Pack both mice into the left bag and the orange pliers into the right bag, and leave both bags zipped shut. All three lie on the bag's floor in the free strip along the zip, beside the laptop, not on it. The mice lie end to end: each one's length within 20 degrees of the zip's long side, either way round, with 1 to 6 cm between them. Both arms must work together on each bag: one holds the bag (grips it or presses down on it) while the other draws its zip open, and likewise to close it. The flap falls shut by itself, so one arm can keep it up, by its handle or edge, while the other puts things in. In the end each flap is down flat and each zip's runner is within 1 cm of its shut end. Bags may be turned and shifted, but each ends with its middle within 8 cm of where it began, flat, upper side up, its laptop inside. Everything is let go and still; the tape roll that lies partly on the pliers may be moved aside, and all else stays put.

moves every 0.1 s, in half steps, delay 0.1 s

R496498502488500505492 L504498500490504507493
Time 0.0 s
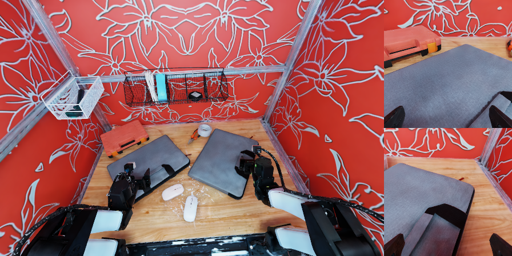C545 R571674368512539591599490492092 L426677354500526597600499500093

R490494503475500510492 L510494503477508515493
R486486507467502518487 L514486505467512520489
R482482507461504522491 L518488507460514526493
R482500497450506523486 L520516497448518529489
R483514489444508523491 L521536489440520530493
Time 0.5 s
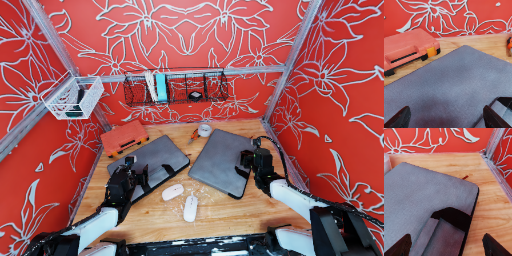C545 R569669371509551585600496492075 L427671356501534594600507497079

R483522483440510522486 L519532485440520530489
R483526481438512522491 L521518485444522529492
R485524477439514520487 L521512483446524527489
R485518477441514520491 L519516483446526527493
R486514475441516518487 L519516481444526525489
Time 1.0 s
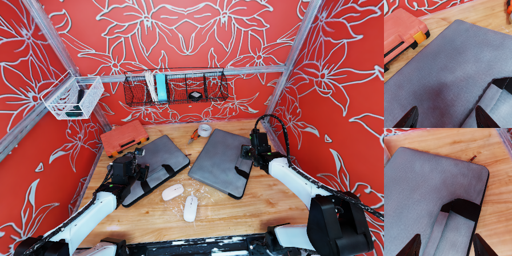C545 R565667373505575566599506486054 L430671358502561579596520482062

R486512475441518516492 L523512479446528523492
R486510473441520516494 L523506479447530521488
R486510471441522514500 L523504477449530521492
R486508469441522512500 L521504477449532519493
R486506467441524512500 L522504473447532519500
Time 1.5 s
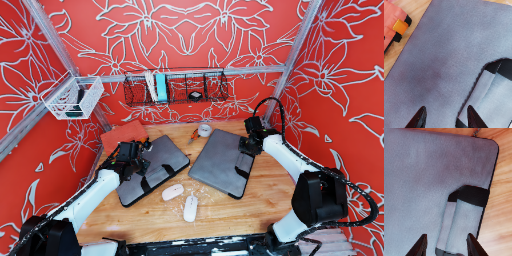C545 R562666375501591541596510474042 L433670359502581559589525462045

R488504465441524510500 L522502473447532517500
R488502465441526508500 L522498471447534515500
R488502463441526506500 L522496469447534513500
R491502459442524504500 L520496467447534513500
R497504456454518501500 L516500465457526507500
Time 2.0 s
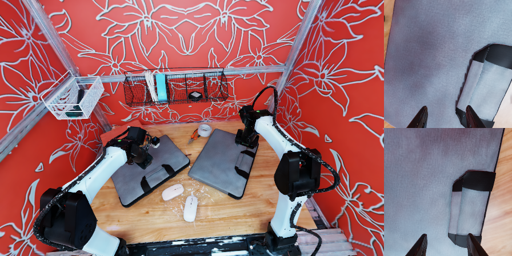C545 R558664378498599515591508458042 L436668360501594535578521441043

R501506454466512500500 L516500461459524507500
R503504454476508499500 L514498461458524505500
R504502468484504499500 L516494471464522504500
R503502478488502499500 L516494473460524503500
R503502482490502499500 L516492467456526505500
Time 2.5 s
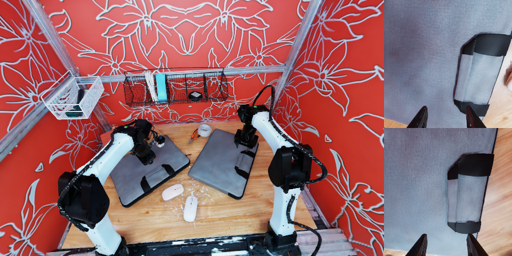C545 R558665375498600502588503452042 L438667360499599516569512429043

R501500486492502500500 L516492469464520504500
R500502492 L510498465472514500500
L505500458478508499500
R500504500 L504496468484506499500
L505496476488504497500
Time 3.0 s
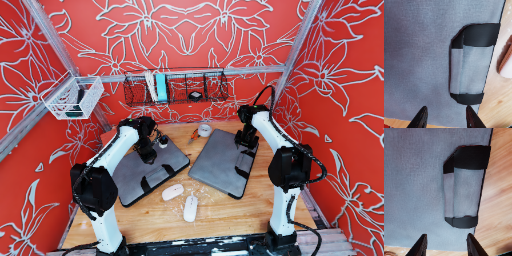C545 R558665372498600498587501452042 L440667359497600503562504422043

L507496480490504497500
L507498484492502498500
L505500490494502498500
L504500494
hold
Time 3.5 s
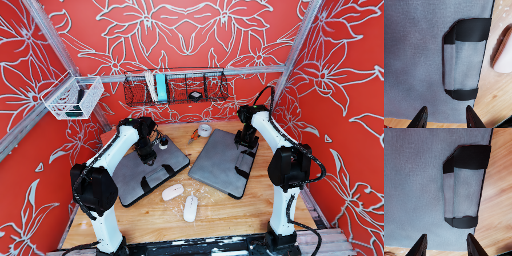C545 R558665372498600498587501452042 L440666357499600499561500421043

hold
hold
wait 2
R500528504 L500530504
R500558504 L500558506
R500584504 L500586506
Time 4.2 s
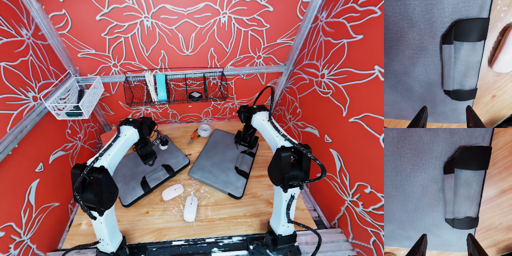C545 R558666373498600498587501452042 L441668356499600498561499421043

R500586506 L499588510
R499564514506498500500 L501570518
R497554516508498500500 L501558520506500498500
R497550512 L501550516506498498500
R500542506 L499540510
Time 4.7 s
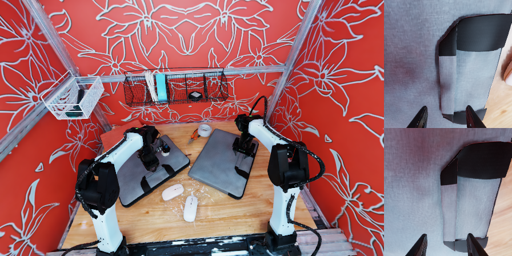C545 R558680373498600497587500451042 L441681357499600497561499421043

R502540504 L498538504
R502536502 L498534504
R502536498 L496534502
R502530496 L496528500
R502528496 L496526500
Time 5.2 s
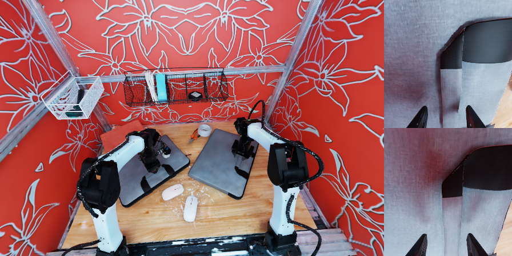C545 R558685374498600499587502451042 L441687358499600499561499421043

R502528496 L496526498
R502532494 L496528498
R502534494 L496532496
R502528492 L496526498
R502522492 L496520498
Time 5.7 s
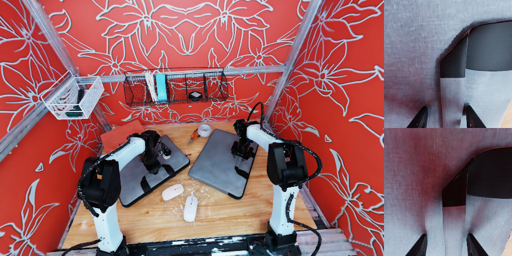C545 R558688374498600499587502451042 L441689358499600499561500421043

R502518492 L496518498
R502516492 L496516498
R503516490 L496518498
R503518490 L496516496
R503516490 L496516494
R503514490 L496514494
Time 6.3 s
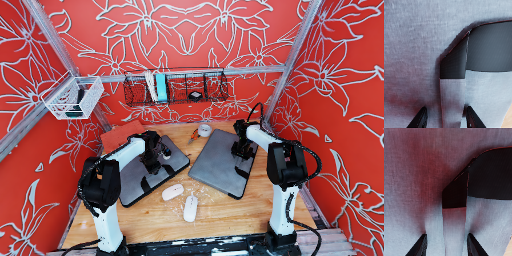C545 R558689374498600500587502451042 L441690358499600499561500421043

R503514490 L496514494
R503514490 L496512494
R502510492 L496512494
R502510492 L496512494
R502510492 L496512494
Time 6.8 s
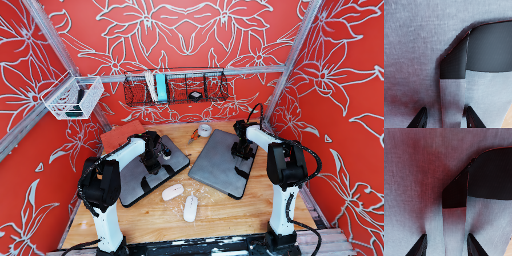C545 R558689374498600500587502451042 L441690358499600499561500421043

R502510492 L498510496
R502508492 L498508496
R502508492 L498508496
R502508492 L498508496
R502508492 L498508496
R502508492 L498508496
R502508492 L496508496
R502508492 L496508496
R502508492 L498508496
R502508492 L498508496
R502508492496500498477 L498508496498500502476
R502508494496500498477 L498508496498500502476
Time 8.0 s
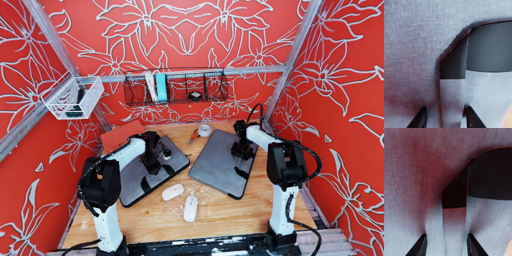C545 R558689374499600499587500451032 L441690358500600499561500421032

R500508494496500500487 L496510496498500502487
R496508496 L492510500
R494508498 L494510500
R494508498 L494508500
R494508498498498502492 L494510498500500504492
R494508498498498502492 L494510500500500504492
R494508498498498502493 L494510500500500504493
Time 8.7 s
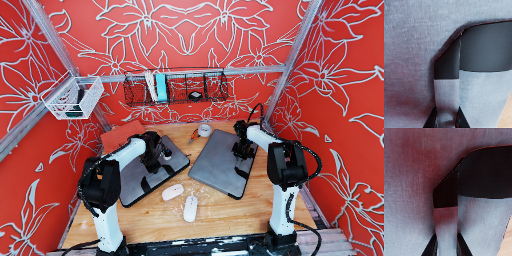C545 R559689373500600499587499451019 L442690357500600498561499420019

R494508498498500502504 L492510500500500504494
R494508498 L492510500500500504494
R494508498 L492510500500500504494
R494508498498498502490 L492510500500500504490
R494508498 L492510500
R494508498 L492510500
R494508498 L492510500
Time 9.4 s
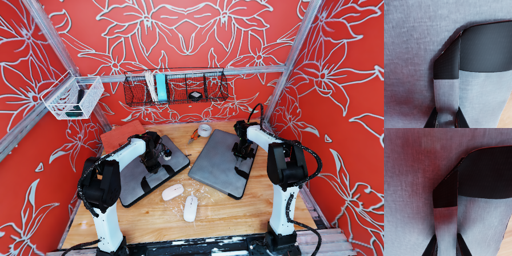C545 R559689373500600498588499452018 L442690357500600499561499421018

R494508498 L492510500
R494500498 L492502500
R494492498 L492494500
R494488498 L492488500
R494482500 L494484502
R498482498500502502490 L490482499
R502482496500504502490 L486482497
R506480494500508502490 L482482493
R511482491500510502490 L479482491500498504490
R515482487500516502490 L475482486
R517482483500518502490 L473482484
R519482479500522502490 L469482482
R522482475498526502490 L467482480
R526482474498532500490 L465484478
R528482472498534500490 L463484476498496504490
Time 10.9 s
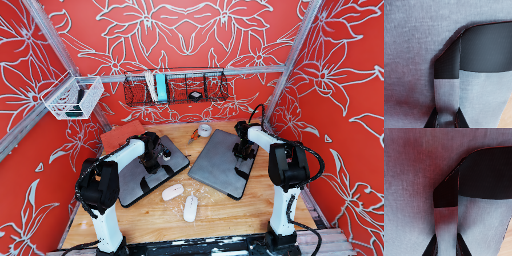C545 R559689372498600499587501450018 L441690356501600500561500420018

R528482472498540500490 L462484474498494504490
R528482472496542500490 L462482474496494504490
R526482472496544498490 L464482474496494504490
R526482470496548498490 L466484474496492504490
R524482469498552498490 L464482472496492504490
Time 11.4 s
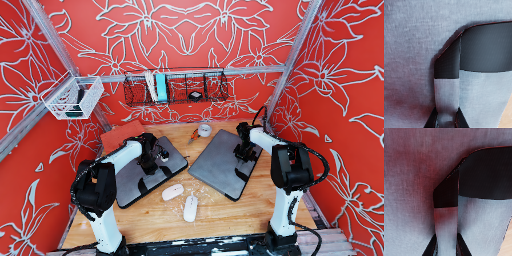C545 R560689370498600500581501441018 L438690355501600501560500420018

R522482469498554498490 L464482472496492504490
R518482471498556500490 L464482472496492506490
R516482473498556500490 L466484472496490506490
R512482475498558498490 L466482472496490504490
R510482475498560498490 L466482470494490504490
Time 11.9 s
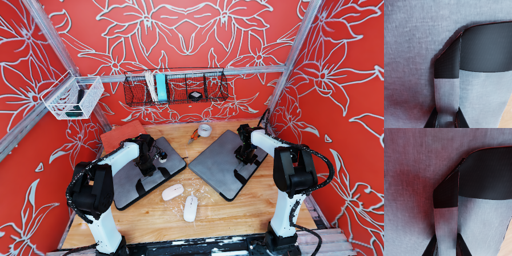C545 R561689366498600500570501428018 L436690353501600501560500420018

R506482474498560498490 L468482472494490504490
R502480474498558498490 L471482476494490506490
R499480476498556498490 L473482476494492506490
R499480478498556498490 L475482476494492506490
R499480480498554498490 L479486481494492504490
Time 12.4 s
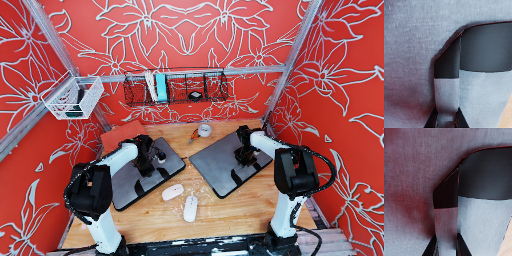C545 R559689364497600500552501414018 L435690352501600501560500420018

R499480480498552498490 L483488483494492504490
R499480480498548498490 L487494487496492504490
R499480480498548498490 L493500490496492504490
R499480482498546498490 L491506489496492504490
R499480482500546498490 L491512489496492504490
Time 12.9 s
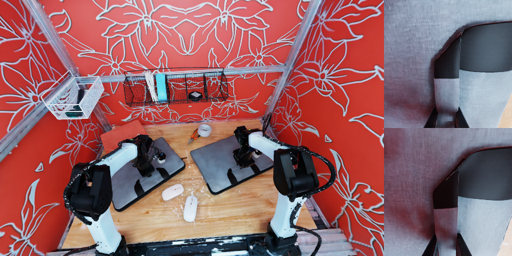C545 R557689363497600500538501408018 L435690352501600501561500420018

R501480484500542498490 L491516489496492504490
R503480484500542498490 L491520489496492504490
R503480486498540498490 L491520489494492504490
R503480486498538498490 L491518489494492504490
R505480486498534498490 L491518489494492504490
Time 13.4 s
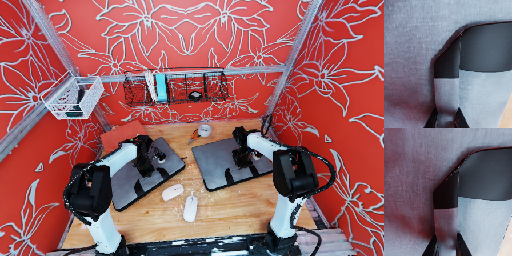C545 R555689362497600500527501404018 L435690352501600502561500420018

R509480489500528498490 L491518489494492504490
R511480489500524498490 L491518489494492504490
R511480489498522498490 L491518489494492504490
R511484489498522498490 L491518489494492504490
R509486489500520498490 L491518489494492504490
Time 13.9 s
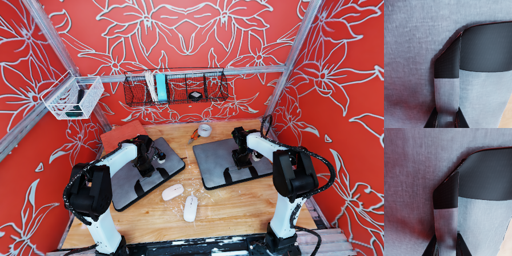C545 R555689362497600500521501402018 L435690352501600502561500420018

R509492489500514498490 L491518489494492504490
R507498490500512500490 L491518489494492504490
R506498492498510498490 L491518489494492504490
R506498492498510498490 L491518489494492504490
R508498493498510498490 L491518489494492504490
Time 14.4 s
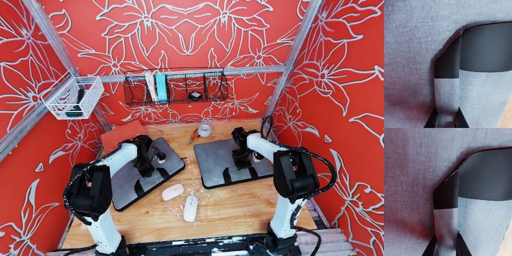C545 R555689361497600501518501402018 L435690352501600502561500420018

R508498493498508498490 L491518489494492504490
R508498495498508498490 L491518489494492504490
R508498495498508498490 L491518489494492504490
R506498494498508498490 L491518489494492504490
R506498494498508498490 L491518489494492504490
R506498494498506498490 L491518489494492504490
R506498496 L491518489494492504490
R506498496 L491518489494492506490
R506498496 L491518489494492504490
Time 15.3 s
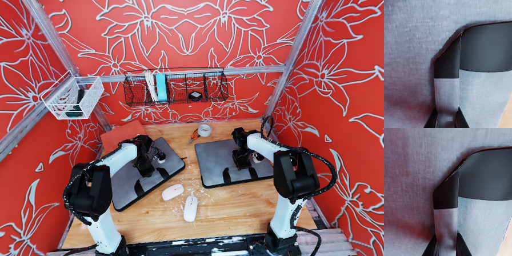C545 R555689361497600500515501401018 L435690352501600502561500420018

R506498498 L491518489494492504490
R506498498 L491518489494492504490
R506498498 L491518489494492504490
R506498498 L491518489494492504490
R504498498 L491518489494492504490
R504498498 L491518489494492506490
R504498498 L491518489494492504490
R504498498 L491518489494492504490
R504498498 L491518489494492504490
R504498498 L491518489494492504490
L491518489494492504490
L491518489494492506490
R502498500500498500524 L493518492494494506490
R500500500500500500524 L496518494494496504490
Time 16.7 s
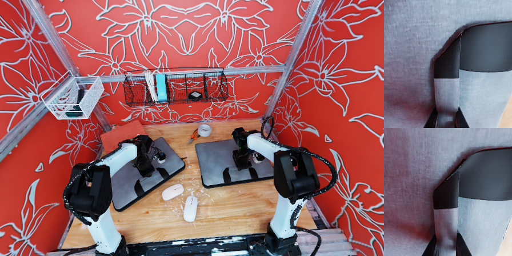C545 R555689361497600500513500401021 L435690352501600502561500420018

R498500502500498500518 L498518498494498504490
R485502513508494502500 L500518500494500506490
R483502515508494504500 L500518500494500506490
R485502515508494504500 L500518500494500504490
R485472517508490504500 L498518500494500504490
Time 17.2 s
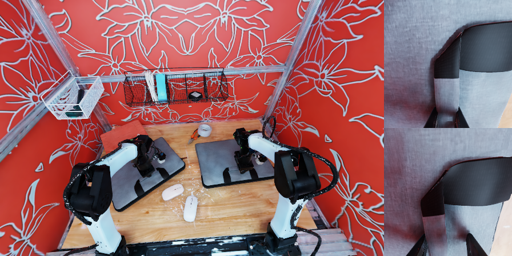C545 R557689359499600496510497401041 L435690352501600501561500420018

R485442515508486504500 L500518500496500504490
R485428515508470506500 L500518500496500504490
R483422517509456511500 L500518500496500504490
R473430508509444511506 L500518500496500504490
R464440504509438513506 L500518500496500504490
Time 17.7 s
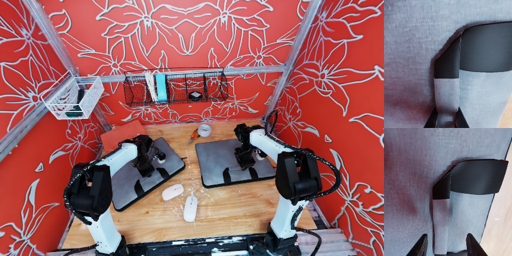C545 R557681359499600497521497402042 L435690352501600501561500420018

R452450501509436515506 L500518500496500504490
R438454500511434517500 L500518500496500504490
R430460502511434519500 L500518500496500504490
R426464503513434519500 L500518500496500504490
R426470505513434519505 L500518500496500504490
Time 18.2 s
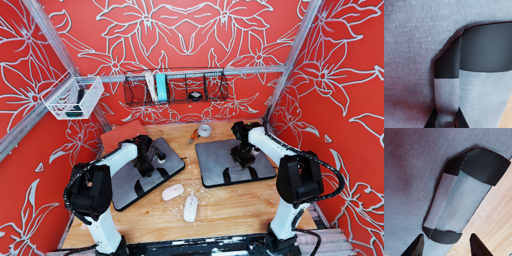C545 R551676356497600495555498417049 L435690352501600501561500420018

R426472505515434519505 L498518500496500504490
R424474505515434521505 L500518500496500504490
R424474505515436521500 L500518500496500504490
R422476505517436523505 L500518500496500504490
R421476507517436523500 L500518500496500504490
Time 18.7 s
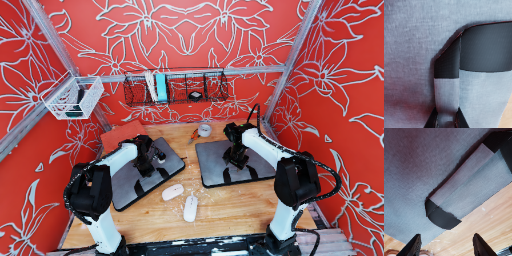C545 R542675353494600493579500439056 L435690352501600501561500420018

R419478509519436523500 L500518500496500504490
R419478509519434523500 L500518500496500504490
R417478509518434525505 L500518500496500504490
R417480509518434525505 L500518500496500504490
R415480511518436525505 L500518500496500504490
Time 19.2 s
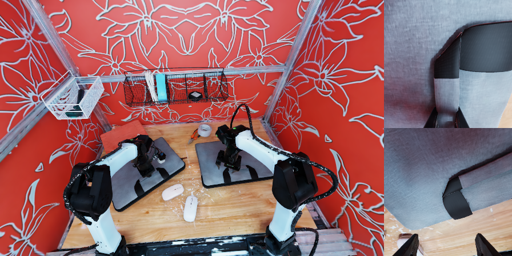C545 R533675350492599492595506470062 L435690352501600501561500420018

R413480511518436525500 L500518500496500504490
R413480511518436527500 L500518500496500504490
R411484510518434527500 L500518500496500504490
R411488508516434525506 L500518500496500504490
R409488508516434525506 L500518500496500504490
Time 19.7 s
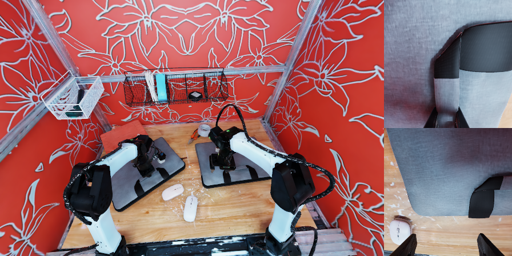C545 R524674347488599493599512505066 L435690352501600501561500420018

R409492508514434525506 L500518500496500504490
R411494506514434525500 L500518500496500504490
R410496504514434525500 L500518500496500504490
R408494502514434527500 L500518500496500504490
R408492502514434527500 L500518500496500504490
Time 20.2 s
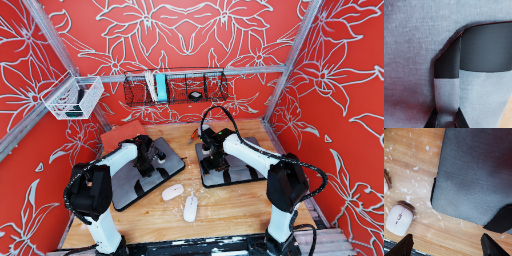C545 R515674345486599493591516539073 L435690352501600501561500420018

R408492502514434527500 L500518500496500504490
R408492502514434527500 L500518500496500504490
R406494500514434529500 L500518500496500504490
R406494498514434529500 L500518500496500504490
R406492496514434529500 L500518500496500504490
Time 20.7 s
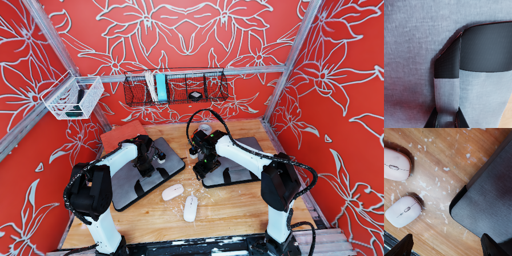C545 R506674342483598491570518569073 L435690352501600501561500420018

R404492496514434529500 L500518500496500504490
R404490494514434529500 L500518500496500504490
R404492492512434529500 L500518500496500504490
R406492492512434529500 L500518500496500504490
R406494490512434531500 L500518500496500504490
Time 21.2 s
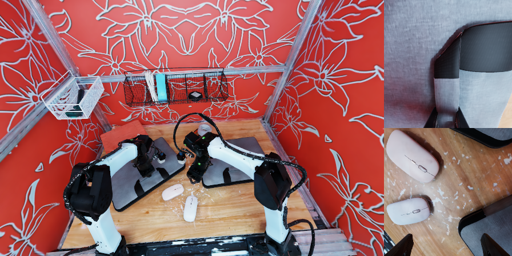C545 R496674340480597490541518589073 L435690352501600501561500420018

R407494488512434531500 L500518500496500504490
R407496486512434531500 L500518500496500504490
R405496486512434531500 L500518500496500504490
R405498486512434531500 L500518500496500504490
R407500486512434531500 L500518500496500504490
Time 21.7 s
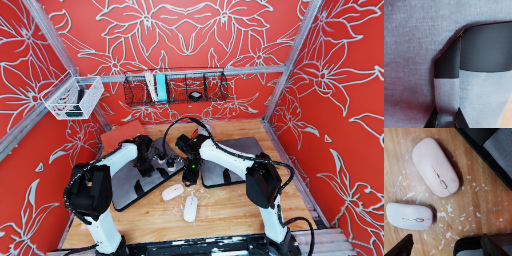C545 R487675338477597488508514599073 L435690352501600501561500420018

R421498489508448529500 L500518500496500504490
R431504490508452529500 L500518500496500504490
R436506490506456528500 L500518500496500504490
R435508490506458528500 L500518500496500504490
R439510488504464524500 L500518500496500504490
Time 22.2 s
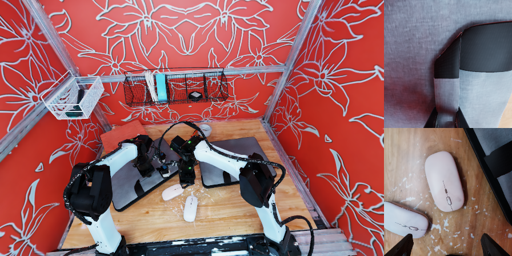C545 R481677337474596487479508597073 L435690352501600501561500420018

R445512489502466524500 L500518500496500504490
R450512491502468524500 L500518500496500504490
R454514493502468524500 L500518500496500504490
R458520491503468522500 L500518500496500504490
R460520492501472520500 L500518500496500504490
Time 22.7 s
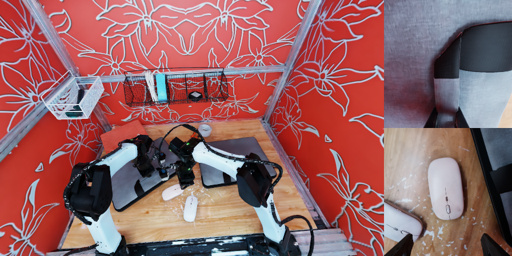C545 R479680337472595486466504594073 L435690352501600501561500420018

R460516492499478520500 L500518500496500504490
R460510494497484518500 L500518500496500504490
R462506492497486518500 L500518500496500504490
R462504492497488516500 L500518500496500504490
R462502494497490516500 L500518500496500504490
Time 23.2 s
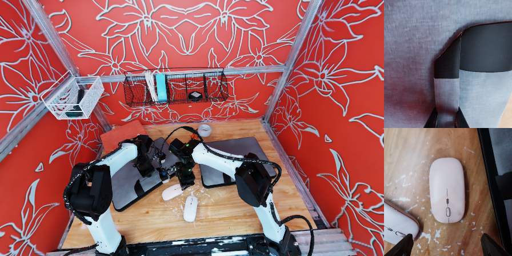C545 R479681337472595485461503592073 L435690352501600501561500420018

R464504492495490516500 L500518500496500504490
R468502492495492514500 L500518500496500504490
R474496492497494512500 L500518500496500504490
R482492495500496508500 L500518500496500504490
R488492497500498506500 L500518500496500504490
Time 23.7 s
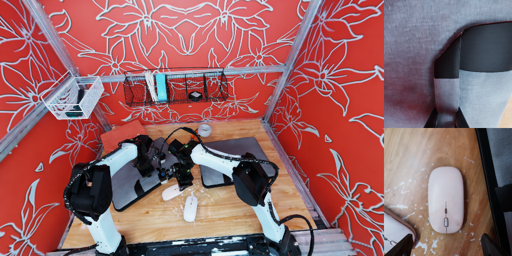C545 R475682336468593482457502590073 L435690352501600501561500420018

R496494500 L500518500496500504490
R498496502 L500518500496500504490
R500496504 L500518500496500504490
R502496504 L500518500494500504490
R502498502 L500518500496500504490
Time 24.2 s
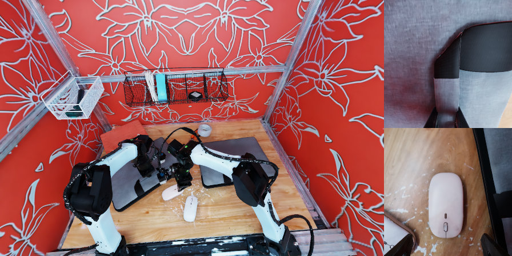C545 R474682336466592482456501590073 L435690352501600501561500420018

L500518500496500504490
R504500500 L500518500496500504490
R504500500 L500518500496500504490
L500518500496500504490
L500518500496500504490
L500518500496500504490
L500518500496500504490
L500518500496500504490
R492522494 L500518500496500504490
R481542485 L500518500496500504490
R483542483 L500518500496500504490
R479550481 L500518500496500504490
R479552487 L500518500496500504490
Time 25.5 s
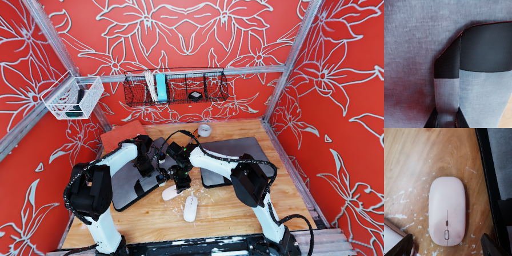C545 R472684334465592482456501590073 L435690352501600501561500420018

R485552491 L500518500496500504490
R486550493 L500518500496500504490
R488546493 L500518500496500504490
R488540495 L500518500496500504490
R492534494 L500518500496500504490
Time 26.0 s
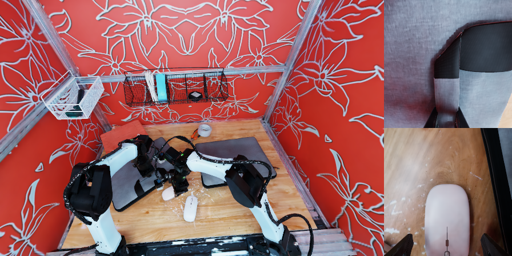C545 R469691332465592482456501590073 L435690352501600501561500420018

R494534494 L500518500496500504490
R496534494 L500518500496500504490
R496538494 L500518500496500504490
R497540492 L500518500496500504490
R497536492 L500518500496500504490
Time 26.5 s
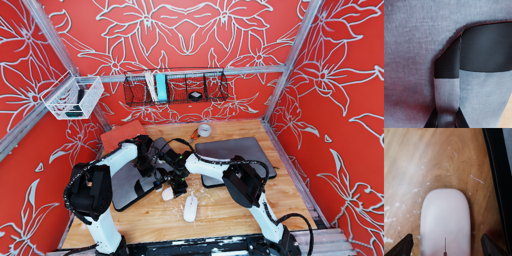C545 R468694332464592482456500590073 L435690352501600501561500420018

R498530494 L500518500496500504490
R500524496 L500518500496500504490
R502522496 L500518500496500504490
R502522494 L500518500496500504490
R504522494 L500518500496500504490
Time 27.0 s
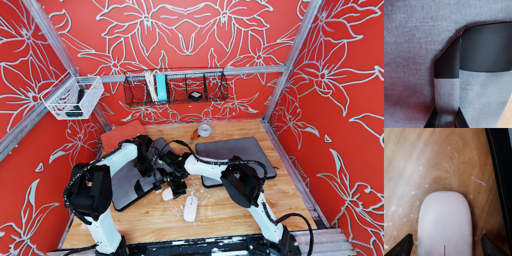C545 R467695332464592482456500590073 L435690352501600501561500420018

R504520494 L500518500496500504490
R502512496 L500518500496500504490
L500518500496500504490
L500518500496500504490
L500518500496500504490
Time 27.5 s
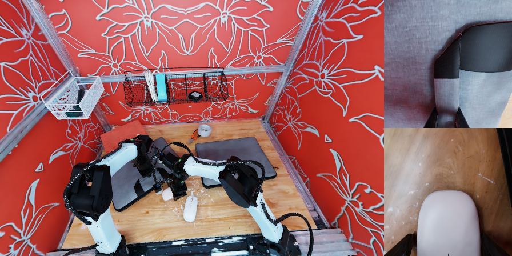C545 R467698331466592482457501590073 L435690352501600501561500420018

L500518500496500504490
L500518500496500504490
L500518500496500504490
R500498500502498500485 L500518500496500504490
R500498500502498500485 L500518500496500504490
R500498500500498500491 L500518500496500504490
L500518500496500504490
L500518500496500504490
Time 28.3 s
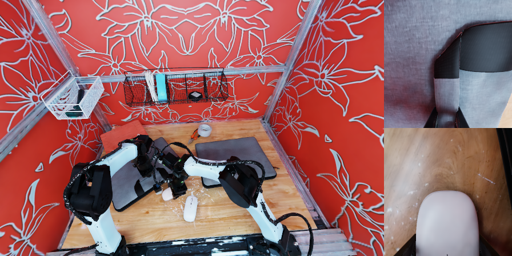C545 R467698331466592482457501590059 L435690352501600501561500420018

L500518500496500504490
R500498500500500500492 L500518500496500504490
R498498502500500500492 L500518500496500504490
R498498502500500500494 L500518500496500504490
R498498502500500500494 L500518500496500504490
R498498502502500502494 L500518500496500504490
R498498502502500502487 L500518500496500504490
L500518500496500504490
L500518500496500504490
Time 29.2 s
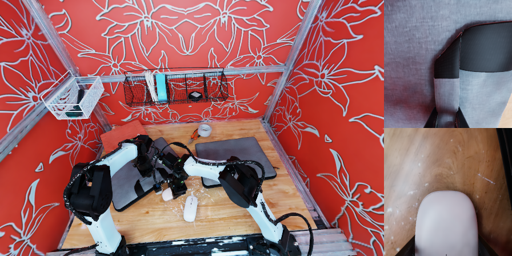C545 R467698331466592482457501590057 L435690352501600501561500420018

L500518500496500504490
L500518500496500504490
R500484500 L500518500496500504490
R500468498 L500518500496500504490
R492464475500494500490 L500518500496500504490
R481460453502488502490 L500518500496500504490
R470462432502484502490 L500518500496500504490
R467462420502482504490 L500518500496500504490
R467462422502482504490 L500518500496500504490
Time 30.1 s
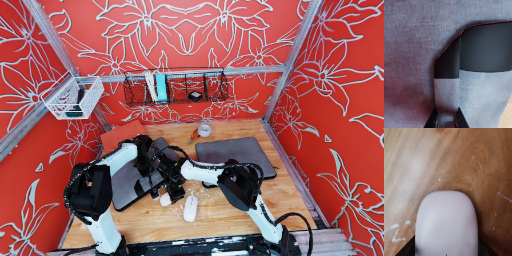C545 R465698323469593479451503587057 L435690352501600501561500420018

R469462426504484506490 L500518500496500504490
R474470440504488506490 L500518500496500504490
R479480455504492506490 L500518500496500504490
R487490477502498506490 L500518500496500504490
R494500496502502506490 L500518500496500504490
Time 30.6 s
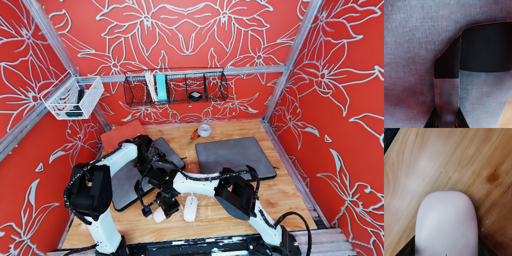C545 R460698308472593476440503580057 L435690352501600501561500420018

R498498504502504504490 L500518500496500504490
L500518500496500504490
R502498502500504500514 L500518500496500504490
R504498502500504500510 L500518500496500504490
R504498502500504500515 L500518500496500504490
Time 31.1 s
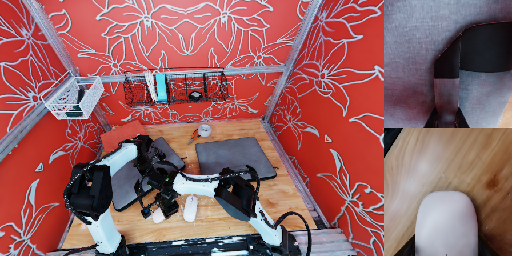C545 R459698308470592476439501580063 L435690352501600501561500420018

R502496502500504500506 L500518500496500504490
R504462502500506500500 L500518500496500504490
R502426502500506500500 L500518500496500504490
R510390527502512502489 L500518500496500504490
R515362551504518504489 L500518500496500504490
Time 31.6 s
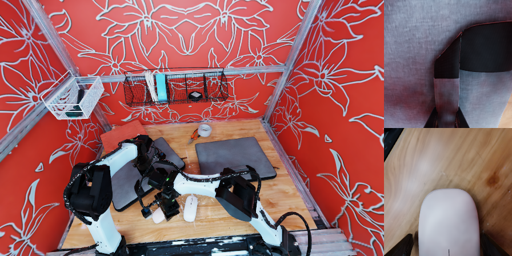C545 R460696308471593476442503581071 L435690352501600501561500420018

R526382570504518506485 L500518500496500504490
R541418585504520502491 L500518500496500504490
R551456585500518498495 L500518500496500504490
R536476558500510496500 L500518500496500504490
R528474558502508500490 L500518500496500504490
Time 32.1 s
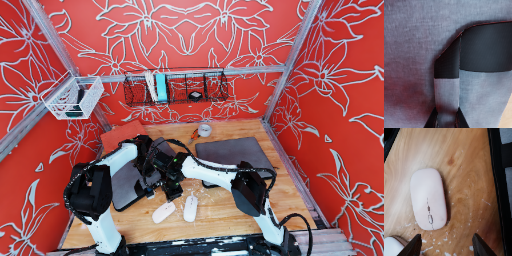C545 R465680322467592482453500588054 L435690352501600501561500420018

R526472566504506504490 L500518500496500504490
R531474578504508504494 L500518500496500504490
R526476566504506504500 L500518500496500504490
R526478568504506502490 L500518500496500504490
R526482566502506502490 L500518500496500504490
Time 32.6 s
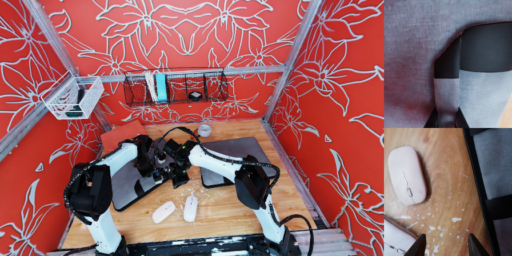C545 R471677335465593487461498592042 L435690352501600501561500420018

R529484576502506502495 L500518500496500504490
R526496562 L500518500496500504490
R530506564498506498492 L500518500496500504490
R530506564498506498493 L500518500496500504490
R533502574498508498500 L500518500496500504490
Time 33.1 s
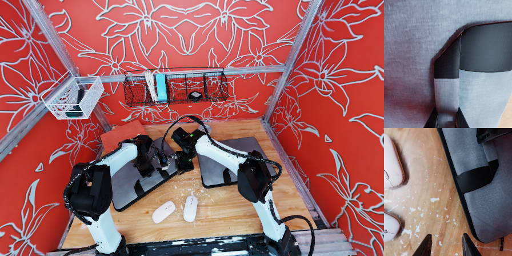C545 R477673348462592492468495595030 L435690352501600501561500420018

R526502560 L500518500496500504490
R530502562498506500500 L500518500496500504490
R530504560496506498500 L500518500496500504490
R534504572496508500500 L500518500496500504490
R528506558496506500500 L500518500496500504490
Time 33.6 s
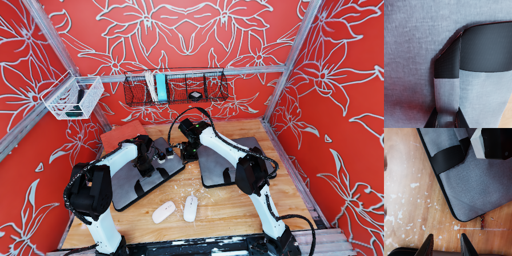C545 R482671362462592496475494597028 L435690352501600501561500420018

R532516558496506498500 L500518500496500504490
R529520554496504498500 L500518500496500504490
R524524560496506500500 L500518500496500504490
R525526554496506500500 L500518500496500504490
R520536535494504498500 L500518500496500504490
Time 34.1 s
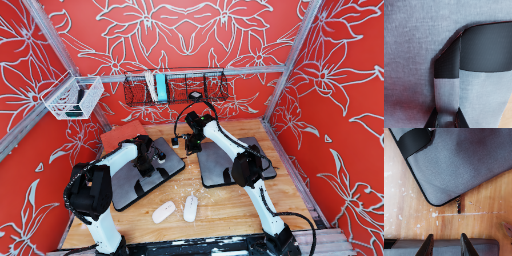C545 R487672375461592501483492598028 L435690352501600501561500420018

R509540515496502500500 L500518500496500504490
R498544504 L500518500496500504490
R498542502496502500500 L500518500496500504490
R491518509 L500518500496500504490
R491514511504502504500 L500518500496500504490
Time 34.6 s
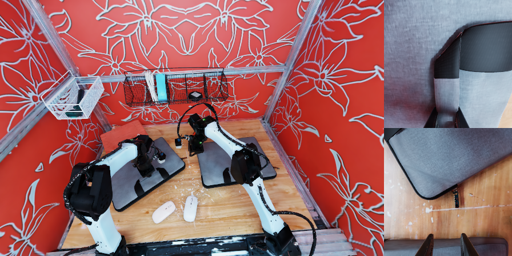C545 R490679378463593498486496599028 L435690352501600501561500420018

R493516510 L500518500496500504490
R496518508502504502500 L500518500496500504490
R494510508 L500518500496500504490
R494502508 L500518500496500504490
R494494508 L500518500496500504490
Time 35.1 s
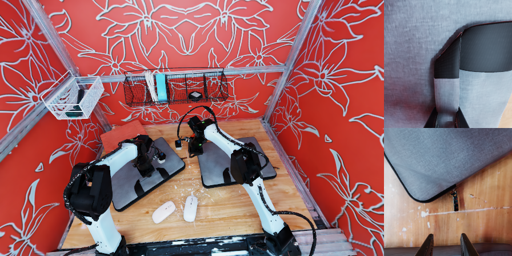C545 R490684379463593499488496599028 L435690352501600501561500420018

R494490506 L500518500496500504490
R496490504 L500518500496500504490
R496490504 L500518500496500504490
R496490502 L500518500496500504490
R498490502 L500518500496500504490
R498490502 L500518500496500504490
R496490502 L500518500496500504490
R498492502 L500518500496500504490
R498492502 L500518500496500504490
R498492502 L500518500496500504490
R498492502 L500518500496500504490
R498492502 L500518500496500504490
R498492502 L500518500496500504490
R498492502 L500518500496500504490
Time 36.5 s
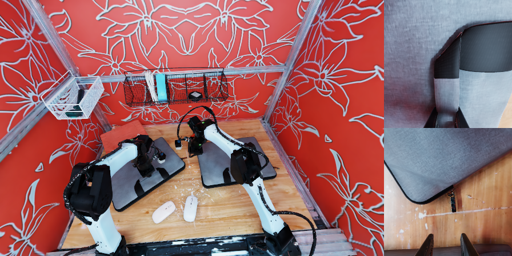C545 R489684380462593500488495599028 L435690352501600501561500420018

R498494500 L500518500496500504490
L500518500496500504490
L500518500496500504490
L500518500496500504490
L500518500496500504490
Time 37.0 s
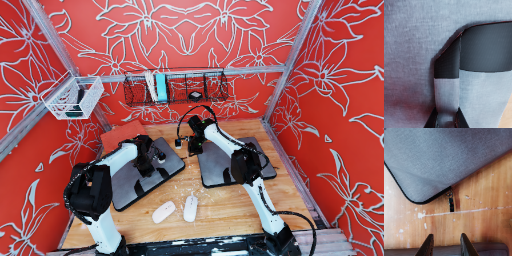C545 R489683380462592501488494599028 L435690352501600501561500420018

L500518500496500504490
L500518500496500504490
L500518500496500504490
L500518500496500504490
L500518500496500504490
R492518503 L500518500496500504490
R483534509 L500518500496500504490
R477546515 L500518500496500504490
R473564520 L500518500496500504490
R483572515494500496500 L500518500496500504490
R494568506492502496500 L500518500496500504490
R500554500492502496500 L500518500496500504490
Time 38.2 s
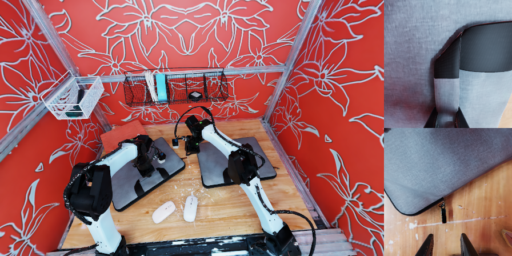C545 R485684382460592503487491599028 L435690352501600501561500420018

R500554502494502496500 L500518500496500504490
R500566498492502496500 L500518500496500504490
R502568498492502496500 L500518500496500504490
R502574494490502493500 L500518500496500504490
R500570496492502496500 L500518500496500504490
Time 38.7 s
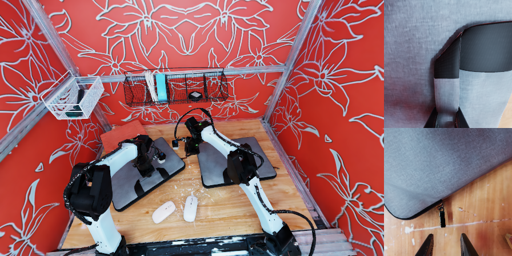C545 R484687383460591503487491599028 L435690352501600501561500420018

R500570496492502496500 L500518500496500504490
R502574494492502494500 L500518500496500504490
R498566496492502496500 L500518500496500504490
R492564496492502496500 L500518500496500504490
R492562496492502494500 L500518500496500504490
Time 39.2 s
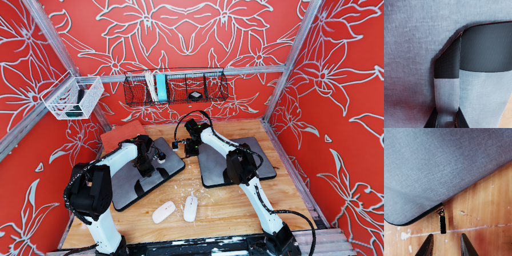C545 R483690383459591504487490599028 L435690352501600501561500420018

R496564494490502493500 L500518500496500504490
R500558496490502493500 L500518500496500504490
R504550500492504494500 L500518500496500504490
R504546502494504496500 L500518500496500504490
R506546500492504496500 L500518500496500504490
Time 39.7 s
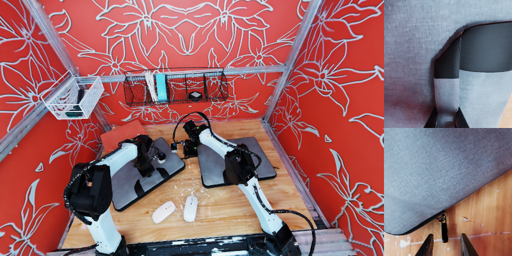C545 R482692382459591503487491599028 L435690352501600501561500420018

R506544498494502496500 L500518500496500504490
R506532498494502496500 L500518500496500504490
R506514500 L500518500496500504490
R504504500 L500518500496500504490
L500518500496500504490
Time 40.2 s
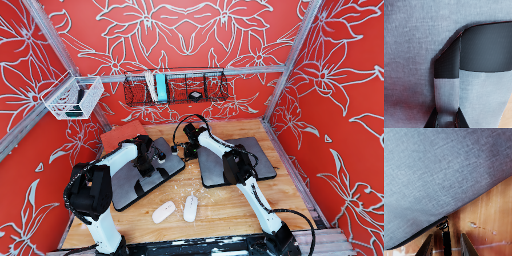C545 R482698382461592500487494599028 L435690352501600501561500420018

L500518500496500504490
L498518500496500504490
L500518500496500504490
R502498498500500500495 L500518500496500504490
R502498498500500500495 L500518500496500504490
R502498496500500500490 L500518500496500504490
R500496498502500500490 L500518500496500504490
R509496491502500500490 L500518500496500504490
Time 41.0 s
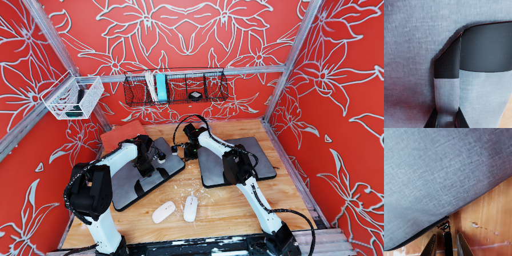C545 R483698381462592500488495599018 L435690352501600501561500420018

R519496485502502500492 L500518500496500504490
R527496480502506498494 L500518500496500504490
R532494476502508498495 L500518500496500504490
R534494468500512498495 L500518500496500504490
R534494468500516498495 L500518500496500504490
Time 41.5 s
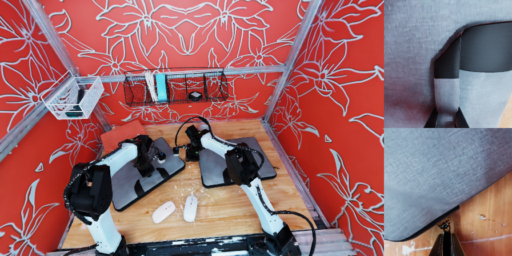C545 R485698378460592503491493599008 L435690352501600501561500420018

R528494468498518498495 L500518500496500504490
R526494470498522498505 L500518500496500504490
R520494467498526498500 L500518500496500504490
R518492465498528496500 L500518500496500504490
R512492465498530498500 L500518500496500504490
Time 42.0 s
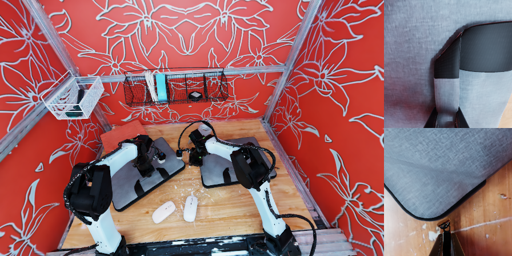C545 R490698372460591506503495600008 L435690352501600501561500420018

R508492462496532498500 L500518500496500504490
R504492460494532498500 L500518500496500504490
R502492460494534500500 L500518500496500504490
R495492456494534504500 L500518500496500504490
R489492451494534506500 L500518500496500504490
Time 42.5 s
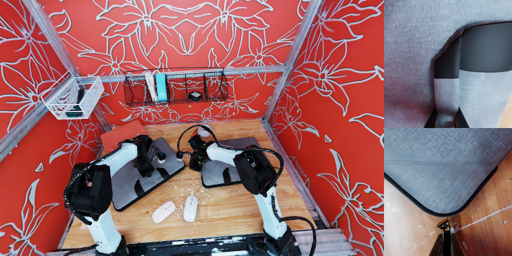C545 R490698366461591512522496598008 L435690352501600501561500420018

R483492455496534508500 L500518500496500504490
R478490461497534510500 L500518500496500504490
R474490464499534514500 L500518500496500504490
R468490464501534516500 L500518500496500504490
R464490462505534518500 L500518500496500504490
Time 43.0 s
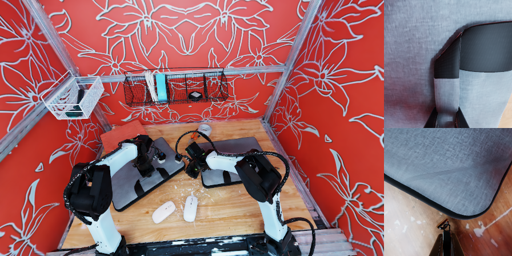C545 R486698359459589520542499591008 L435690352501600501561500420018

R460490463507534518500 L500518500496500504490
R454490461511532519500 L500518500496500504490
R452490461511530519500 L500518500496500504490
R448490461513528519500 L500518500496500504490
R446490459513524519500 L500518500496500504490
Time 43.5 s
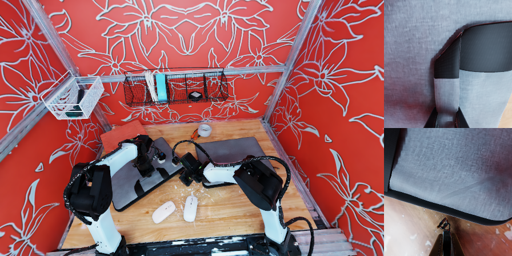C545 R477698353455582535562500579008 L435690352501600501561500420018

R441490454511518515500 L500518500496500504490
R431490448509512515500 L500518500496500504490
R420490439509510519500 L500518500496498504490
R412490434507512522500 L500518502496498504490
R429490445505506518500 L500518500496498504490
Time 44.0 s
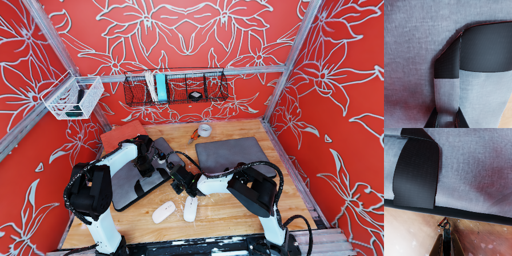C545 R469698347454576546571500571008 L435690352501600501560500420018

R425490443507510522500 L500518502496498504490
R420490439508514527500 L500518500496498504490
R429490445506510524500 L500518502496498504490
R420488439509508523500 L500518502496498504490
R416488435511508519500 L498518502496498504490
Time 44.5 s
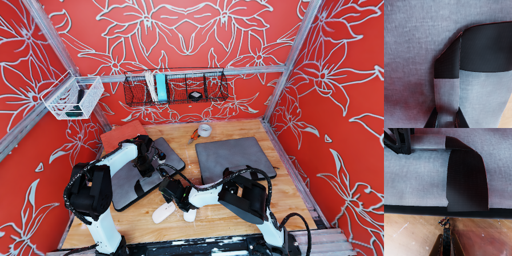C545 R459698340454568557578501563008 L435690352501600501560500420018

R420490437509504517500 L500518502496498504490
R412490430505496510500 L500518502496498504490
R410490428502490502500 L498518502496498504490
R418492435500488500500 L500518500496498504490
R414492431494478496500 L500518500496498504490
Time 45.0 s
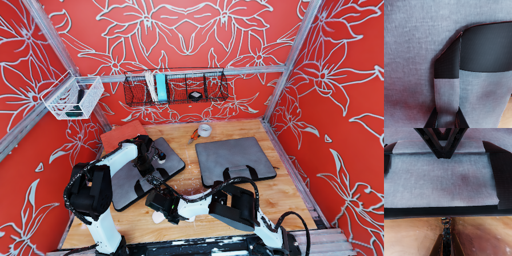C545 R448698332456564563581499558008 L435690352501600501560500420018

R412492428488470493500 L500518502496498504490
R424492437488470493500 L500518502496498504490
R422494435490466499500 L500518500496498504490
R426494437492464503500 L500518500496498504490
R426492437492462505500 L500518500496498504490
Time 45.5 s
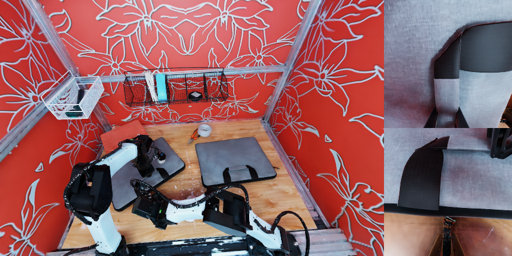C545 R438698324455569557576497564008 L435690352501600501560500420018

R437492446494468506500 L500518500496498504490
R443492450494470508500 L500518500496498504490
R447492455494470508500 L502518500496498504490
R447492457493470510500 L502518500496498504490
R450492459495474510500 L500518500496498504490
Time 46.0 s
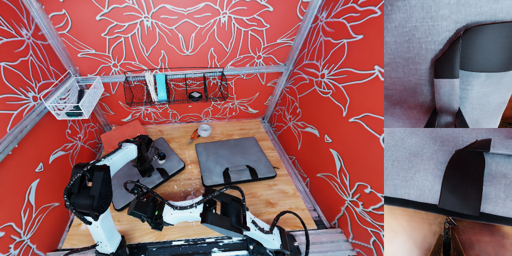C545 R432698320448571549568500573008 L435690352501600501560500420018

R452492459495476510500 L500518500496498504490
R452494459495478510500 L500518500496498504490
R450494459493478510500 L500518500496498504490
R452494461493480512500 L500518500496498504490
R456494463493482512500 L502518500496498504490
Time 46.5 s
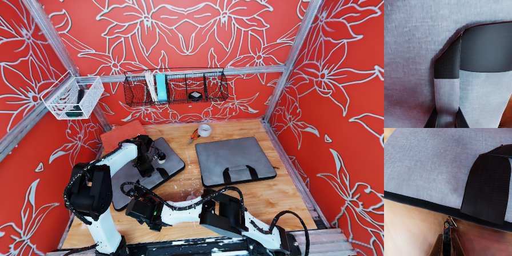C545 R429698317445571544562500578008 L435690352501600501560500420018

R464494470493486510500 L500518500496498504490
R466494472493488510500 L500518500496498504490
R470494474493490510500 L500518500496498504490
R471494476495490510500 L502518500496498504490
R473494476495490510500 L502518500496498504490
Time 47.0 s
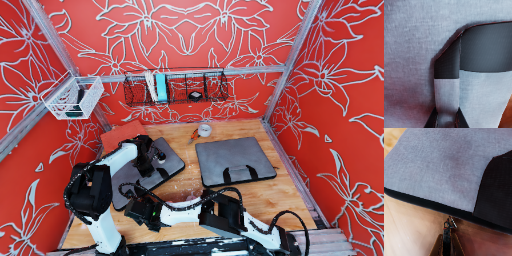C545 R427698316443571542560501580007 L435690352501600501560500420018

R475494478495492510500 L500518500496498504490
R479494483495494510500 L500518500496498504490
R485494487496496508500 L500518500496498504490
R491494491 L502518500496498504490
R494494496 L502518500496498504490
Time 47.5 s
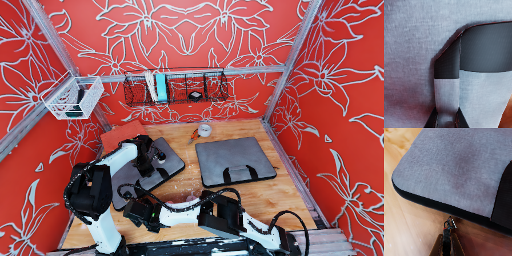C545 R425698313439570538556504582008 L435690352501600501560500420018

R496494496 L500518500496498504490
R496494496 L500518500496498504490
R496494496 L500518500496498504490
R496494496 L500518500496498504490
R496494496 L500518500496498504490
R496494498 L500518500496498504490
R496494498 L502518500496498504490
R496494498 L502518500496498504490
R496496498 L500518500496498504490
R496494498 L500518500496498504490
R498498498500500500516 L500518500496498504490
R498500500500500500516 L502518500496498504490
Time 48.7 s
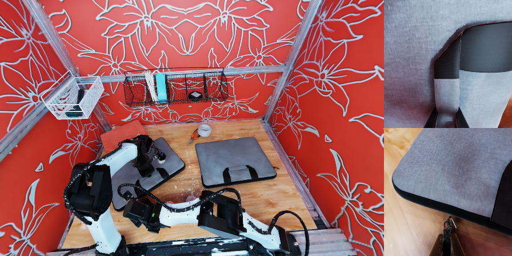C545 R424698313439570537557506582010 L435690352501600501560500420018

R504502506504500498511 L502518500496498504490
R516508525510506493500 L502518500496498504490
R542494537513510487500 L500518500496498504490
R562480536515512483500 L500518500496498504490
R574466535517504477506 L500518500496498504490
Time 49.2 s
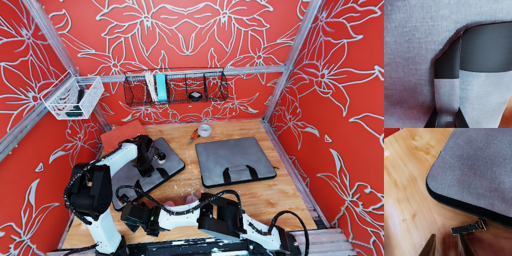C545 R421696307432568529551515584023 L435690352501600501560500420018

R576444535520496473506 L502518500496498504490
R570434540524484467511 L502518500496498504490
R573446547527474458508 L500518500496498504490
R581468549527466452513 L500518500496498504490
R583478555527462450509 L500518500496498504490
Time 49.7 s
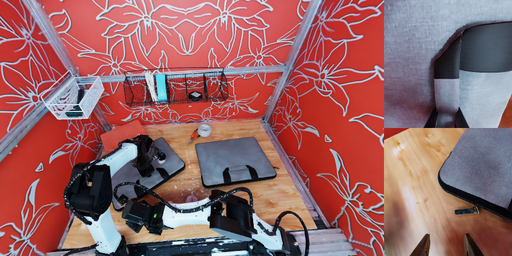C545 R427688304435573522539508592040 L435690352501600501560500420018

R591476558527460452514 L502518500496498504490
R593470552525458453509 L502518500496498504490
R597466544523454457514 L500518500496498504490
R600466542521450459510 L500518500496498504490
R604470541518448461515 L500518500496498504490
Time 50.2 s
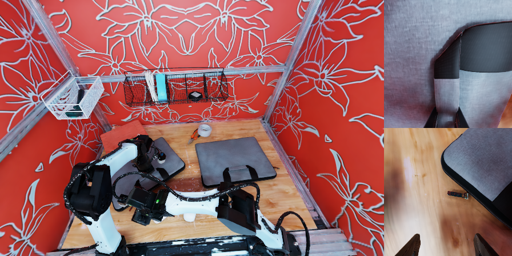C545 R435685306443582510516498599060 L435690352501600501560500420018

R606474541518448463510 L502518500496498504490
R610476537516446467511 L500518500496498504490
R612476531512444469506 L502518500496498504490
R614476529510442475500 L500518500496498504490
R615478527507444476500 L500518500496498504490
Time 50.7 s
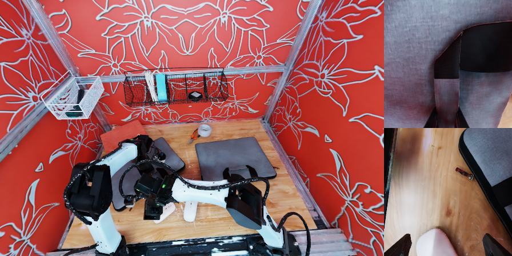C545 R445681308451587495484497599077 L435690352501600501560500420018

R597484524509456479500 L500518500496498504490
R595490520507460480500 L502518500496498504490
R591496518505464482500 L502518500496498504490
R591496518505466484500 L502518500496498504490
R589494524505472484500 L500518500496498504490
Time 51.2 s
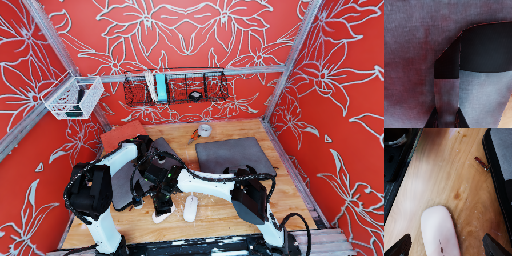C545 R453679309456588482459498591077 L435690352501600501560500420018

R581504519505474484500 L500518500496498504490
R573512515505476484500 L500518500496498504490
R569520514505478484500 L500518500496498504490
R569526516503480484500 L502518500
R569532518503480482500 L502518500
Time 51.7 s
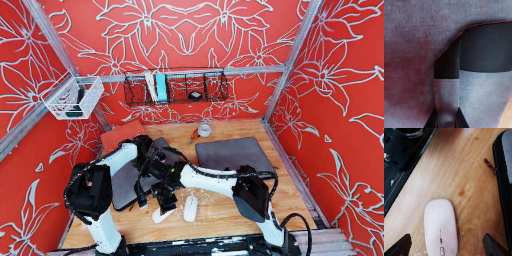C545 R456678310456586475447497585077 L435690352501600501560500420018

R567530518503486480500 L500518500496498504490
R565530516503490478500 L500518500496498504490
R563532514503494476500 L500518500496498504490
R563532516503496476500 L502518500496498504490
R563532518503498476500 L502518500
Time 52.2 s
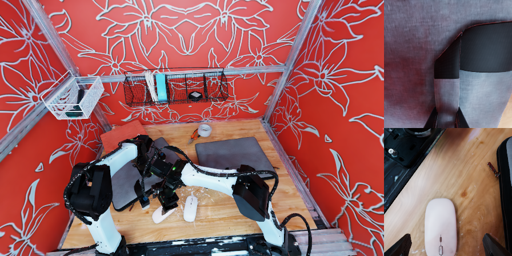C545 R457678310455585472441496581077 L435690352501600501560500420018

R563532518504500474500 L500518500496498504490
R557528516503500476500 L500518500496498504490
R546520509503500480500 L500518500496498504490
R532514502501500486500 L502518500496498504490
R522508497501500490500 L500518500496498504490
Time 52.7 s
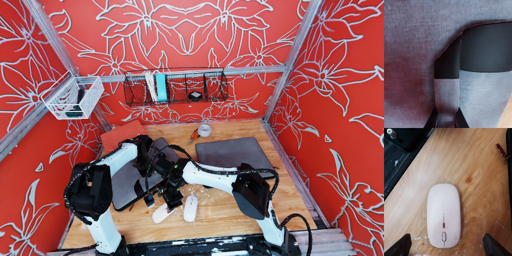C545 R463681312462588473441499580077 L435690352501600501560500420018

R510502499 L500518500496498504490
R504498500 L500518500496498504490
R498496500 L502518500496498504490
R496494500 L500518500496498504490
R496494500 L502518500496498504490
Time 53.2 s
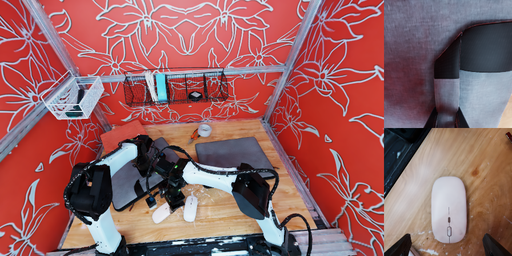C545 R465683312465590473440501580077 L435690352501600501560500420018

R496494500 L502518500496498504490
R496494500 L500518500496498504490
R498494500 L500518500496498504490
R498494500 L500518500496498504490
R498496500 L502518500496498504490
R498496500 L500518500496498504490
R490516493498498502500 L500518500496498504490
R481536489 L502518500496498504490
R481538489 L500518500496498504490
R479550487 L502518500496498504490
R479560485 L502518500496498504490
R481558481494496498500 L502518500496498504490
R481556481496496496500 L500518500496498504490
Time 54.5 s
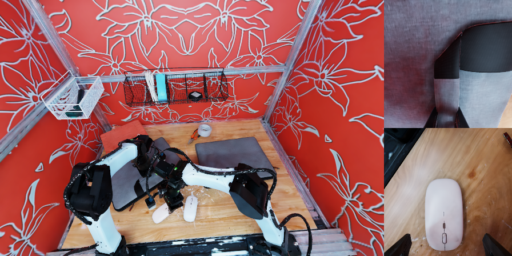C545 R463686312463589474441499581077 L435690352501600501560500420018

R483550481 L500518500496498504490
R483546481 L500518500496498504490
R487540483 L500518500496498504490
R489542485 L502518500496498504490
R491544485 L502518500496498504490
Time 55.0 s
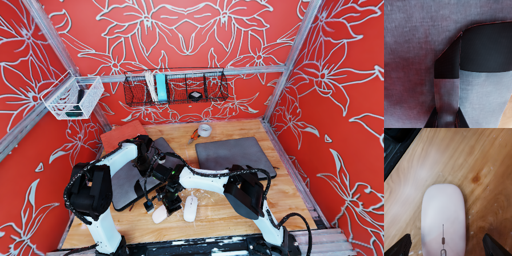C545 R461690311463589474440499580077 L435690352501600501560500420018

R491548483 L502518500496498504490
R491550481496498496500 L500518500496498504490
R493546484 L500518500496498504490
R495538486 L500518500496498504490
R495532488 L502518500496498504490
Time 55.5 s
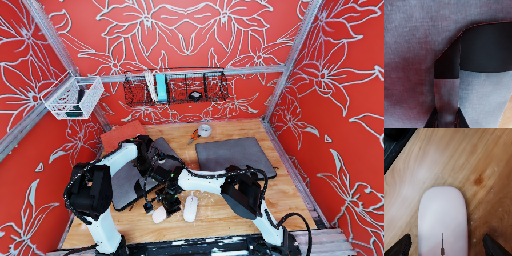C545 R460693310463589474440499580077 L435690352501600501560500420018

R497530488 L502518500496498504490
R497530488 L500518500496498504490
R497530488 L500518500496498504490
R499528488 L500518500496498504490
R499516492 L502518500496498504490
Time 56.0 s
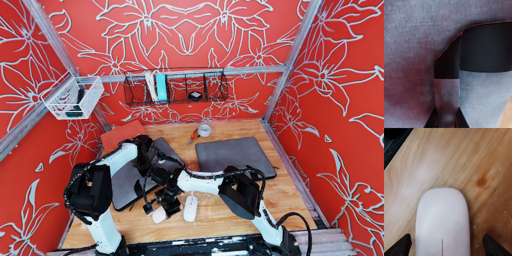C545 R459696309464589473440500580077 L435690352501600501560500420018

R498504496 L500518500496498504490
L502518500496498504490
L500518500496498504490
L500518500496498504490
L500518500496498504490
L502518500496498504490
R500498500498500500481 L500508500
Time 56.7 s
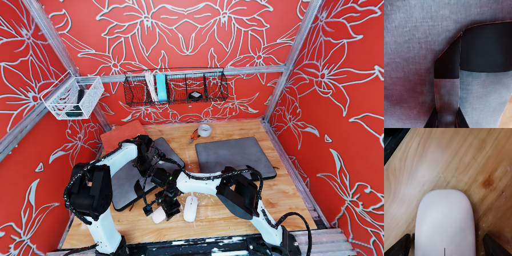C545 R459697309465590472440501580077 L435690352501600501560500420018

R500498500500500500481 L500496500
R500500500500500500482 L500480500
R500500500500500500492 L498464502
R500500500500500500487 L496442504
R500500500500500500487 L494422508
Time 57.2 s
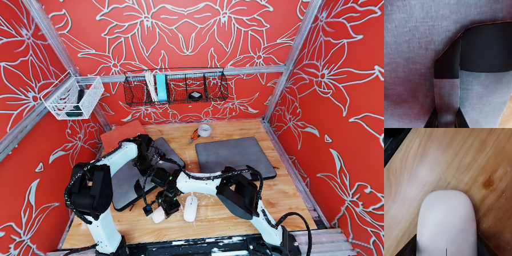C545 R459697309465589472440501580057 L435689353501600500560499420018

R500480500500500500488 L487410511
R500458500 L483402513
R500436502504500504490 L479402513503502508490
R496416504509500511490 L479404515507502512490
R487402515523500519490 L477406517513502515490
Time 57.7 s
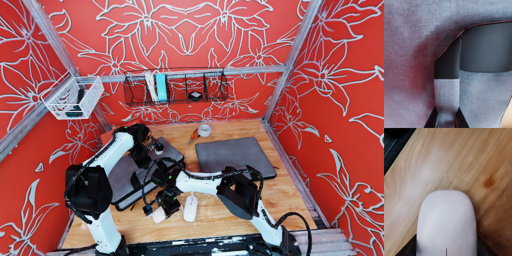C545 R460696308466590471440503580057 L434674356500600500561500421018

R474386528534500530490 L475402520517502519490
R463404542540500533490 L475414518517502519490
R459434552540500531490 L477424517517502517490
R461462554534500526490 L479438513515502517490
R469474546531500520490 L483448511513502515490
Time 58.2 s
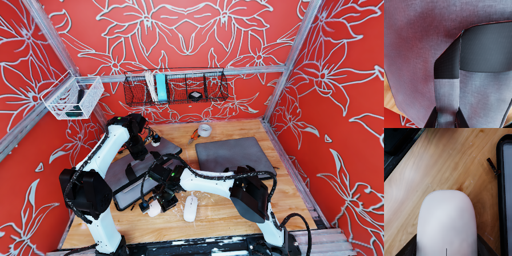C545 R455684312455588484441484579057 L431660359495600508561509421018

R471476542527500520490 L483452511511502515490
R473478540525502518490 L483456509511502513490
R476480539523502517490 L485460509509502513490
R478478537521502515490 L486464507509502511490
R480480537521502515490 L486464507509502511490
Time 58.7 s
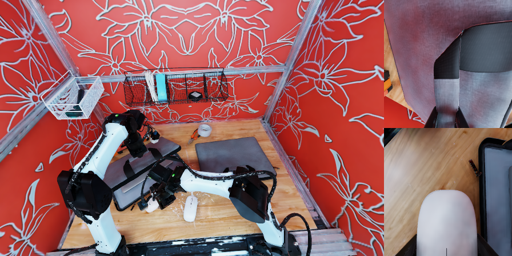C545 R452683316449586492442472577057 L430656361491599512560514422018

R480480537519502513490 L488466507507502510490
R482482535519502513490 L486466507509502511490
R484484529515502511490 L488468505507502510490
R488484525513502509490 L490476503505502508490
R493486522512502507490 L490476503505502508490
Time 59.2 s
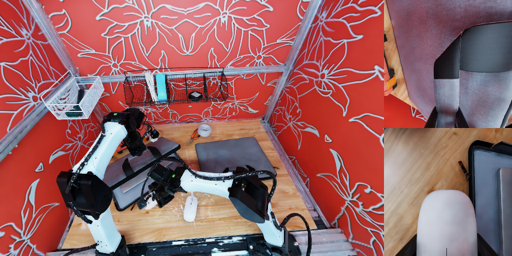C545 R449683318445584497443466575057 L429654361490599513560517422018

R495488520510502507490 L490476503505502508490
R495488520510502505490 L490476503505502508490
R495488520510502505490 L492480501503502508490
R495488516510502505490 L494490500502502506490
R495488512506500504490 L496496498
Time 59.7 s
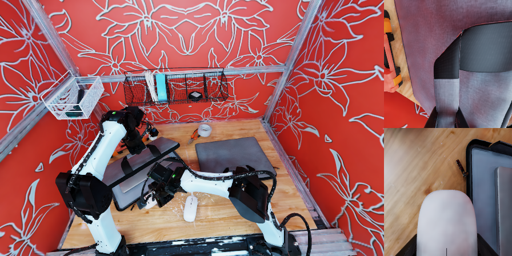C545 R449683319445583499444464574057 L428651362488598516560520422018

R496490508 L496500496
R498492504 L496500496
R500492502 L496500496
R500492502 L496500496
R500492502 L496500496
R500492502 L496500496
R500492502 L496500496
R500492502 L496500496
R498492500 L496500496
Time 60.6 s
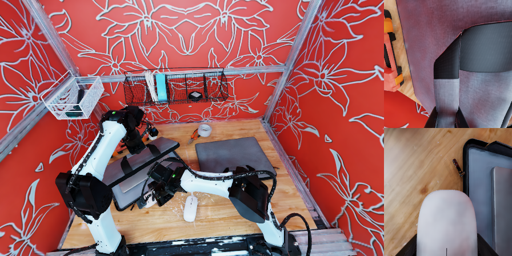C545 R448682320444583500444462573057 L428651362487598516559521422018

R498492500 L498500496
R498492500 L498500496
R498492500
R498494500
R498494500
R498494500
R498494500
R500496498
hold
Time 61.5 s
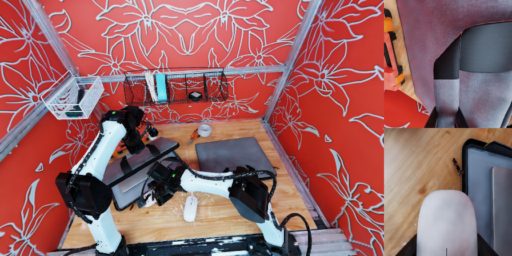C545 R448682321443582501444461573057 L428651362486598516559521422018

hold
hold
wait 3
R485506523502500504490
R469512548504500506490
R467512548506500506490
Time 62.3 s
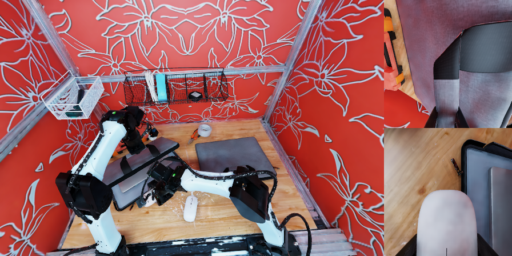C545 R447680322442582501445460573057 L428651362486598516558521422018

R460532558506498504490
R460556556504496502490
R463558546
R463556550
R461548552502496500490
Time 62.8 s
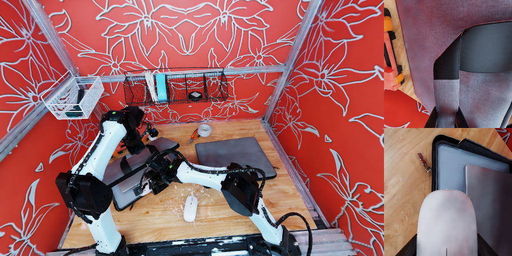C545 R441680333437578505448454572057 L428651362486598516558521422018

R457546547498496500490
R469560540494498494490
R480568533489500487490 L504502498
R486566533489502487490 L506504498
R494560530489504489490 L506504496
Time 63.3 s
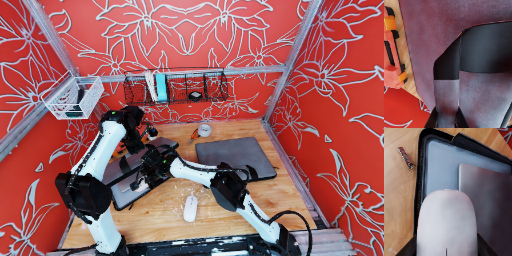C545 R434684338438579500445457571057 L427650363484597517558524422018

R498558528493504492490 L510506495496500494490
R498550528496506496490 L510506495496500494490
R498544530498506496490 L508506495496500494490
R498542530500508498514 L508504495496500494490
R498540530500506498507 L508506495496500494490
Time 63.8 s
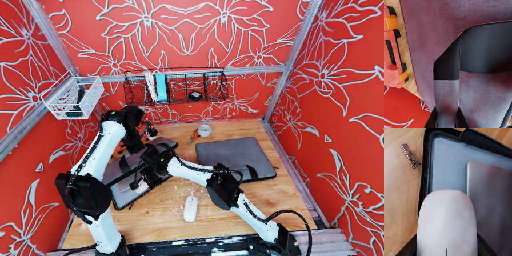C545 R433687338442581495442462572057 L426650363483597518558524422018

R496540532500508498508 L508506495496500494490
R496540532500508498500 L508504495496500496490
R498518530506508502500 L508504495496500496490
R505490512512506507500 L506500500
R520476469512500505500 L499498510
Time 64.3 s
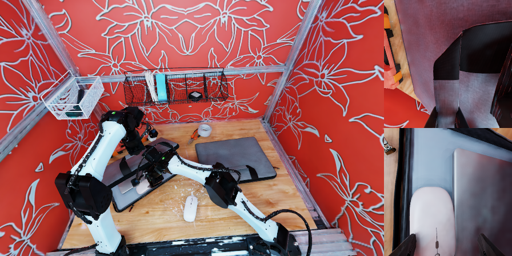C545 R433689344439580498445460574066 L427651361486598514559520422018

R534466444512500503500 L499498510
R543456427512498503500 L499498512
R539440416512498507500 L497498514506500502490
R521438421509496509500 L497498516506500502490
R525446419508492504500 L497498516506500502490
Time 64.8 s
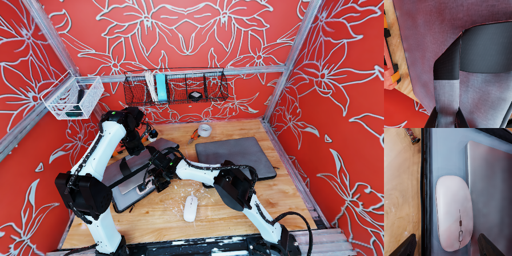C545 R442687337439580504447457573066 L428651360487598513559519421018

R535462418506490498500 L497498514506500502490
R545480421505490490500 L497496514506500502490
R557480425507482480500 L497496514506500502490
R568478432508474472500 L497496514506500502490
R592484438508468462506 L497498514506500502490
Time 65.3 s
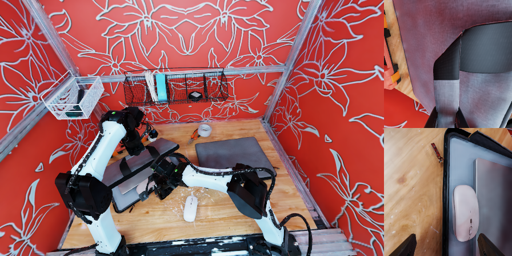C545 R448681328440580505444454569066 L428651360487598513559519421018

R608490439507462456506 L499498514506500500490
R618494441505460454506 L499498514
R622496445501458452500 L497498512
R624494448499456452505 L499498510
R627490456499454454500 L499498510
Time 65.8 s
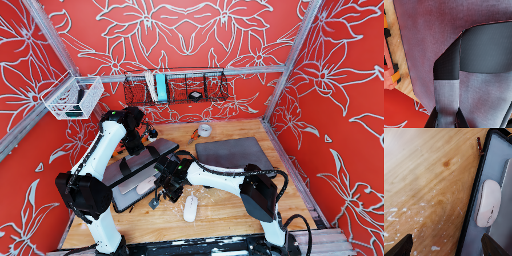C545 R464679322459591497422466553075 L428651360486598513559519421018

R627484458497454456500 L501498510
R621478455495454460500 L499498510
R595478458494462468500 L499498510
R587482457492464471500 L499500510
R583486457492468473500 L501500510
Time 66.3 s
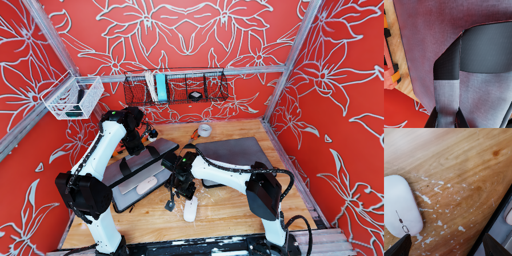C545 R478678321475597491410480538077 L428651360486598513559519421018

R581486461492470475500 L501498510
R574484463491472477500 L501498508
R562484462493478480500 L500500508
R555492461491480479500 L500500508
R548496463491480481500 L500500506
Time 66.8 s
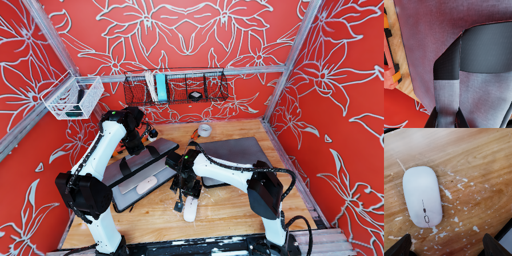C545 R485678320484598487405488528077 L427651361486598514559519421018

R544502465491480481500 L502500504
R542506467491482481500 L504500502
R542510467489482479500
R542514467489482479500
R542514469489486479500
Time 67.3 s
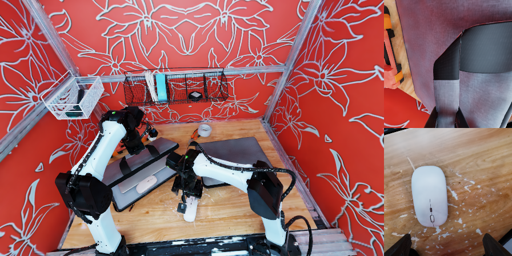C545 R487678319487598486403490521077 L427651361485598515559521422018

R538512468489488479500
R538510468489490481500
R536508468489492481500
R534506468491492481500
R534506468491492481500
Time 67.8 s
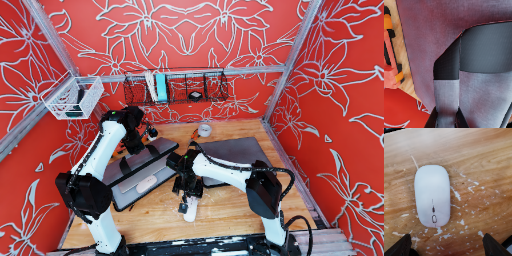C545 R488679319489598485402492519077 L427651362485598515559521422018

R532506470491494483500
R527506478493496486500
R519504481495496490500
R513504487496498494500
R507504490
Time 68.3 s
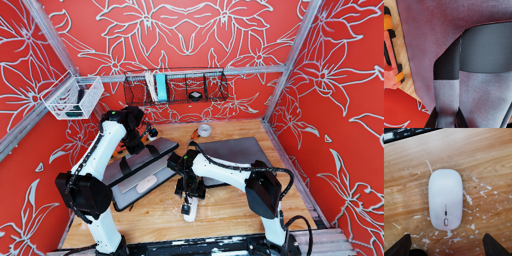C545 R492679317496598482401499517077 L427651362485598516559521422018

R502504494
hold
hold
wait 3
R494522494
R493544488
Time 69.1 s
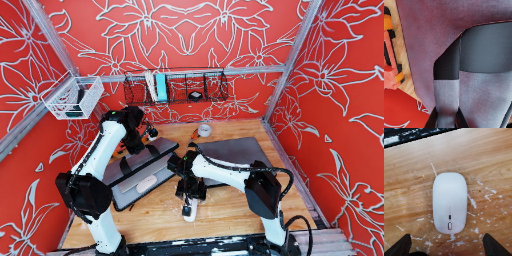C545 R493681316498598481401501516077 L427651362486598515559521422018

R491540489
R484538495
R480536501504502506500
R484536499
R484534499
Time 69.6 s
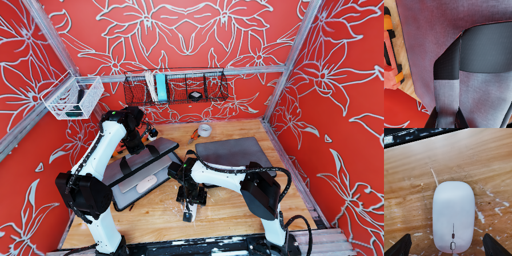C545 R493688313499598481401502515077 L427651362486598515559521422018

R486530501
R488528501
R490520501
R488518501
R488518501
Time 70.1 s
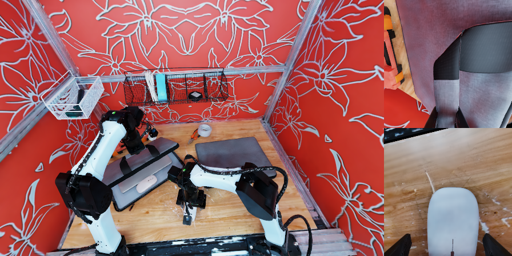C545 R492693312498598481401501514077 L427651362486598515559521422018

R490522501
R492524500
R492520501
R492512501
R492506503
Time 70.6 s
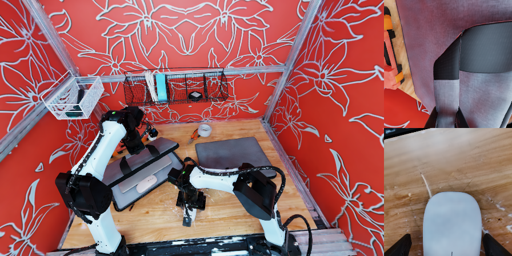C545 R492696312498598481401501514077 L427651362486598515559521422018

R494504504
R494504502
R494504502
R496504502
R498504500
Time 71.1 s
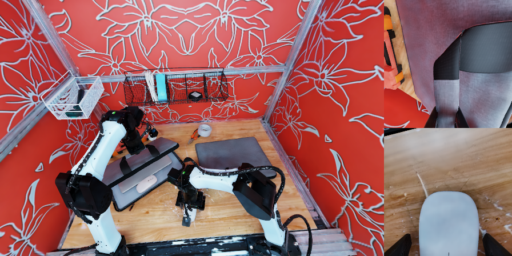C545 R491697312497598482401500515077 L427651362486598515559521422018

hold
hold
hold
hold
R500500500498500500481
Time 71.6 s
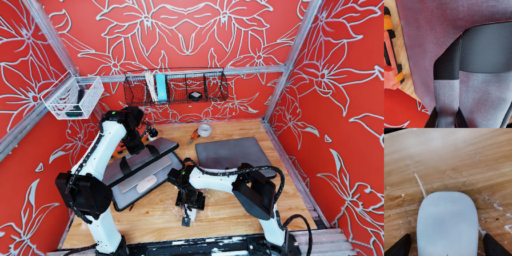C545 R491697312497598482401500516077 L427651362486598515559521422018

R500500500498500500481
R500500500498500500489
hold
hold
hold
R500498500500500500492
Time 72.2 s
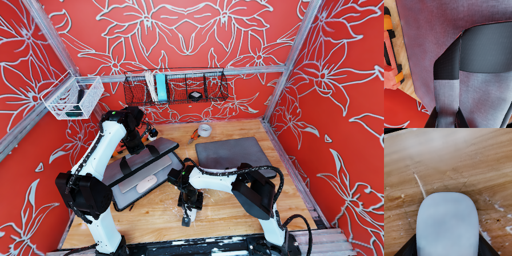C545 R491697312497598481401500516059 L427651362486598515559521422018

R500498500500500500492
R500498500500500500494
R500498502500500500494
R500498502500500500494
R500498500500500500487
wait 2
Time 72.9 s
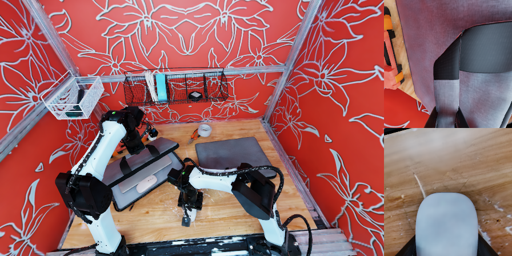C545 R491697312497598481401500516057 L427651362486598515559521422018

hold
hold
R500476502
R498454502
R496436504504506504490
R498426502508512506490
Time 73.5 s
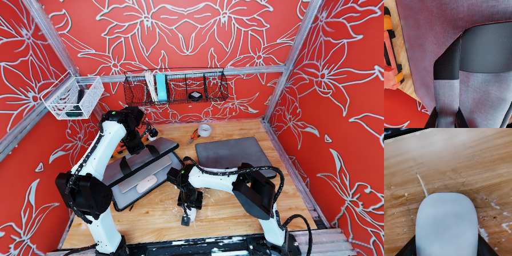C545 R491694312498598481401501516057 L427651362486598515559521422018

R495420516511526513490
R486414535517536519490
R472426558521544523490
R467444574523548523490
R462464588524552526490
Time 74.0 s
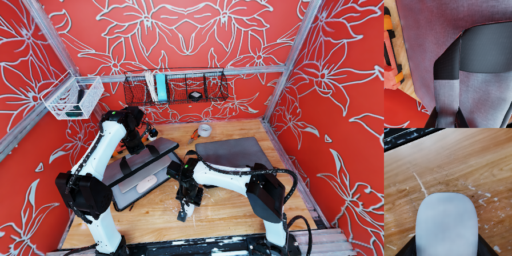C545 R489684315490598486405495531057 L427651362486598515559521422018

R458472594526552528490
R452474597526552532490
R452476597524552532490
R461478576520540527490
R464480568518536525490
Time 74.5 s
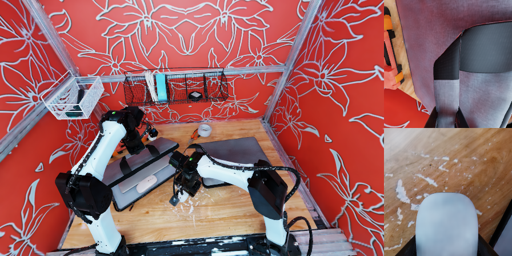C545 R484683329477597499419481556057 L427651362486598515559521422018

R466484560517532523490
R470488560517530521490
R477492555515528519490
R479494551515524517490
R481496545513522515490
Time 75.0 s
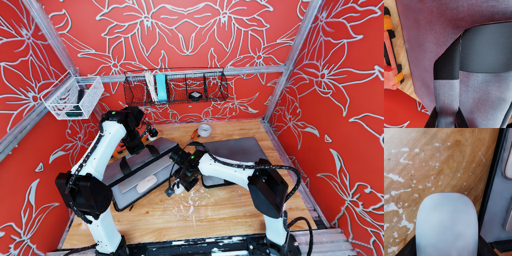C545 R480682336468594509433471568057 L427651362486598515559521422018

R481494543513520515490
R481496541511518515490
R483498541511518513490
R483500541511516513490
R486500537509514511490
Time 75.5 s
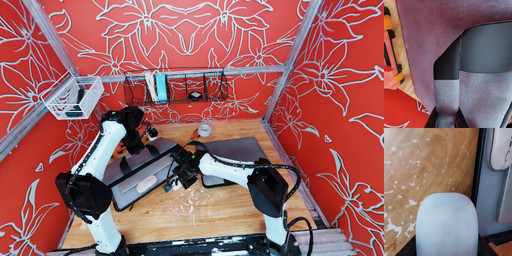C545 R478681340465593514439466572057 L427651362486598515559521422018

R490500531509512509490
R490498525509508509490
R491496523509506509490
R493496522510506507490
R493496522510506507490
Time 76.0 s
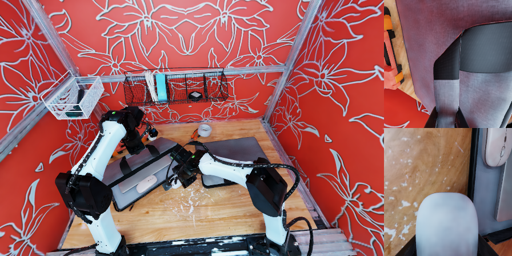C545 R477682341464592515442465574057 L427651362486598515559521422018

R493494520508506506490
R495494514506504504490
R495492510
R498494504
R498496500
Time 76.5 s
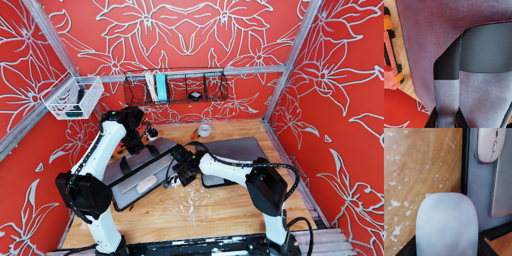C545 R477682344462591519445461574057 L427651362486598515559521422018

hold
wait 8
R481504519
R463512542502500502490
R446520561
R446532569
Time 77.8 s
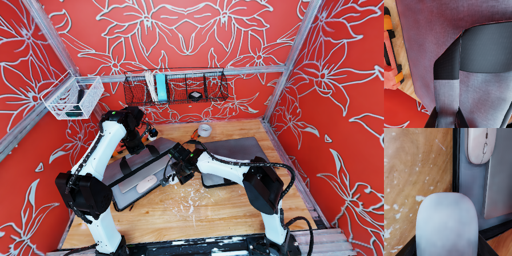C545 R473681347461590521446460574057 L427651362486598515559521422018

R467528548
R474524538
R476520535498496498490
R468522538496494498490
R474530534492494496490
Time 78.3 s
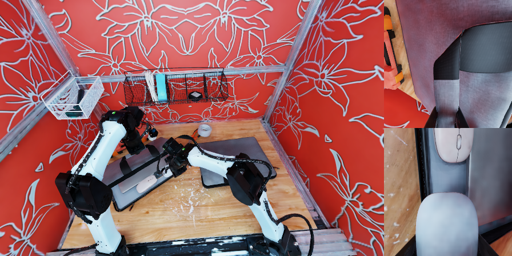C545 R464684358461589522447458574057 L427651362486598515559521422018

R489540519487494489490
R491538517487496491490
R493532516490498493490
R500532506488498493490
R506530494488498493490
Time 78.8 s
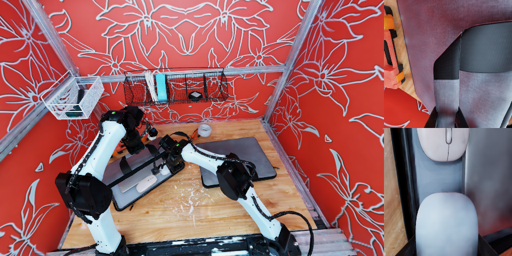C545 R461689363465592518445464575057 L427651362485598516559522423018

R507526490490496495490
R504522492492496498514
R502520496494496498507
R502518496494498498508
R502518498494498498500
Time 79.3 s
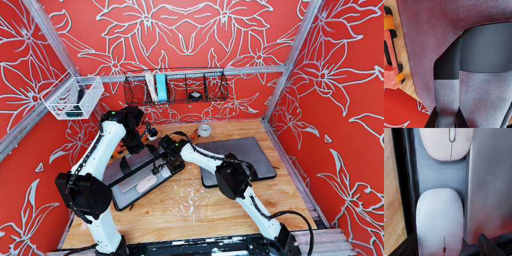C545 R461690362466593516444467576066 L427651362486598516559522422018

R504504494500498502500
R508488493504498504500
R524478471506498506500
R531450460511498511500
R533428450515498513500
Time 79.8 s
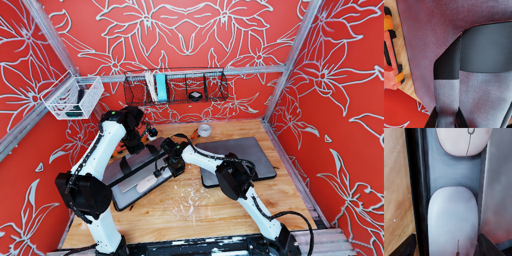C545 R465693359468594514444469577066 L427651362486598516559521422018

R531424450517498517500
R519446457513498513500
R519466447507504510500
R522476441503512510500
R526482441501514508500
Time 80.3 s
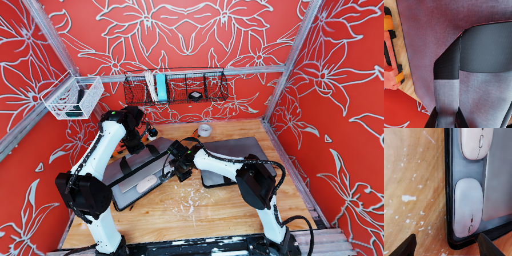C545 R473683349462591520446461575066 L427651362486598516559521422018

R499476446499524514490
R475474452499536520490
R457484451495544524487
R451492451491550523493
R446490461488552527489
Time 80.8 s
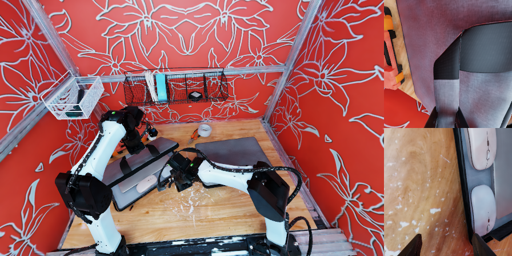C545 R472682337460589523461461583052 L427651362486598516559521422018

R444490468488554529493
R446496471486554529489
R444500470486554529493
R444508470484552529490
R442514470482550529493
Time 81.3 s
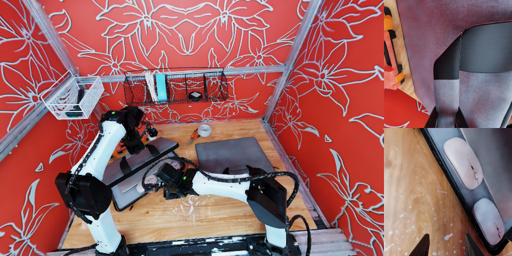C545 R461679329453583529494464593036 L427651362486598516559521422018

R439516474480550531493
R437512476480548533500
R433506476482548535500
R429498478482546537500
R427496477480546539500
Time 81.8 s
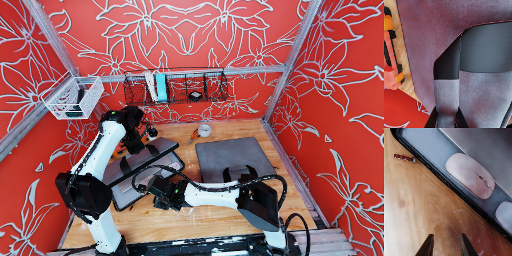C545 R451682321449580532524478594028 L427651362486598516559521422018

R429498480480546539500
R431502480478544539500
R435504482480540539500
R449502489484532531500
R454500495491522523500
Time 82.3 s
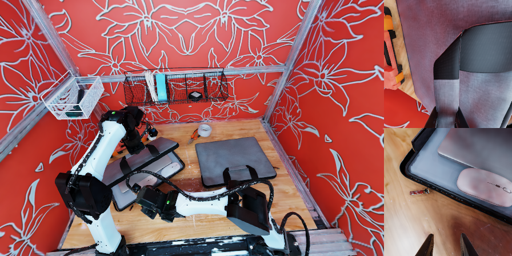C545 R441684316442574534549498587028 L427651362486598516559521422018

R456498497495516516500
R456498497499510512500
R462504494501508508500
R470510492502506506500
R474512492502504504500
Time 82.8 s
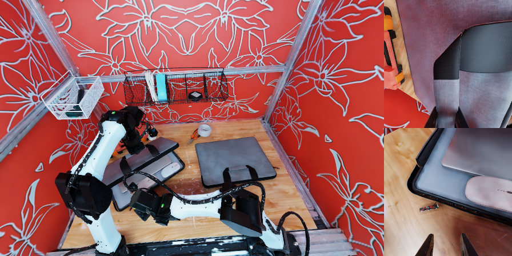C545 R434683315439571535555506583028 L427651362486598516559521422018

R474512494502504504500
R474510494502504504500
R478508495
R484508497
R490508497
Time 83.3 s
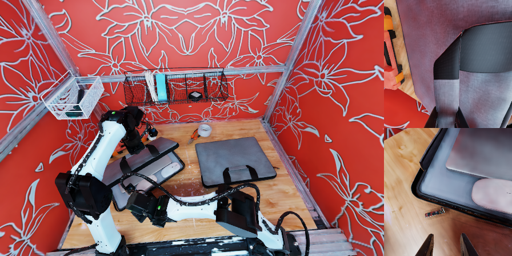C545 R431684314438570536556508582028 L427651362486598516559521422018

R492508500
R492510500
R492510500
R494508498
R496504498
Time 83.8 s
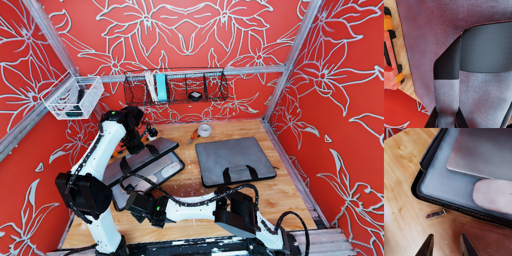C545 R431685314439570536557507582028 L427651362486598516559521422018

R496498500
R496496502
R496496502
hold
hold
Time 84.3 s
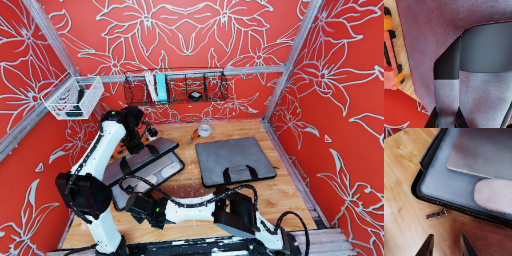C545 R430685313439570537557506582028 L427651362486598516559521422018

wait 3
L502516496496500498490
L507532490492500496490
L511554485487500491490
L513564483485500489490
L511572485485500489490
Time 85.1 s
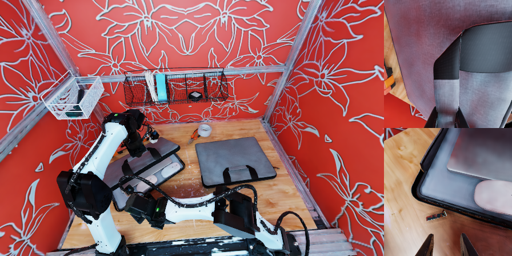C545 R430685313438569537557507582028 L429657360490599510560514421018

L509576485485500487490
R482516499500502508522 L509582487487500489490
R464530496499504516522 L509586489487500489490
R450542493499506522512 L509588489492500494490
R446542491498506526500 L508588493
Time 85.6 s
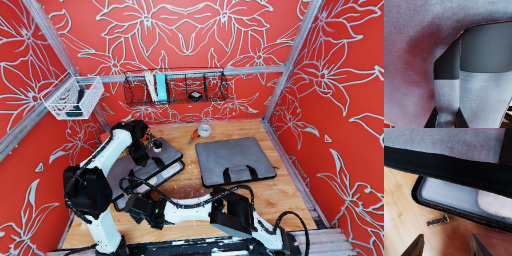C545 R427688314436567538558509581049 L432671355498600500560501420018

R458516493499504522500 L504566498
R470490498499504518500 L498556506
R480472503501502514500 L498552508
R486472503501502512500 L498548508504498502490
R494490502502502506500 L495546510504496502490
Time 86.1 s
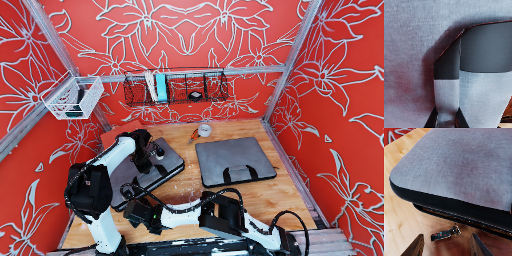C545 R422694312432563538558514580049 L434683352500600497560497420018

R498500502 L495542512504496502490
R498506502 L495542512504496502490
R500510500 L495536514504496502490
R500516500 L495532514504496502490
R500520500 L495530516504496502490
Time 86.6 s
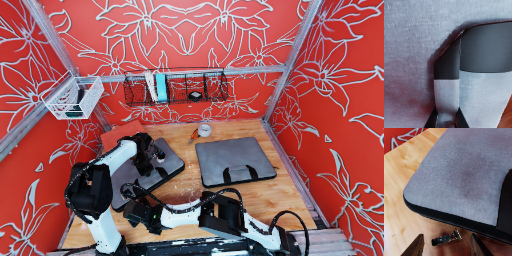C545 R421693313431561539558516580049 L434687352500600497559498420018

R500520502 L495530516504496502490
R500522502 L495530516504496502490
R498522502 L495532516504496504490
R498518502 L495530516504496504490
R500514502 L495528516504496502490
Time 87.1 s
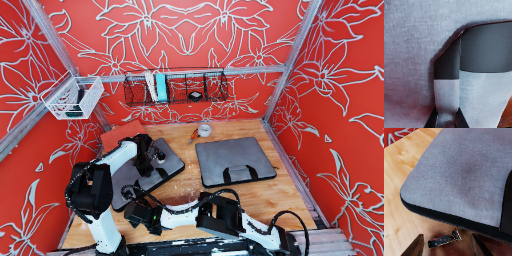C545 R420696313431561539558515580049 L434689351500600497559498420018

R500506502 L493526516504496502490
R500506502 L493526516504496502490
R502506502 L495526516504496502490
R502506502 L495524516504496502490
R502504502 L495522516
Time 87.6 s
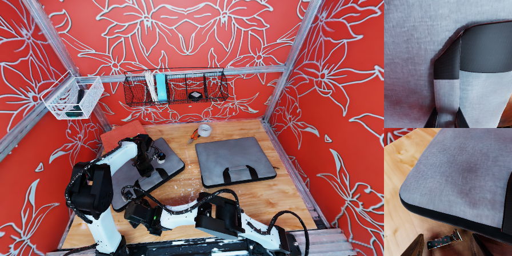C545 R420697313431561539558515580049 L434690352500600498559498420018

R502506500 L495520514
R502506500 L497516510
R502506500 L498514506
R502504500 L498514506
R502504500 L498514506
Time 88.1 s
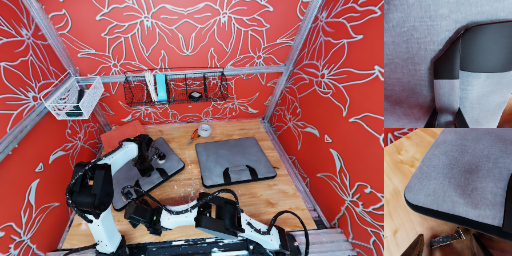C545 R420697313430560539558516580049 L434690352499600499560499420018

R504506500 L498514506
R502504500 L498514506
R502504500 L498514506
R502504500 L498514506
R502504500 L498514506
R502504500 L498514506
R502504500 L498514506
R502506500500500498493 L498514506
R500508500500500498493 L498514506
R504506500502498498494 L498514506
R508506499 L498514506
R516506497502498496500 L498514506
R522506495504498494500 L498514506
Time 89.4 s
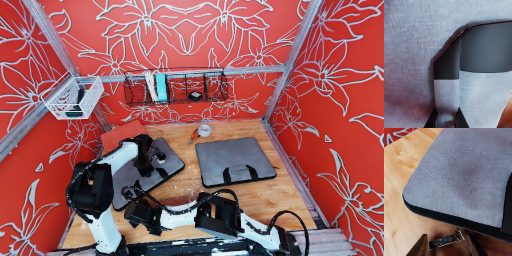C545 R420697313430560540559515580041 L434690352499600499560499420018

R522506495504498494500 L498514506
R528506494505498490500 L498514506
R534506494503500488500 L498514506
R536506494503500488500 L498514506
R536506494503500488500 L498514506
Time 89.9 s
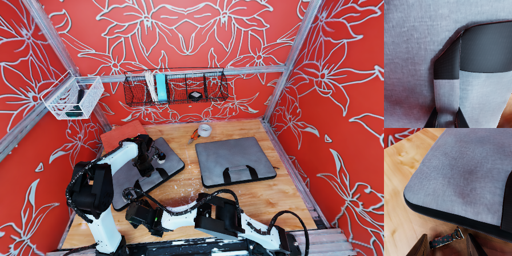C545 R420697313429558541558514580041 L434690352499600499560499420018

R534504496503500488500 L498514506
R530504498503500488495 L498514506
R526504498503500486495 L498514506
R524504499503500488490 L498514506
R520502499501500488492 L498514506
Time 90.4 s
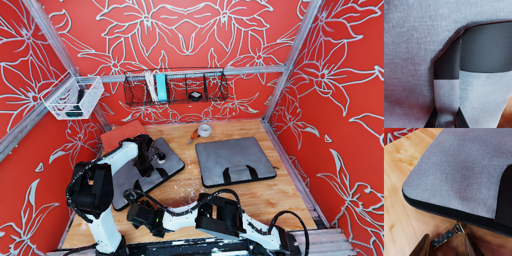C545 R422697313430558542558512580034 L434690352499600498560499420018

R520502501501500488490 L498514506
R518502501501500490493 L498514506
R516500501501500490495 L498514506
R514500497499498492500 L498514506
R514500499499498492500 L498514506
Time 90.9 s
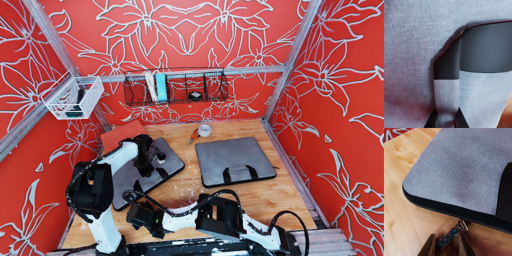C545 R422697312431559542558511581025 L434690352499600499560500420018

R514500499499498492500 L498514506
R514500497499498492500 L500514506
R512500499498498494500 L498514506
R510500499 L498514506
R506500498 L498514506
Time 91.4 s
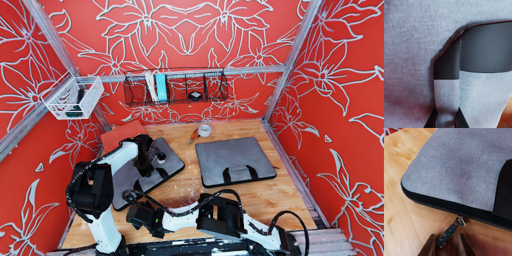C545 R424698312433561542558509581024 L434690352499600499560500420018

L498514506
L498514506
L498514506
L498514506
L498514506
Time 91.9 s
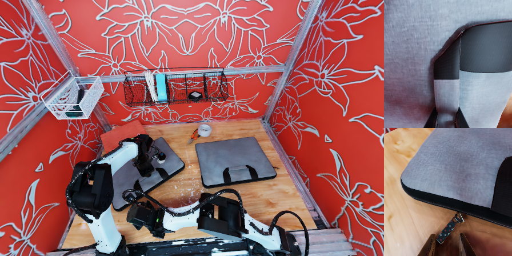C545 R424698312433562541558509581024 L434690352499600499560500420018

R496500502500502500500 L498514506
R496500504 L498514506
R496500506500504498500 L500514506
R494500508498506496500 L498514506
R497500512498506494500 L498514506
R499500514498508494500 L498514506
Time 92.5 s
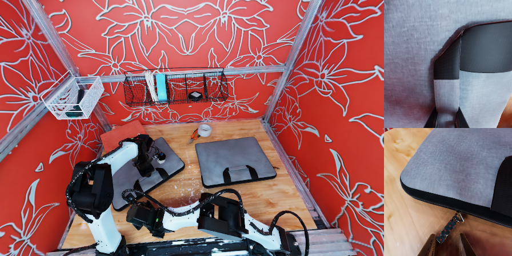C545 R425698312434563541558508581024 L434690352499600499560500420018

R499498518498508498500 L498514506
R501498520498510498500 L498514506
R501498520500510500500 L498514506
R499498518500508500500 L498514506
R497498516502508500500 L498514506
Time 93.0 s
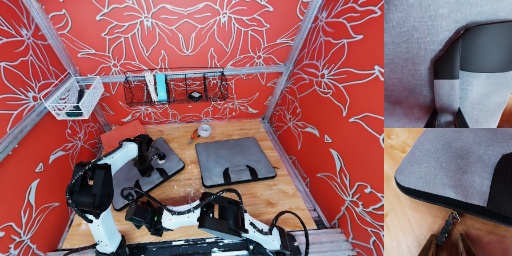C545 R425698312437566541559507580024 L434690352499600499560500420018

R497498516502508500500 L498514506
R497498516502508502500 L498514506
R497498516502508502500 L498514506
R495498514502506502500 L498514506
R495498512 L498514506
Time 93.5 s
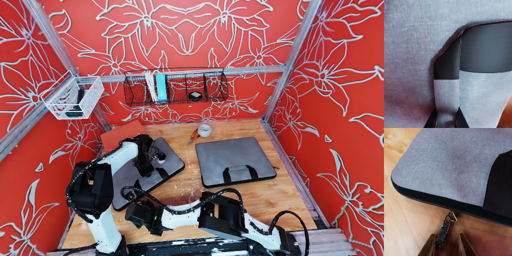C545 R426698313438567542561506579024 L434690352499600499560500420018

R492498505 L498514506
R490498499 L498514506
R490498495 L498514506
R492498494 L498514506
R492498494 L498514506
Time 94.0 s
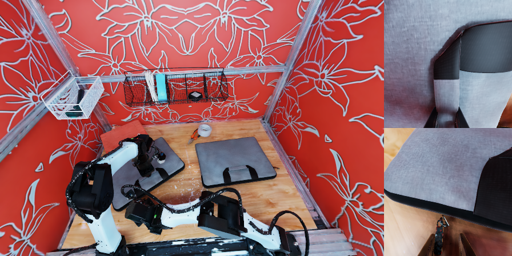C545 R426698315439566544563506578024 L434690352499600499560499420018

R494498494 L498514506
R496498496 L498514506
R496498496 L498514506
R498498496 L498514506
R498498498 L498514506
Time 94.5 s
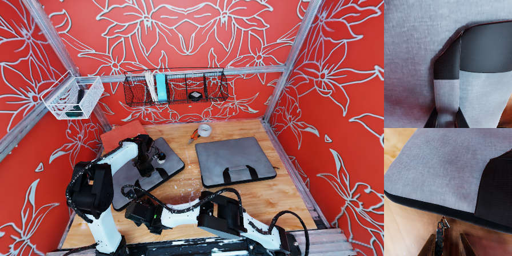C545 R425698315439566544562506578024 L434690352499600499560499420018

L498514506
L498514506
L498514506
L498514506
R500498498500502496495 L498514506
R500498496500502492495 L498514506
R500496498501504488490 L498514506
R504498498501506486490 L498514506
R518504501501510486492 L498514506
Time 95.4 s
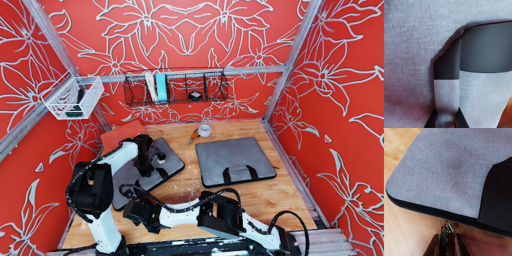C545 R424697315439567543562506578014 L434690352499600499560500420018

R532508508503514488494 L498514506
R549508521507520490495 L498514506
R564508532509524491495 L500514506
R585508547512526495495 L498514506
R599506554512524499495 L498514506
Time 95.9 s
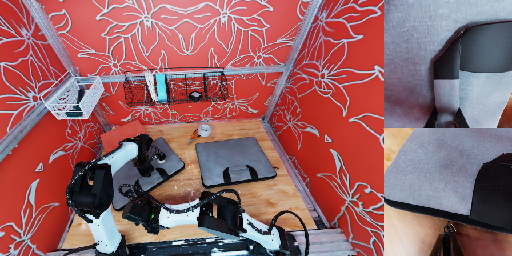C545 R426696317443566549567503574008 L434690352499600499560500420018

R582506539508518499505 L498514506
R580506539506508498500 L498514506
R581506545506502498500 L498514506
R578506537 L498514506
R581504543502498494500 L498514506
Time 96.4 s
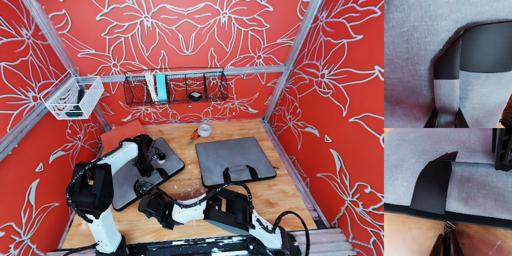C545 R438696326442560555571503570008 L434690352499600499560499420018

R585506545501496490500 L498514506
R580506539501496490500 L498514506
R585506545497498486500 L498514506
R591506550495500484500 L498514506
R585506545495502484500 L498514506
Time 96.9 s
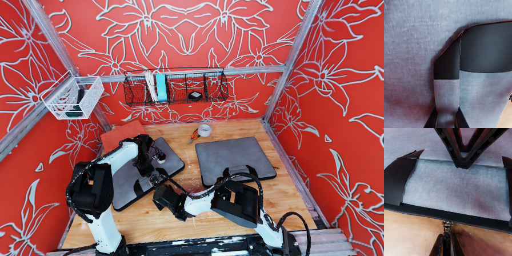C545 R448696333438559553567503574008 L434690352499600499560499420018

R595508552489504477500 L498514506
R603508557484506471500 L498514506
R595508550484508473500 L498514504
R601508552482508471500 L498514504
R605508555482508469500 L498514504
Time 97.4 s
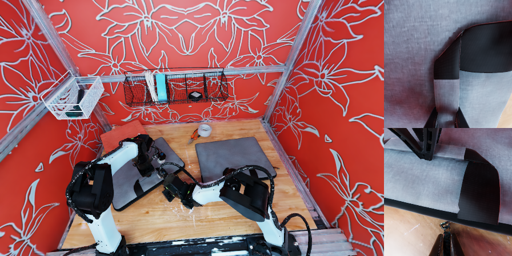C545 R458696341441566547564503577008 L434690353499600499560500420018

R607508555480502467500 L498514504
R605508553480498467500 L498514504
R597508544480490467500 L498514504
R588506538480482469500 L498514502
R582506531482476471500 L498514502
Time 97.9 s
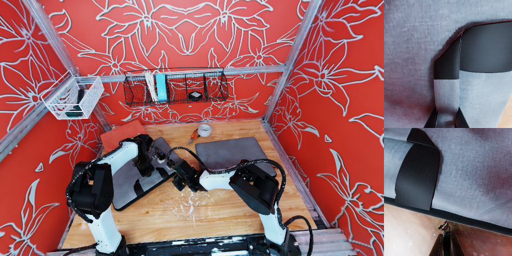C545 R471696351449577538561502579008 L434690353499600499560500420018

R576506527484472473500 L498514502
R569506520487470477500 L498514502
R561504516489466479500 L498514502
R551504513491464483500 L498514502
R545504511493462488500 L498514502
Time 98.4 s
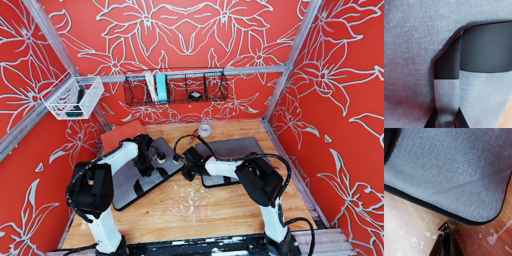C545 R482697358454585525548500588008 L434690353499600499560500420018

R541504513495462490500 L498514502
R539504514495462492500 L498514502
R535504518495462492500 L498514502
R531504522495464492500 L498514502
R527504524497464492500 L498514502
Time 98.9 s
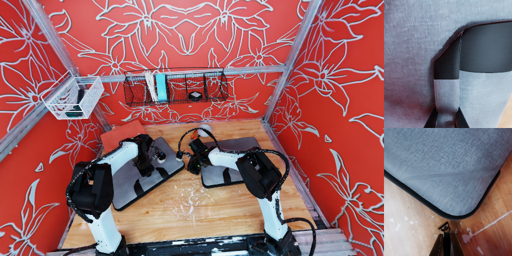C545 R487697365451586513527500596008 L434690353499600499560500420018

R523504521497466492500 L498514502
R517504519496466494500 L498514502
R513504517496468494500 L498514502
R511504517496470494500 L498514502
R509504515496472494500 L498514502
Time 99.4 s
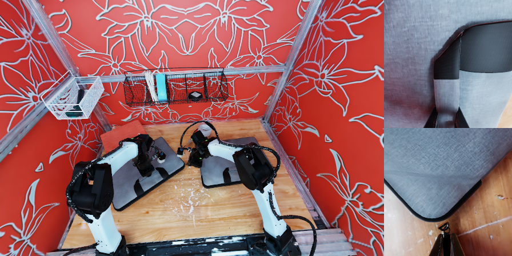C545 R487697372450587505510500599008 L434690353499600499560500420018

R507504512496476494500 L498514502
R507504510496478494500 L498514502
R505504508496482494500 L498514502
R504504506496484494500 L498514502
R502506506496486494500 L498514502
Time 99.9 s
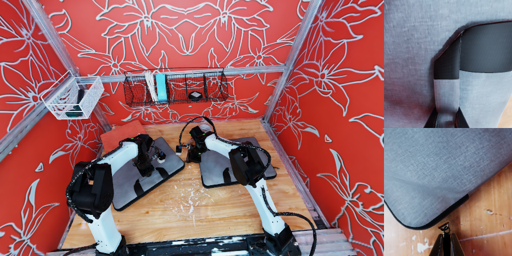C545 R485697376450587498497500600008 L434690353499600499560500420018

R500506506498488494500 L498514502
R500506506496490494500 L498514502
R498506506496490494500 L498514502
R496506506496492494500 L498514502
R496506504496494494500 L498514502
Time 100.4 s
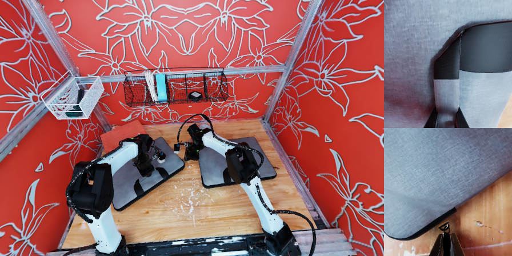C545 R482697380450587496491500600008 L434690353499600499560500420018

R500506498496496494500 L498514502
R502506498496496494500 L498514502
R500506500498498494500 L498514502
R500506500498498494500 L498514502
R498506504498500494500 L498514502
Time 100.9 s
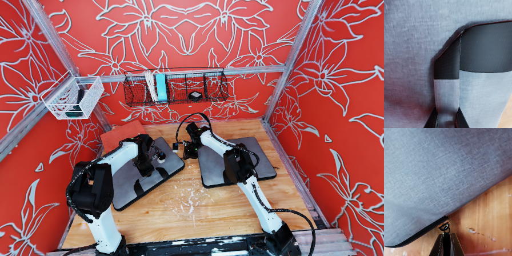C545 R481697382451587494489500599008 L434690353499600499561500420018

R497506510 L498514500
R495506512 L498514500
R498506508 L498514500
R498506506 L498514498
R500506506 L498514498
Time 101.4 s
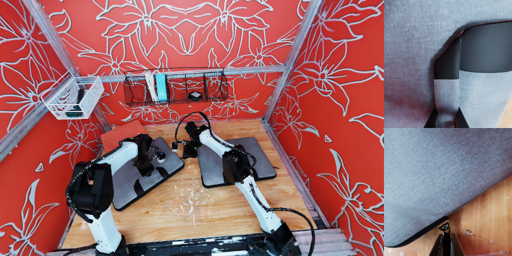C545 R480697383452587493488502599007 L434690353499600500561500421018

R500506506 L498514498
R500506504 L498514498
R500506504 L498514498
R500506504 L498514498
R498506504 L498514498
R498506504 L498514498
R500506504 L498514498
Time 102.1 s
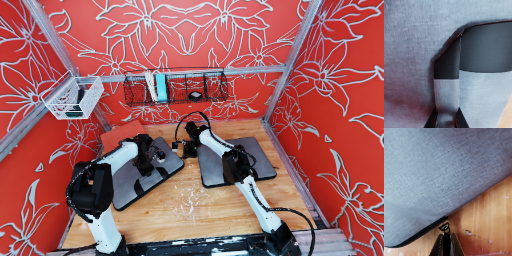C545 R480697383452587493488502599007 L434690353499600500562500421018

R500506502 L500514498
R500504502 L500514498
R500506502 L500514498
R500504502 L498514498
R500504502 L498514498
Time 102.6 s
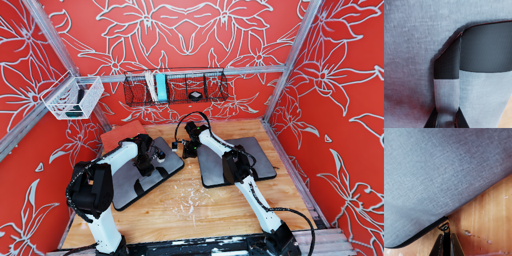C545 R480697383452588493489502599007 L434690353499600500562500421018

R500504502 L498514498
R500504502 L500514496
R500504500 L500514496496504502490
R500504500 L498514496496504502490
R500504500500498500517 L498514496
R500502500500500500517 L498514498
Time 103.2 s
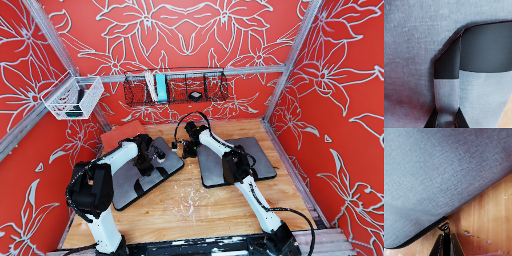C545 R480697383452588494490501599010 L434690353499600500562500422018

R502500496498500500511 L498514498
R503492484494498502500 L498514498
R509466487496498502500 L498510498498502502524
R513442489498498504500 L500504500500502500524
R517412491502500504500 L500502500500500500518
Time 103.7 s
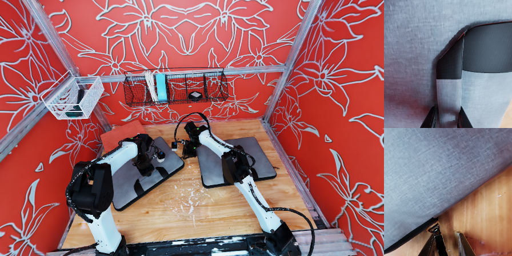C545 R479698385453588497491499600023 L432690356497600503562504422040

R522384493506502504500 L511502487494500496500
R521372491508502506500 L511502487494500496500
R523346489510504507500 L511502487494500496500
R525336486512504507500 L511502487494500496500
R531340482510506505500 L511502487494500496500
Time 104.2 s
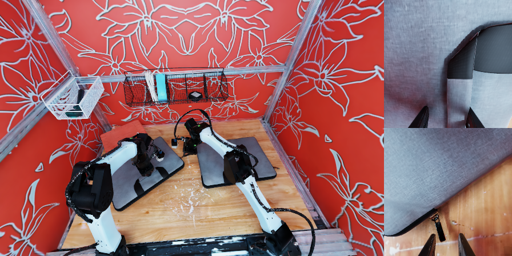C545 R481689386454589502493494600023 L432690356497600503562504422041

R558366474500508498500 L511478487494502496500
R582392467493508492500 L511454487494502496500
R603412462485508485500 L511432487496502496500
R613430459487508487500 L512408501504504494500
R613438453491506489500 L513390509514506493500
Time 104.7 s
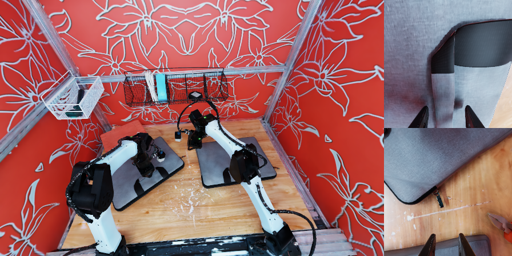C545 R490676386459591506499493600023 L434687353501600498562498421041

R612440447495502492500 L517378509519510491500
R574434465 L512396507518508493500
R568442472506498502500 L534412506518510493500
R574454469504498500500 L554430505518510493500
R593460460502500498500 L576434509521512491500
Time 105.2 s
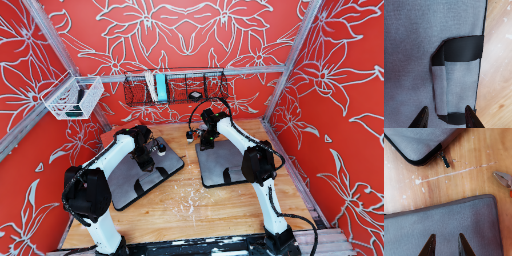C545 R507675382467594505505496600023 L440676354507600501558497419041

R572450470 L555438515521508491500
R572446472506498502500 L555444519523504489506
R572448468504498502500 L561452522525504490506
R587458459500498498500 L575454525527504488500
R570458462 L566456526525504488500
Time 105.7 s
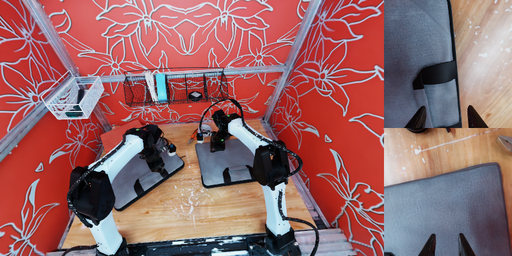C545 R522674380471595507508495600023 L454673353513599503551496414046

R572456462502498500500 L566458530525504486500
R573460458500498500500 L568460534525504486500
R585462451500498500500 L582462537527504484500
R569458458 L570464534523504485500
R571460458500498500500 L572468535521504485500
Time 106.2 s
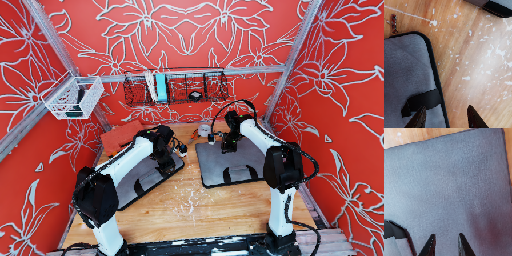C545 R537674378476597509513494599023 L468673352520598507545497411046

R571462456498496500500 L574468539521504483500
R583468449496498498500 L586468539523506481500
R567466454 L572466535523504485500
R567466452496496500500 L576466535521506483506
R567466448496496500500 L578464539521504481505
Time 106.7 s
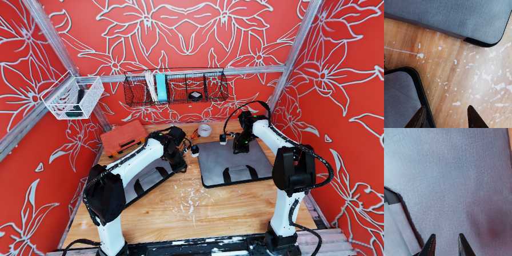C545 R552674377480597511516492598023 L483674353528596508540496408047

R578468441494496500500 L592464542523506479500
R564468444494496502500 L574466537521506483500
R564466444494496502500 L578464535521506481500
R562468442492496501500 L582462537519506479500
R574470436490496499500 L594460540519508477500
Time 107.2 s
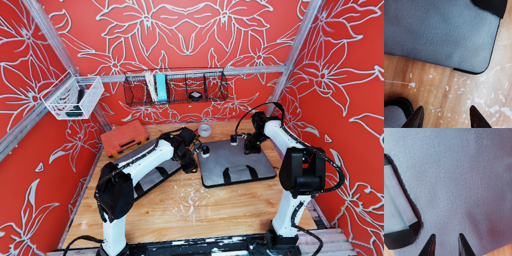C545 R566674375484598512519491598023 L496675354535593509534496406051

R558470441492496501500 L578462535519506479500
R556470439492496501500 L580462533519506479500
R556470437492496501500 L582460533519506479500
R568470436490496501500 L598458538520510475500
R552470441492496503500 L580460533517508479500
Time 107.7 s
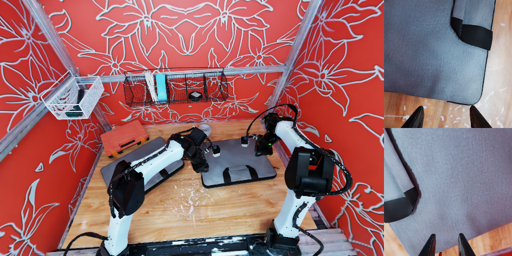C545 R581674372488599510522492597023 L511676355543590509527496404051

R552472441492496503500 L580460531515508479500
R552474445492494503500 L584458531515508477500
R564476444490496503500 L598456532518510475500
R547476449490496503500 L578460527515508479500
R547490453490496505500 L573460525515508481500
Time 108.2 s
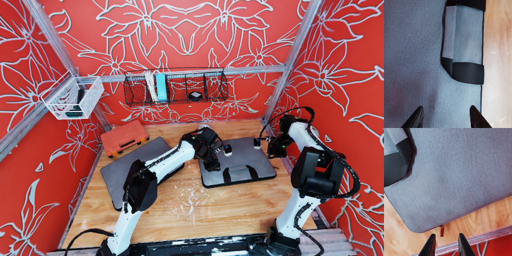C545 R596674368492599509525493597023 L527676357552585506519495402051

R543504457488494505500 L565458526513506481500
R543512459488494507500 L564456530513506481500
R540508462490496507500 L557460524513506483500
R528504470494496506500 L537462518511502487500
R515500477496494506500 L521464515511500491500
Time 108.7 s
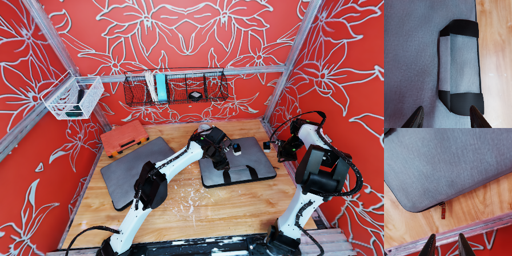C545 R608678365494600505527497596023 L538677358559581504513495401051

R507500478496494508500 L511460519511498491500
R503502476494496508500 L511458521513498491500
R501500476493496510500 L509460521513498491500
R499496476493496510500 L509460523512498493500
R498494476495496510500 L509462521512498493500
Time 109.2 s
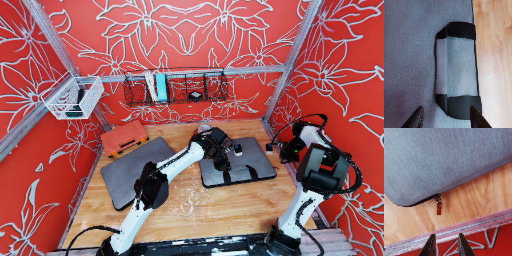C545 R612682365496600504527497596023 L539676358559580503513495401051

R499494476496496508500 L507468518510498493500
R496490476496496508500 L499488512506498498500
R492490473495496510500 L498494508
R488488473493496512500 L498496504
R486486473493496512500 L498496504
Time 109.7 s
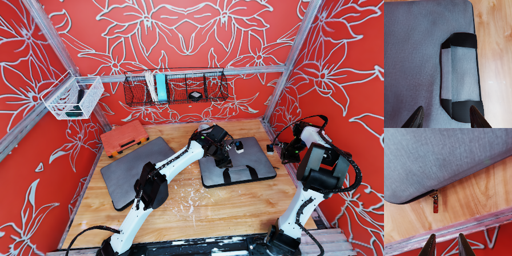C545 R614684366497600504527497596023 L541672359562578507513498401051

R484486471493496512500 L498496502
R484482473495496512500 L498494502
R484482475495498510500 L500496500
R483482479495498510500 L500494500
R485482485498498506500 L500494500
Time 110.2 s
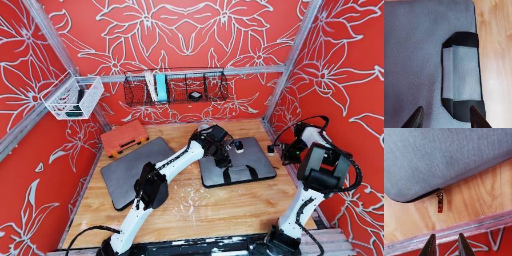C545 R614684364494600502526500597023 L541673360561579507513499401051

R489484491 L500494500
R496484498 L500494500
R498488500 L500496500
R500496502 L500496498
hold
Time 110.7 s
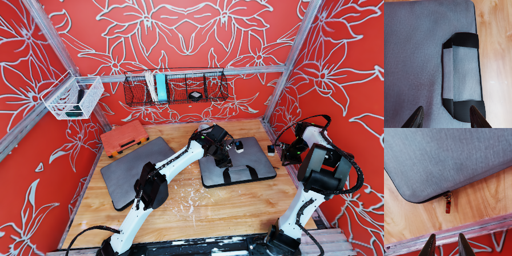C545 R612682362492600501525501597023 L541672360562578508513499401051

hold
hold
hold
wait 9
R504518496 L518522503
R506534494 L536546504500500498500
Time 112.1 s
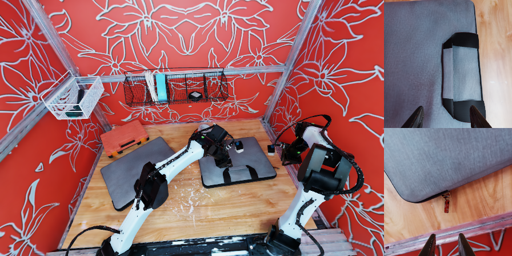C545 R613682363492600502525500597023 L541672360562578508513499401051

R504536494 L536550508
R505544490 L542576509
R508544495 L540594508496498500500
R508544493 L533588510
R506546494 L526584508
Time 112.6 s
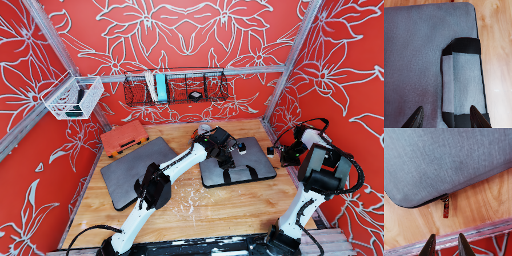C545 R613686363493600503526499597023 L546676361564577508512501401051

R502552494 L518582505
R499550492494498504500 L514578503496496504500
R499548492494498504500 L510580501494498506500
R498542494 L510580501494498506500
R497540492 L508582500494498506500
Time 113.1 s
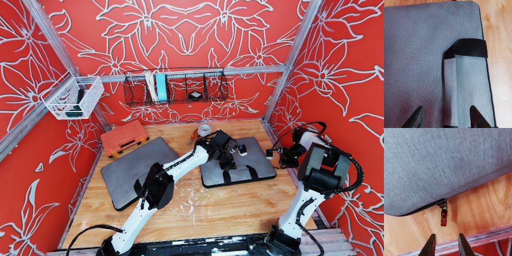C545 R614691363493600504526498597023 L548680362565575510512502401051

R497540490496498504500 L506584498494498506500
R497536490494498504500 L506580496494498506500
R491534491494498504500 L506570496494498506500
R486534493494498504500 L506562498494498506500
R484532493494498504500 L504560498494498506500
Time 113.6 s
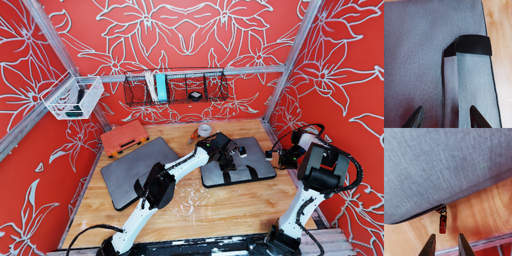C545 R614694363493600504526498597023 L548684362565575510512502401051

R487530491494500504500 L504562496494498508500
R489526491494500504500 L504560496494498506500
R489524491494500504500 L502554496494498506500
R489522491494498504500 L500532498496498504500
R489522491494498504500 L500510500
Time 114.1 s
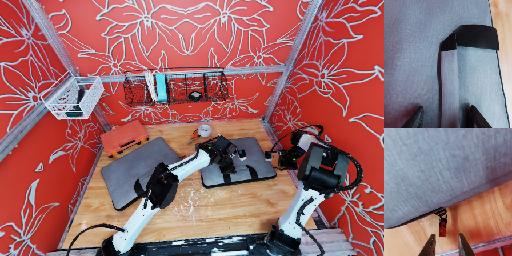C545 R614695363494600505526497597023 L549690361564576508513500401051

R491520491494500504500 L498510500
R492514494 L498510500
R496506498 L498510500
L498510500
L496510500
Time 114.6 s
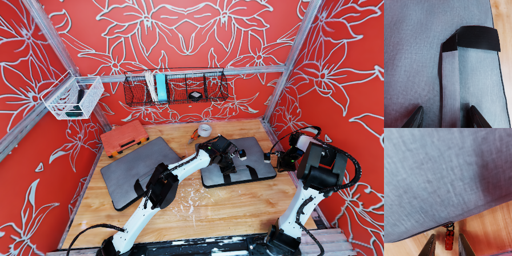C545 R612698362492600502526500597024 L549690361564576508513500401051

L496508500
L498508498
L496508500
L498508500
R500500500500500500495 L498510500498500502495
R500500500500500500495 L498512498498500502495
R500500502500500500490 L496514500498500502490
R500500502500500500490 L494516500500498504490
R500498502500500500492 L494518500500498504490
R502498502500500500495 L492520498498498504490
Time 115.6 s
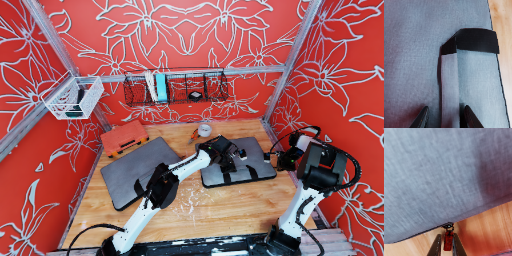C545 R612698362492600502526500597010 L550690361565575508513500401038

R503498490500504500495 L490520497498498504490
R503498476498508502495 L488520499498498506490
R508498464498516502495 L486522499498498506490
R509500454498520502495 L484522501496498508490
R509500448498524502505 L484522501496496508490
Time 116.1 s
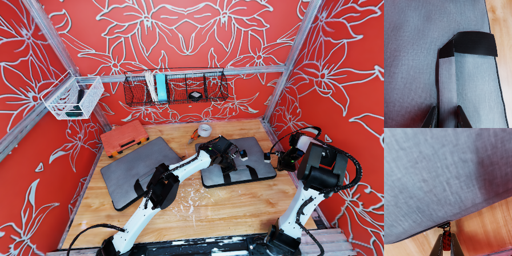C545 R613698361493600503530499595007 L551690361566575508512500401021

R509498448498528502500 L484520503498496508491
R507498448498530502500 L484520503498496508491
R505498448498532502500 L484522503498496508495
R499498448498534502500 L484520503498496508495
R493498447498534502500 L484522503498496508495
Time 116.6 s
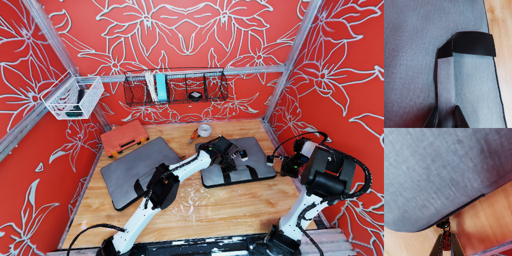C545 R614698353493600504546500589007 L551690361566575508512500401019

R489498449498536502500 L484520505498496508505
R485498451498534502500 L484520505498496508500
R479498455498534502500 L484520505498496508500
R477498456498534502500 L484520501498498508500
R470498460500536502500 L486520499498498508500
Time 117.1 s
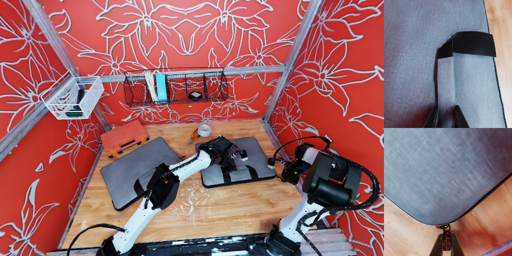C545 R611698346494600505562500579007 L551690361566575508512500401019

R468496464500536502500 L486520499498498508500
R466496468500536500500 L486520499498498508500
R466496472500536500500 L486520499498498508500
R461496478502536502500 L486520499498498508500
R461496482502538502500 L486520499498498508500
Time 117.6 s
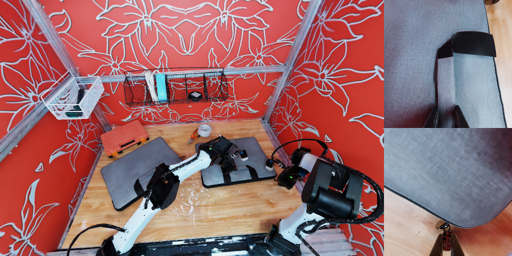C545 R605698341494600507577500564008 L551690361566575508512500401019

R459496483506538504500 L486520499498498508500
R455496487510540507500 L486520499498498508500
R449496489515538509500 L486520499498498508500
R444494491517538511500 L486520499498498508500
R438494492521534511500 L486520499498498508500
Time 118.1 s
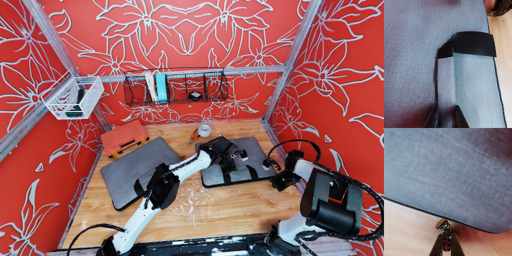C545 R596698339494599514589499546008 L551690361566575508512500401019

R436494492523530513500 L486520499498498508500
R428494494525524514500 L486520499498498508500
R424492493527520514500 L486520499498498508500
R414492493531514514500 L486520501498498508500
R410492492533510514500 L486520501498498508500
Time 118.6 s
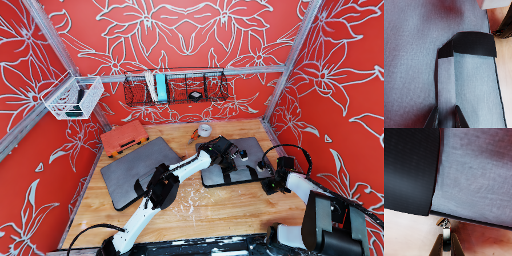C545 R583698337492595529595498533008 L551690360566575507512500401018

R432492496525506514500 L486520501498498508500
R432490498525506514500 L486520501498496506500
R428490500527506514500 L486520503498496506500
R432492496525502512500 L486520503498496506500
R428490498527506516500 L486520503498496506500
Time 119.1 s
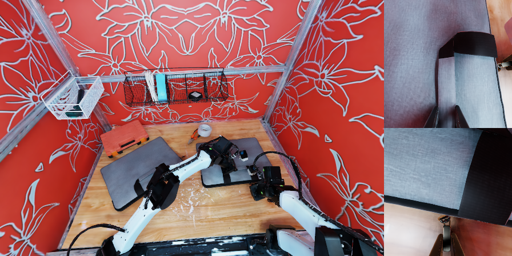C545 R568698335487589544595499530008 L551690360566575507511500401018

R422490497529512518500 L486520503498496506500
R432490496525510518500 L486520503498496506500
R430490496529516520500 L486520503498496506500
R426490497531522522500 L486520505498496506500
R416490497539520518500 L486520505498496506500
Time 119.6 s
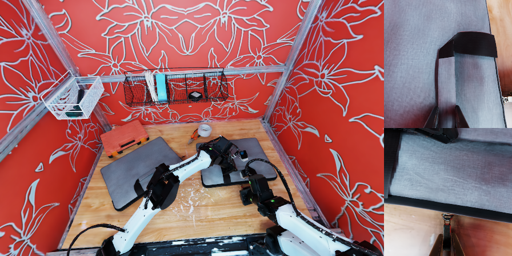C545 R555698334486580559597499525008 L551690360566575507511500401018

R420488497543522515500 L486520505498496506500
R420482501539516514500 L486520507500494506500
R424482501533510512500 L486520507500494506500
R442482502523506511500 L485520509500494506500
R450486503515502509500 L486520507500494506500
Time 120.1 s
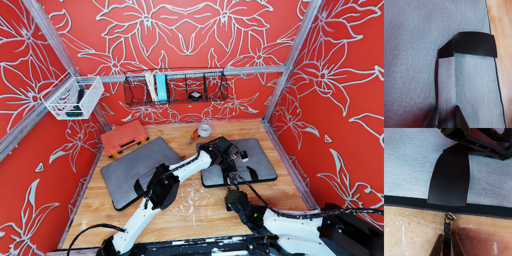C545 R538698332486565575598498520008 L551690359566575506510499400018

R458490501508500506500 L485520509500494506500
R458490501506498506500 L486520507500494506500
R462490502504498506500 L486520507500494506500
R474490502504500506500 L485520509500494506500
R478490503504500506500 L485520509500494506500
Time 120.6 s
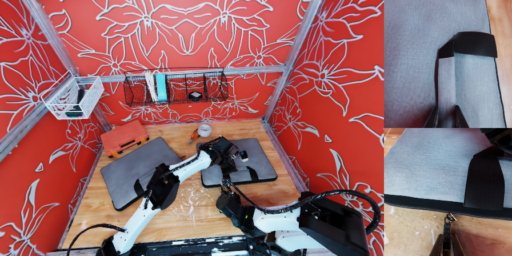C545 R530698331484562576598498522007 L551690359566575506510499400018

R480490503504500506500 L485520509500494506500
R476490502 L485520509500494506500
R474490502 L485520509500494506500
R474490502 L486520507500494506500
R478490505 L485520509500494506500
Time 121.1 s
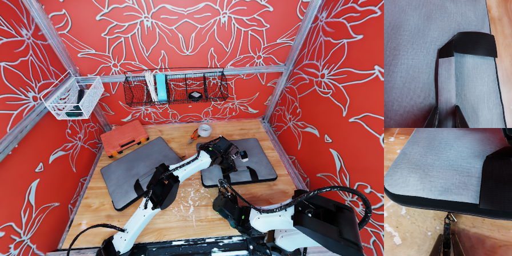C545 R527698330483562576597498523007 L551690359566575506510499400018

R486490505 L485520509500494506500
R492490505 L485520509500494506500
R494490506 L486520507500494506500
R494490506 L486520507498494506500
R494490506 L486520507498494506500
R494490506 L485520509500494506500
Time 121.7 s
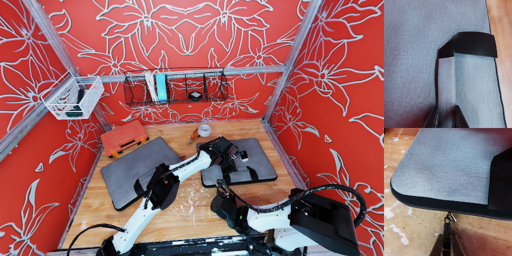C545 R525698330483562576597499523007 L551690359566575506510499400018

R496492506 L488520507500494506500
R496490506 L486520507498494506500
R496492506 L485520509498494506500
R496492506 L486520507500494506500
R496492506 L486520507500494506500
R496492506 L486520507498494506500
R496492506 L486520507498494506500
R500494502502500502490 L492512505500496504524
R506496500500500500493 L496506502500498502524
R506496498 L498504500498500502515
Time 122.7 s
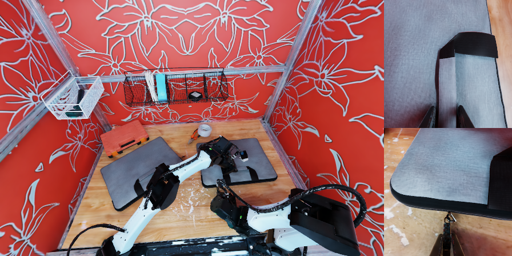C545 R525697330483562576597499522007 L551690360566575507510501401033

R504496498 L498500494496502500500
R504496498500498500514 L500500494
R504496498500500500510 L500500494
R504496498500500500517 L492470494
R504498498500498498508 L484442493496500500500
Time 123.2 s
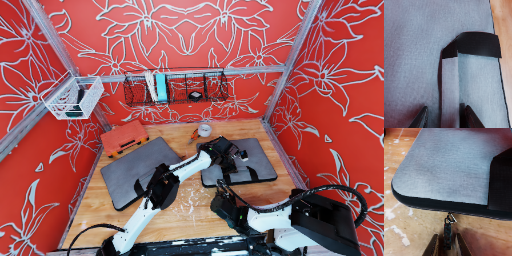C545 R525697330483562577597500522019 L551690360566575508511501401041

R506500498500500498505 L482434493
R507480488 L466396500498486496505
R509460477 L453358509499474492505
R509462481 L457360509501478490508
R511466487494508496500 L454354531505476482506
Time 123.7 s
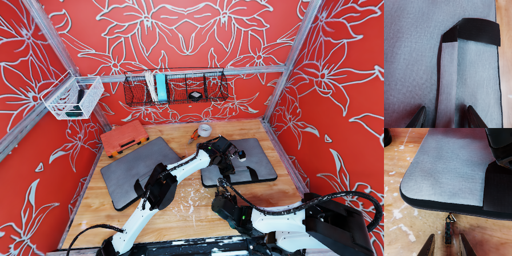C545 R524692329480561577597503523025 L545689359559580509518498402047

R521482489487514491500 L449362545509476477500
R521476489482518493500 L437370552509474477500
R517466491482522499500 L438376564512472475505
R519468489478526501500 L444378569516472471505
R521472487476528499500 L448384569518474469500
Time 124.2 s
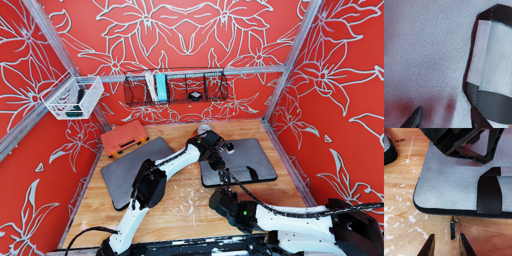C545 R524683329484565575599507515025 L531684366554583516535496406054

R523488487480522497500 L471386550518484471500
R525490490478522497506 L473384554520484469505
R529492492476524499506 L468384556522482469505
R522478495474526500500 L454388561522478471500
R520488495480520501500 L468384556522482471500
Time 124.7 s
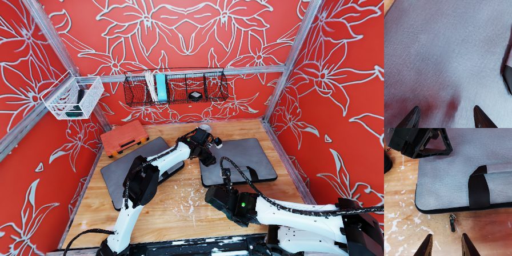C545 R524674329491572569599513499030 L517686374551582525550495414059

R526496498478522499500 L468382560524482471505
R532500500476524499500 L466384560524482471505
R532488508476528501500 L454388565524478471500
R524492503482520501500 L466386556524484473500
R526500502480520501505 L464386560524482473500
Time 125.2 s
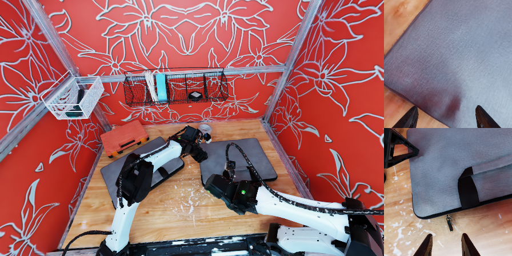C545 R527669331497578563598516485030 L507687382549581532561495421064

R532504504478520501505 L464386562526482472500
R533496514476526502500 L454388567526478472500
R524498507482518501500 L464388558526484474500
R524504505480518501500 L466386566526482474500
R528510506478520503500 L470390570528482474500
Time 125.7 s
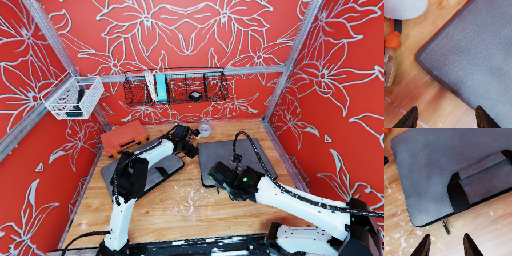C545 R532667334502583556594518470035 L495688391546580540572494431064

R533506516478526505500 L463396580528478476500
R523506509482520503500 L474400566525484478500
R520506507482520503500 L489416577525482478500
R524508507480522505500 L508430591525482478500
R529506516478526507500 L517442605525478478500
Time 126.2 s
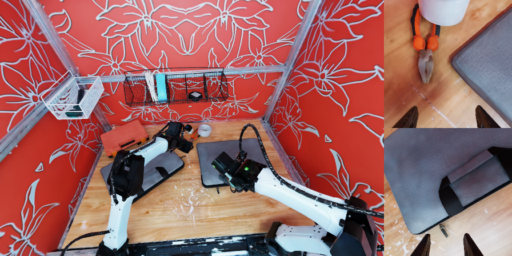C545 R536666338505587548588519456035 L487687400542577548580493441064

R535506518475532508506 L523452608523476477500
R535508518473534510506 L530452604521474477500
R527510512475528508500 L531436586523478477500
R529510510475530508500 L526420560523486479500
R531510512473532510500 L520410537521494481500
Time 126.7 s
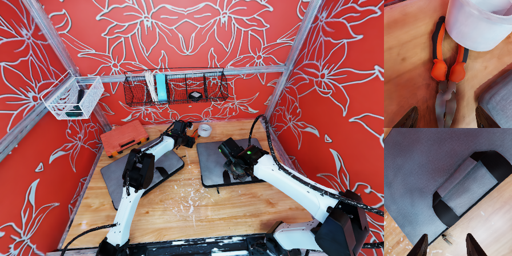C545 R542665345508592538575520437040 L489695414536575556588492454064

R539508520471540512500 L522402531523500483500
R539508522469542514500 L524402530523502483500
R537508518469544514500 L524404528523504483500
R535510516469544516500 L524404528523504483500
R535510512469544516500 L525412524521504485500
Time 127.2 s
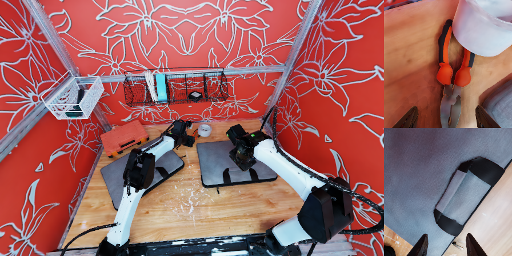C545 R550663353507596525554518418040 L489694416535573559590492457064

R535510510467544516500 L519424517517504487500
R522510499473532510500 L514440507511504491500
R518512495473528510500 L510454503506504494500
R517512491475526508500 L506466500504502496500
R518510497475526508500 L502484500
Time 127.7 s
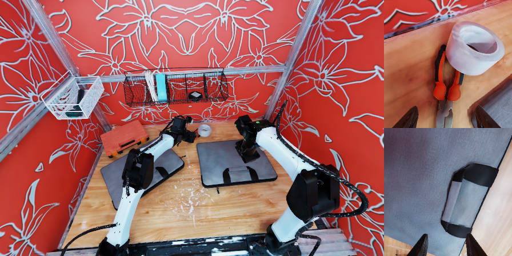C545 R556663359503599514532513406040 L491685419540566563589490455064

R518512495478524507500 L498502496
R512512493480520507500 L498512496
R511512491480518507500 L498514496
R512510493480518507500 L498514496
R514512495480518507500 L498514496
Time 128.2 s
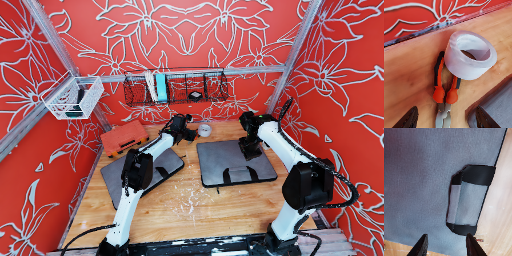C545 R559662362500600509520509402040 L492682419541565564588490454064

R512514493480518505500 L498514496
R507514486482512503500 L498512496
R503514482484508503500 L498512496
R501512482486504501500 L498512496
R501512484486504501500 L498512498
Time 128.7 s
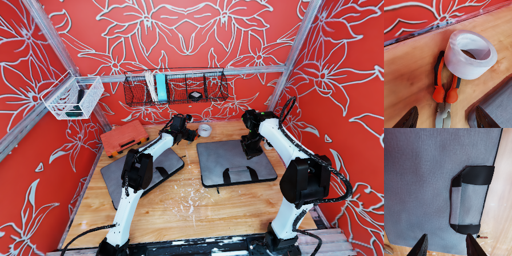C545 R561662363498600506512506401040 L492682419541565564588490454064

R501512484488504501500 L498510498
R501512484488504501500 L498510498
R503512486488502501500 L498510498
R503510490492502500500 L498508500
R500506494 L498506500
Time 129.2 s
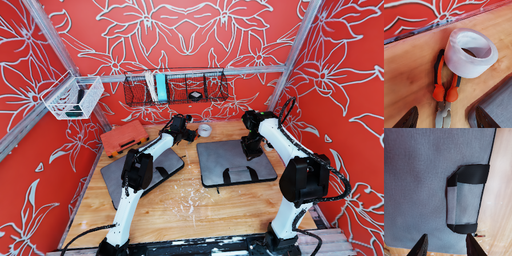C545 R561664362497600501511502401040 L491683419540566563588490454064

hold
hold
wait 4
R502528500 L507522512
R502558500 L515542523
R502582502 L520556533
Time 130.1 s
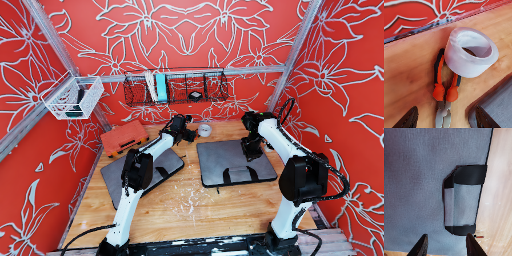C545 R561666360498600499510499401040 L492684419540566563588490454064

R499578510506500500500 L522564531
R499558520510500503500 L518550525
R497550524512500503500 L513534521
R499546522510500501500 L511520519
R499538518508500500500 L509514515
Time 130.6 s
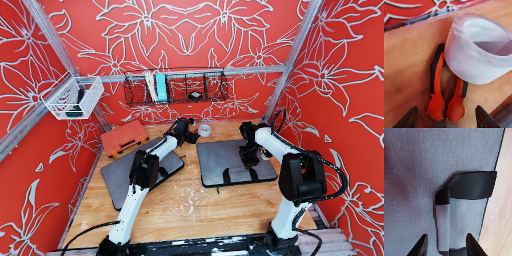C545 R561680359498600497510498401040 L495694423540567562588490454064

R499534516 L507518514
R499534514 L509522515
R499534510 L509522515
R500528508 L507518510
R500526506 L507516510
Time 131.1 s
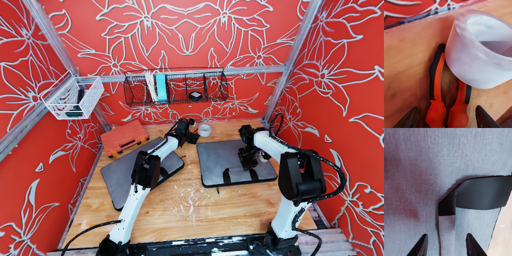C545 R561685360497600500510500401040 L495697424540567563588490454064

R500526506 L507514512
R502528504 L507516512
R502530504 L507520512
R500526504 L507518510
R500520504 L505514510
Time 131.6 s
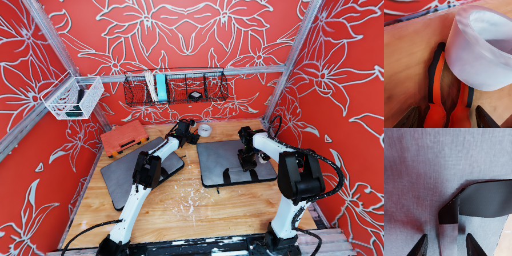C545 R561688361497600500510500401040 L496698425540567563588490454064

R502514504 L506514506
R502512502 L504514506
R502512502 L504514506
R502512500 L504514506
R502510500 L504514504
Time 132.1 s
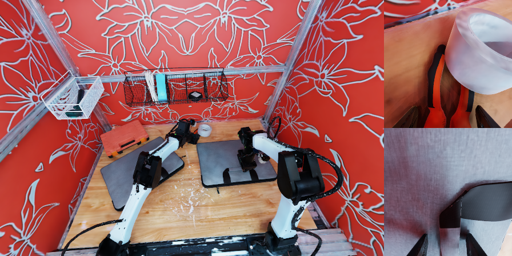C545 R561689361497600501510501401040 L496698426540566564588490454064

R502506500 L502514500
R502506500 L500514496
R502504500 L498514494
R502506500 L498514494
R500504500 L498514494
R500504500 L498514494
R500504500 L498514494
R502504500 L498514496
R500504500 L498514494
R500504500 L498512494
R502504500 L498512494
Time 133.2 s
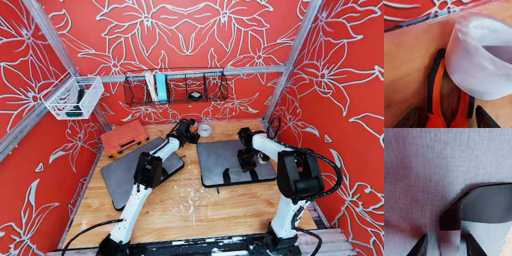C545 R561689361497600501510501401040 L497698427541564565588490454064

L496512494
R502504498 L496512494
R500504498498500500478 L496512494496502502482
R500504498498500500478 L498514494496502502482
R500504500498500500480 L498512494496502500485
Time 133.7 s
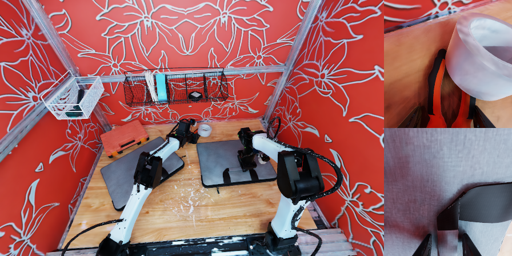C545 R561689360497600500510500401026 L497699427540564565589491455053

R500500502500500500492 L498510494496502500493
R500500504500500500489 L498510494496502502488
R500500504500500500490 L499510492496502502489
R500500504500500500490 L498510494496502502460
R500502504 L498510494496502500460
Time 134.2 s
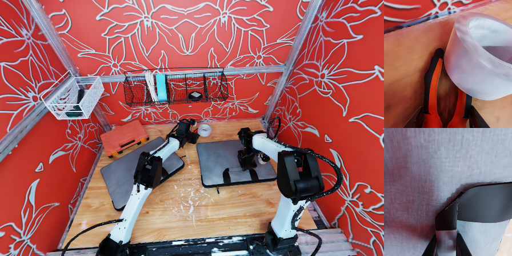C545 R561689360497600499510500401018 L497699427541564565588490454048

R500500504 L495502490494500502460
R500500504 L493494484492500503490
R500500504 L489488479490500505490
R500500504 L486480475488500505490
R500500504 L482476471485500509490
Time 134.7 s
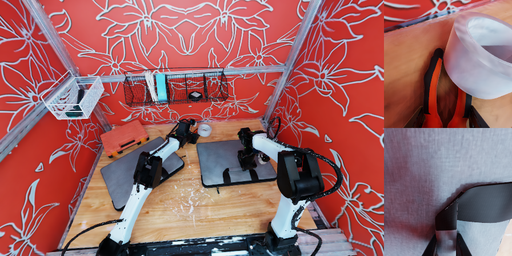C545 R561689360497600499510500401018 L497699427541564565588490454048

R500500504 L480472469483500511490
R500500504 L478468469481500513490
R500500504 L474464468481498515490
R500500504 L470460464485498513490
R500500504 L467460458489498511490
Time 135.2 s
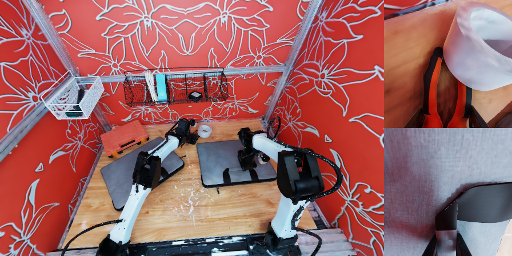C545 R561689360497600499510500401018 L495698423539571558588489454048

R500500504 L461456453493498510490
R500500504 L463454458498498508490
R500500504 L464448464504498504490
R500500504 L466442474508496502490
R500500504 L467438484510496503490
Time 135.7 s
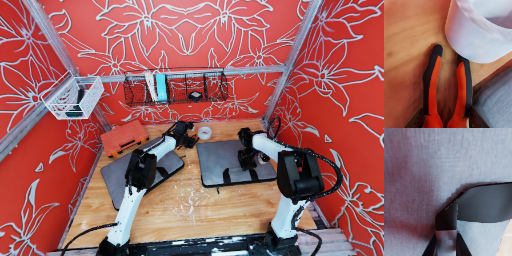C545 R561689360497600499510500401018 L491697411537577551588488454048

R500500504 L470434496512496503490
R500500504 L472430504514496501490
R500500504 L474428506516496501490
R500500504 L473424510516496501490
R500500506 L475422512518496501490
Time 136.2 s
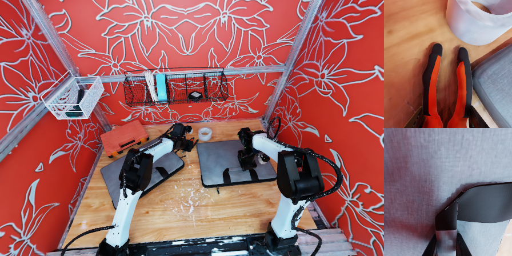C545 R561689360497600499510500401018 L488697405537579549588488454047

R500500504 L477420515518494501490
R500500504 L477416515520494499490
R500500504 L481418521520494499490
R500500506 L482418527520494499490
R500500504 L484418533522494499490
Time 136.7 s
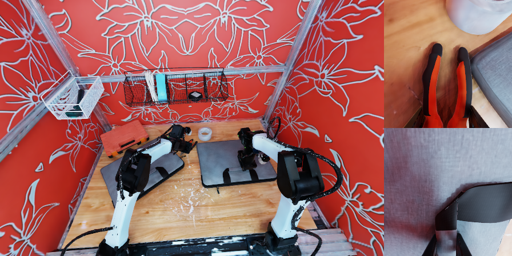C545 R561689360497600499510500401018 L486697402536580547588487454047

R500500506 L486418533522494499490
R500500504 L486418533522494499490
R500500504 L486418533522494499490
R500500504 L488422533520496497490
R500500504 L494424536522496495490
R500500504 L504426536522498493490
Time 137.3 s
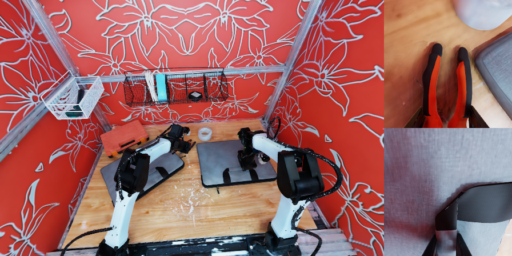C545 R561689360497600499510500401018 L483696401533582547589490455047

R500500504 L514434533523500491490
R500500504 L518446527519502491490
R500500504 L517462523514502493490
R500500504 L515476517510502495490
R500500504 L512490507506502496490
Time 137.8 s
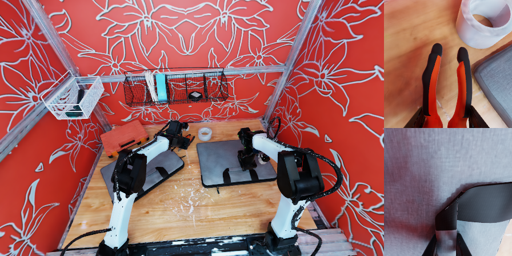C545 R561689360497600499510500401018 L483688405534577554589492456047

R500500504 L508498500
R500500504 L506502498
R500500504 L504504496
R500500504 L502506494
R500500504 L502506494
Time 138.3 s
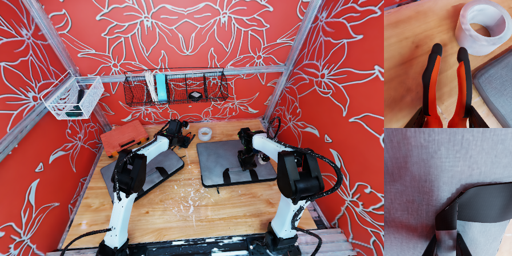C545 R561689360497600499510500401018 L484687407535575556589492455047

R500500504 L500506496
R500500504 L500506496
R500500504 L500506496
R500500504 L500504496
R500500504 L498506496
R500500506 L498506498
R500500504 L497482480500504502490
R500500504 L498454462502510502490
R500500504 L498448460502510502490
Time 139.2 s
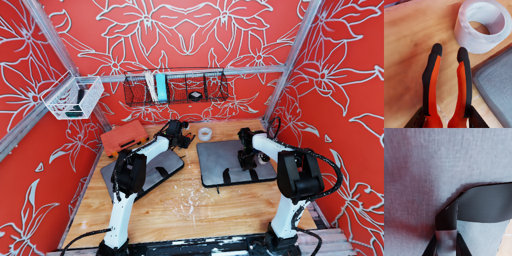C545 R561689360497600499510500401018 L483687405535576555589492455047

R500500504 L503434452506516502490
R500500504 L506438442508520504490
R500500504 L507452426506526506490
R500500504 L510472442502520506490
R500500504 L514482439502522506490
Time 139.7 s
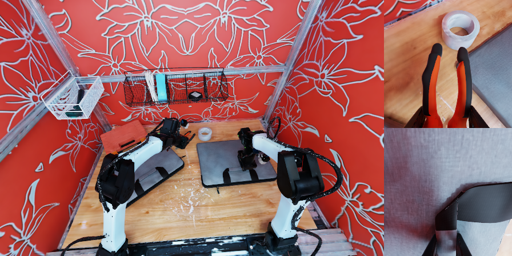C545 R561689360497600499510500401018 L483672396540572556584496446047

R500500504 L514492429504522506490
R500500504 L514496411504526506490
R500500504 L516492435504522504490
R500500504 L522484441510522503490
R500500504 L522490437512522501490
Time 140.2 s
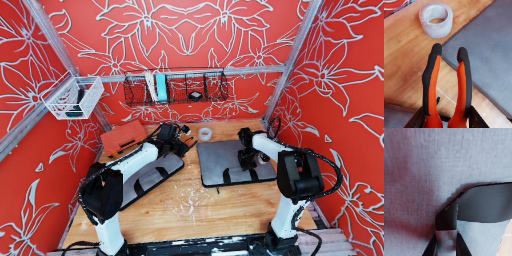C545 R561689360497600499510500401018 L484668382545573552576500435047

R500500504 L521504415510526503490
R500500504 L522504437506520502490
R500500504 L524498441510522501490
R500500504 L524498439512522501490
R500500504 L521504421512524503490
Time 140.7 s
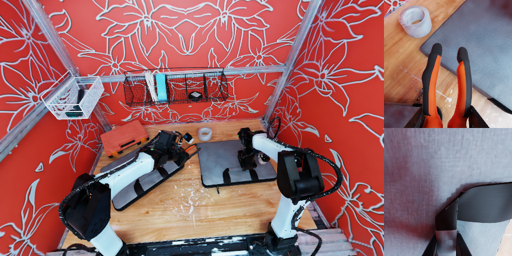C545 R561689360497600499510500401018 L487667368551570550567505426047

R500500504 L522502439508520502490
R500500504 L524500441510520501490
R500500504 L522502439510520501490
R500500504 L521508421510524503490
R500500504 L520506439508518502490
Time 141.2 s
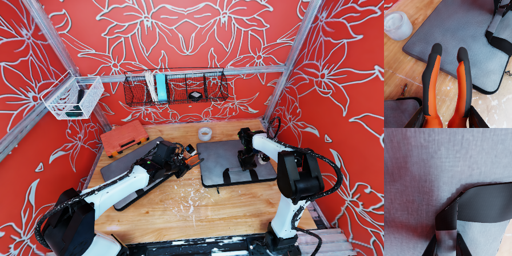C545 R561689360497600499510500401018 L490667353556568547556511418047

R500498504 L520502441508518500490
R500494502 L520504439510518501490
R502492500 L521508423510522503490
R502492500 L518508443508518502490
R500482502 L523508449510516503490
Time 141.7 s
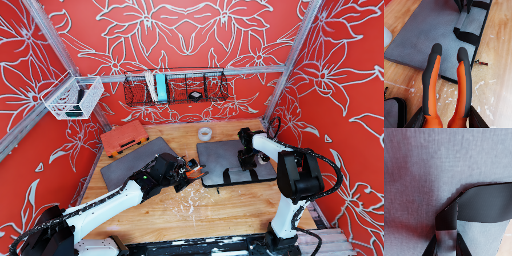C545 R561689360497600499510500401018 L493666337563565542543516411047

R502470504 L531514448510516503490
R502460504 L540518434510518503490
R500460504 L533516452508514502490
R500446506 L546516475510512503490
R500434508 L563520492512512501490
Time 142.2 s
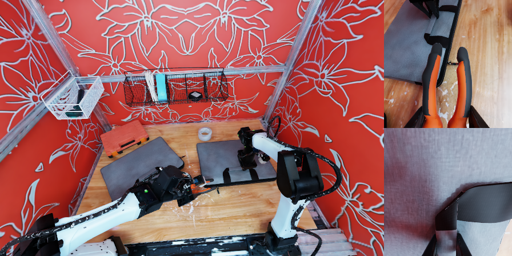C545 R561688360498600498510498401018 L500667324569563536530520407047

R499422510 L581528493514516501490
R499434510 L566528496510512503490
R499432512506500500490 L569520514510510501490
R499428514506500500490 L580508529512506497490
R499418518508500500490 L600510536512508495490
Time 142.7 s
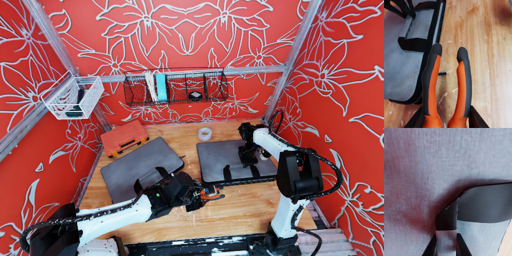C545 R561681361498600497510497401018 L510672320571563531519525405047

R499428516508500500490 L581512525510508497490
R499428518512500503490 L579516525508504499490
R499426520516500503490 L583516525
R499418522518500503490 L598522528
R499428520518500503490 L577522523
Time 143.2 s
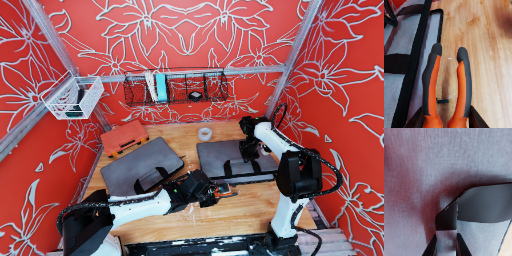C545 R561673363498600498510498401018 L525674323574561530514529405047

R499420524522500503490 L573526525
R498414526526500504490 L570528526500492500490
R498408528530500504490 L574528527500492498490
R498408528530500504490 L551526517498494500490
R498408528530500504490 L527522514498494500490
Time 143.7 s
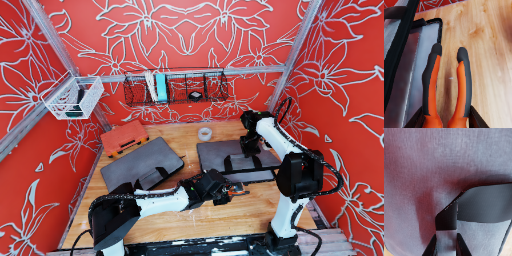C545 R561665365497600502510502401018 L539677326574560530514531406047

R498408528532500504490 L515516513498494500490
R498414528532500504490 L515516513498494500490
R499426522528500504490 L515516513498494500490
R499426522528500504490 L515516513498494500490
R499426524530500504490 L511514511
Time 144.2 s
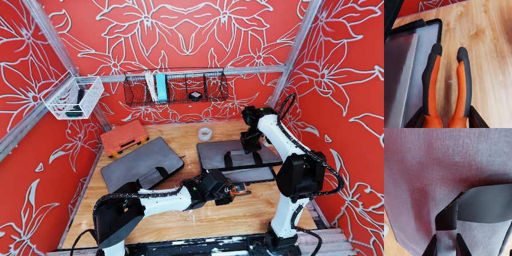C545 R560660367497600506510506401018 L540678327574560530514530406047

R499424524530500504490 L506512504
R499424524530500504490 L502504502
R498422526530500504490
R499426524530500504490 L502496500
R499434522528500504490
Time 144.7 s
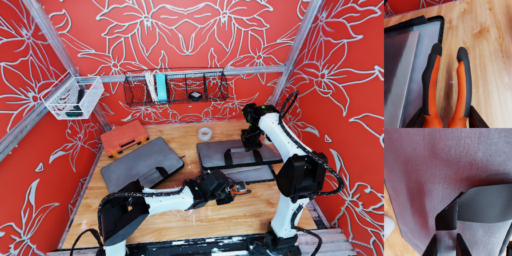C545 R560657369497600509510509401018 L541679328573560532516529406047

R499440518526500504490
R499440518526500504490
R499440518526500504490
R499440518526500504490
R499446516524500503490
R499462510516500503490
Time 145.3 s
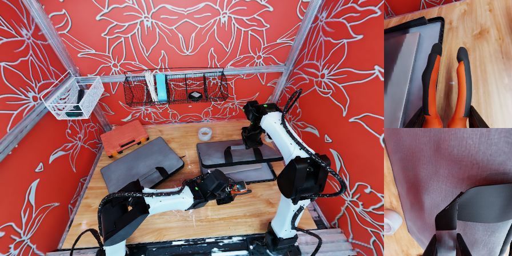C545 R560652370496599516510516402018 L541679328573560532517530406047

R500486502
R500504494
R500510492494500500490
R500510492494500500490
R500510492494500500490
R500510492494500500490
R500510492494500500490
R500510492494500500490
R500508494
R500508494
R500508496
R500508496 L496512526502506504490
R500508496 L493522554504510506490
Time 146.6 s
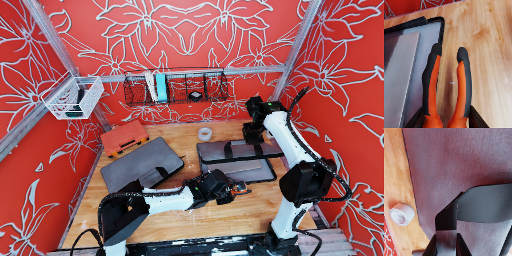C545 R560648372495597523510524403018 L541679328574560532516530406047

R500506496 L493522548502510506490
R500504496 L482530565501510508490
L480534567501514510490
L489528549502514506490
L487528547500512506490
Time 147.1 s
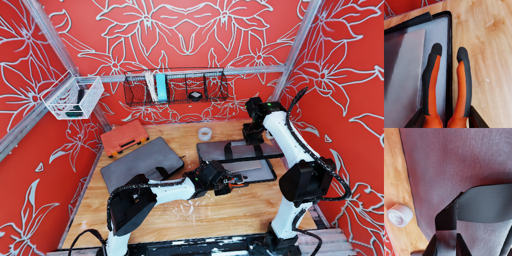C545 R560649372495597522510522403018 L540682339574561529511533406047

L488530539500510506490
L494530538496510504490
L490534539492506501490
L488540527488504501490
L489542513486504501490
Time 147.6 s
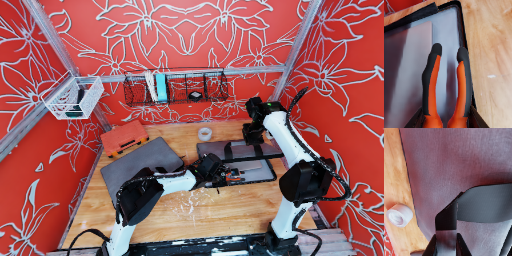C545 R560649372495597522510522403018 L540687348574562527507533406047

L492540503486504501490
L496534500486504499490
L494528502490502499490
L492530503490500501490
L488532505490500503514
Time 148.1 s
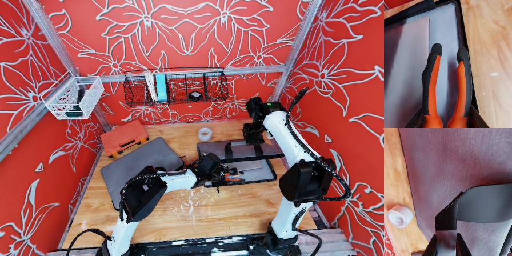C545 R560649372495597522509522403018 L540690349575562524505530405047

L486532505490500503506
L486532507490498503512
L482538507490498507500
L478542505487498509500
L476544502487498509500
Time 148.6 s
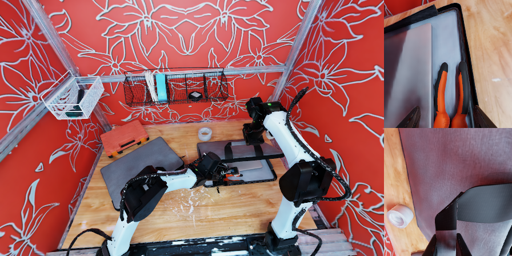C545 R560649372495597522509522403018 L542688349577559524505531405059

L474528498491496511500
L474512494495496512500
L470500470497496512500
L465486448499496512500
L460480427497496512492
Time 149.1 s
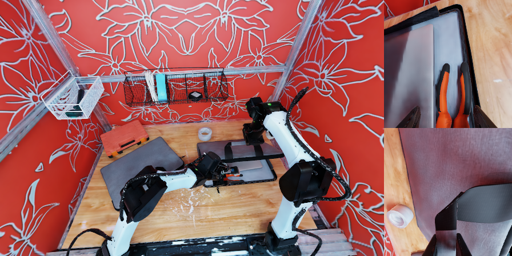C545 R560649372495597522509522403018 L541687349577559525506532406059

L469480418497498512492
L470492428495496512494
L465510446493494512500
L461522457491492513495
L462524464491492513500
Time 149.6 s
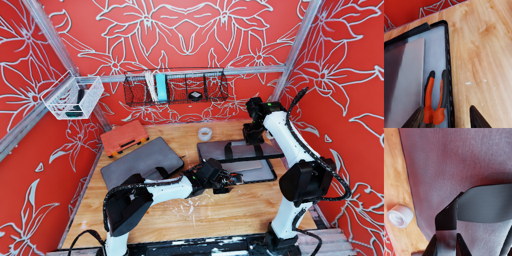C545 R560649372495597522509522403018 L540679336577558526504536407050

L468518468491494511500
L472514468493494510500
L470518472491494511500
L470520472491494511500
L470520474491494511500
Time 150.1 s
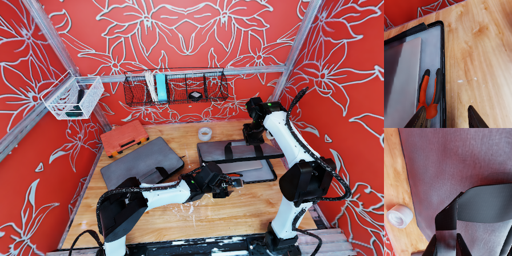C545 R560649372495598522509522403018 L539677332577558526505536407047

L468522474491494511500
L469526478491496511500
L469528484493496512500
L471530486493496512500
L471528488493496512500
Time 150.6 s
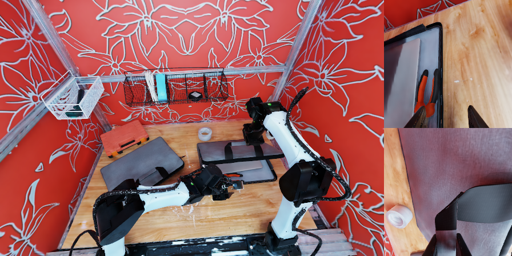C545 R561649372495598521509522403018 L539676330577558527505536407047

L475524488493496512500
L475522488493496512500
L477522491493496510500
L483520491494498508500
L488516495496498506500
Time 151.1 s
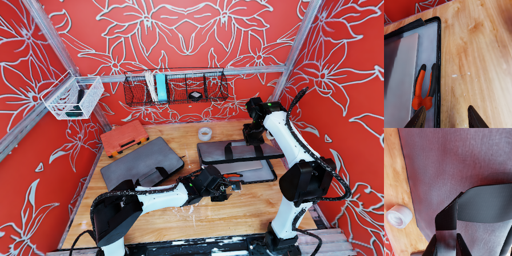C545 R561649372495598521509522403018 L536678329575561527506534406047

L496508498
hold
hold
hold
hold
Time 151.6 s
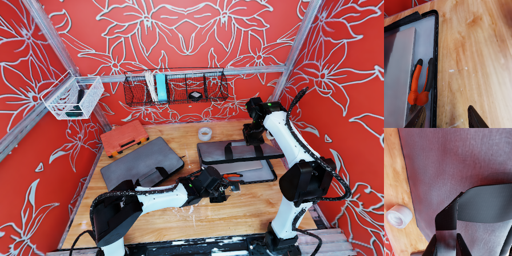C545 R561649372495598521509522403018 L535680328573563526506533406047

R500516496496500500490 L478482507494500504500
R501530490490500499490 L451468513490500507500
R501548484486500499490 L433452520483500511500
R501560480482500499490 L424442529481498509500
R499560482482500499490 L430450526481500511500
R499562484482500499490 L438458528477504511505
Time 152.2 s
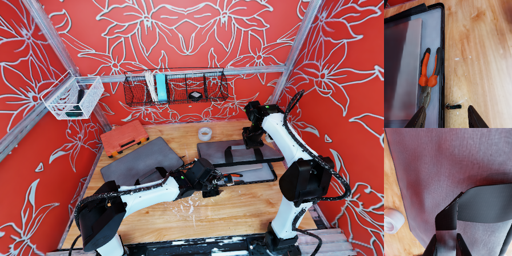C545 R561654369496599515509516402018 L525673332569568524508527404047

R499568484482502499490 L444462535475504512505
R499574484480502499490 L449464541475504510500
R499578486480502499490 L465472552473504508500
R499582488482502499490 L478490557469506510500
R499580488484502499490 L486508557467506510500
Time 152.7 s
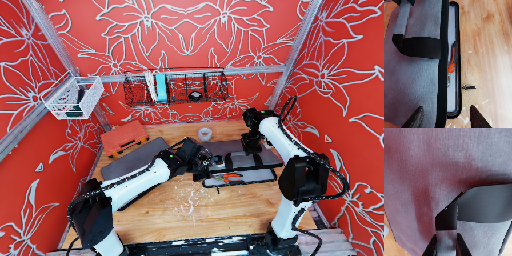C545 R561663366497600506509506401018 L516660343567572520511517402051

R499588488488502499490 L488516559465504510500
R499596490494502500490 L488512559463504508500
R499600492 L494510538472504504500
R498592498 L491518511478506505500
R498576504 L491526485482506505500
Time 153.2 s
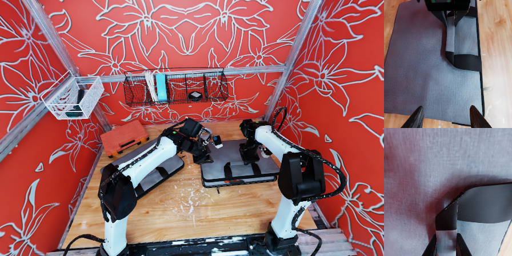C545 R561679361497600499509499400018 L516657357564576512513505401051

R498568506 L499522488488506503500
R497552510504502500514 L502518494492506500500
R497540510 L504516498494506500500
R497530512502502500519 L504516500494506500500
R497528514504504500508 L502512502
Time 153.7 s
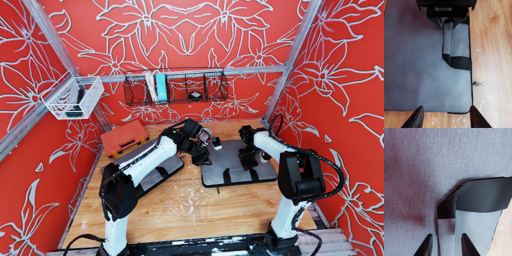C545 R562686360497600499510499401032 L515659355563577506510499401051

R497498514504500498500 L500504502
R497470514504498498500 L498496502
R497454512510484493500 L498494504
R495448510517472489500 L498496504
R494454494521462483500 L498498504
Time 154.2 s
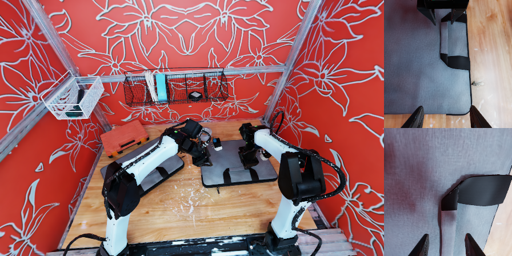C545 R561681360498600499515500401038 L515661355563577504509497400051

R495456488523456481500 L498496502
R495466480525454480500
R494478474523454477500
R492484473525454478495
R489488479529454478495
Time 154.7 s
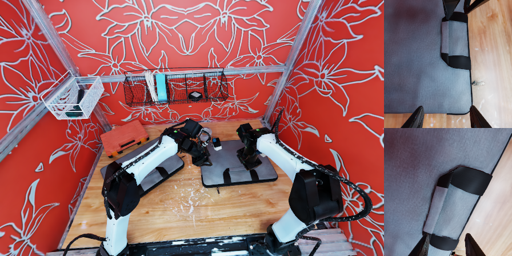C545 R558672352505599510543507410037 L515661355563577504509498400051

R489488481531456480500
R487490483533456480500
R483492485535456480500
R479494487537458482500
R473498488537458482500
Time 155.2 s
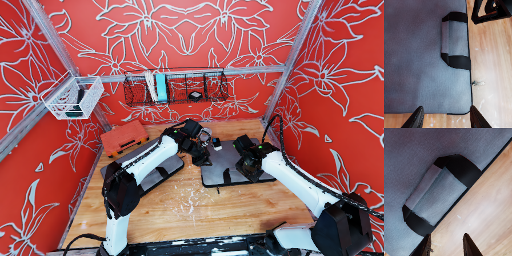C545 R555669341510596525571510430034 L515661355563577504509498400051

R466500492537460484500
R462504498537462484495 L528510504
R460506502537466486495 L556522507
R467504512535476492500 L564528508
R467504516532480494500 L576548507
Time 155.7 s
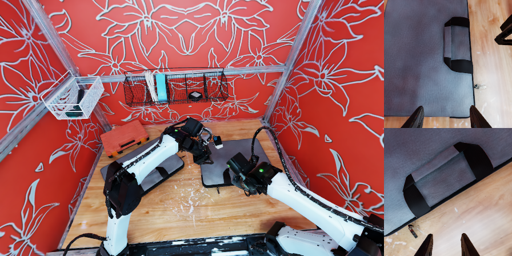C545 R549670332509591541590510458029 L518659357565576505509499400051

R465506518532482496500 L580558505496498504500
R457508515534480496500 L587556511
R467504520528488500500 L562544508500494504500
R463504522532486500500 L564544508500494504500
R455508519534480500500 L569544510500494504500
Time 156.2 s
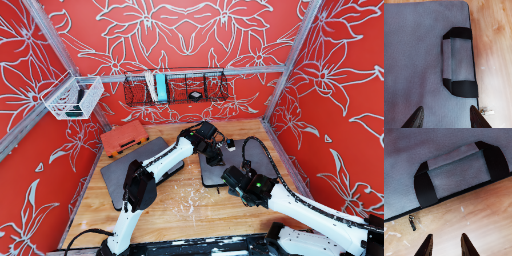C545 R545673329507586551596507475029 L532666358565576504508498400051

R453512515532480500500 L567542512
R447512517536476500500 L544546499496496506500
R439512518540474502500 L517542491493496510500
R449508519536480504500 L504530494496496508500
R449504521536484506500 L504524498498496506500
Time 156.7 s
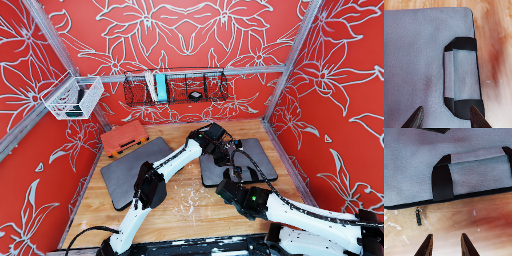C545 R538679326501579561600502496029 L540669360565576505508500400051

R446500523536486508500 L504528496496496506500
R447504517534484508500 L504528496496496506500
R455504515528488508500 L504526496496498506500
R461498518525492510500 L504522496
R463496518523494511500 L504512496
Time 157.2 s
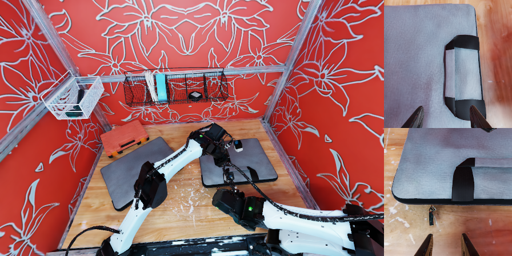C545 R532681326494572570599499511029 L540671360564577505510498401051

R465500514521494511500 L502500496
R467500512521496511500 L502492498
R467500510521496511500 L500492500
R467500510519496511500 L500492502
R473498512517498511500 L500492500
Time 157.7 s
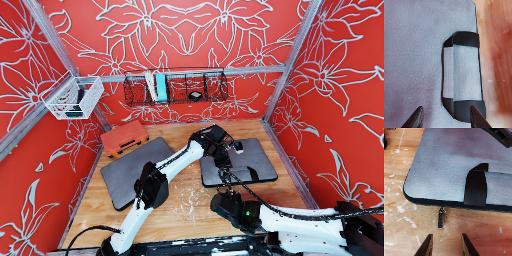C545 R528683326489567573598496518029 L541673359563578504510497401051

R479494513515502513500 L500492500
R483492513513504513500 L500494500
R485492511511504513500 L500494500
R487494511509504513500 L500494500
R487494509509506513500 L500494500
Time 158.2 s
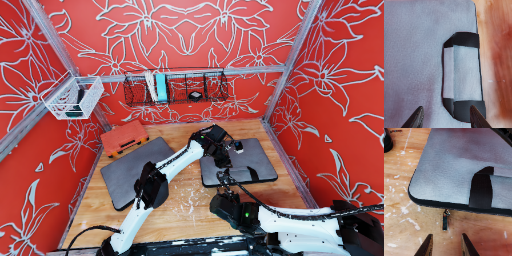C545 R527683326487565575598496520029 L541673359563578504510498401051

R487494509509504513500 L500494500
R488492507507504512500 L500494500
R490490507505504512500 L500494500
R490492505503502510500 L500494500
R494496502502502506500 L500496500
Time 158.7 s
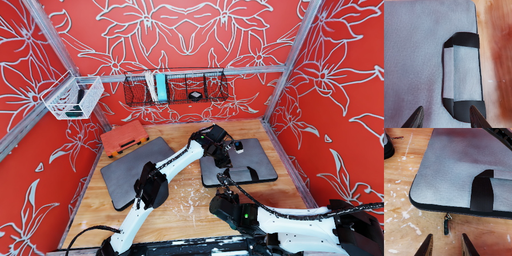C545 R526683327486561578598498519029 L541673359563578504510498401051

hold
hold
hold
hold
R502516502 L518520501502500498500
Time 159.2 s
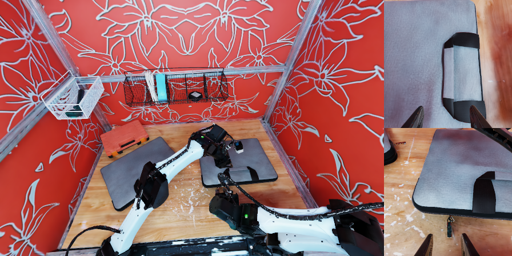C545 R525682327485560578598501518029 L541673360563578504510498401051

R502530504 L538544500504500496500
R502530504 L540546500
R500528508498500500500 L542570501
R493522510 L534592504498500502500
R493520510 L524594507
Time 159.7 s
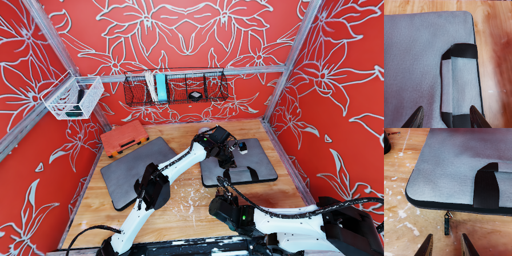C545 R526688327487561578598499517029 L547673359566575506508501400051

R496524508 L515588509
R494522508 L510578505
R494518508 L508570502
R494516506 L506572500498498504500
R492512505 L504572500498498506500
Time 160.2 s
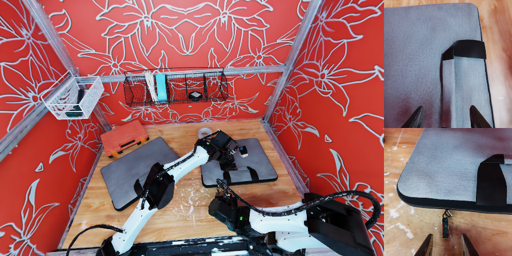C545 R526693328488561578599498517029 L549680360567574506508501400051

R494516506 L502572498496498506500
R494516506 L502570498496498506500
R496512504 L502568498496498506500
R492508507 L502564498496498506500
R493508514 L500560496496498508500
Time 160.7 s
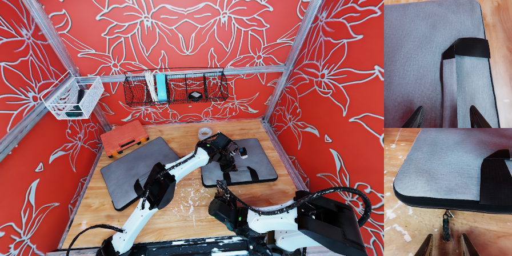C545 R526695329487561578599499517029 L550683360567574507508502400051

R493508512 L498558496496498508500
R494506508496494500500 L498556496496498508500
R492504503496494500500 L498556496496498508500
R494504502 L496552496496498508500
R496504502 L496534496496498506500
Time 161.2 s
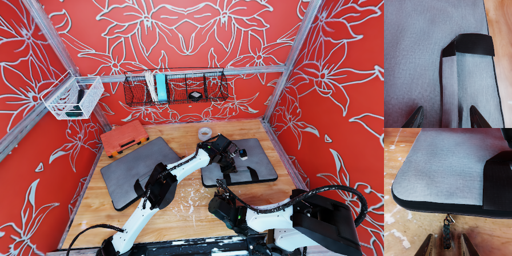C545 R525696330487561578599499517029 L550688360566575506509501400051

R496502502 L500510500
L498508500
L498508500
L498506500
L498506500
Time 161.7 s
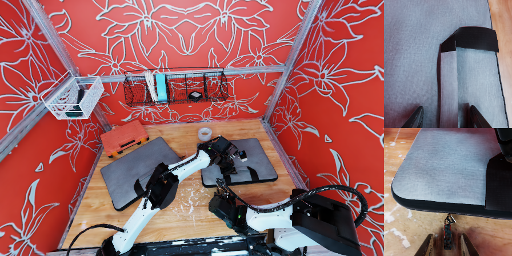C545 R525696330486562577598499519029 L550690360565575506509500400051

L498506500
L498506500
L498506500
L498506500
L498506500
L498506500
L498506500
L498506500
L498506500
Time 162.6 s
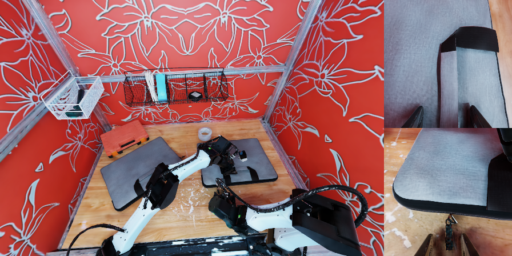C545 R525696330486562577598499519029 L550690360565575506509500400051

L498506500
L498506500
R502500500502500500495 L498506500500500500495
R500500500502500500495 L498508498500500500495
R500500500502500500490 L498512498500500500490
R500500500500500500490 L496514500500500502490
R500500500500500500490 L494516500500500502490
R500500500500500500492 L492518500498500504490
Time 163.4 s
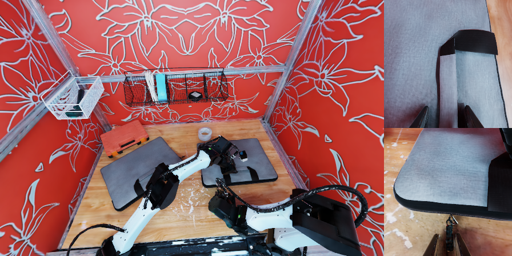C545 R524696331486562577598500519015 L551690360567574506509500400038

R514500499500502500493 L492518500498498504490
R528500498500502500495 L490518499498498506490
R550502499500504500495 L488518499498498506490
R566502498500506500495 L488518501498498506490
R580502503496508500495 L486518501498498506490
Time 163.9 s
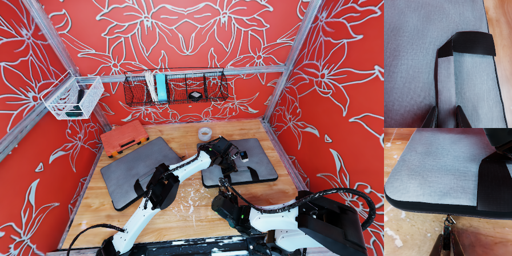C545 R529696331486562577598500517007 L552690359567574506508500400021

R588502505492512500505 L486518499498498506491
R564502502492508500500 L484518501498498506495
R562504502484502497500 L484518499498500506495
R568504502476498497500 L484518501500500508495
R560504500476496497500 L484516501500500508505
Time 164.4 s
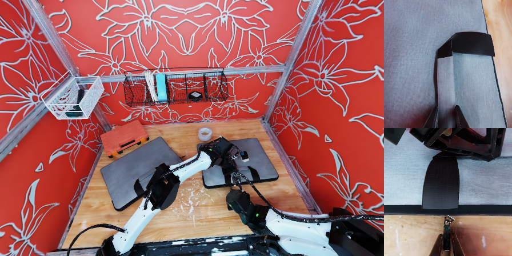C545 R543696332491567574599501512007 L553690359568573506509500400019

R562506498470490494500 L482516499500500508500
R562506498464482492500 L482516499500500508500
R576506497457478489500 L482516499500502508500
R580506495455472489500 L482516497498502508500
R551506491466472492500 L482516497497502510500
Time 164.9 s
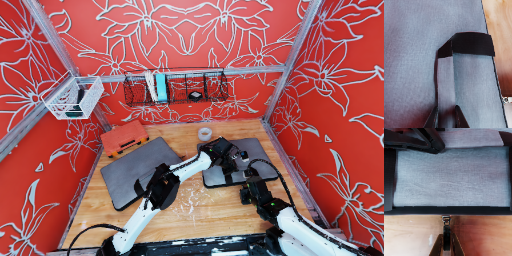C545 R559696334491580560599501513008 L553690359569572507509500400019

R549502493472472492500 L482516497497502510500
R557504490470474492500 L482516497497502510500
R557506490472482494500 L482516497497502510500
R565504490470486492500 L482516497498502508500
R567506488468488492500 L482516497498502508500
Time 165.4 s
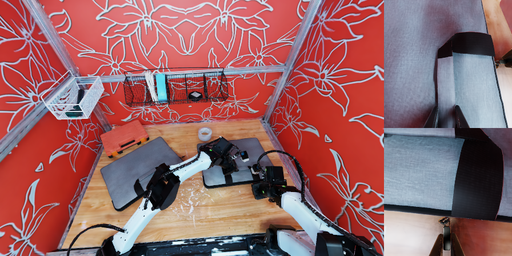C545 R572696336490589544598500522008 L553690359569572507509501400019

R553506485472490494500 L482516497498502508500
R555506485472488494500 L482516497498502508500
R555506483472486494500 L482516497498502508500
R563506482468482492500 L482516497498502508500
R563506480468478492500 L482516497498502508500
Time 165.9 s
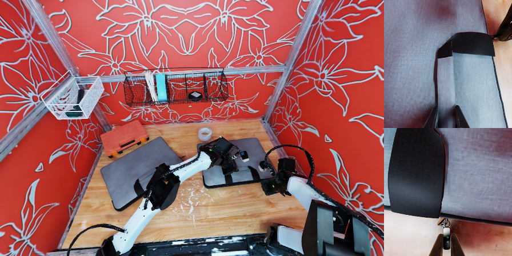C545 R585696337492595530597500525008 L553690359569572507509501400019

R557506480469470490500 L482516497498502508500
R553506479471466490500 L482516497498502508500
R547506479473462490500 L482516497497502510500
R547506479475462490500 L482516497498502508500
R545506479479460491500 L482516497498502508500
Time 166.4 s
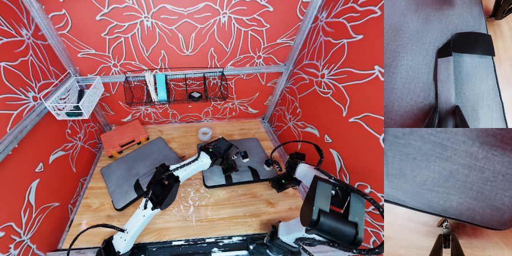C545 R596696338493598517592500540008 L553690359569572507509501400019

R545506481480460493500 L482516497498502508500
R543506483482460493500 L482516497498502508500
R543506487484460493500 L482516497498502508500
R539506492486462495500 L482516497498502508500
R538506496488462495500 L482516497498502508500
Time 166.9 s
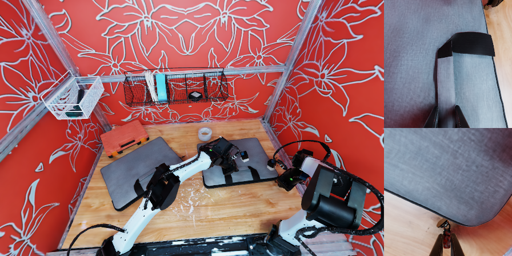C545 R605696339493599511581499559007 L553690359569572507509501400019

R536506502488462495500 L482516497498502508500
R532506506490464497500 L482516497498502508500
R527506512490464497500 L482516497498502508500
R525506514492466498500 L482516497498502508500
R521506515492466500500 L482516497498502508500
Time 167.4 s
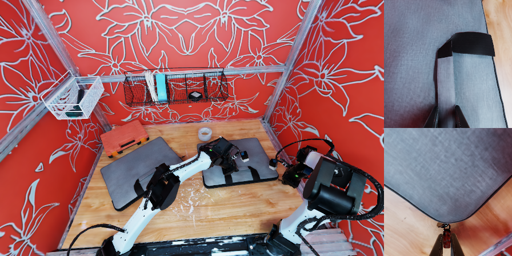C545 R611696343493600507567499575007 L553690359569572507509501400019

R517506519494468500500 L482516497498502508500
R511506521494470500500 L482516497498502508500
R509508521494472500500 L482516497498502508500
R505508520494474500500 L482516497498502508500
R503508520494476500500 L482516497498502508500
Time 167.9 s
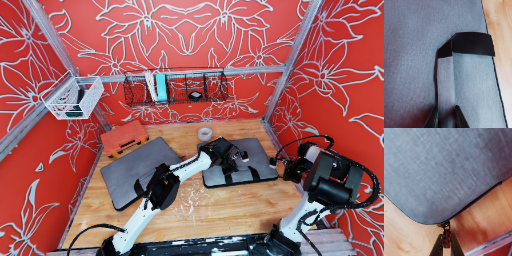C545 R614696348493600505553500585007 L553690359569572507509501400019

R499508518494478500500 L482516497498502508500
R497508520496478500500 L482516497498502508500
R495508520496478500500 L482516497498502508500
R493508522496478500500 L482516497498502508500
R491508523496478500500 L482516497498502508500
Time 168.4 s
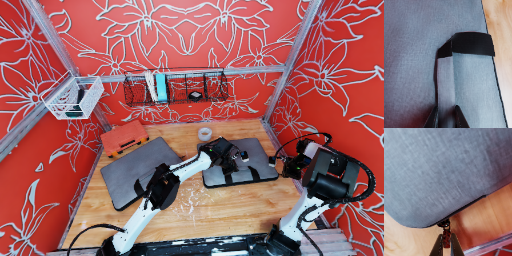C545 R615696352492600504542500591007 L553690359569572507509501400019

R488508525496480500500 L482516497498502508500
R486508525496482502500 L482516497498502508500
R484508525496482502500 L482516497498502508500
R485508515496486502500 L482516497498502508500
R485510513496488502500 L482516497498502508500
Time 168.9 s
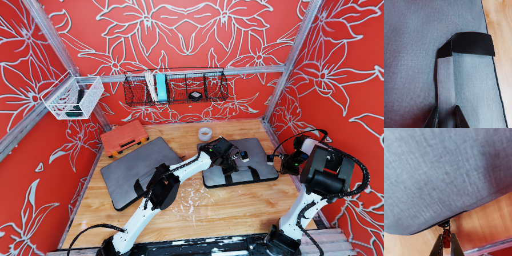C545 R614696357493600503534500594007 L553690359569572507509501400019

R485510513496490502500 L482516497498502508500
R485510517496490502500 L482516497498502508500
R485510519496492504500 L482514497498502508500
R485510519496492504500 L482516497498502508500
R485510517496492504500 L482516497498502508500
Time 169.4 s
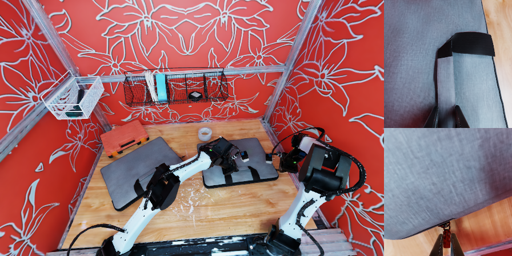C545 R614696359493600502530500595007 L553690359569572507509501400019

R485510509496494504500 L482516497498502508500
R486510503496496504500 L482516497498502508500
R488510503498496504500 L482516497498502508500
R488510503 L482516497498502508500
R486510503498496504500 L482516497498502508500
R488510503 L482516497498502508500
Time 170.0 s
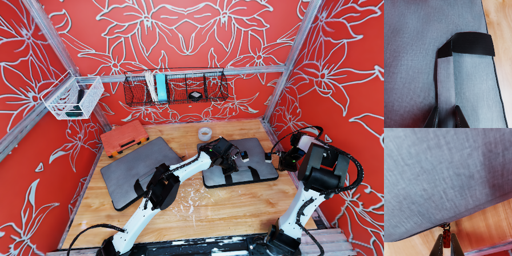C545 R613696361494600502529500596007 L553690359569572507509501400019

R488510501 L482516497498502508500
R490510501 L482516497498502508500
R490510501 L482516497498502508500
R490508501 L482516497498502508500
R490508501 L482516497498502508500
R490510501 L482516497498502508500
R490508501 L482516497498502508500
R490508501 L482516497498502508500
R490508501 L482516497498502508500
R490508501 L482516497498502508500
R494506502500500502517 L488508497498500506523
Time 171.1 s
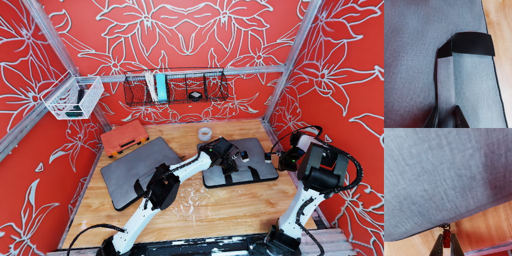C545 R613696361494600501528501596007 L553690359569572507509501400019

R498502500498500500517 L494502500500500502523
R500498498498500500511 L498500496498498500515
R507486488 L505500486
R511456489 L505498486
R515430489 L505498484
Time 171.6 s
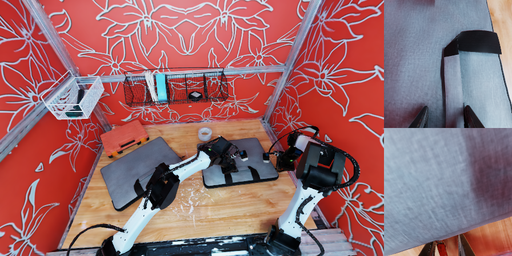C545 R613698363495600501526500597023 L552690361569572509509504400041

R517400489500504500528 L497474484
R517382485500504502527 L487452483
R508372466498506506529 L475420480494500500516
R499364446495506510514 L463388480494500500516
R496394442493506510508 L465368482494500496526
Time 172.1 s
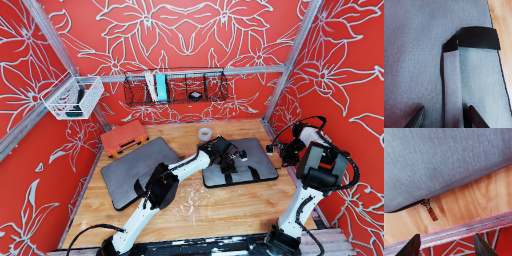C545 R615684367497600504526497597060 L549690361565575508510503400052

R493426445493504510500 L481352489501500488518
R489456451494504508500 L502352494507502480510
R491468457494502508500 L520354503512502473500
R494470464498504506500 L535352510516502467500
R496470468498504506500 L541352515518500465500
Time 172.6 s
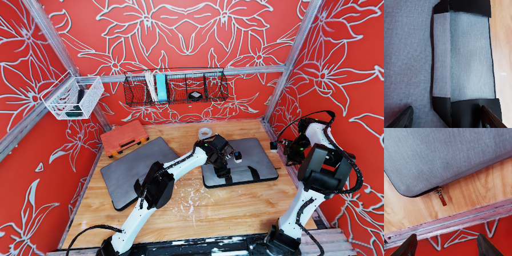C545 R615677363495600502527500596064 L540690357555583501510495401073

R496472472 L543352517518500463500
R495480480 L545352517518500461500
R495492488 L543358515518502463500
R496502494 L531362512516502467500
R500504498 L520388507512502475500
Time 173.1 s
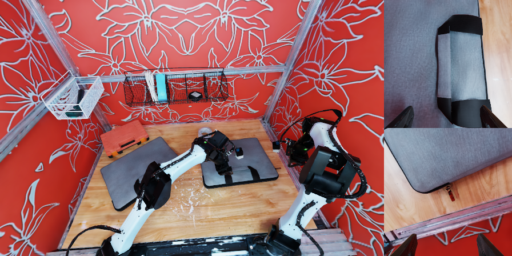C545 R615672360493600501528501596064 L542679358561579505510498401073

R502504500 L504428502505500486500
R502504502 L496466500
R502504502 L490488499
R500504502 L488490499
R500504502 L490482499
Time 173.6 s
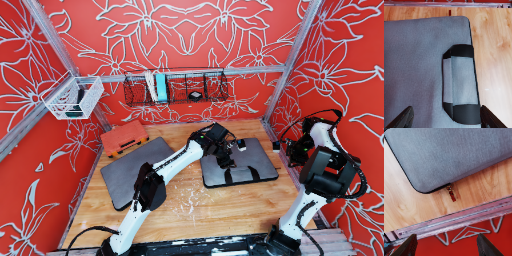C545 R615672359492600501528501596064 L544666359568573508510502400073

L492476500
L492474500
L492480498
L494486498
L496490500
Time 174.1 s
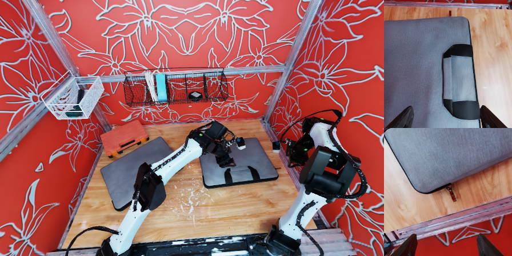C545 R615673359492600501528501596064 L542663359567574508510501401073

L498492500
L498492500
L500492500
L500492500
L500494500
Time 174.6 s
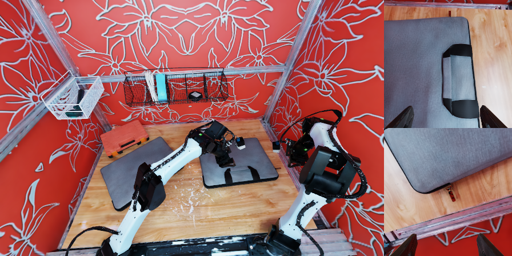C545 R615673360492600501528501596064 L542663358567574507510501401073

L500496500
hold
hold
hold
hold
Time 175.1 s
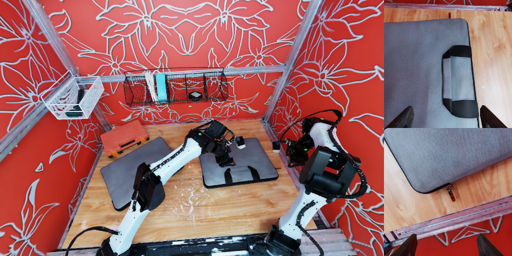C545 R615673360492600501528501596064 L542662358568573507510501400073

hold
hold
hold
hold
hold
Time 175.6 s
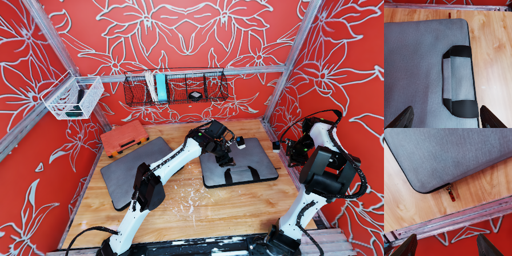C545 R615673360492600501528501596064 L542662358568573507510501400073

hold
hold
hold
hold
hold
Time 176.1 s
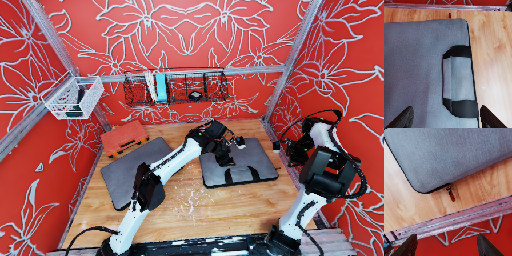C545 R615673360492600501528501596064 L542662358568573507510501400073

done
